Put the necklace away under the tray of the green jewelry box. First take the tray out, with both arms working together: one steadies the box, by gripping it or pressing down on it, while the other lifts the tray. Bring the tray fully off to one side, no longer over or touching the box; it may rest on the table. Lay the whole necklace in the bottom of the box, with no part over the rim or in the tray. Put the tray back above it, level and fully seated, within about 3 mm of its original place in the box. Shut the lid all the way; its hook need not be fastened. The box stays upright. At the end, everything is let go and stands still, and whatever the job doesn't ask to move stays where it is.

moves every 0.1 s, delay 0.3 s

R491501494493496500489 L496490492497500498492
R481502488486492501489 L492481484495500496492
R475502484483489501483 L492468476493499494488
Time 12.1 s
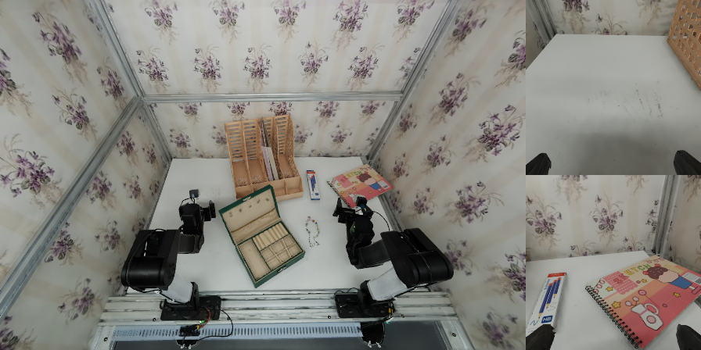C549 R596686379520509598598500480089 L433698384483537591599506516090

R473510484479488501489 L494465473490499492492
R477525487476490500494 L499475475487500492495
R478530486474490499489 L505482473484499492492
R478525485476490500489 L511487470481499491492
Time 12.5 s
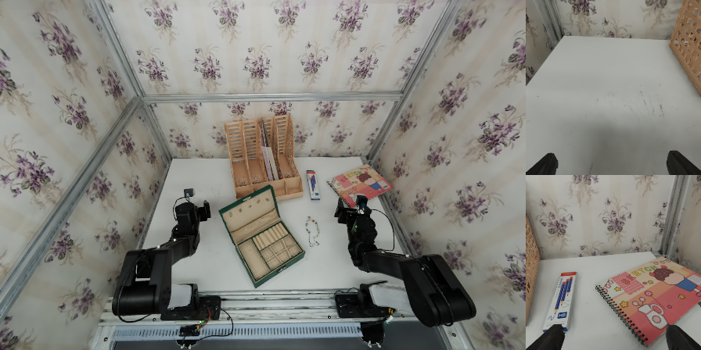C549 R591680375514513598599500486071 L431689380482539591598504518077

R479517484479490500494 L515484470482498491495
R478512484480490501489 L519479470483497492491
R477512483480490501489 L521479469483496493492
R478511483481490501494 L520482469483495494500
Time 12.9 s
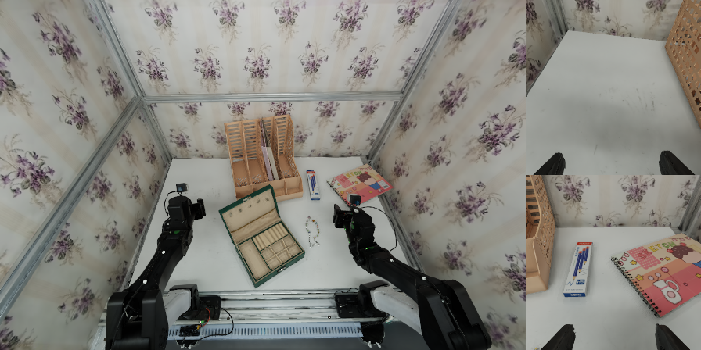C549 R585685372505532594600498496058 L431678374484548586598499519068

R478510482481490501488 L520482468483493494492
R478509481481490501488 L520482467484492495492
R478506482482491502494 L520482467485491495495
R478505482482491502489 L521488467484490496491
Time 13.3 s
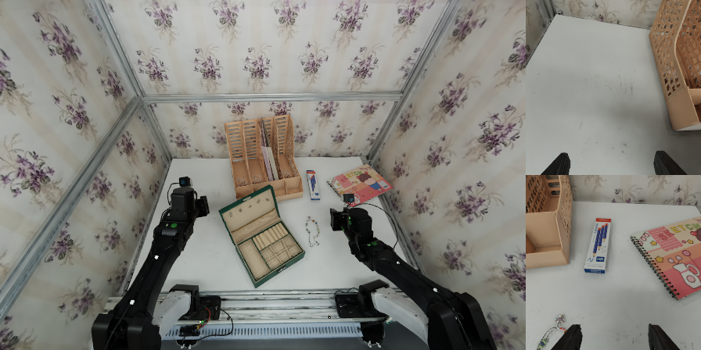C549 R579687368496548588600498506045 L440669368489559580598494518059

R479506481482491501489 L522492466483489497492
R479507481482491501494 L521495467483489497495
R479507480482490501489 L520500467484488498492
R479506480482490501489 L520506466485488498492
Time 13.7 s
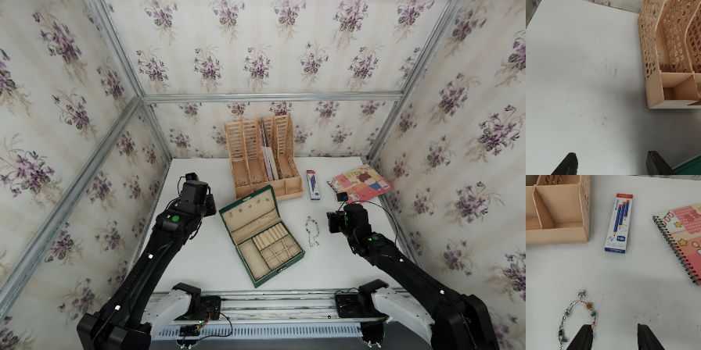C549 R572688364487562577599501516026 L453661360491571570597491522045

R479505481482491501494 L520509467485489499495
R478505480482490502492 L519513469486488499491
R479505480482490502492 L519515472488488499492
R480504479483491502500 L519516473489489500500
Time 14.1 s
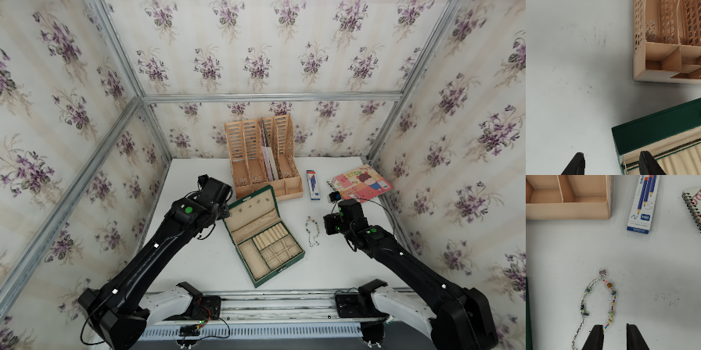C549 R566689360481573566597504524015 L463661352492580560596491526038

R478503479482490501494 L519518474489489500500
R478503479482490501494 L521518476490489499500
R479502479482491501500 L521518478490490499500
R480503478482491501500 L523520477489490498500
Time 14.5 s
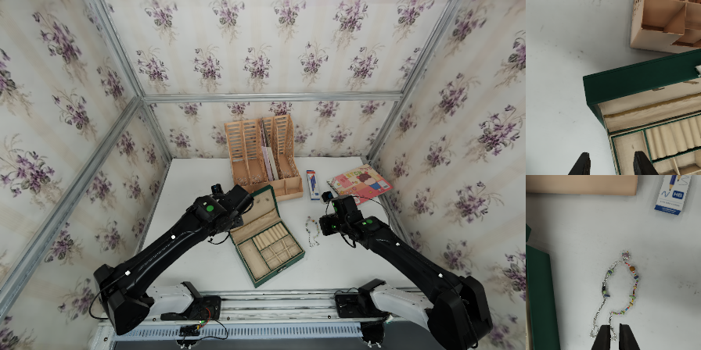C549 R560690356475582552594510531003 L473667344490587548594493532030

R479502477482490501500 L524521477489491498500
R480502478482490502500 L523521477489491498500
R480502477482490502500 L524521477489492498500
R480502476482490501500 L525521478489492498500
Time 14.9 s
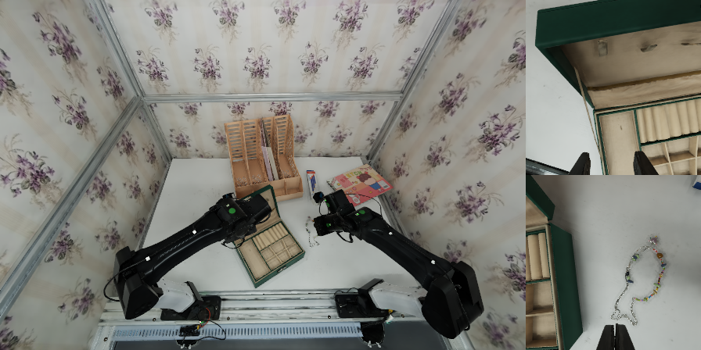C549 R554690352470588536591515538000 L483674339489591539592495539030

R481501477483490501500 L525520479490493498500
R486500481487492501500 L517513484492494498500
R489500482488493501500 L514510487493494498500
R490499483489493501500 L511508488494495499500
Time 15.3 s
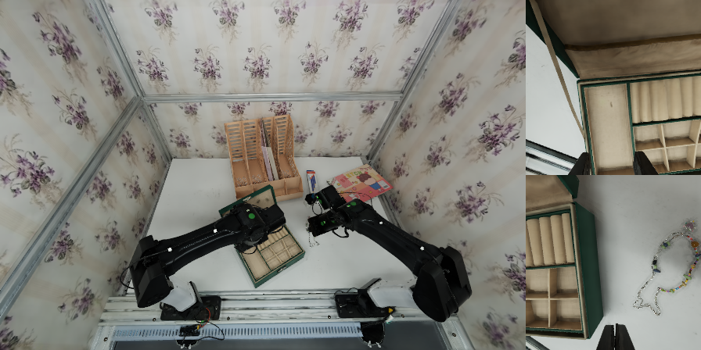C549 R548691348467592519588523542000 L492682332488595528590498544030

R489499485490493501500 L511509489494496500500
R490499486491493500500 L510508489495497500500
R492499486492494500500 L507506491495497500500
R493499488493495500500 L506503492496497500500
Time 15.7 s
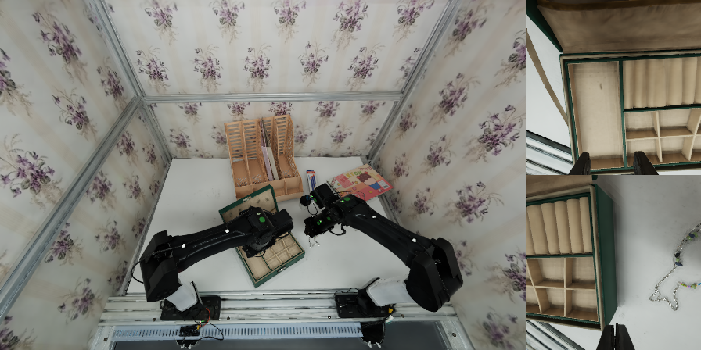C549 R544692345465593509586528544000 L497687329490597522588498547030

R495499488493495501500 L504503493496497501500
R495499489493495501500 L504503492497498502500
R494498489493495501500 L503503492497498502500
R494498490494496500500 L503503493497498502500
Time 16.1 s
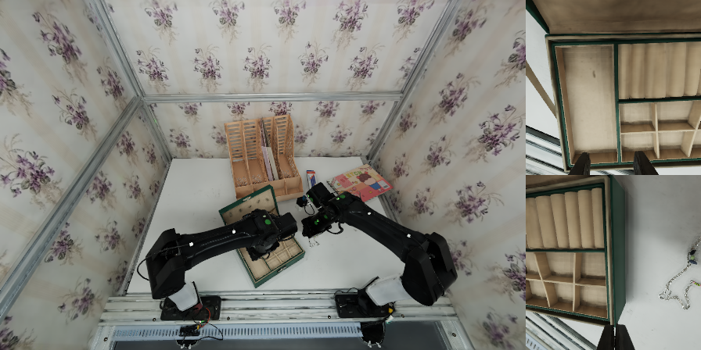C549 R542692343465594502584530545000 L501690327491598518587499550030

R496498491495496500500 L500501495497498502500
R497498491496497500500 L498499496498499502500
R498498492496497500500 L497498496498499502500
R498498493497497500500 L496497496
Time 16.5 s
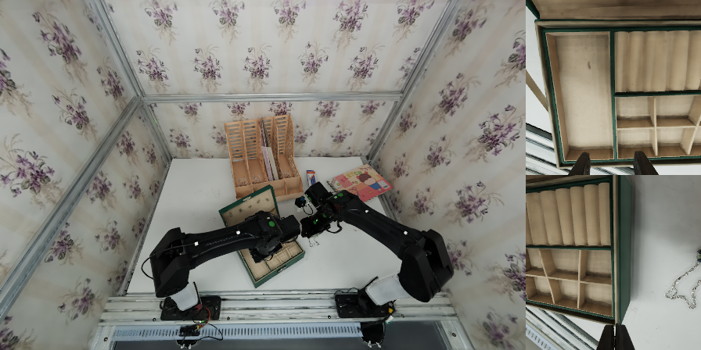C549 R541692342465593499583532546000 L503691326491598516586499550030

R498498493497497500500 L496497496498499503500
R498499494497498500500 L496497497498499503500
R499500495 L495498497498500503500
R500500497 L494500496498500503500
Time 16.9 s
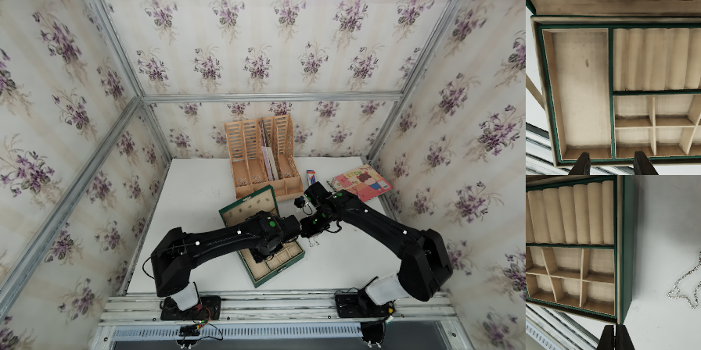C549 R540691342464593498582532547000 L503691326492598516586499551030

L494501497
L496501498
L498501499
hold
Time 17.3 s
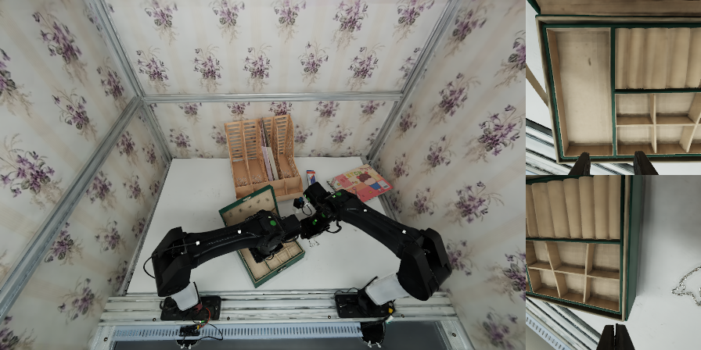C549 R540691341465593495582534547000 L503691325491598515586500551030

hold
hold
R498508501 L501508502
R497515501 L501514504
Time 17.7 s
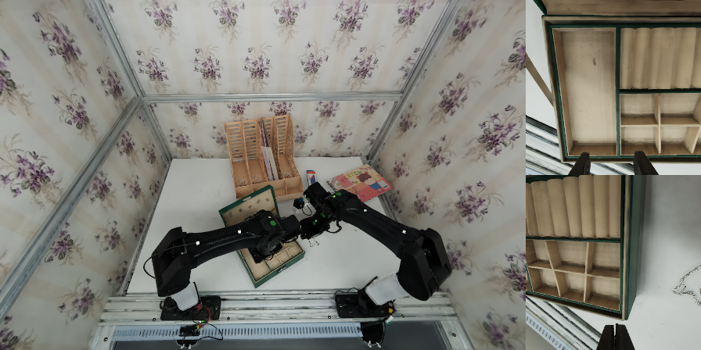C549 R540691340465593495582534547000 L502691325490598514586502551030

R497523500 L502521505
R499530499 L503524506501501499500
R499527500 L505524506
R499522502 L505524507502501497500
R499517503 L505522508502501497500
R499515502 L505520507502501498500
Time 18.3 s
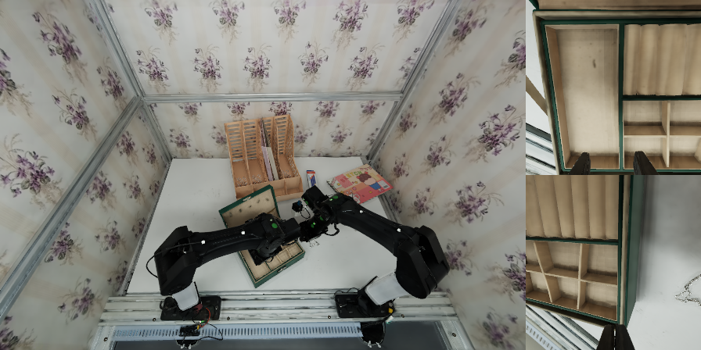C549 R540698340465594493581533548000 L502697325488598513586504551030

R500512501 L505513507
R501512500 L504511506
R501512499 L502510506
R502512498 L500509505
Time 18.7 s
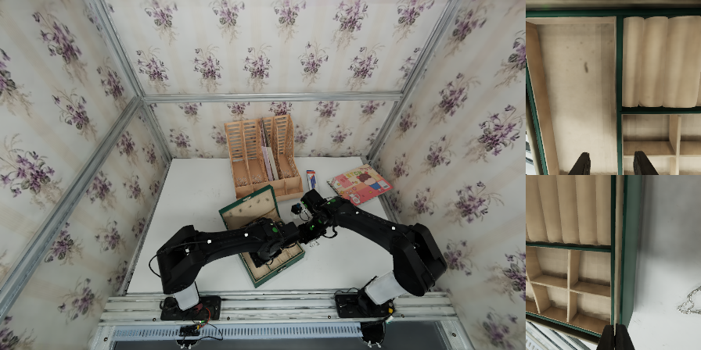C549 R539701340465593495581534548000 L503702325489598514586503551030

R502513498 L500510505
R502513499 L500510505
R502512499 L499509504
R502512498 L499510504
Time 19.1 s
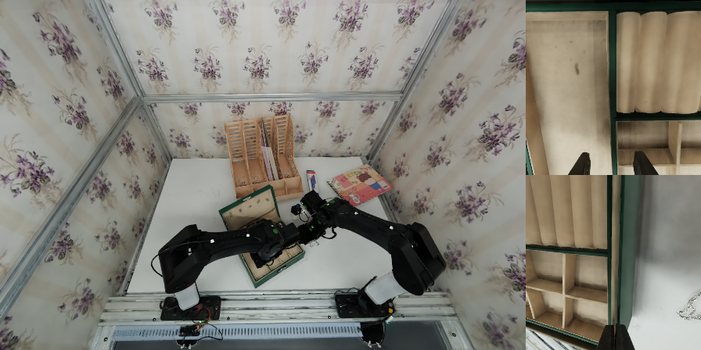C549 R539703341464593495581534548000 L503705325490598514586502551030

R502514498 L499510504
R502514498 L500509505
R502514498 L500506505
R502513498 L500505504
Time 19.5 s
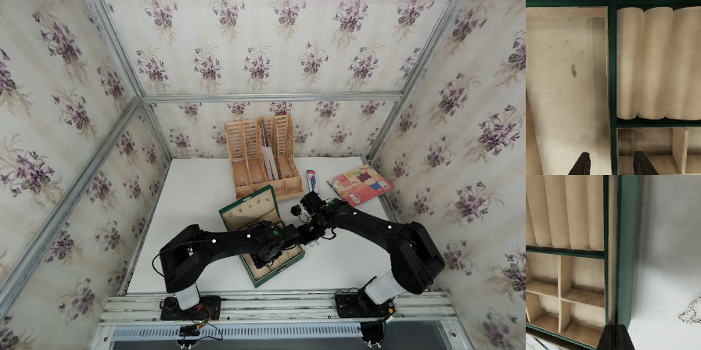C549 R539704341464593495581534548000 L503707325490598514586502551030

R502513498 L499504504
R502514498 L499504503
R502513498 L499504503
R502513498 L499503503
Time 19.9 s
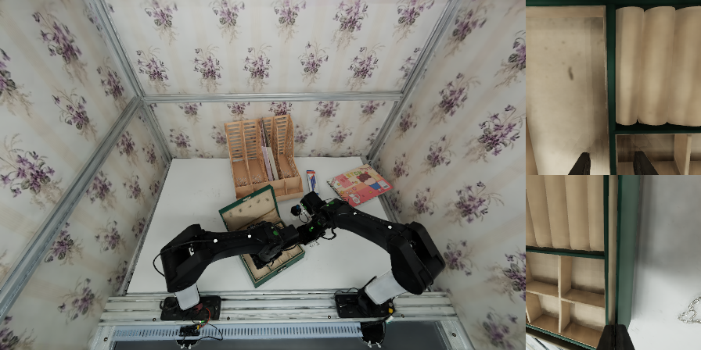C549 R539704341464593495581534548000 L503708326490598514586501551030

R502513498 L499502502
R502514498
R502514498
R502514498
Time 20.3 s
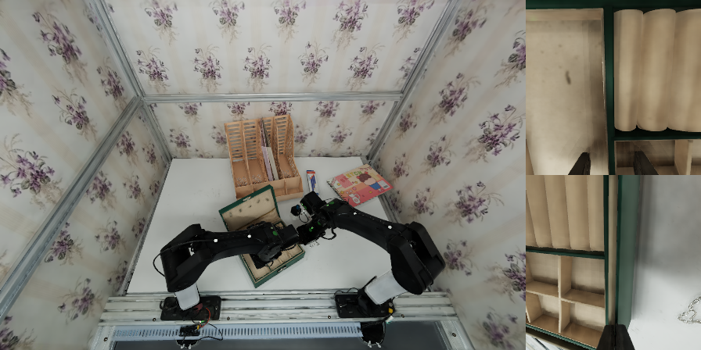C549 R539704341464593495581534548000 L503709326490598515586501550030

R502514498
R502514498
R502514498
R502513498 L500499500500500500470
R502514498 L500499500500500500470
R502514498 L500499500500500500489
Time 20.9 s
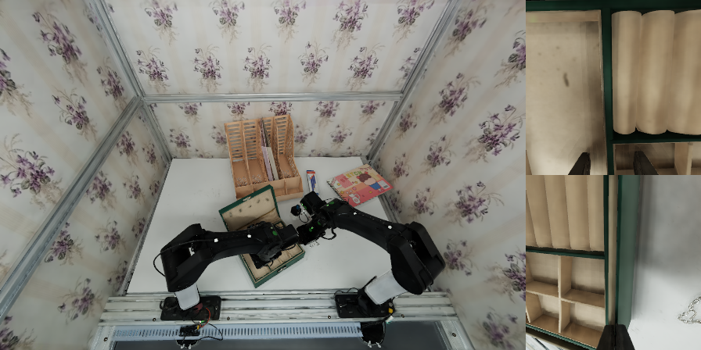C549 R539704341464593495581534548000 L503709326491598515587501550030

R502513498 L499500500
R502513498
R502513498
R502514498 L500494500
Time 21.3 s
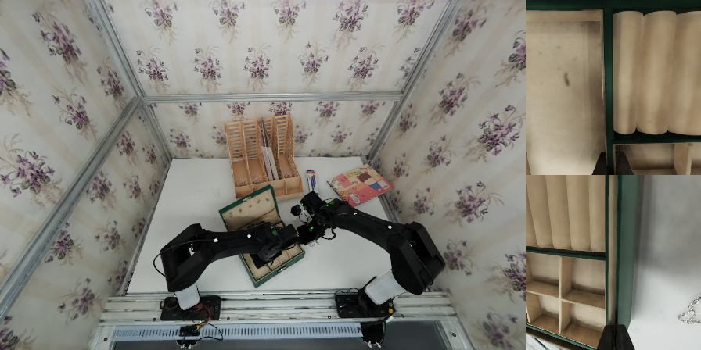C549 R539704341464593495581534548000 L503709327491598515586500550004

R502514498 L500489500
R502514498 L500483500
R502513498 L500478500
R502513498 L501470500
R502514498 L501464500
R502514498 L505457496
R502514498 L509451492
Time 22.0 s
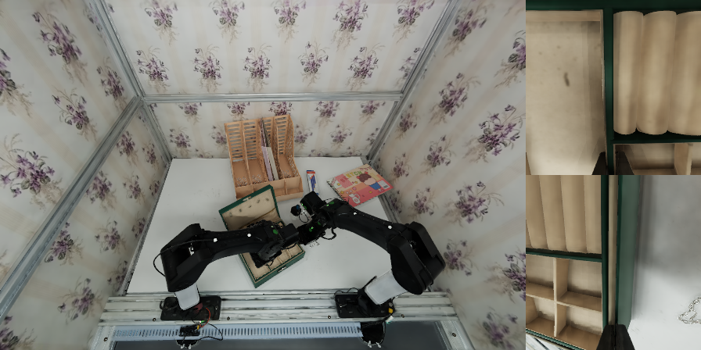C549 R539704341464593495581534548000 L503707326489598514587502550004

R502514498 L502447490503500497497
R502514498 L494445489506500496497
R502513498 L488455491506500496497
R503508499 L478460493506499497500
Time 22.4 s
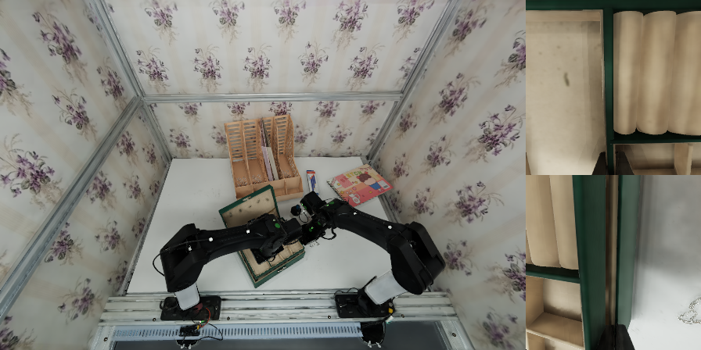C549 R539704341464593495581534548000 L504697326488598514587504550004

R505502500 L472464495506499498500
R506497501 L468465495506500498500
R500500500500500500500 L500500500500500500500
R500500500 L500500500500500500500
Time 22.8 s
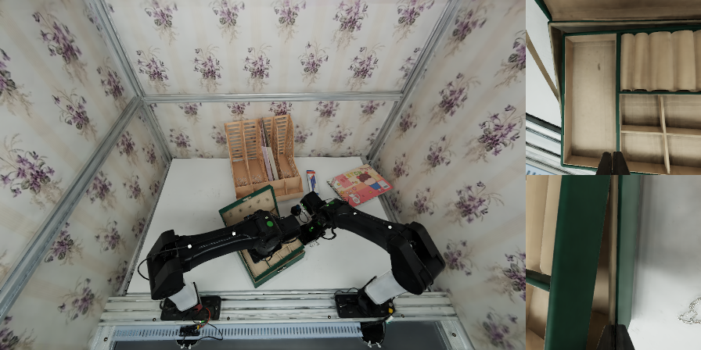C549 R539704341464593495581534548000 L501685324492598518587498549000

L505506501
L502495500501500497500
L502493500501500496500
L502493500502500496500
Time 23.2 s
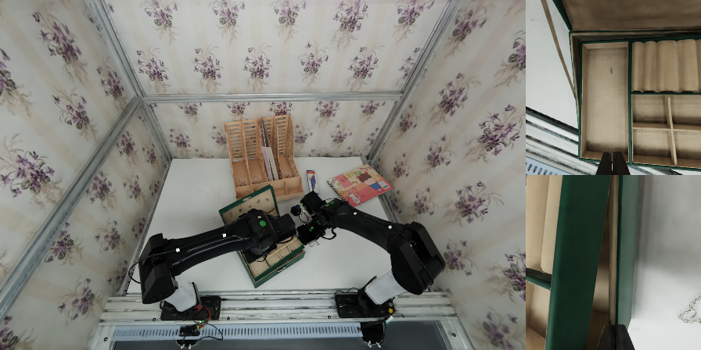C549 R539704341464593495581534548000 L498683323490598519587499549000

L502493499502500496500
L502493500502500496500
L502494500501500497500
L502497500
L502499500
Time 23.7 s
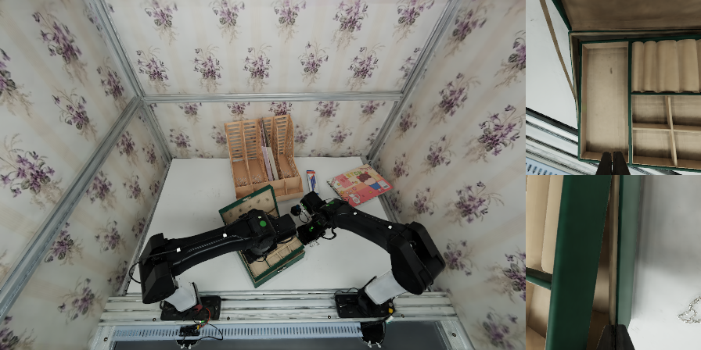C549 R539704341464593495581534549000 L498682323492598520587497549000

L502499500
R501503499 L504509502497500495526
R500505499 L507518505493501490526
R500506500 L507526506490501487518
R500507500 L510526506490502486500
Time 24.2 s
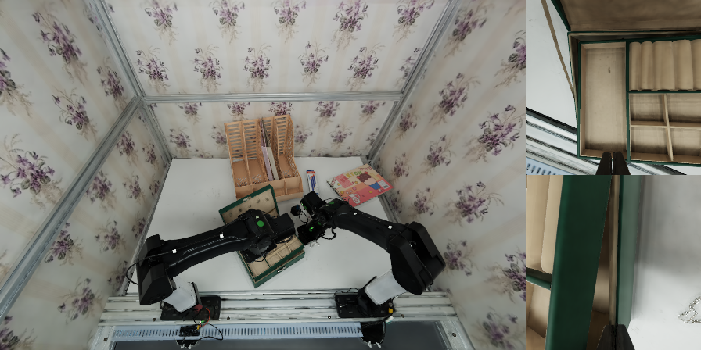C549 R539704340464593495581534549000 L498681323494598521587495549004

R501508500 L514521504491503486500
R501508500 L514512502494504489500
R501508501 L513509502495503490500
R501508501 L510509502496503491500
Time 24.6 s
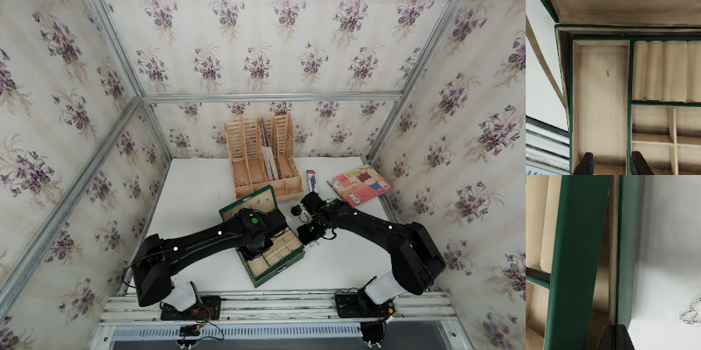C549 R539704340463593495581534548000 L498689325501599512586493551025

R502508501 L507512502495502492500
R501508501 L506511501495502493500
R501508501 L507509501496502493500
R501508501 L507509501496502493500
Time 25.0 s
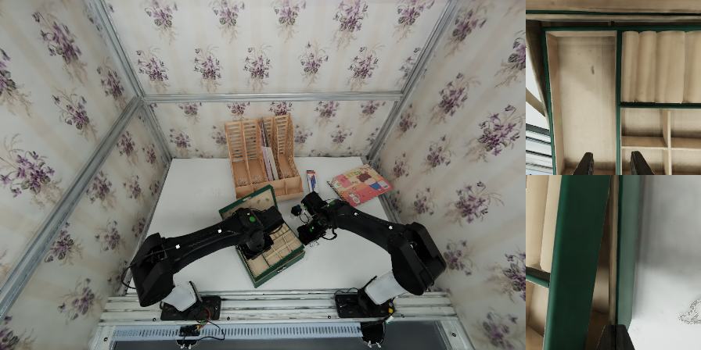C549 R539704340463593495580535548000 L500692326510599507586488550025

R501508501 L506510501496502494500
R502508501 L505507501497501495500
R502508501 L504505500498501497500
R501508501 L503504500498501498500
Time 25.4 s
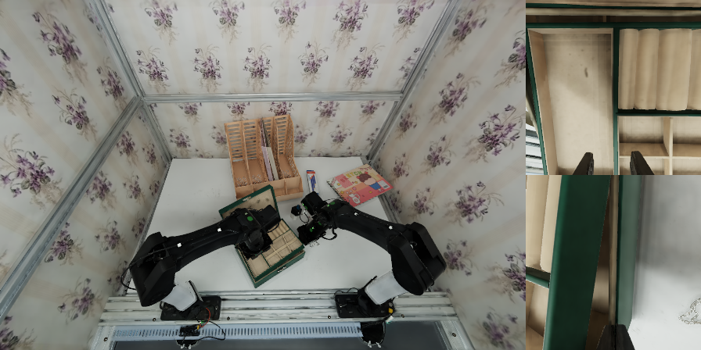C549 R539704340463593495580535548000 L501695327516599503585484550025

R501508501 L502504499
R502508501 L501504499
R501508501 L500504499
R502508501 L500503499
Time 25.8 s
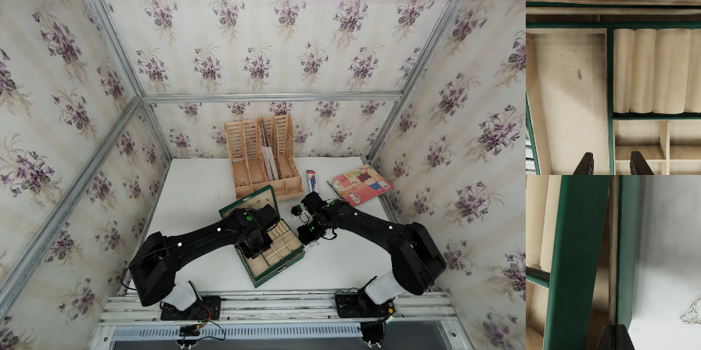C549 R539704340463593495580535548000 L502696327518598503585483550025

R502508501 L500503500
R501508501 L500502500
R501508501 L500502500
R501508501
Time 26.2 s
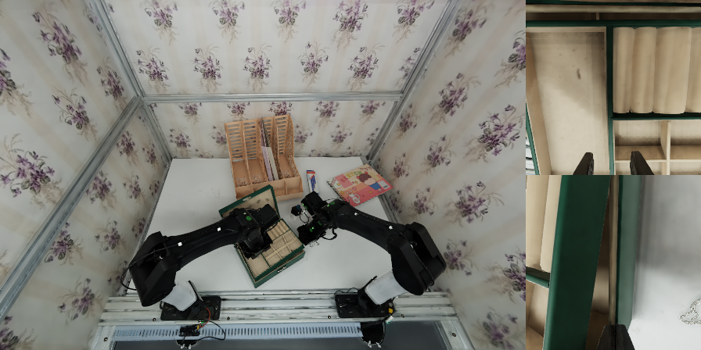C549 R539704340463593495580535548000 L502696327519598502585482550025

R502508501
R501508501
R501508501
R502508501 L501504499
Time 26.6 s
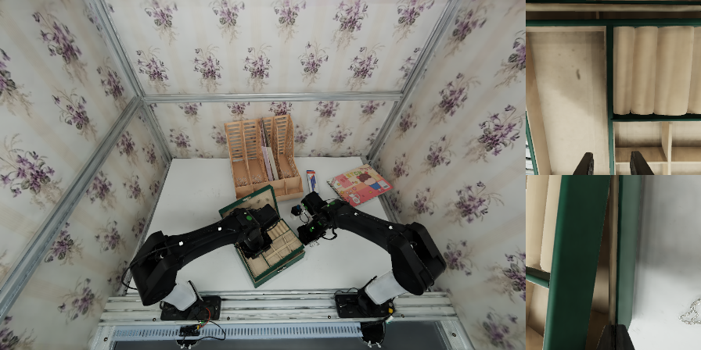C549 R539704340463593495580535548000 L502696327519598501585483550025

R502508501 L502508499
R501508501 L502508499
R501508501 L504508498
R502508501 L505506499
R502508501 L505506499
R501508501 L505507498
R501508501 L505508497500500500500
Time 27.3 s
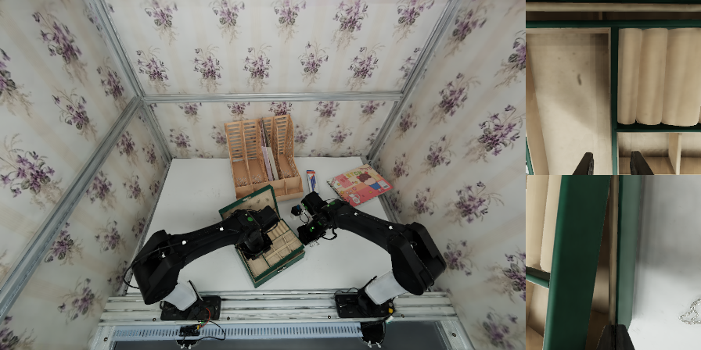C549 R539704340463593495580535548000 L502699327519598501585484550025

R501508501 L505508497
R502508501 L504505498
R502508501 L503502499
R502508501 L503500499
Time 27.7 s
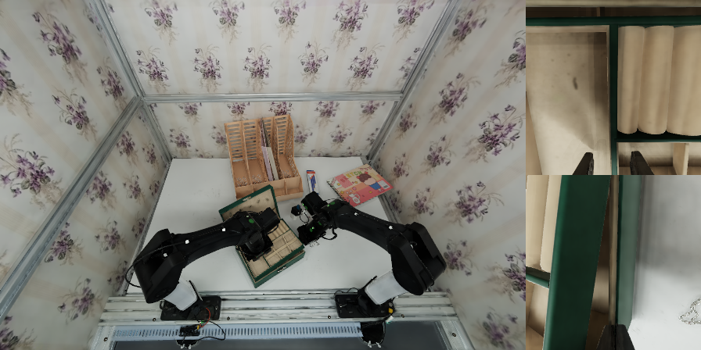C549 R539704340463593495580535548000 L502701327518598500585484550025

R501508501 L502500499
R501508501 L502500498
R501508501 L502500498
R502508501 L501500498
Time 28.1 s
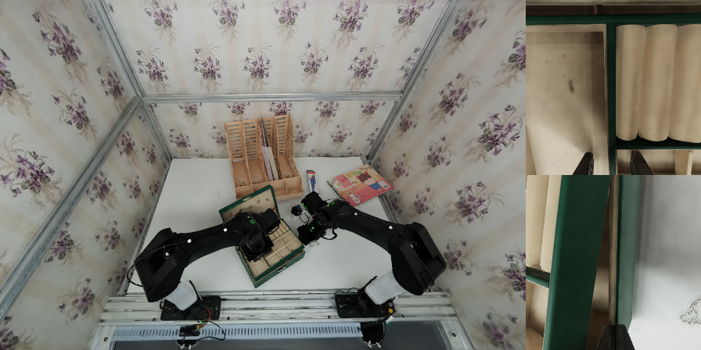C549 R539704340463593495580535548000 L503702327519598500585484549025

R502508501
R501508501
R501508501
R502508501
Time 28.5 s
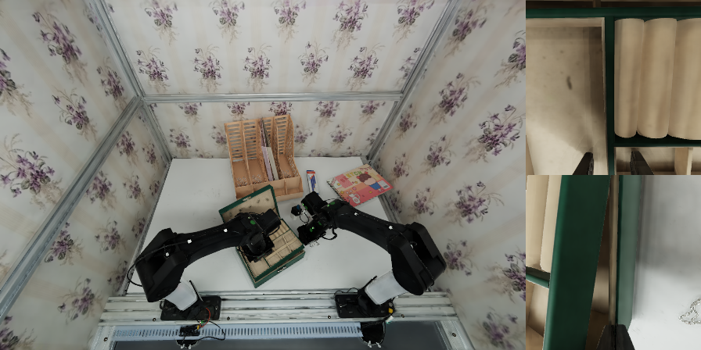C549 R539704340463593495580535548000 L503702327519598500585484550025

R502508501
R501508501
R501508501 L501500500
R501508501 L501499501
R502508501 L501499501500500500475
R502508501 L501499501500500500475
R501508501 L501499501500500500490
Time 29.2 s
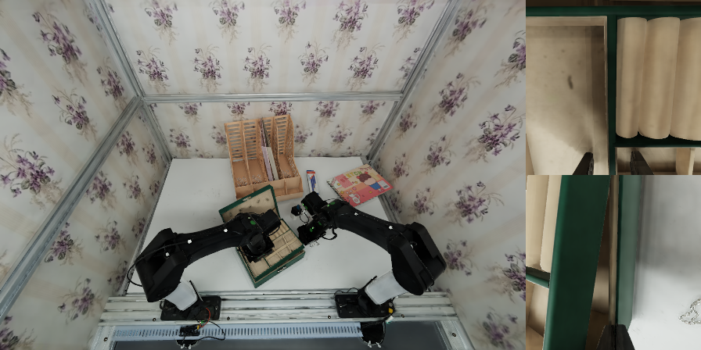C549 R539704340463593495580535548000 L503703326519598500585484550025

R501508501
R502508501
R501508501
R501508501 L501494501
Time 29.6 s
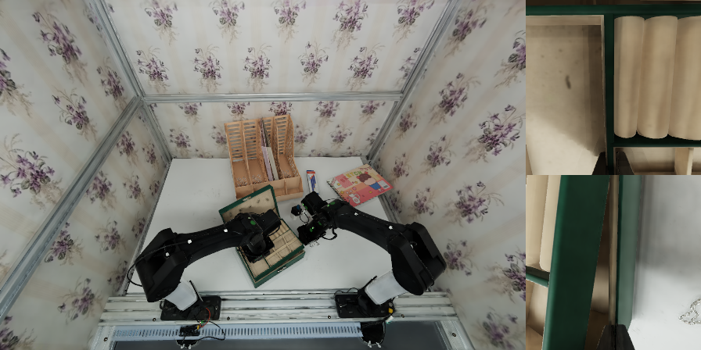C549 R539704340463593495580535548000 L504702326519598500585483550004

R501508501 L501489501
R502508501 L500484501503500505497
R502508501 L500481501505499510497
R501508501 L499478503509499515497
R501508501 L497477505511498519497
R501508501 L493477504511497521497
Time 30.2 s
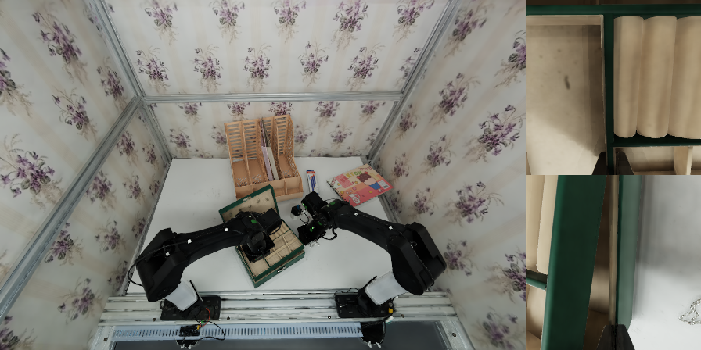C549 R539704340463593495580535548000 L504700326516599500586486550004

R501508501 L491475503511496521497
R501508501 L491467500510496514497
R502508501 L491459497510497507497
R501508501 L478458498510497503497
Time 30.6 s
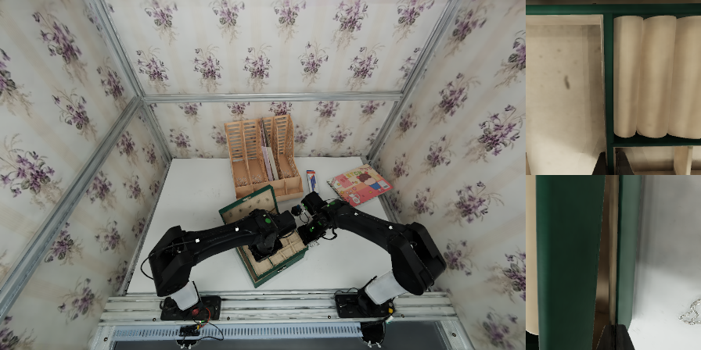C549 R539704340463593495580535548000 L506694325500600507588497548004

R502508501 L467460498510498500497
R502508501 L465460501510498497497
R503502501 L464461502511499494497
R504497502 L459467503510499496497
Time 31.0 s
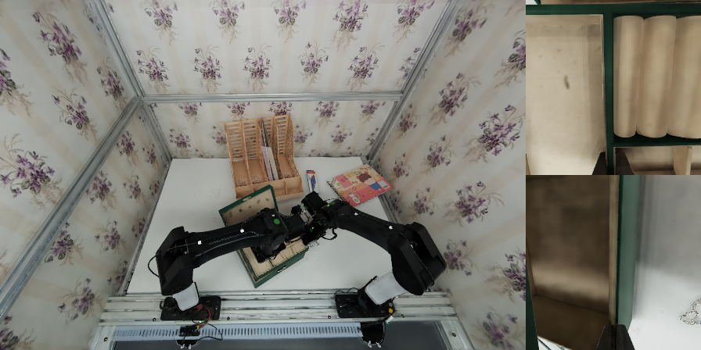C549 R539704340462593495580535548000 L504687323489599512587503548004

R506491503 L452474502508500500497
R508484504500501497500 L449476502508501501497
R508476506500502496500 L449476502508501501497
R509471508501503496500 L449477502507502501497
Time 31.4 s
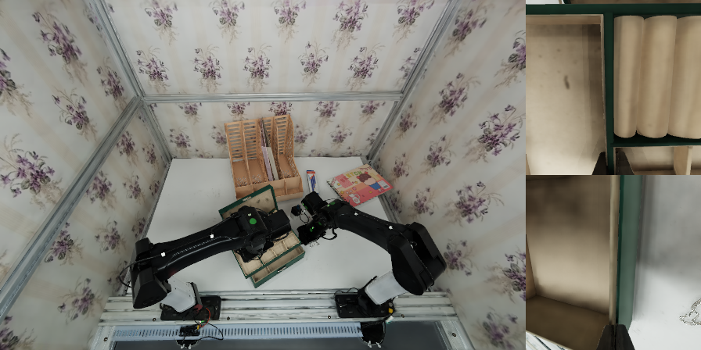C549 R539704340462592495580535549000 L493675322497598520586492550004

R508477506501502496500 L463484502506502502497
R513486509500504492514 L463486502505503503497
R516492514500507488514 L461487502505503503497
R518494521500509485511 L453485503506502502497
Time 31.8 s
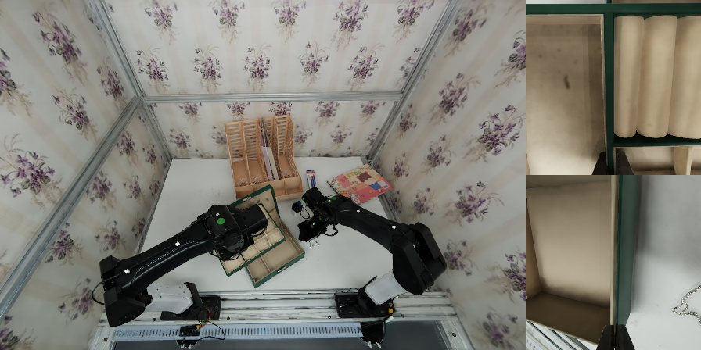C549 R540699342464593495581534548000 L481668322499597524585488550004

R515497516499508488500 L464487501505503501497
R518500517499509487514 L464490501504504501497
R520500519499510485514 L463494502503504502497
R521499526499512483508 L456493504503503501497
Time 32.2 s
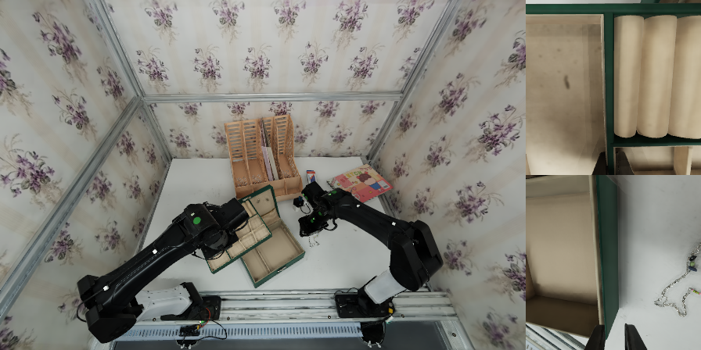C549 R542697347471596497585527545013 L470664323499596527585486551004

R517499520500509487500 L470494501503505500497
R519500519500510486514 L471496500502507500497
R520500519499510485514 L470499501501509500497
R521499525499512483508 L460500503501506501497
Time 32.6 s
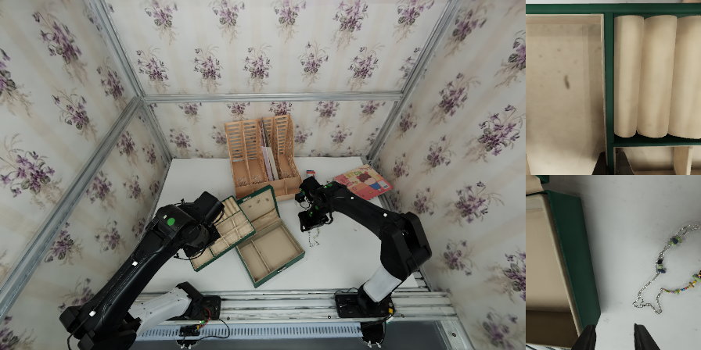C549 R546698353483598499591517539027 L457662324497596528583486555004

R518499519499510487500 L474499502502509501497
R515498508499507490500 L477504501501512501497
R512497501499504494500 L475510502500512501497
R508496500500503495500 L465514503499508502497
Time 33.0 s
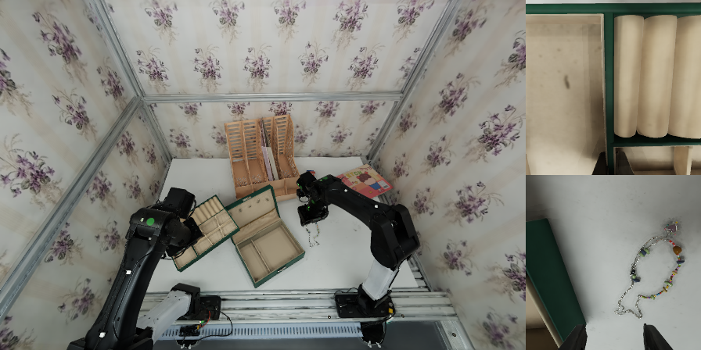C549 R550699361495600499595505531040 L443662324496597526580488558004

R506496501500503496500 L466518505499509503497
R506496501500503497500 L469522508500511504497
R505496501500502498500 L472525510500510504497
R503498501 L479518511502509504497
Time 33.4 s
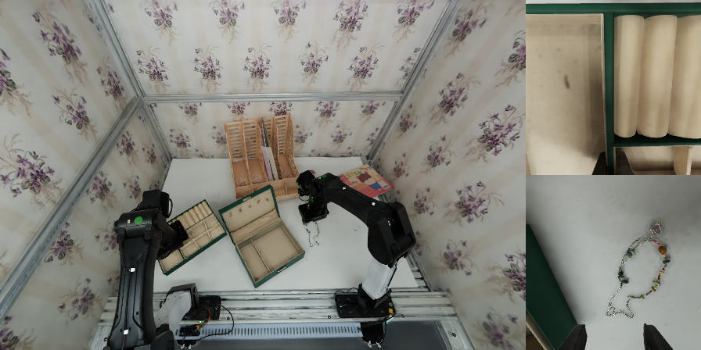C549 R551699360498600499596502529040 L433666321496598520581491558004

R502499500 L482514512503508504497
L483512512503506505497
L484513509503505505497
L484512508502504504497
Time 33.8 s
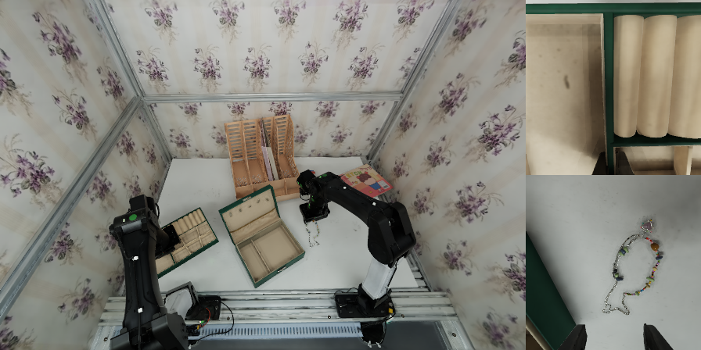C549 R552698361500600499596500527040 L426674322496599513584496554004

L485509507502503504497
L487506508503502504497
L489506507503502504497
L489506506503501504497
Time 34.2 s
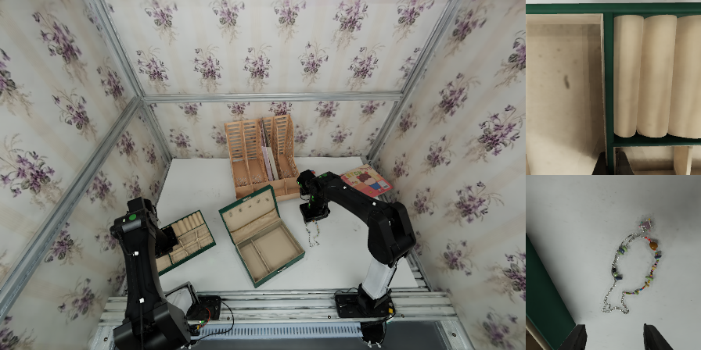C549 R553698361500600499596500527040 L423679323496599512586497552004

L489506505502501504497
L489506505502501504497
L491503504502501504497
L493501504503501503497
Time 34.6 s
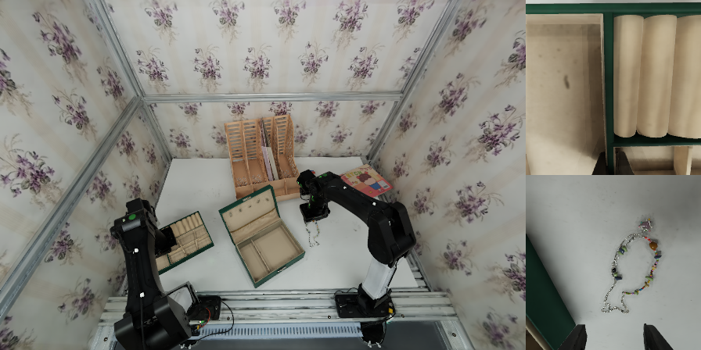C549 R553698361500600499596500527040 L421681323495599511586499551004

L494499504503501503497
L495499504503501502497
L495499503503501502497
L496499503503500502497
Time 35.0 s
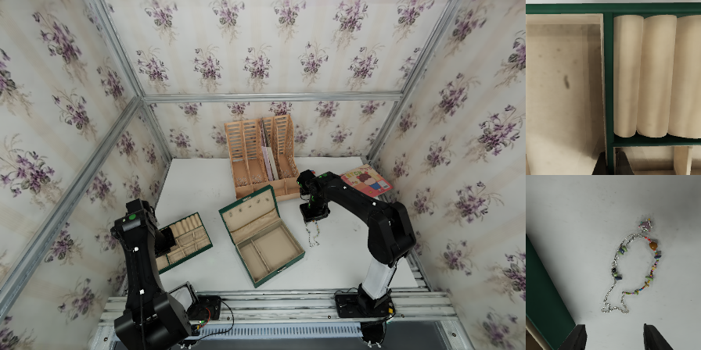C549 R553698361500600499596500527040 L419683324494599511586500550004

L497499503502500502497
L498499502
L499499501
hold
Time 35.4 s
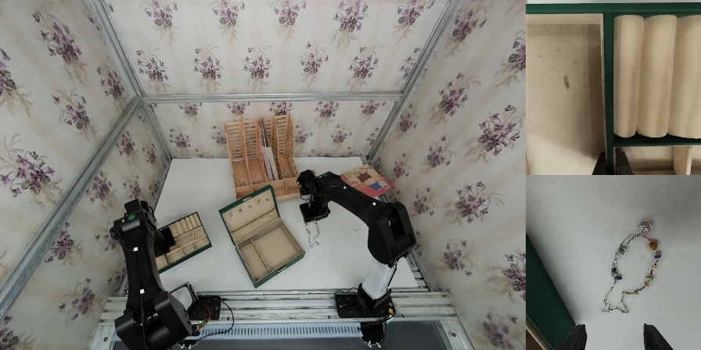C549 R553698361500600499596500527040 L418683324493599511586500550004

hold
hold
hold
hold
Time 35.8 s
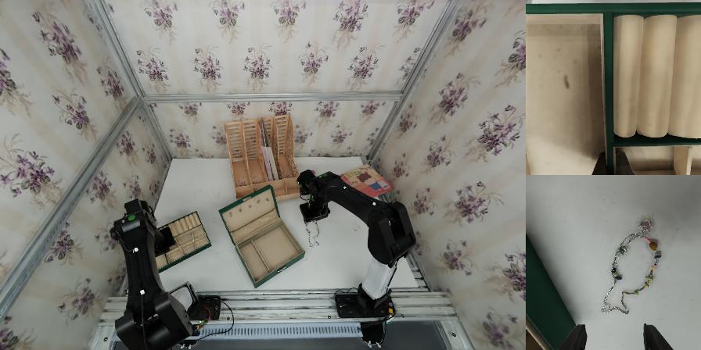C549 R553698361500600499596500527040 L418683324492599513586500550004

R499515500500502500500
R498530500
R499535499499503499500
R498537499
R497531502
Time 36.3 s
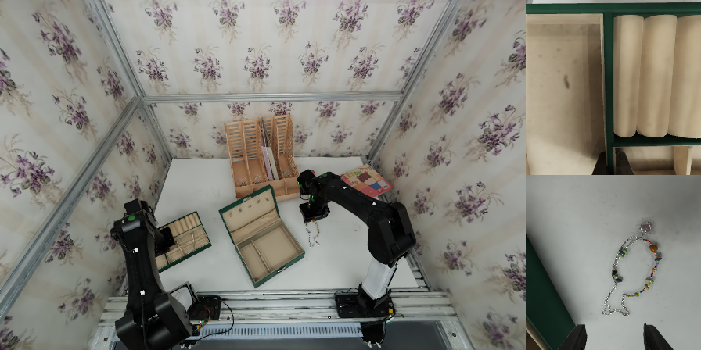C549 R552700361500600500596500527040 L418682324492599513586501550004

R496527502
R497522502502502501500
R497519501
R498516500
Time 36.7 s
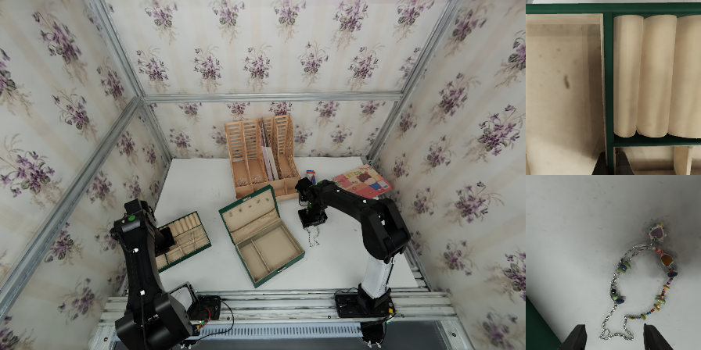C549 R553710360501600498597500525040 L418682324492599513586501550004

R498514499
R499513498
R499510497
R500510497
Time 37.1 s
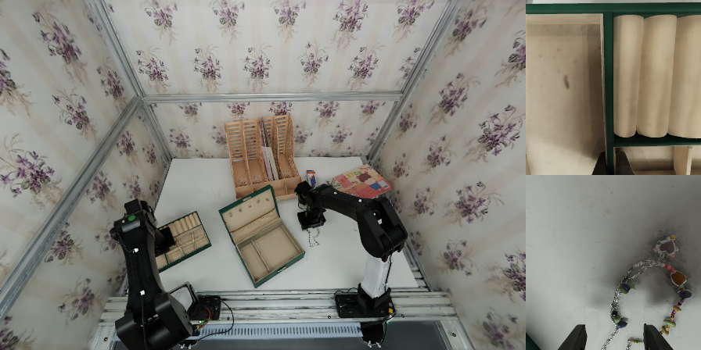C549 R552715361500600499597500524040 L418682324492599513586501550004

R500511496
R501513496
R501511495
R500507496
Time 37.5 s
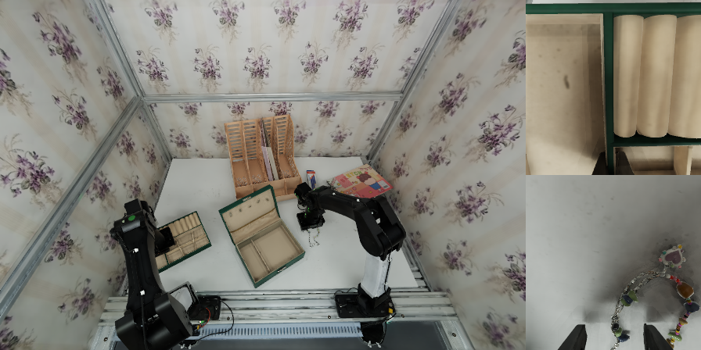C549 R552718362500600500597500523040 L418682324492599513586501550004

R500505496
R500505495
R500505496
R500505496
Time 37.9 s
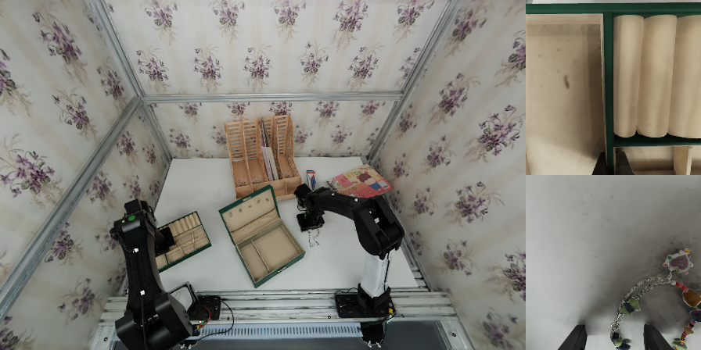C549 R552720362500600500597500523040 L418683324492599513586501550004

R500505495
R500505496
R500505496
R501505496
R502505495
R502505495
R502505495
R502505495498500499460
R502505496498500499460
R503505496498500498481
R503505496498500498495
R503505496
R503504496
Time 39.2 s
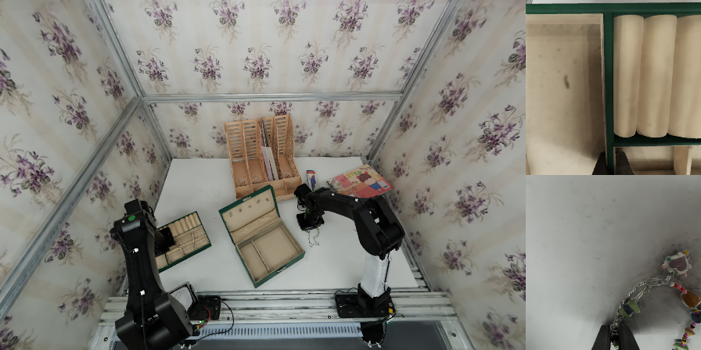C549 R552720362499600500597501523005 L418683324492599513586501550004

R503497496
R503490496499499499496
R503477496
R503464496500498499496
R501445497501497500496
R498429502505496501496
R496419501506495502496
R497417496505494501496
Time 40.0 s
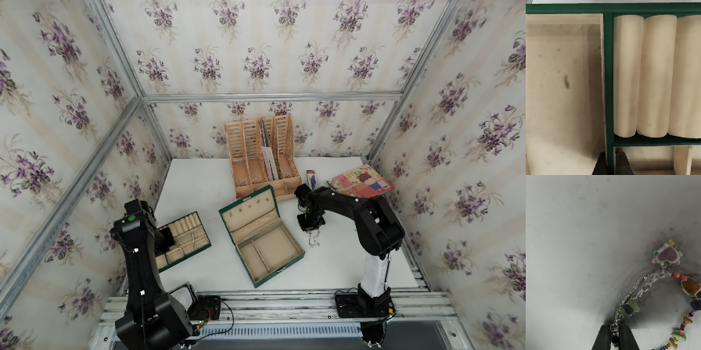C549 R553717360501600497597500523005 L418683324492599513586501550004

R496420489503494500496
R496421485502494500496
R496421483502494500496
R497420482502494500496
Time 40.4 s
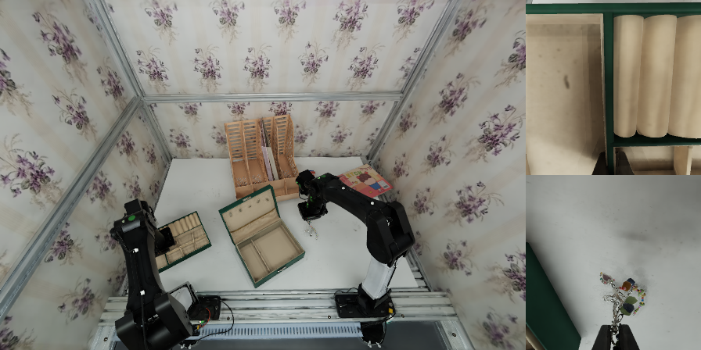C549 R550697363498600503597502524005 L418683324492599513586501550004

R501441483501495499496
R505465483500496498496
R509487484497497497496
R507491488498498497496
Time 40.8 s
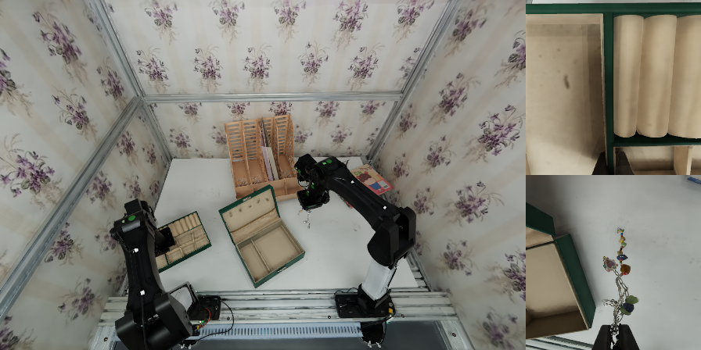C549 R546672363494599509596503529005 L418683324492599513586501550004

R504491492
R503490494
R501490496
R500490499503498501496
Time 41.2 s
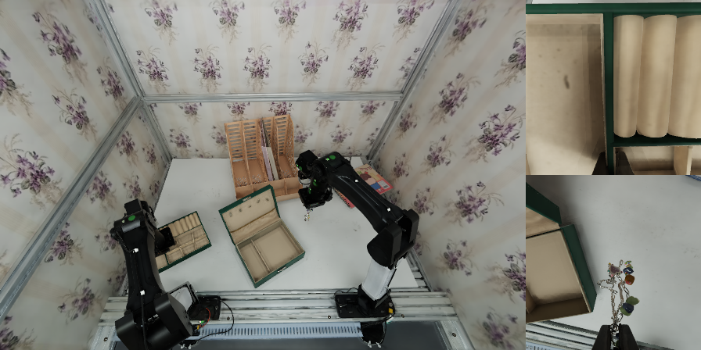C549 R547672360497600505596502529005 L418683324492599513586501550004

R500492500503499501496
R500494500503499502496
R500495500
R499498501
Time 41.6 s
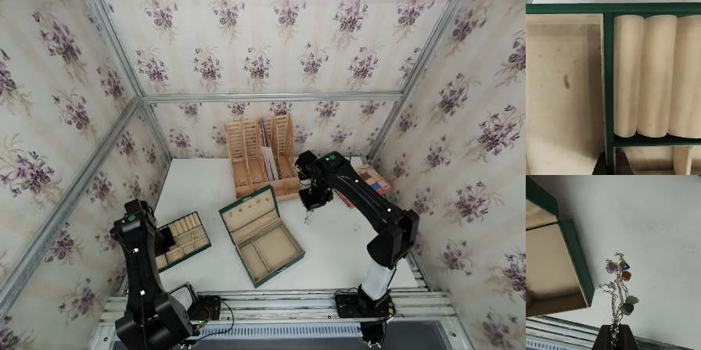C549 R548671359498600504595500531005 L418683324492599513586501550004

hold
R499503502
R499503502
R499503501
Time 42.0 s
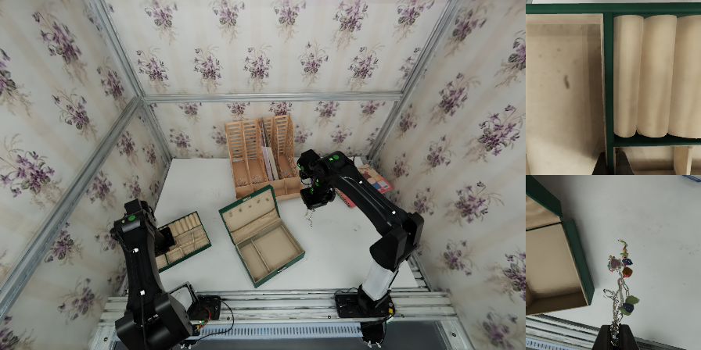C549 R548669359497600507595501532005 L418683324492599513586501550004

R500503500
R500503500
R500502499
hold
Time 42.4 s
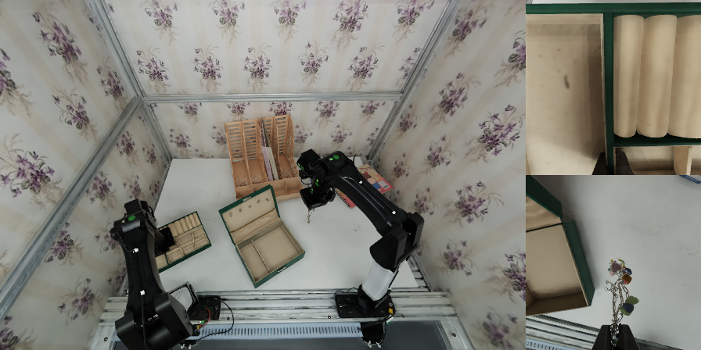C549 R548669359497600507595501532005 L418683324492599513586501550004

hold
hold
hold
hold
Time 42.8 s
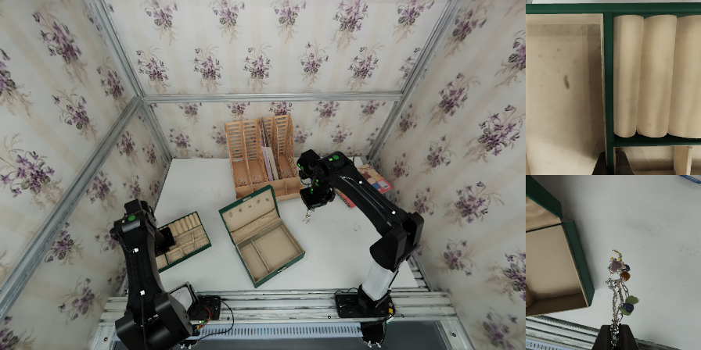C549 R548669359497600507595501532005 L418683324492599513586501550004

hold
hold
hold
hold
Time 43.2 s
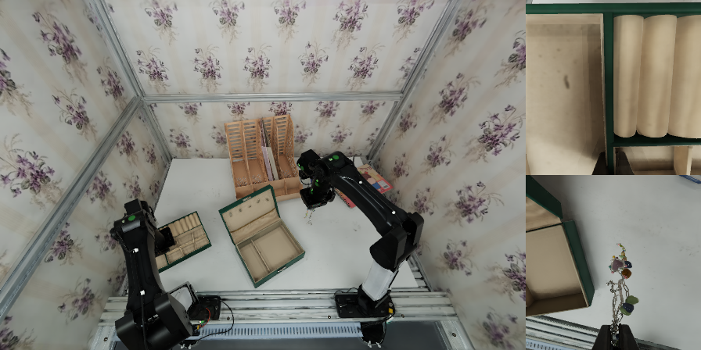C549 R548669359497600507595501532005 L418683324492599513586501550004

hold
hold
hold
hold
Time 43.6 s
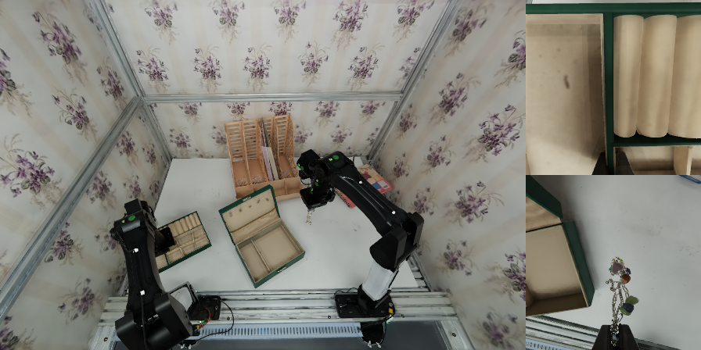C549 R548669359497600507595501532005 L418683324492599513586501550004

hold
hold
hold
hold
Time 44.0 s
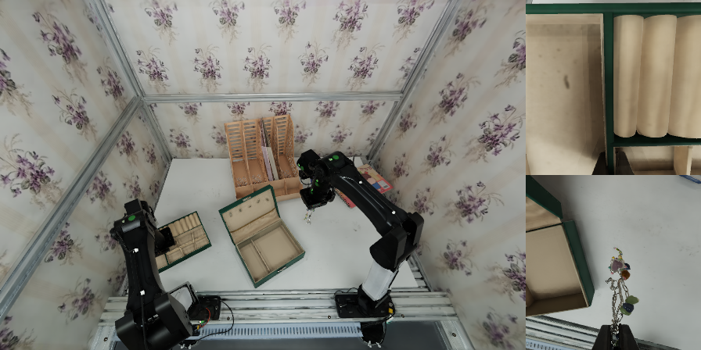C549 R548669359497600507595501532005 L418683324492599513586501550004

hold
hold
hold
hold
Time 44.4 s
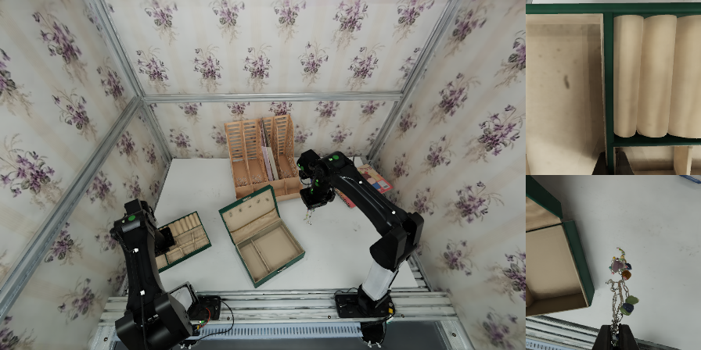C549 R548669359497600507595501532005 L418683324492599513586501550004

hold
hold
hold
hold
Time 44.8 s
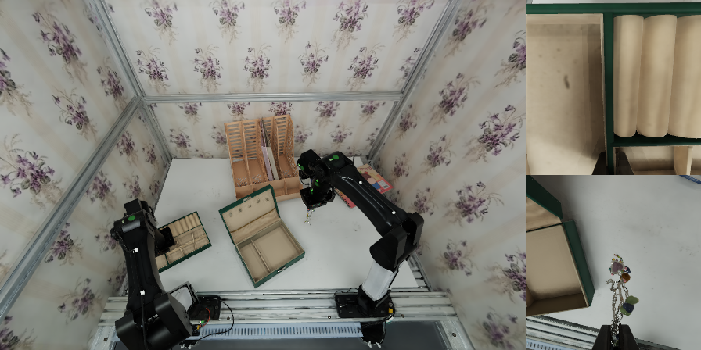C549 R548669359497600507595501532005 L418683324492599513586501550004

hold
hold
hold
hold
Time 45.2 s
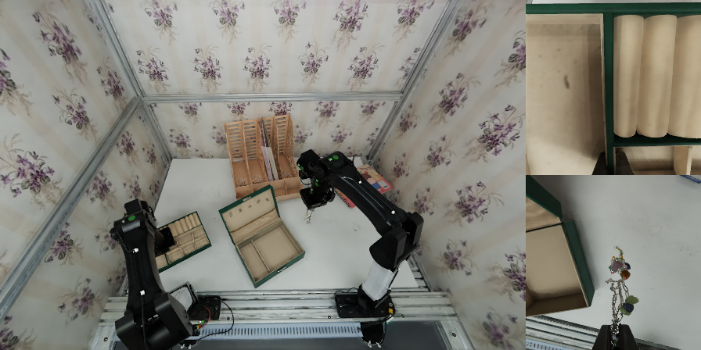C549 R548669359497600507595501532005 L418683324492599513586501550004

hold
hold
hold
hold
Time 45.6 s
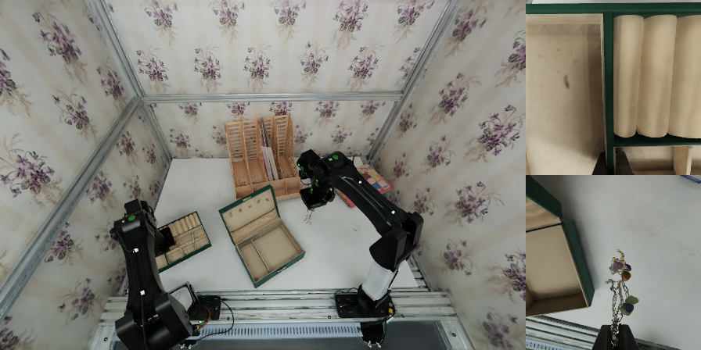C549 R548669359497600507595501532005 L418683324492599513586501550004

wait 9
R489494495503497501496
R478487489505494502496
R467483484508491503496
R462479482510491504496
R466478485511493505496
R467479486512495505496
R467481486512496506496
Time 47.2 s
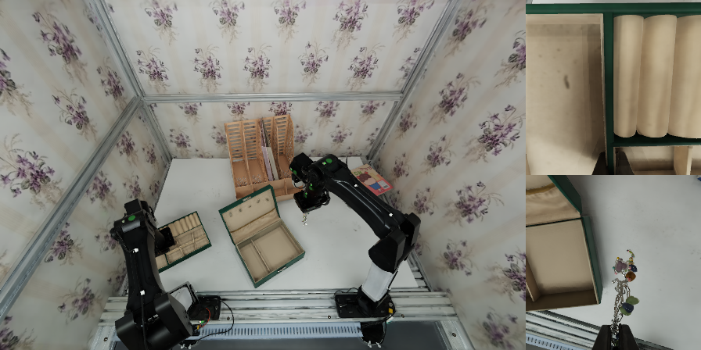C549 R540668355496600508592501540005 L418683324492599513586501550004

R467488486511496506496
R469494488511497506496
R479507493509499505496
R488519497507501504496
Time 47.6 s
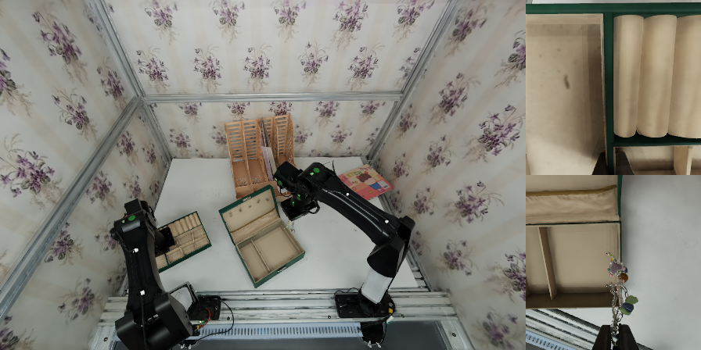C549 R528667349493599514587500549005 L418683324492599513586501550004

R494525501506502504496
R494525504506502505496
R492523505507502506496
R490522505507502507496
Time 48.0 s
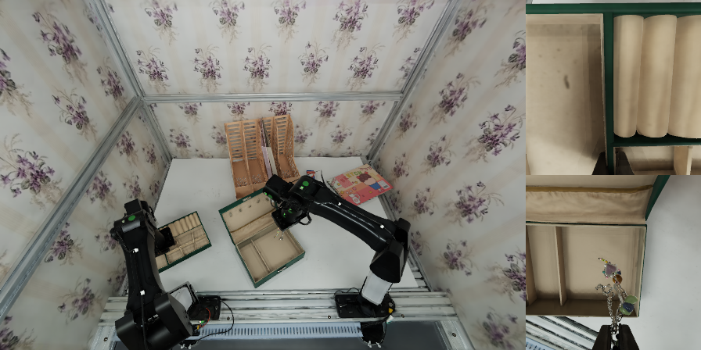C549 R522674344492598517585498552005 L418683324492599513586501550004

R489523504507501507496
R488523503507501506496
R487523500506501506496
R485523498506501506496
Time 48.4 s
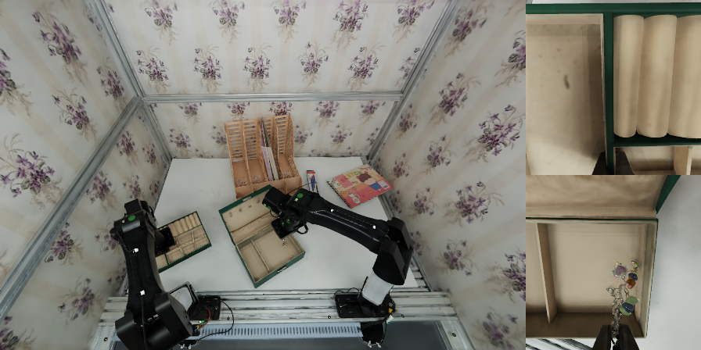C549 R522687343493598517586498551005 L418683324492599513586501550004

R484524495506501506496
R484526493505502505496
R483527491505502504496
R483527491504502504496
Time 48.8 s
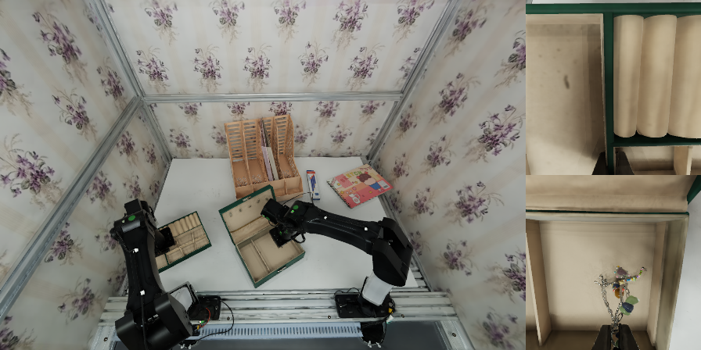C549 R521698341491598518586498552005 L418683324492599513586501550004

R486520495504502503496
R488517497503503503496
R489513498503503503496
R491515497503502502496
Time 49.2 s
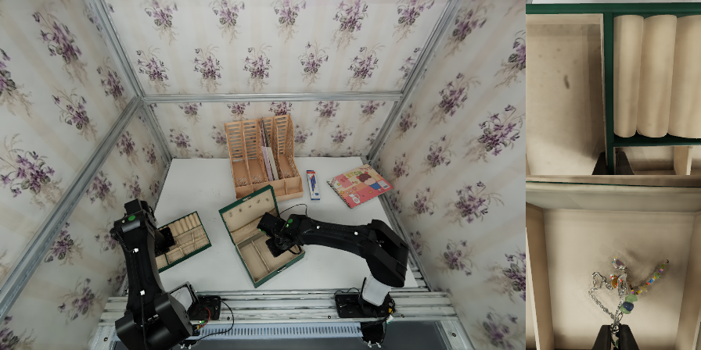C549 R517707336489597519585499552005 L418683324492599513586501550004

R494514496503502501496
R495512497502502500496
R496511497
R495513496
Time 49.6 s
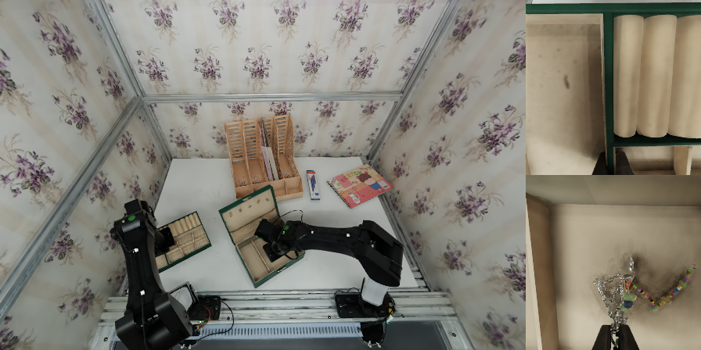C549 R514712334487597521586500552005 L418683324492599513586501550004

R495515495
R494517494
R494518492
R494517492
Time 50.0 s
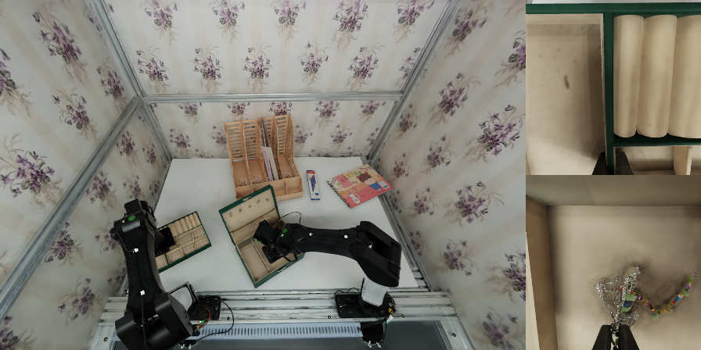C549 R514712335489596524587498550004 L418683324492599513586501550004

R495517492
R495517492497499501496
R495517492497498501496
R495517492497498501496
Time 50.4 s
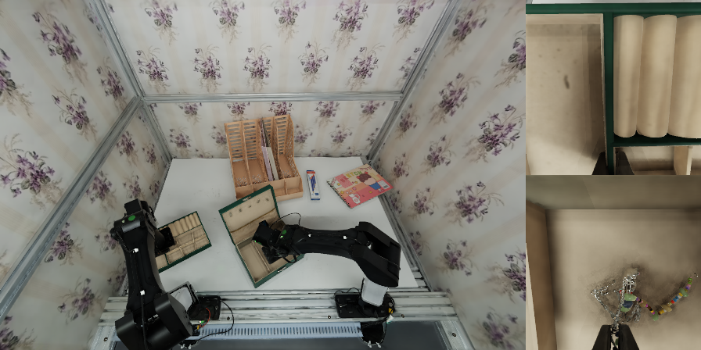C549 R513713335489596526587497549004 L418683324492599513586501550004

R495517491496498501496
R495517491496498501496
R495517492496499501496
R495517492496499501496
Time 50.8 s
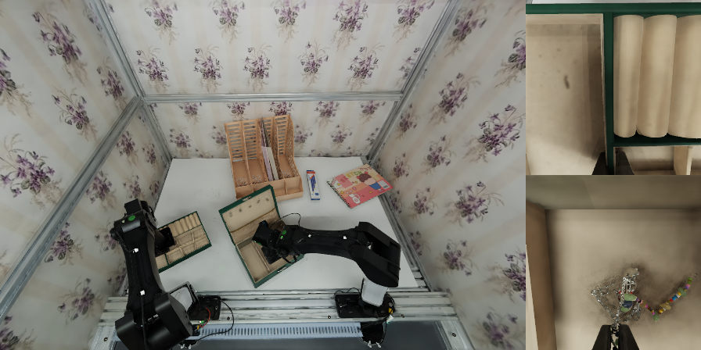C549 R513713335489596527587496549004 L418683324492599513586501550004

R495517491496498501496
R495517492496498501496
R495517491496498501496
R495517492496498501496
R497510495496498501496
R500503498496498501496
R499503498496499501496
R499504496496498501496
R498504495496498501496
R498504495496498501496
R498504495496498501496
R498504495496498501496
R498504495496498501496
R498504495496498501496
R498504495496498501496
R498504495496498501496
R498504495496498501496
R498504495496498501496
R498504495496498501496
R498504495496498501526
R498504495496498501526
R498503496497499501519
hold
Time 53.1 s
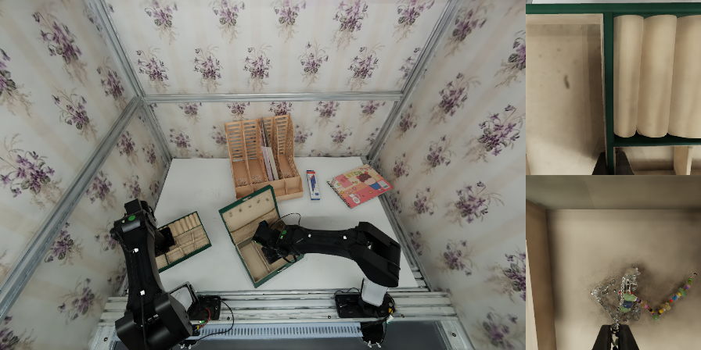C549 R513713335489596526587497550007 L418683324492599513586501550004

R501500502
R501500503
R504490502
R506480500
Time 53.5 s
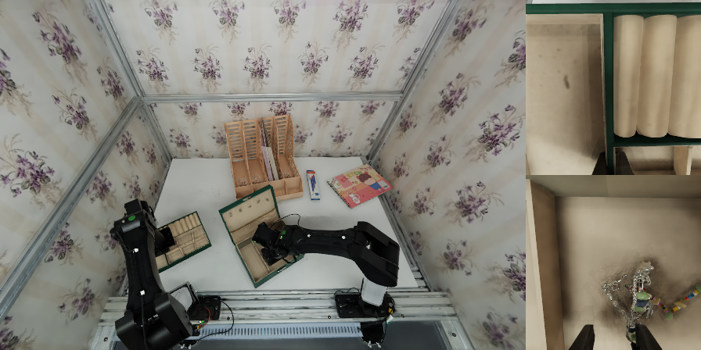C549 R512714333487597521586500551029 L418683324492599513586501550004

R509465499
R510450498
R509434499502500502500
R512429498502500502500
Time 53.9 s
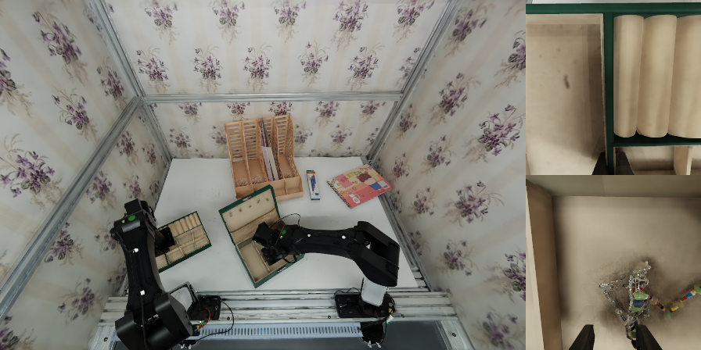C549 R514713332489597520586499551029 L418683324492599513586501550004

R512449497
R513471496
R511489495500500497500
R508493497
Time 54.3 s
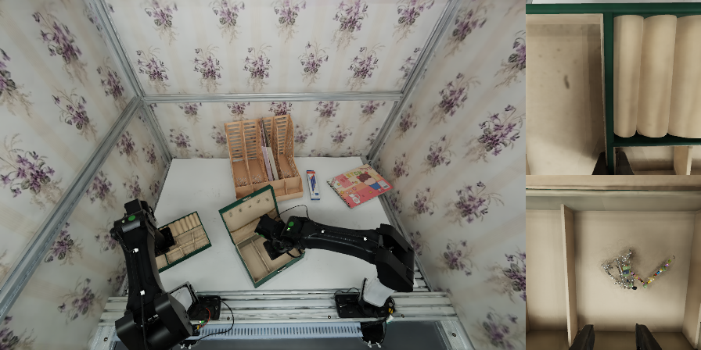C549 R515695333485596523586502551029 L418683324492599513586501550004

R504492499
R503492500
R502492500
R500492501
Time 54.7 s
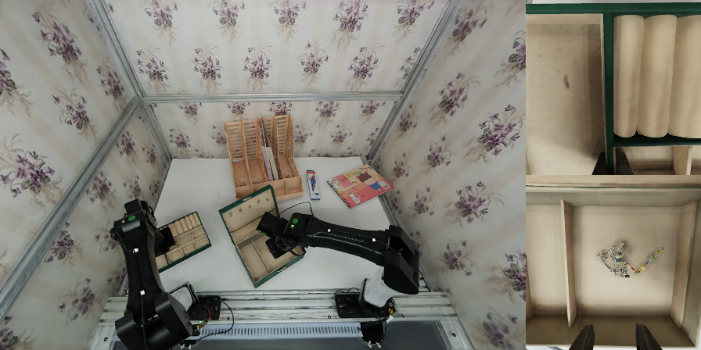C549 R517694332488597521586500551029 L418683324492599513586501550004

R499493501
R498496502
R498498502
R498499501
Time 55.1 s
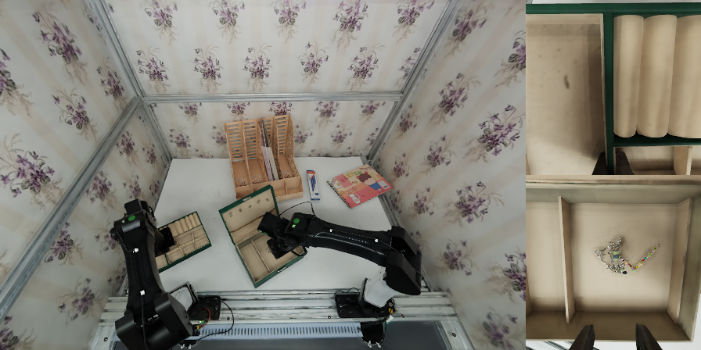C549 R518693331488597522586499551029 L418683324492599513586501550004

hold
hold
hold
R512498508497500502500
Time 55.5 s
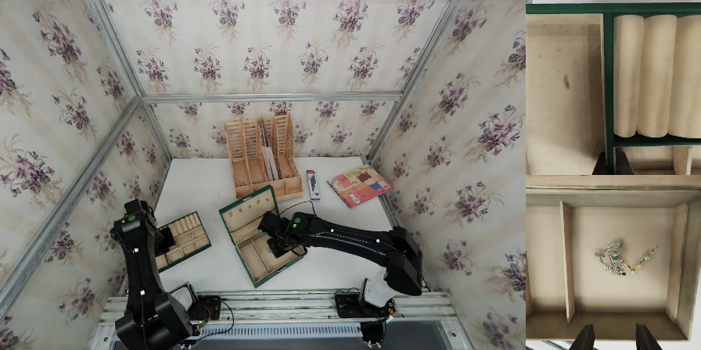C549 R518692332488597523586499551029 L418683324492599513586501550004

R525495515495500504500
R524496512495499504500
R528497510493498504500
R529500507491495504500
R533502507489495504500
R538501511489495505500
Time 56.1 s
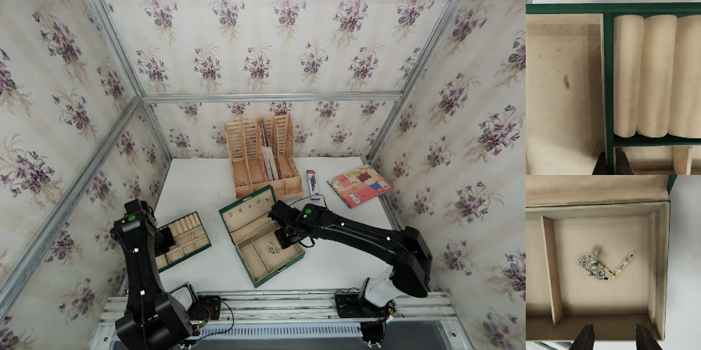C549 R524689338484596523588503547029 L418683324492599513586501550004

R536500509489494506500
R535500507488492507500
R535500506488492507500
R533499506488492508500
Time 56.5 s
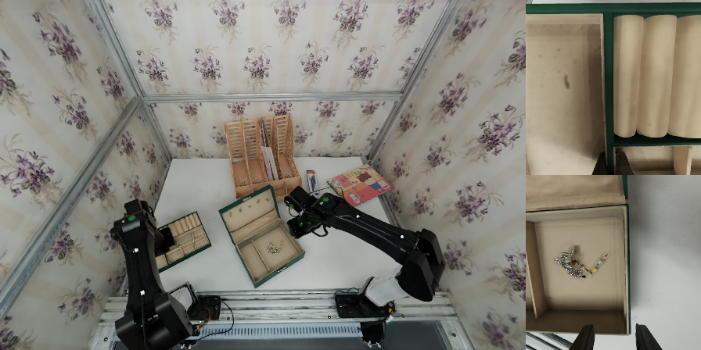C549 R535686345480596517588510546029 L418683324492599513586501550004

R528496506489492508500
R516496502491492507500
R512500500491492507500
R510503499490493506500
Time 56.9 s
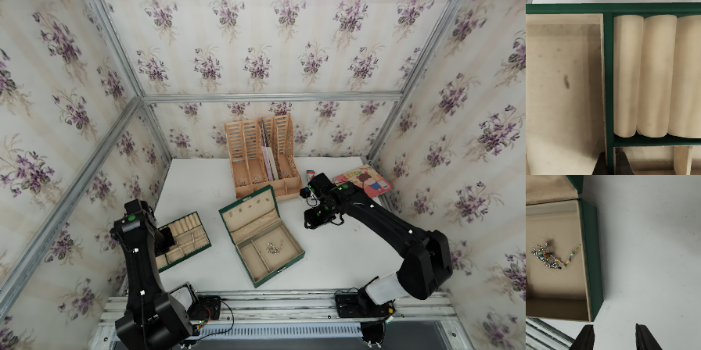C549 R549685351475596509588519545029 L418683324492599513586501550004

R510503500491494506500
R509502501492495506500
R506502498492495505500
R503502497493496505500
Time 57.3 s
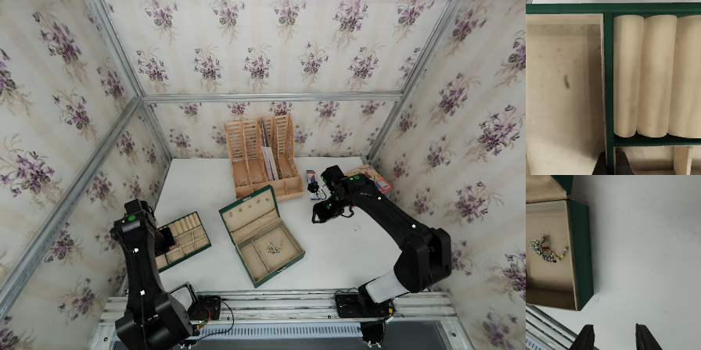C549 R555683354470595505585524547029 L418683324492599513586501550004

R502503497493496505500
R502504497493497505500
R503504499493498505500
R502504499493498505500
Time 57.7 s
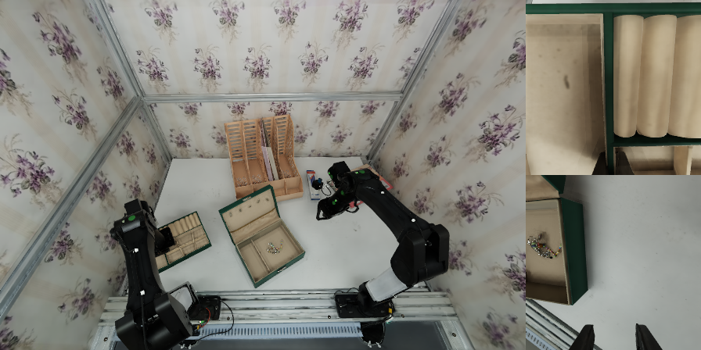C549 R559682356468595501583528548029 L418683324492599513586501550004

R499504497494498504500
R496504495495498504500
R495504494495498504500
R495504495495498504500
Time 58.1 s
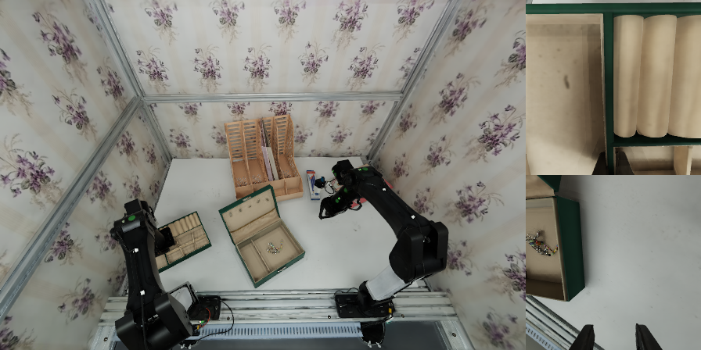C549 R562682358467594499583529547029 L418683324492599513586501550004

R495504495495499504500
R496504496495499503500
R497502497497500502500
R498501498
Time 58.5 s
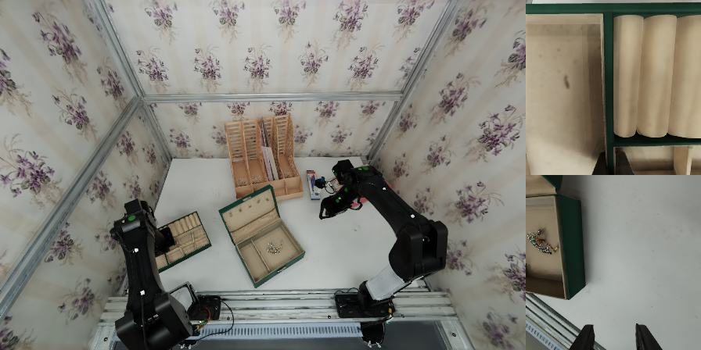C549 R561682357466594498582531548029 L418683324492599513586501550004

hold
hold
hold
hold
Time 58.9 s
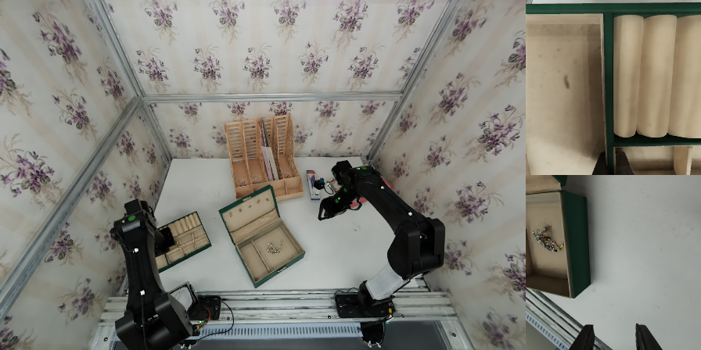C549 R560683356464593494581534548029 L418683324492599513586501550004

R487503496503500497492
R473507492506500495492
R475507492506501495495
R472506492509502494491
R471505497512505493491
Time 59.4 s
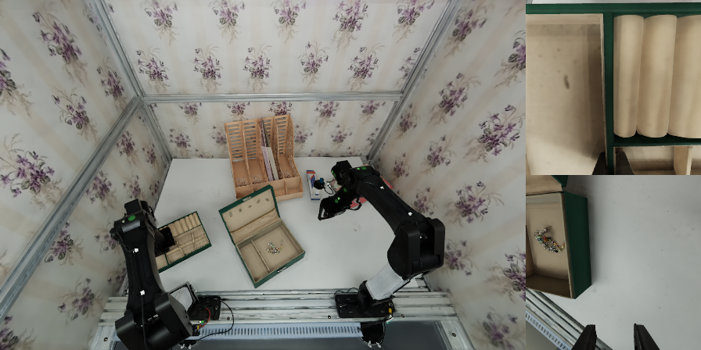C549 R559683356464593494581534548024 L418683324492599513586501550004

R470506497513505492495
R464507496513505492494
R465507498514507492494
R468506500514507493500
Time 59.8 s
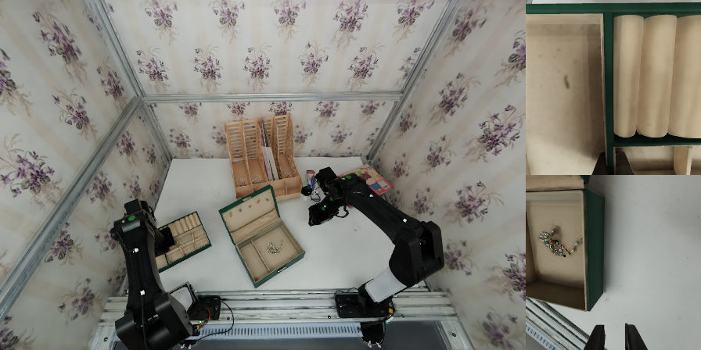C549 R548686351470595498581527552013 L418683324492599513586501550004

R467509499514507493494
R467513500514508493494
R468516501513507493500
R472526502511507494500
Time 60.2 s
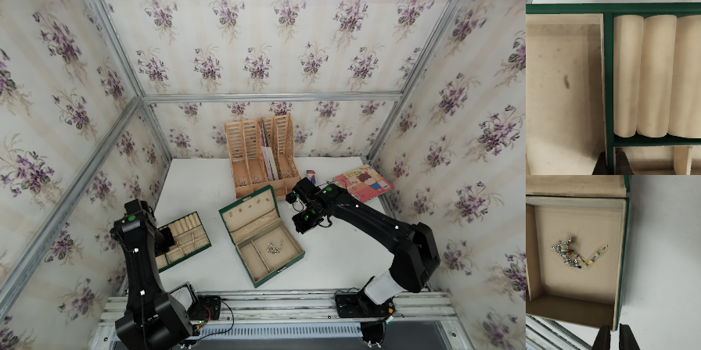C549 R535688346477597506582516555003 L418683324492599513586501550004

R475532505510507495500
R479532506510507496500
R483537507509506498500
R486539508508505499500
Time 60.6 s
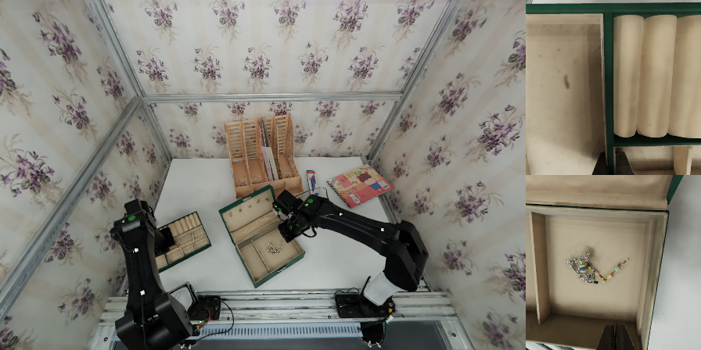C549 R525693343483598514583507555000 L418683324492599513586501550004

R491529509507504500500
R491525509506503501500
R490522508506502502500
R488520504506502501500
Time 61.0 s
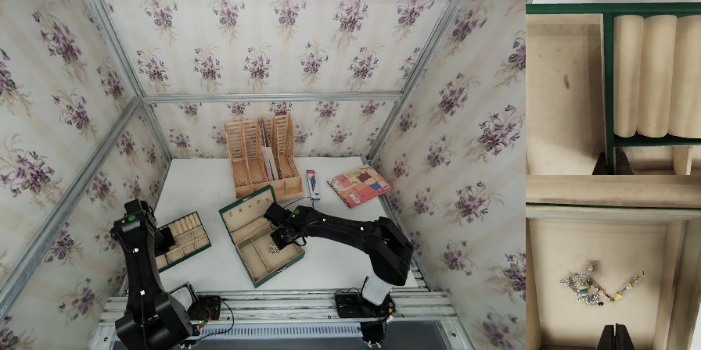C549 R521705342488598517585501553000 L418683324492599513586501550004

R485518500505502500500
R482512497505502500500
R481506496505502501500
R480502497505503501500
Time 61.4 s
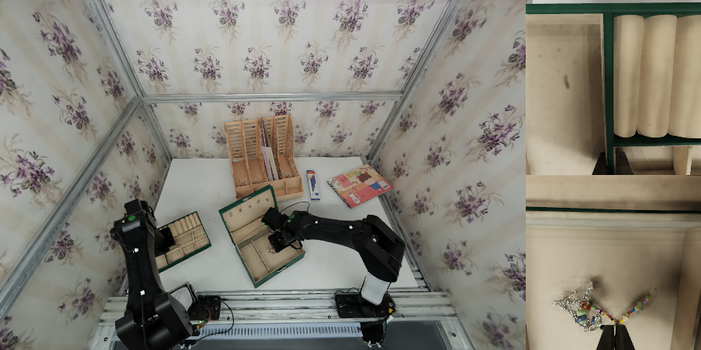C549 R518712342487598518585501552000 L418683324492599513586501550004

R477499498506503502500
R477498498506503501500
R479499496505503501500
R488493497505503500500
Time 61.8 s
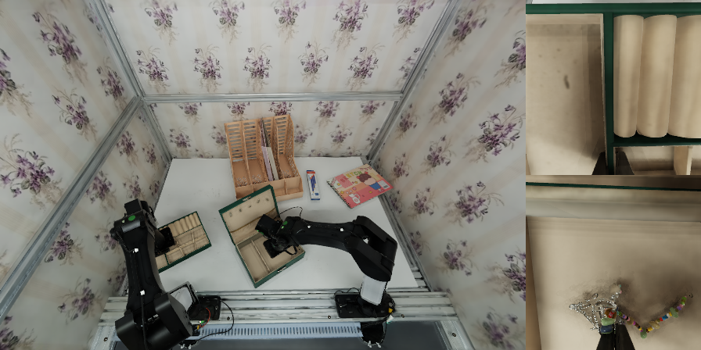C549 R514714338488598518585501553000 L418683324492599513586501550004

R496487497504503500500
R504478496504503499500
R507469494505503500500
R513454493505502501500
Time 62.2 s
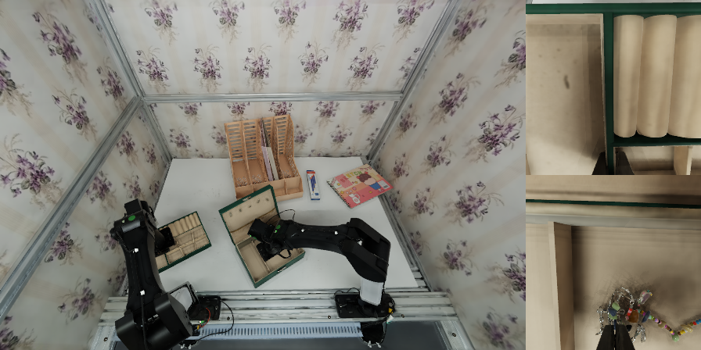C549 R508714336486597519585502553000 L418683324492599513586501550004

R518444493506502502500
R514456497506502502500
R510474500505502500500
R506491502504502498500
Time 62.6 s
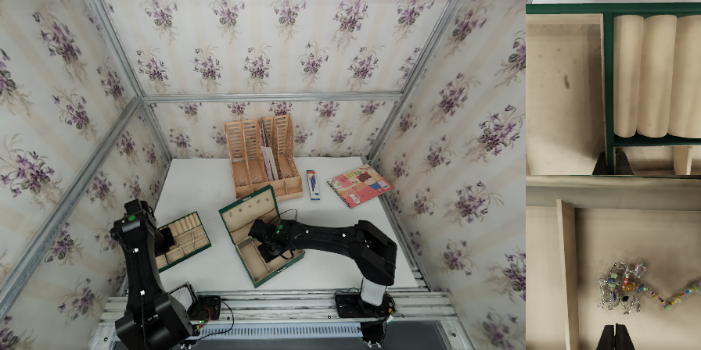C549 R511705332487597519585502552000 L418683324492599513586501550004

R503496503504502498500
R500496505504502500500
R499495505505501500500
R498495505504501501500
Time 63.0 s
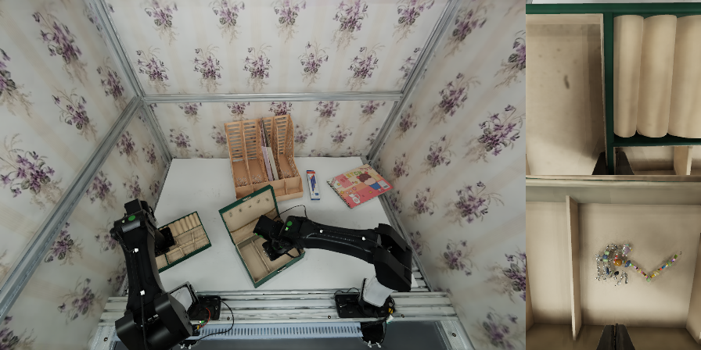C549 R514699331487597519585501552000 L418683324492599513586501550004

R497496504503501501500
R498496503
R498497501
R498499500
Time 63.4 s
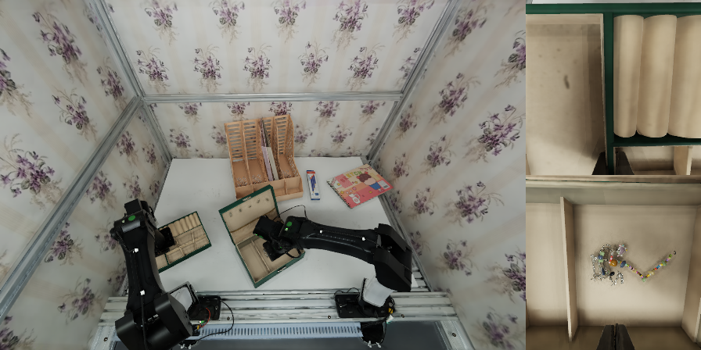C549 R514699332489597521586499551000 L418683324492599513586501550004

R498499500
hold
hold
hold
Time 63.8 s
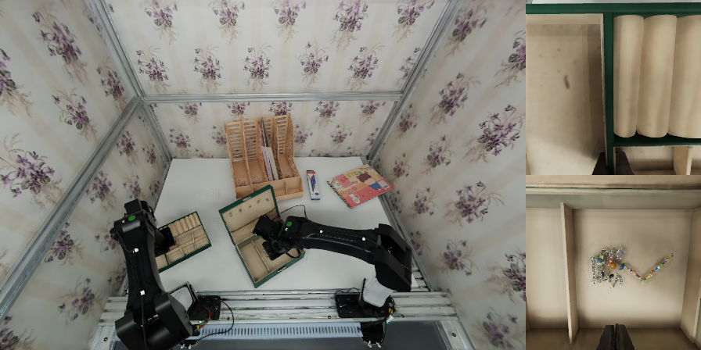C549 R514698332488597523586499550000 L418683324492599513586501550004

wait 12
R512496505498499502500
R523493511496499503500
R535490516494499504500
R541492517493498504500
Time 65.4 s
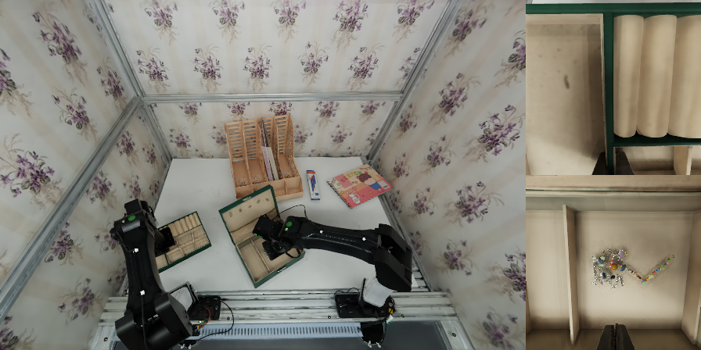C549 R514698332487597523586499551000 L418683324492599513586501550004

R536498511492496502500
R535500507491494501500
R536500507490494502500
R536500506490494502500
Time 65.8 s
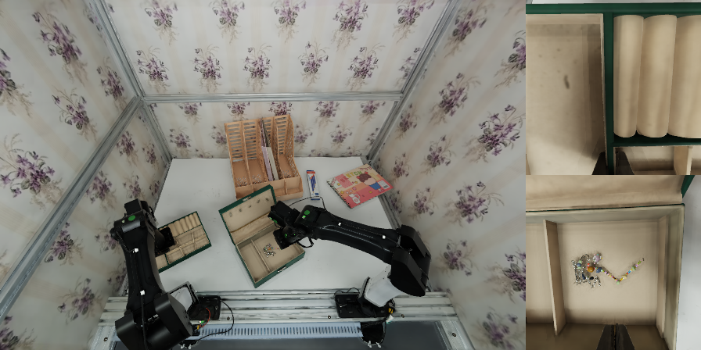C549 R523692339481596521588507547000 L418683324492599513586501550004

R538498506490494503500
R537497505489493503500
R534498504490493503500
R533495506490493504500
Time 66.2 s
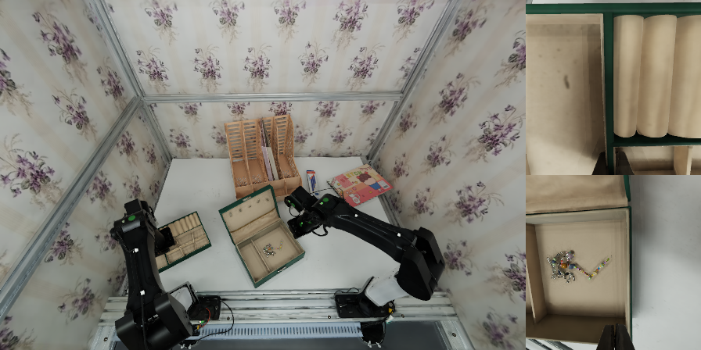C549 R534689346476596516587514547000 L418683324492599513586501550004

R530492506491492505500
R528491507491493506500
R518498501491493504500
R513503497490493503500
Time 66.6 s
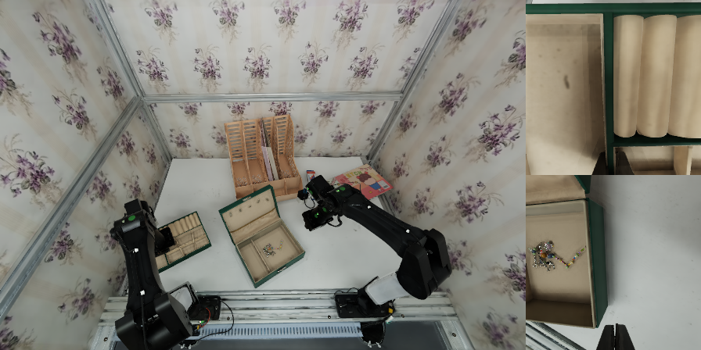C549 R547687350472596509586521546000 L418683324492599513586501550004

R512504497490494502500
R512503499491495503500
R512502500492496503500
R509504498492496503500
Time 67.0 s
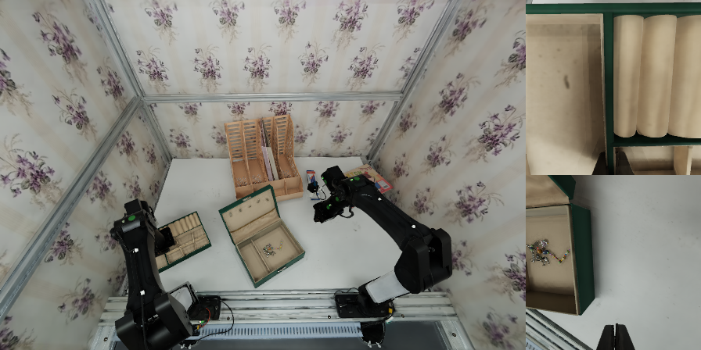C549 R554683354468595505584526547000 L418683324492599513586501550004

R506504497492496502500
R506504497493497502500
R506504497493497502500
R506504498493497502500
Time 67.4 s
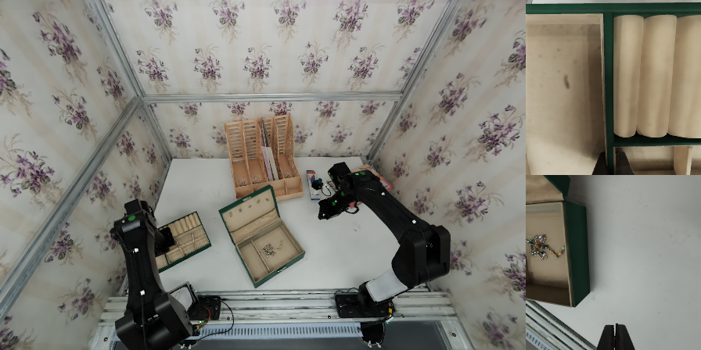C549 R558682356466594502583529548000 L418683324492599513586501550004

R504505498493498502500
R501506496493498502500
R499507494493498502500
R498506495494498502500
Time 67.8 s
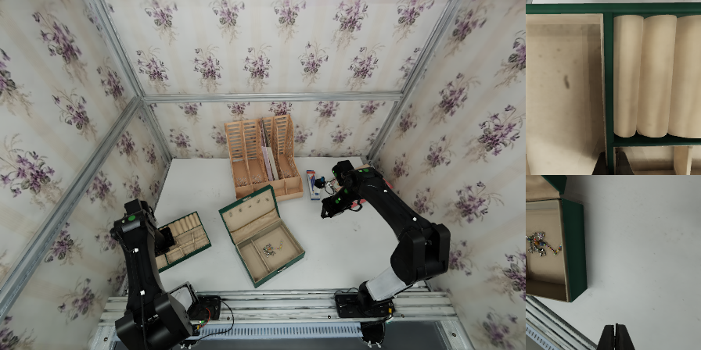C549 R561681357466594501582530548000 L418683324492599513586501550004

R498506496494498502500
R499506496494499502500
R499506496495499501500
R499503496497499501500
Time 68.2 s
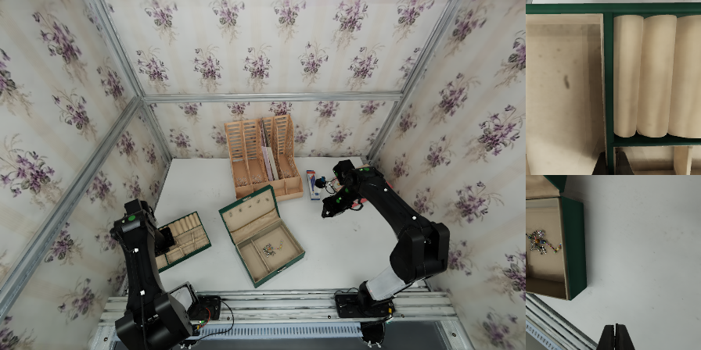C549 R561681357465594499582531549000 L418683324492599513586501550004

R499501497
hold
hold
hold
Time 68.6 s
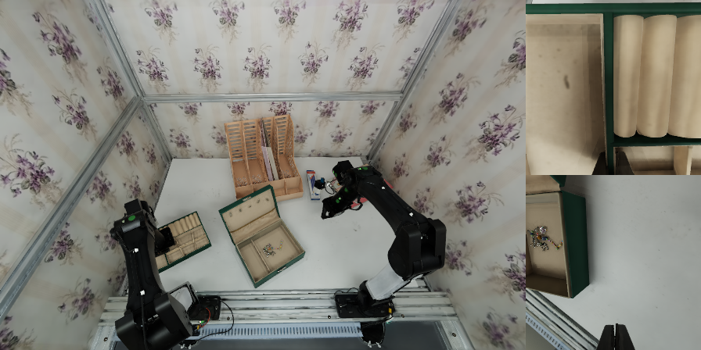C549 R561682356464593495581534548000 L418683324492599513586501550004

hold
L507490500502500499497
L514481499504500498497
L523469498507499497497
L530461498509499496497
L541458497509498494497
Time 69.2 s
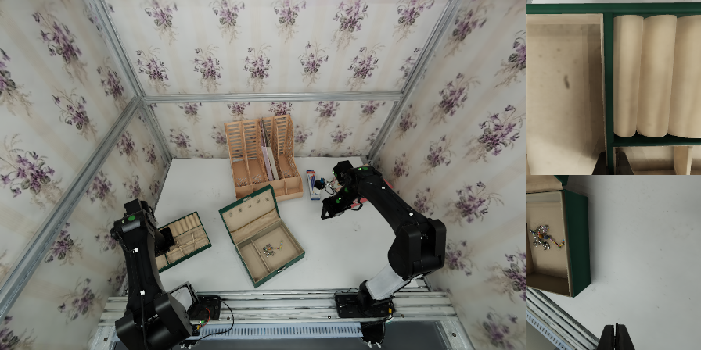C549 R561682356463593495581534548000 L419682324492599513587501550004

L547458496508497492497
L550468495506496492497
L547477494505493493497
L543485494503491494497
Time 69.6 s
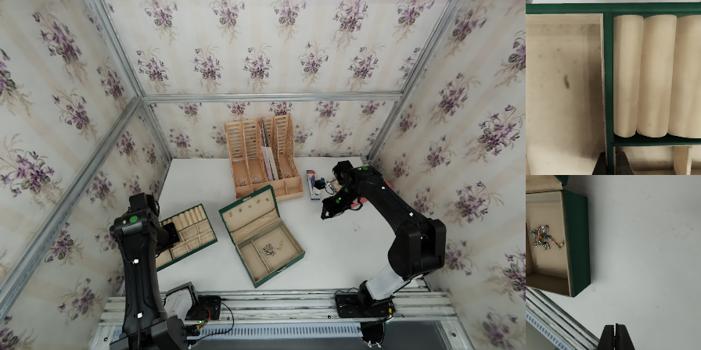C549 R561682356463593495581534548000 L427670325493597523588496547004

L539490496503489496497
L537493499503488498497
L536495501503487499497
L535498503504486500497
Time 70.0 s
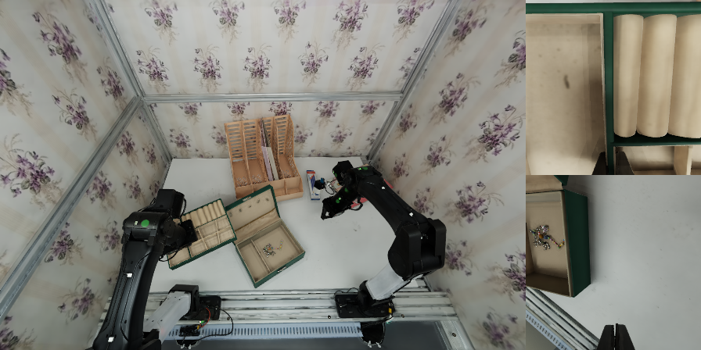C549 R561682356463593495581534548000 L445663324500596528591488540004

L535501506504486501497
L535502507504486501497
L536503510505487500497
L538505513506488499497
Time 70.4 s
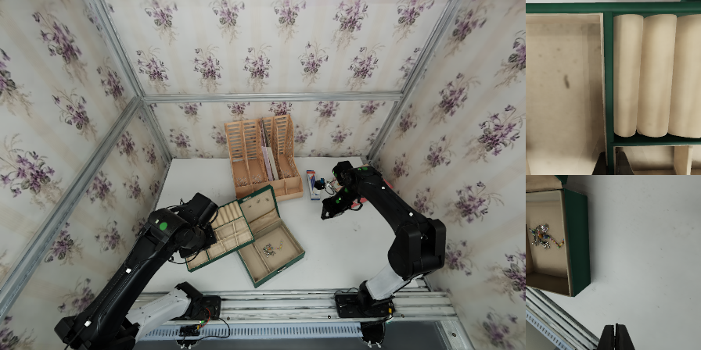C549 R561683356463593495581534548000 L461663322500596528591488540004

L538507513506490499497
L539508513506492499497
L540509514505493499497
L540510514505494499497
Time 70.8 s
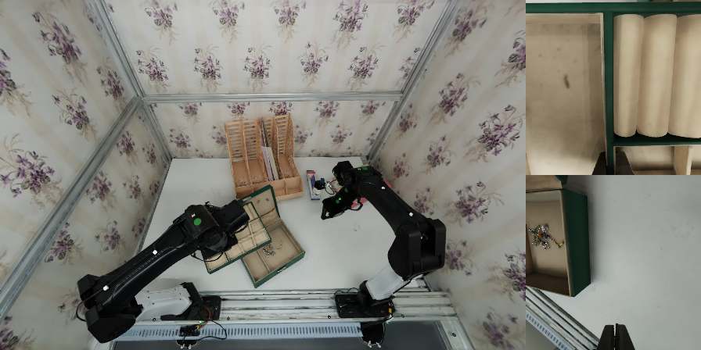C549 R561683356463593494581535548000 L472666322497596527589491544004

L540512514505494499497
L540514514504495500497
L539514513504495500497
L538517513504496500497
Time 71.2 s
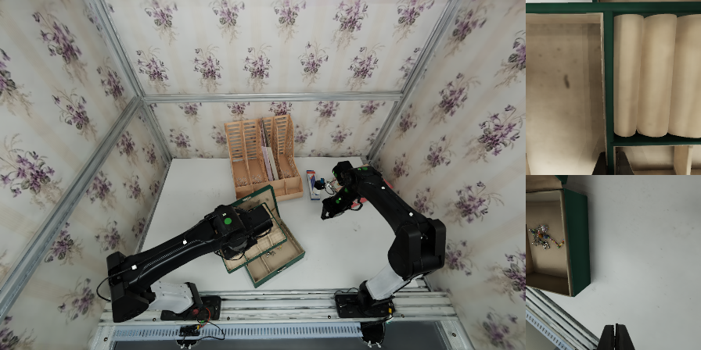C549 R561683356463593494581535548000 L486671324496596527588490547004

L537520513504496500497
L530518512504497500497
L522521511503497500497
L515522510503498500497
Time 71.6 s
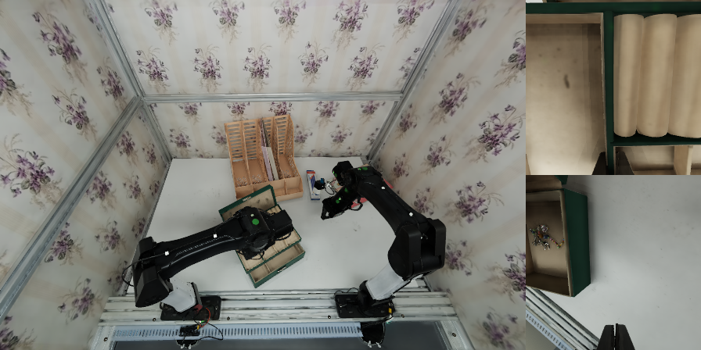C549 R561683356463593495581534548000 L498678326495596526587492548004

L509521508503498500497
L502524506502498502497
L498523504502498503497
L497520504502499502497
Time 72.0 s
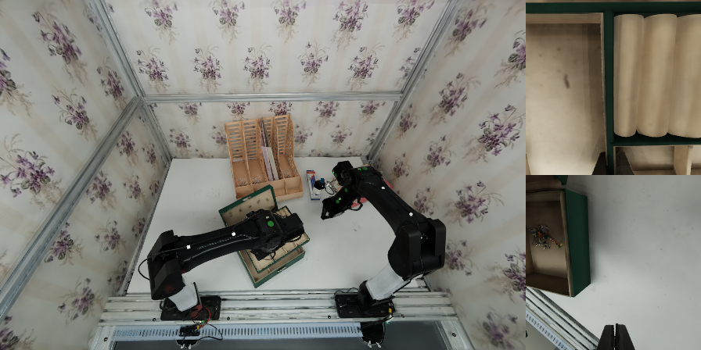C549 R561683356463593495581534548000 L506684328496596527586490549004

L497517504502499502497
L497512504502499502497
L497511504502499502497
L496512503502499503497
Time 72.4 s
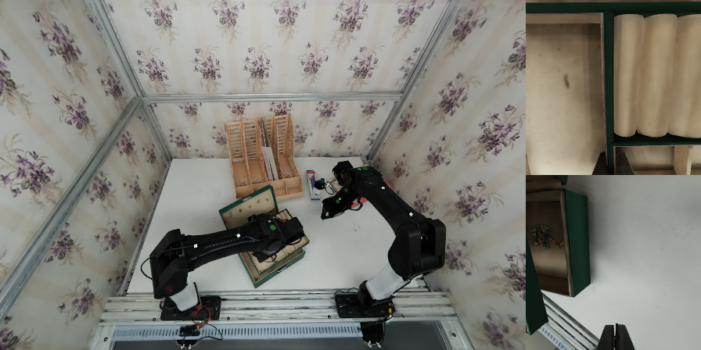C549 R561683356463593495581534548000 L507690328496596527586490550004

L494514503502499504497
L494514503502499504497
L494512503502499504497
L494510503502499503497
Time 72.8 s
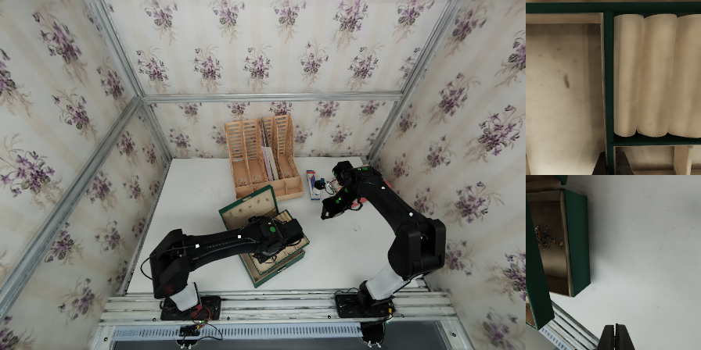C549 R561683356464593495581534548000 L507693328497596527586489550004

L494507503502499503497
L494505503502499504497
L495504503502499504497
L494504503502499504497
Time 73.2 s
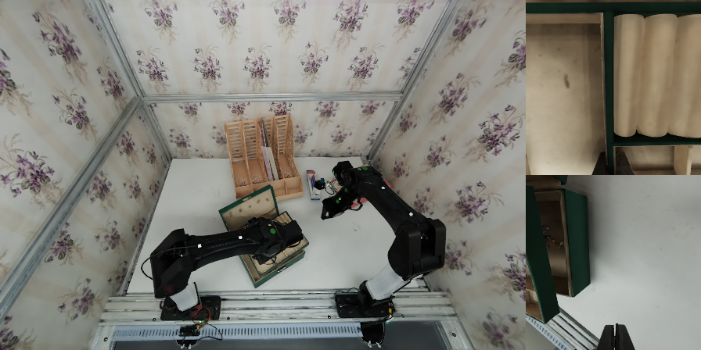C549 R561683356464593495581534548000 L507695328497596527586489550004

L494503503501499503497
L495502502501499503497
L496502501
L497501500
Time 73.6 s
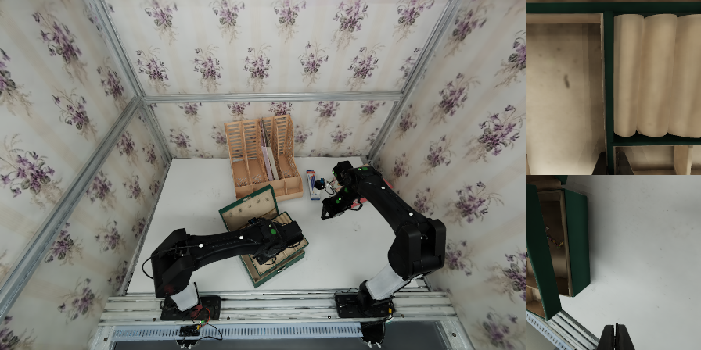C549 R561683356464593495581534548000 L507696329496596528586489550004

L497501499
L498500499
hold
hold
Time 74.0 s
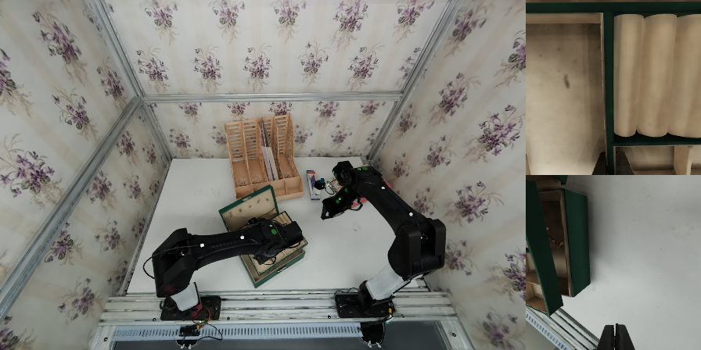C549 R561683356464593495581534548000 L506696329494596529586490550004

hold
hold
hold
L501503499
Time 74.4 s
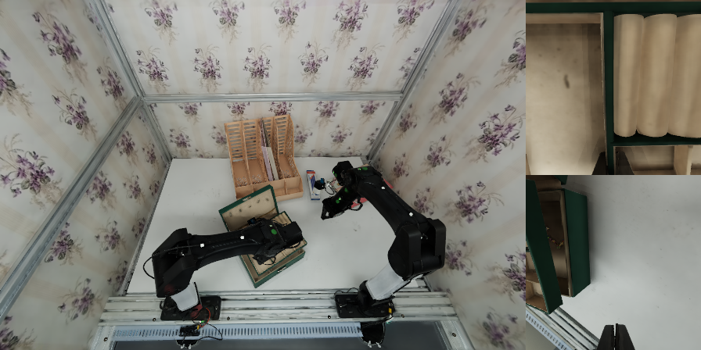C549 R561683356464593495581534548000 L506696329493596529586491550004

L501507498
L501510498
L502511499
L504508497
L504505493501501497497
L503503491501501497497
L500501491501500497497
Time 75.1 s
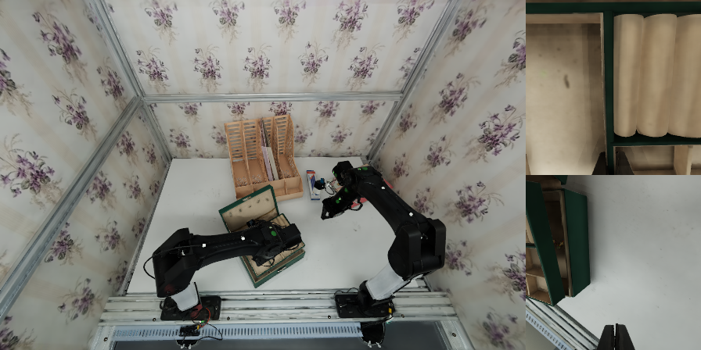C549 R561683356464593495581534548000 L504699328491596528586493551004

L499498494502500496497
L498496495502500495497
L499498495501500496497
L499501495
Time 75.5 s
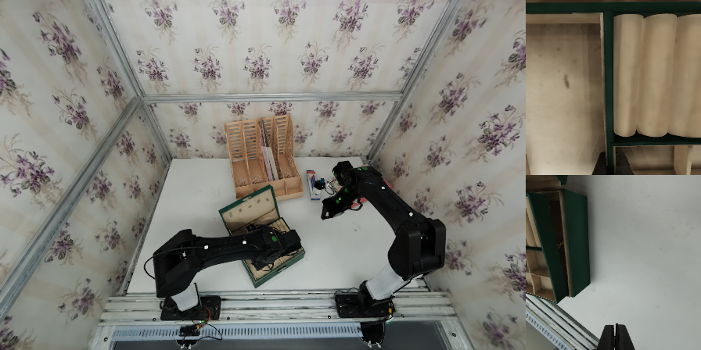C549 R561683356464593495581534548000 L503702326490595528586494550004

L499505495
L499507495
L500509496
L500510496
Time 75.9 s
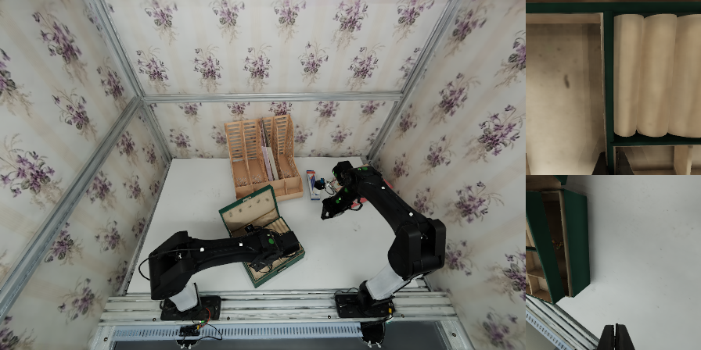C549 R561683356464593495581534548000 L503702326493595531586490550004

L500511497494501500497
L500512497490501501497
L501513496488501501497
L502511497487501501497
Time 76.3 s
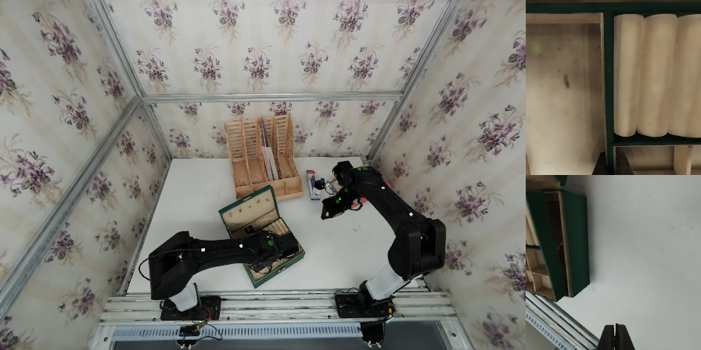C549 R561683356464593495581534548000 L503704326493595531586489550004

L502511497486502501497
L502512497486502501497
L502510496489502500497
L502507496493502500497
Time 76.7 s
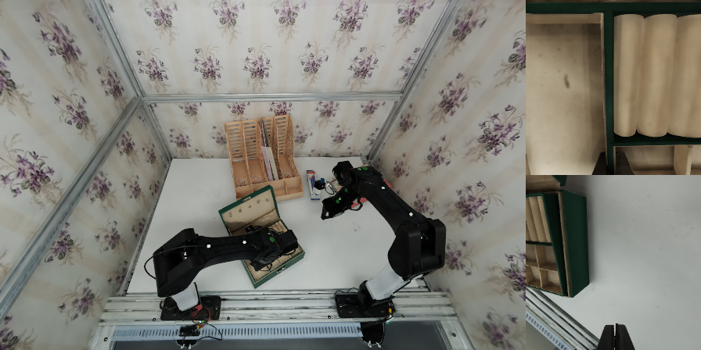C549 R561683356464593495581534548000 L503707326492597524586495551004

L502505496495502500497
L502505496496502500497
L502504496496501500497
L502504496496501500497
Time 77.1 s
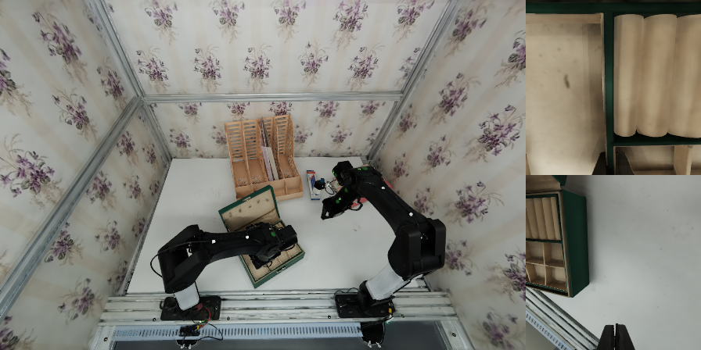C549 R561683356464593495581534548000 L503708327491598517586499551004

L501504496496501500497
L501504496497501500497
L501503496
L501503497
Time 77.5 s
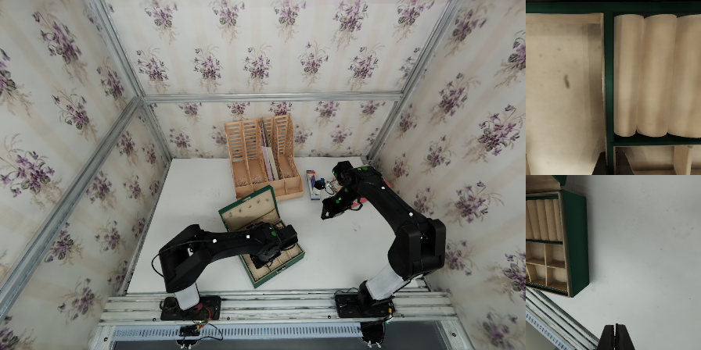C549 R561683356464593495581534548000 L503709327491598516586500550004

L500503498
L500502498
L500502498
L500503497
L500503498
L500503498
L500502498
L500502498
L500503498
L500503498498500500523
L500502498498500500523
L500501498499500500517
hold
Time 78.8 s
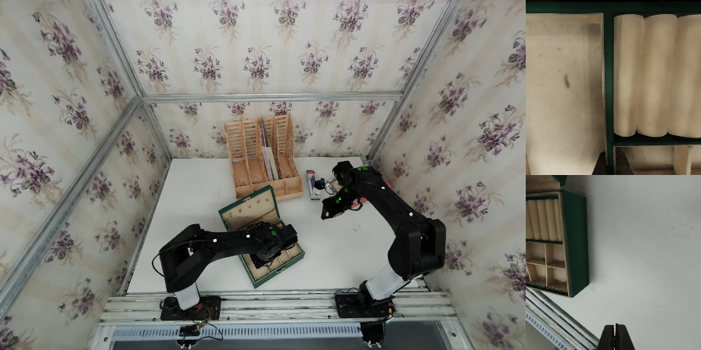C549 R561683356464593495581534548000 L503709326491598515586500550006

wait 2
L501493500
L501484500
L500471500500501499500
L500458501501502499500
L498452504503509499500
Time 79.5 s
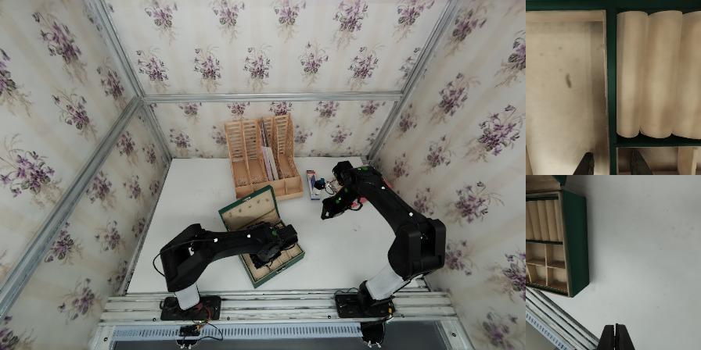C549 R561683356464593495581534548000 L503709326490599513587502550025

L494450507505516498500
L487451511506522498500
L483452515507524499500
L481452521508526499512
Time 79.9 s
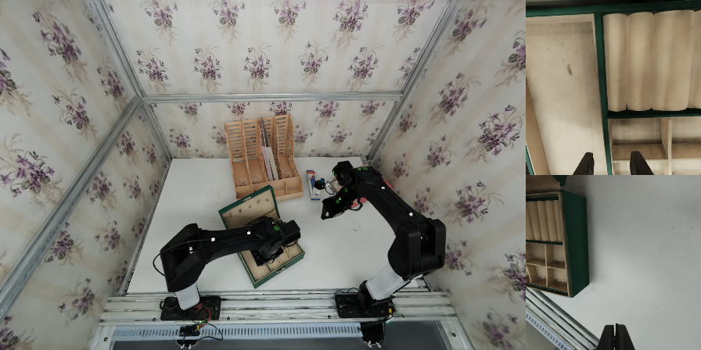C549 R561683356464593495581534548000 L504701326491599512590503544025

L481453523508527499512
L479452525509528499515
L479452525509528498510
L479452524509529498514
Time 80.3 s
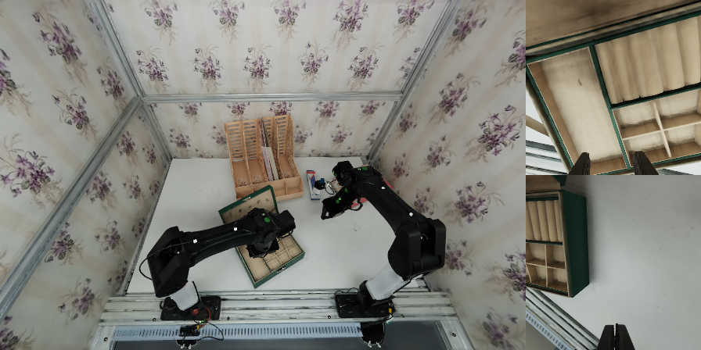C549 R561683356464593495581534548000 L501692329495599514597501525033

L479453524509529498510
L480454523509530498514
L480455522508530498510
L480456522508530498514
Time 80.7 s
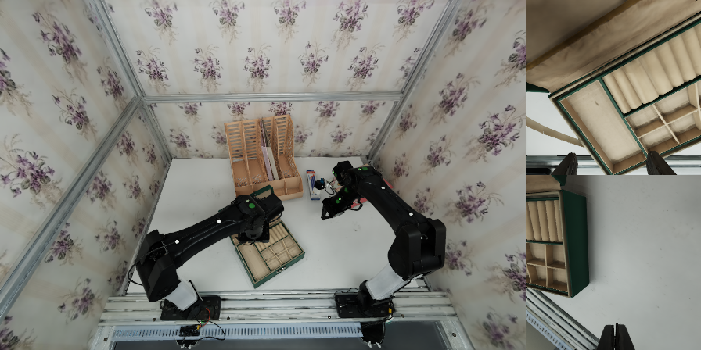C549 R561683356464593495581534548000 L495682336500598517600500500052

L479457522509530497510
L479461521509530497505
L480465521509531497500
L481471521509531497500
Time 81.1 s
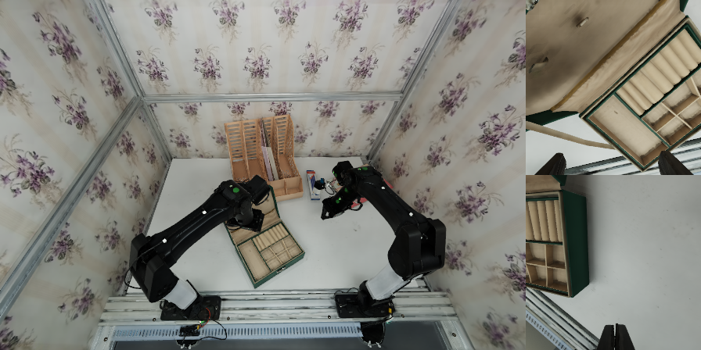C549 R561683356464593495581534548000 L489673344506598519597499474069

L483477522509531497500
L484486522508531497500
L486493523508531497500
L488497521508531496500
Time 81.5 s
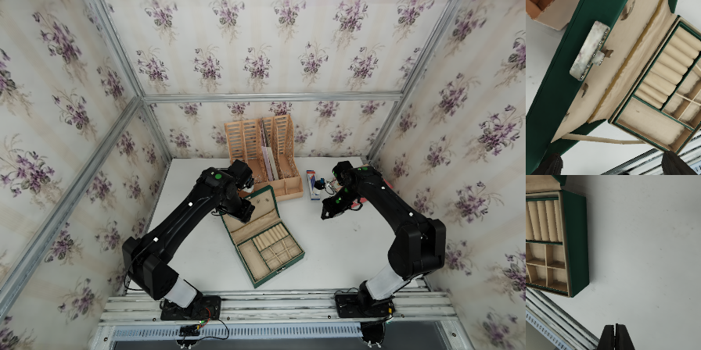C549 R561683356464593495581534548000 L480666352514597518585498447072

L492498520510531495500
L497496515510523495500
L500499511509520496500
L502502508508517496500
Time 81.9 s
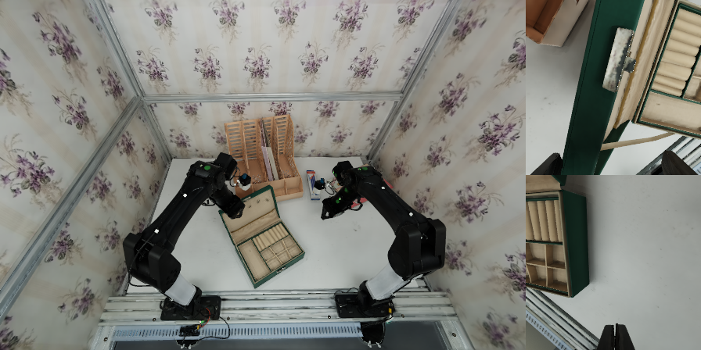C549 R561683356464593495581534548000 L475668357519597513571496429072

L501504508507515496500
L501500508507510497500
L501497508507506497500
L502497507507503497500
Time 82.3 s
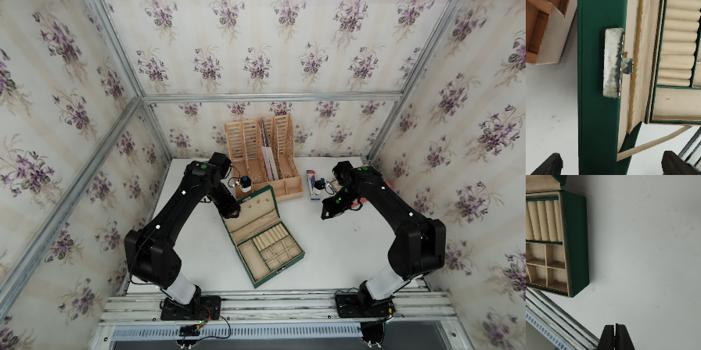C549 R561683356464593495581534548000 L474671359525596511555495417072

L501499505506501497500
L501500505506500498500
L501498506507500497500
L500494507507499497500
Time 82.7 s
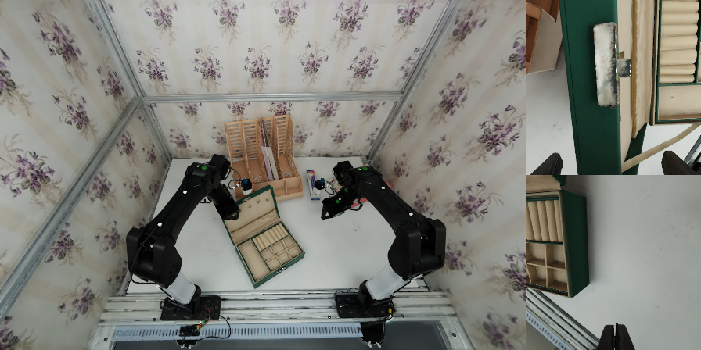C549 R561683356464593495581534548000 L474675359526596509549495413072

L500491506507499497500
L500487506507499497500
L500487505507499498500
L500487505507499498500
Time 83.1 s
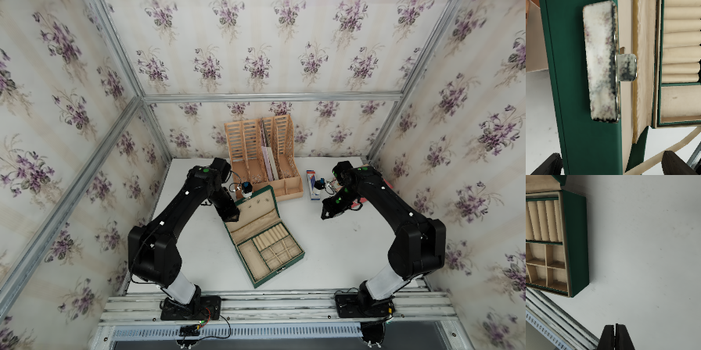C549 R561683356464593495581534548000 L474678359526596509549495413072

L500487505507499498500
L500488504506499498500
L500490502505499498500
L500494501
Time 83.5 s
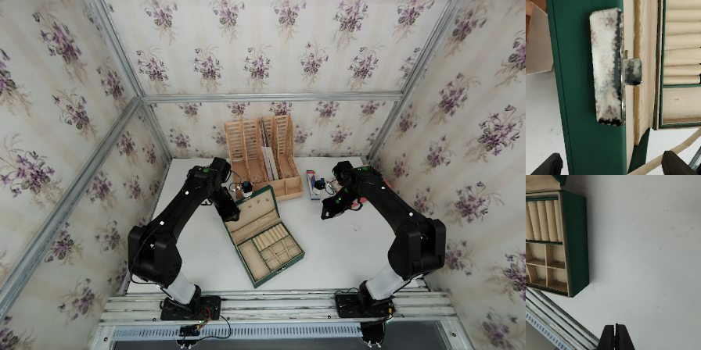C549 R561683356464593495581534548000 L474677360527596510549496413072

hold
hold
hold
hold
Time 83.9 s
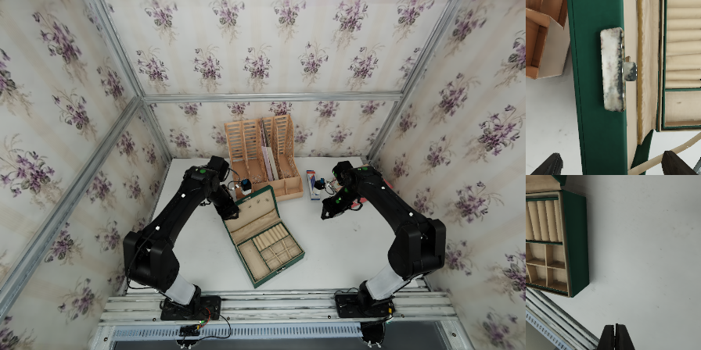C549 R561683356464593495581534548000 L474674361528595515549500413072

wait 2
L503498495499500501495
L506496489499500501495
L510494481500500503491
L512491474502500504494
L515492466506500509491
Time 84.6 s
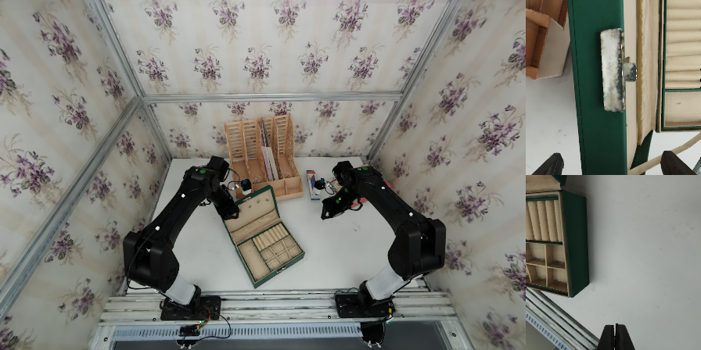C549 R561683356464593495581534548000 L474674361529595515549499413069

L517494462510499512494
L513499469508498511500
L510503471509496512495
L509507473512494514495
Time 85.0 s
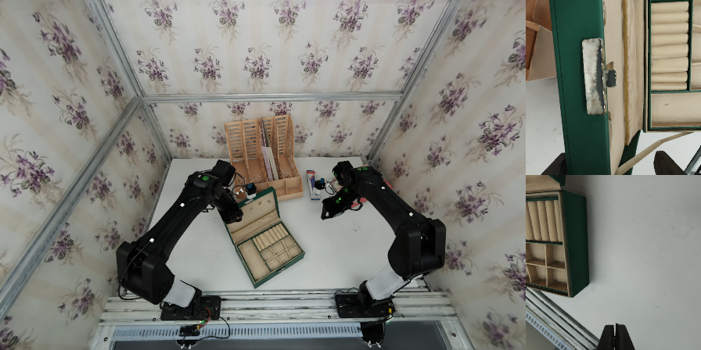C549 R561683356464593495581534548000 L481671352525594522547508412057

L507507477512494513500
L509506475515494513500
L508506479517492513500
L506506483517492512500
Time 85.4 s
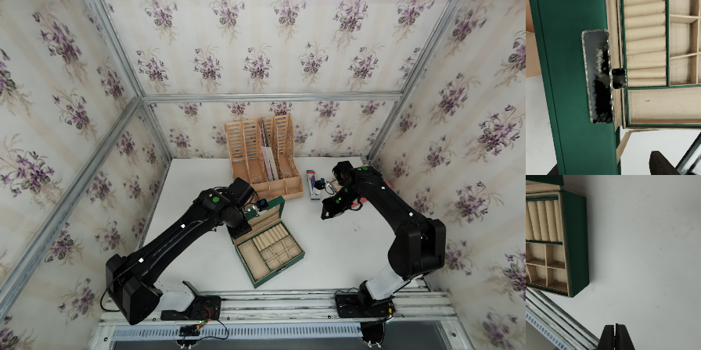C549 R561683356464593495581534548000 L486672341517594528543519412053

L506509482517492512500
L506512482520490513500
L503512487518491513500
L504518485519491513500
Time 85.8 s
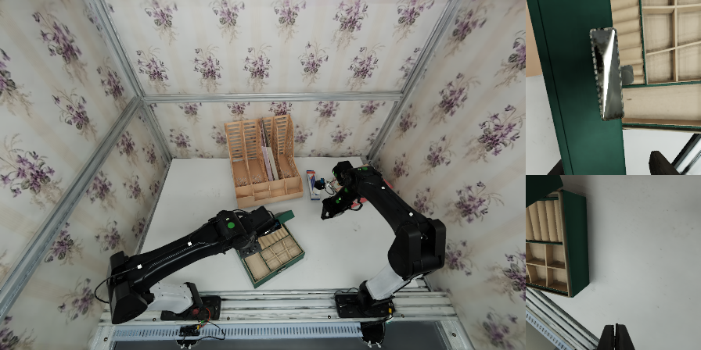C549 R561683356464593495581534548000 L492676330506591541540535415053

L503519488521491513500
L501514493519492511500
L502515493519493511500
L501515495520493510500
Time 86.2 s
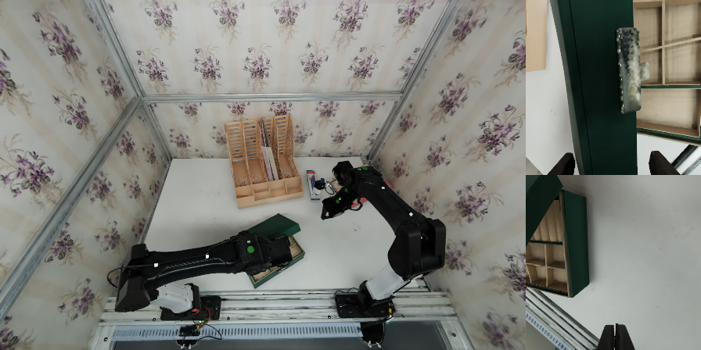C549 R561683356464593495581534548000 L496681322497585552538549421053

L501518495521495511500
L501518495521496511500
L500512496518497508500
L502505496516498507500
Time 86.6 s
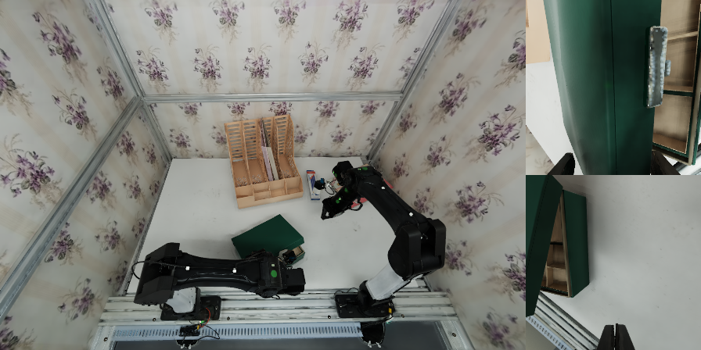C549 R561683356464593495581534548000 L499689317486577562535562430053

L504499493513499505500
L507495491510500504500
L509494490509501503500
L508495490508501503500
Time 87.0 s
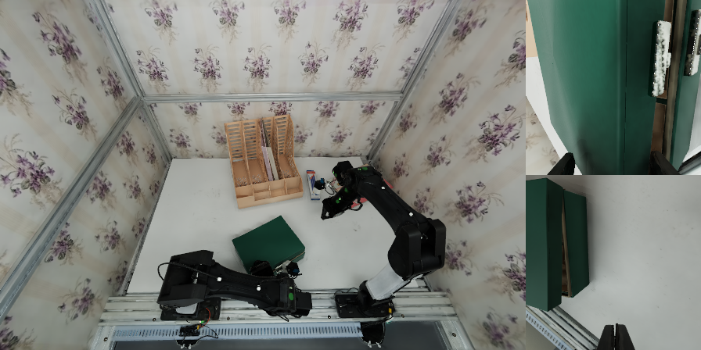C549 R561683356464593495581534548000 L500697313478569569533571438053

L504502494507501504500
L501508498506501504500
L499510501506501504500
L499512502505502504500
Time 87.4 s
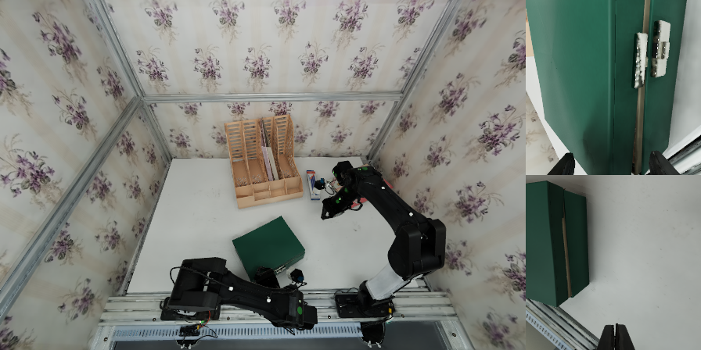C549 R561683356464593495581534548000 L504698308479567571534573441053

L498512502505502504500
L498508502505503504500
L499506502505503504500
L499507502505502504500
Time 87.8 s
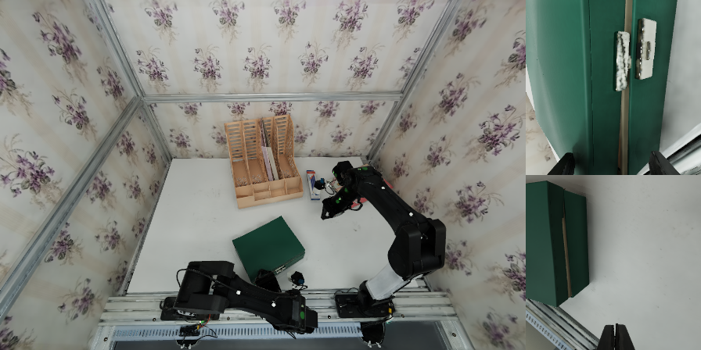C549 R561683356464593495581534548000 L504702307478566571534574442053

L499510502504502504500
L499512502504502504500
L499514501503502503500
L500513500502501503500
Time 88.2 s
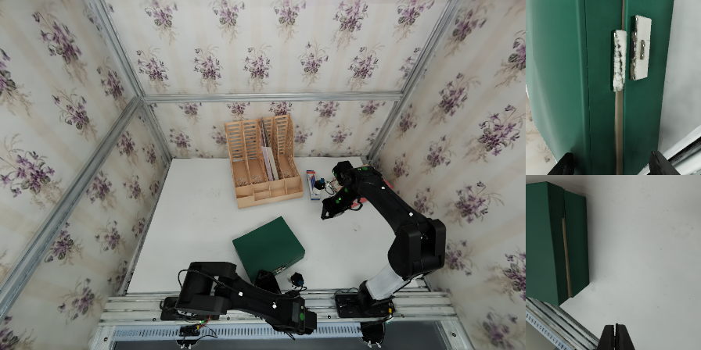C549 R561683356464593495581534548000 L504703307478566572534575443053

L500513500
L500513500
L500513500
L500513500
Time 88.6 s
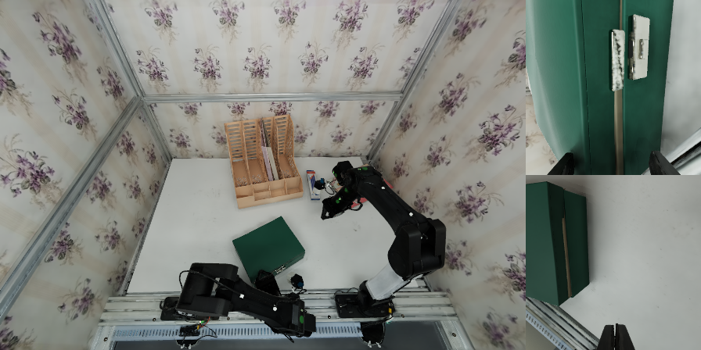C549 R561683356464593495581534548000 L504703307479563574531576444053

L500513500
L500513500
L500513500
L500513500
L500513500
L500513500
L500513500
L500513500
L503506495
L505499491
L503486486
L501473483
L491457482502501503500
L480444485503501504500
L480452493504501505500
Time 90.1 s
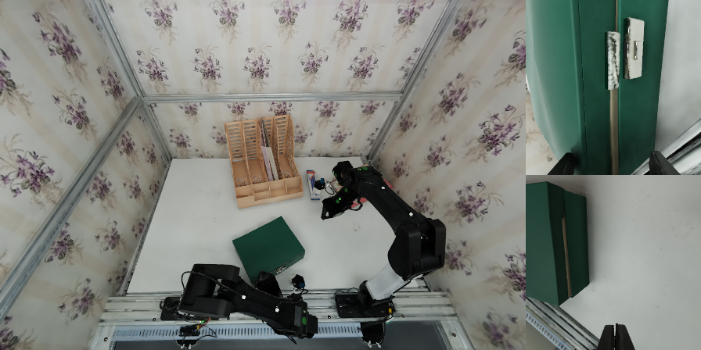C549 R561683356464593495581534548000 L506702304479566572534574442053

L484466499505500505500
L488482503505500507500
L491488503505501506500
L494490503505502505500
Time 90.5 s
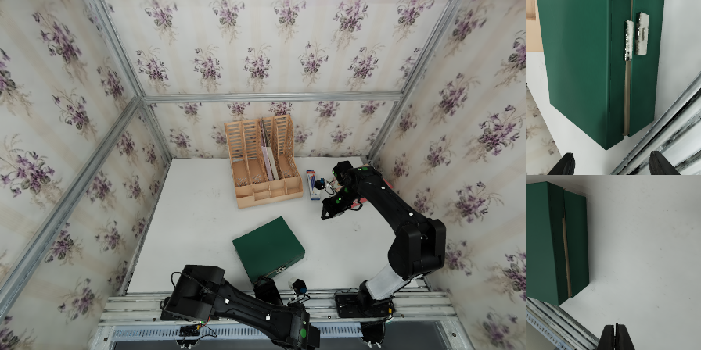C549 R561683356464593495581534548000 L504691299481567572535573441053

L496490503505502505500
L497491504504502504500
L499492504504502503500
L500495503503502502500
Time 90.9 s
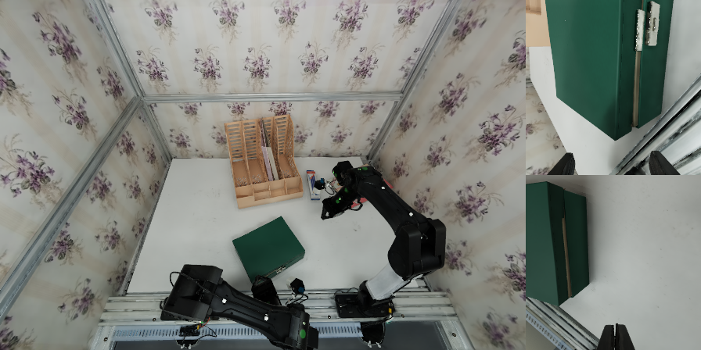C549 R561683356464593495581534548000 L501690299478566572534574442053

L501497502503502501500
hold
hold
hold
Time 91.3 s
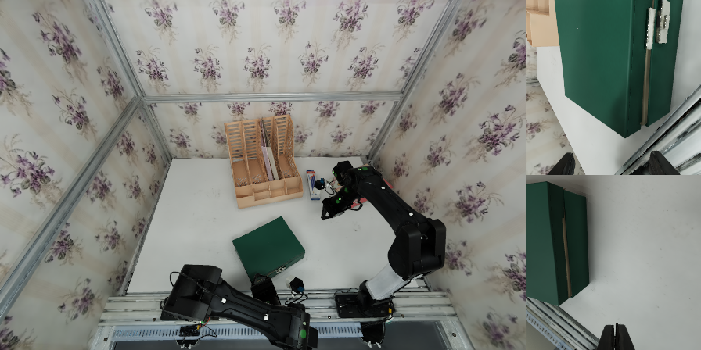C549 R561683356464593495581534548000 L501688300477564574532576444053

hold
hold
hold
hold
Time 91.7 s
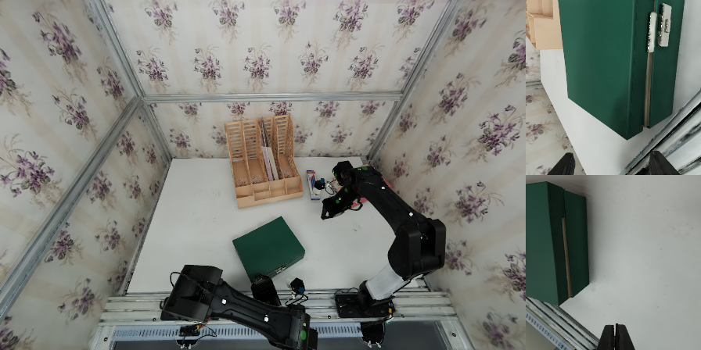C549 R561683356464593495581534548000 L501687300478563575531577445053

hold
hold
hold
hold
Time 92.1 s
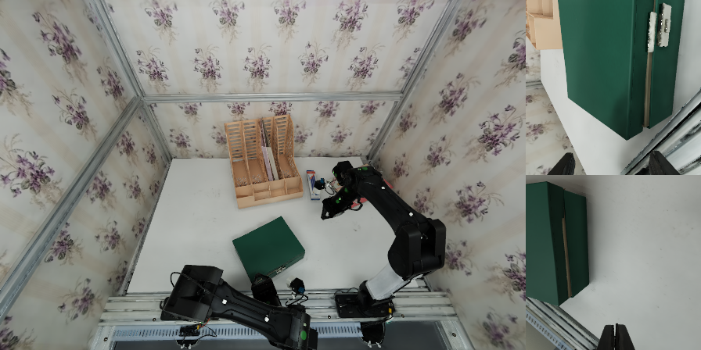C549 R561683356464593495581534548000 L501687300478562575531577445053

hold
hold
hold
hold
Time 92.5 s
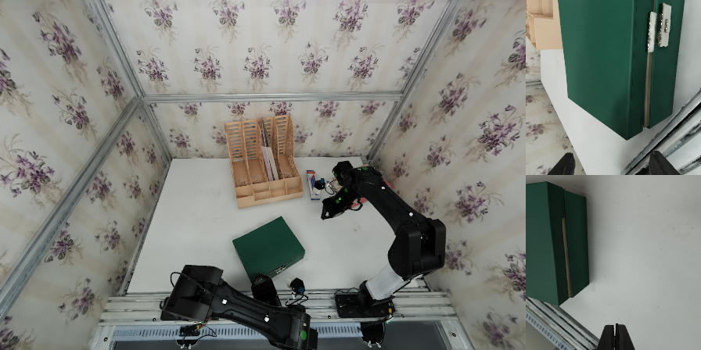C549 R561683356464593495581534548000 L501687300478562575531577445053

hold
hold
hold
hold
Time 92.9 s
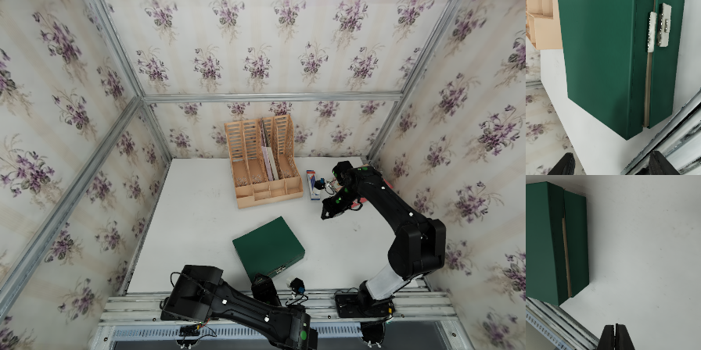C549 R561683356464593495581534548000 L501687300478562575531577445053

done
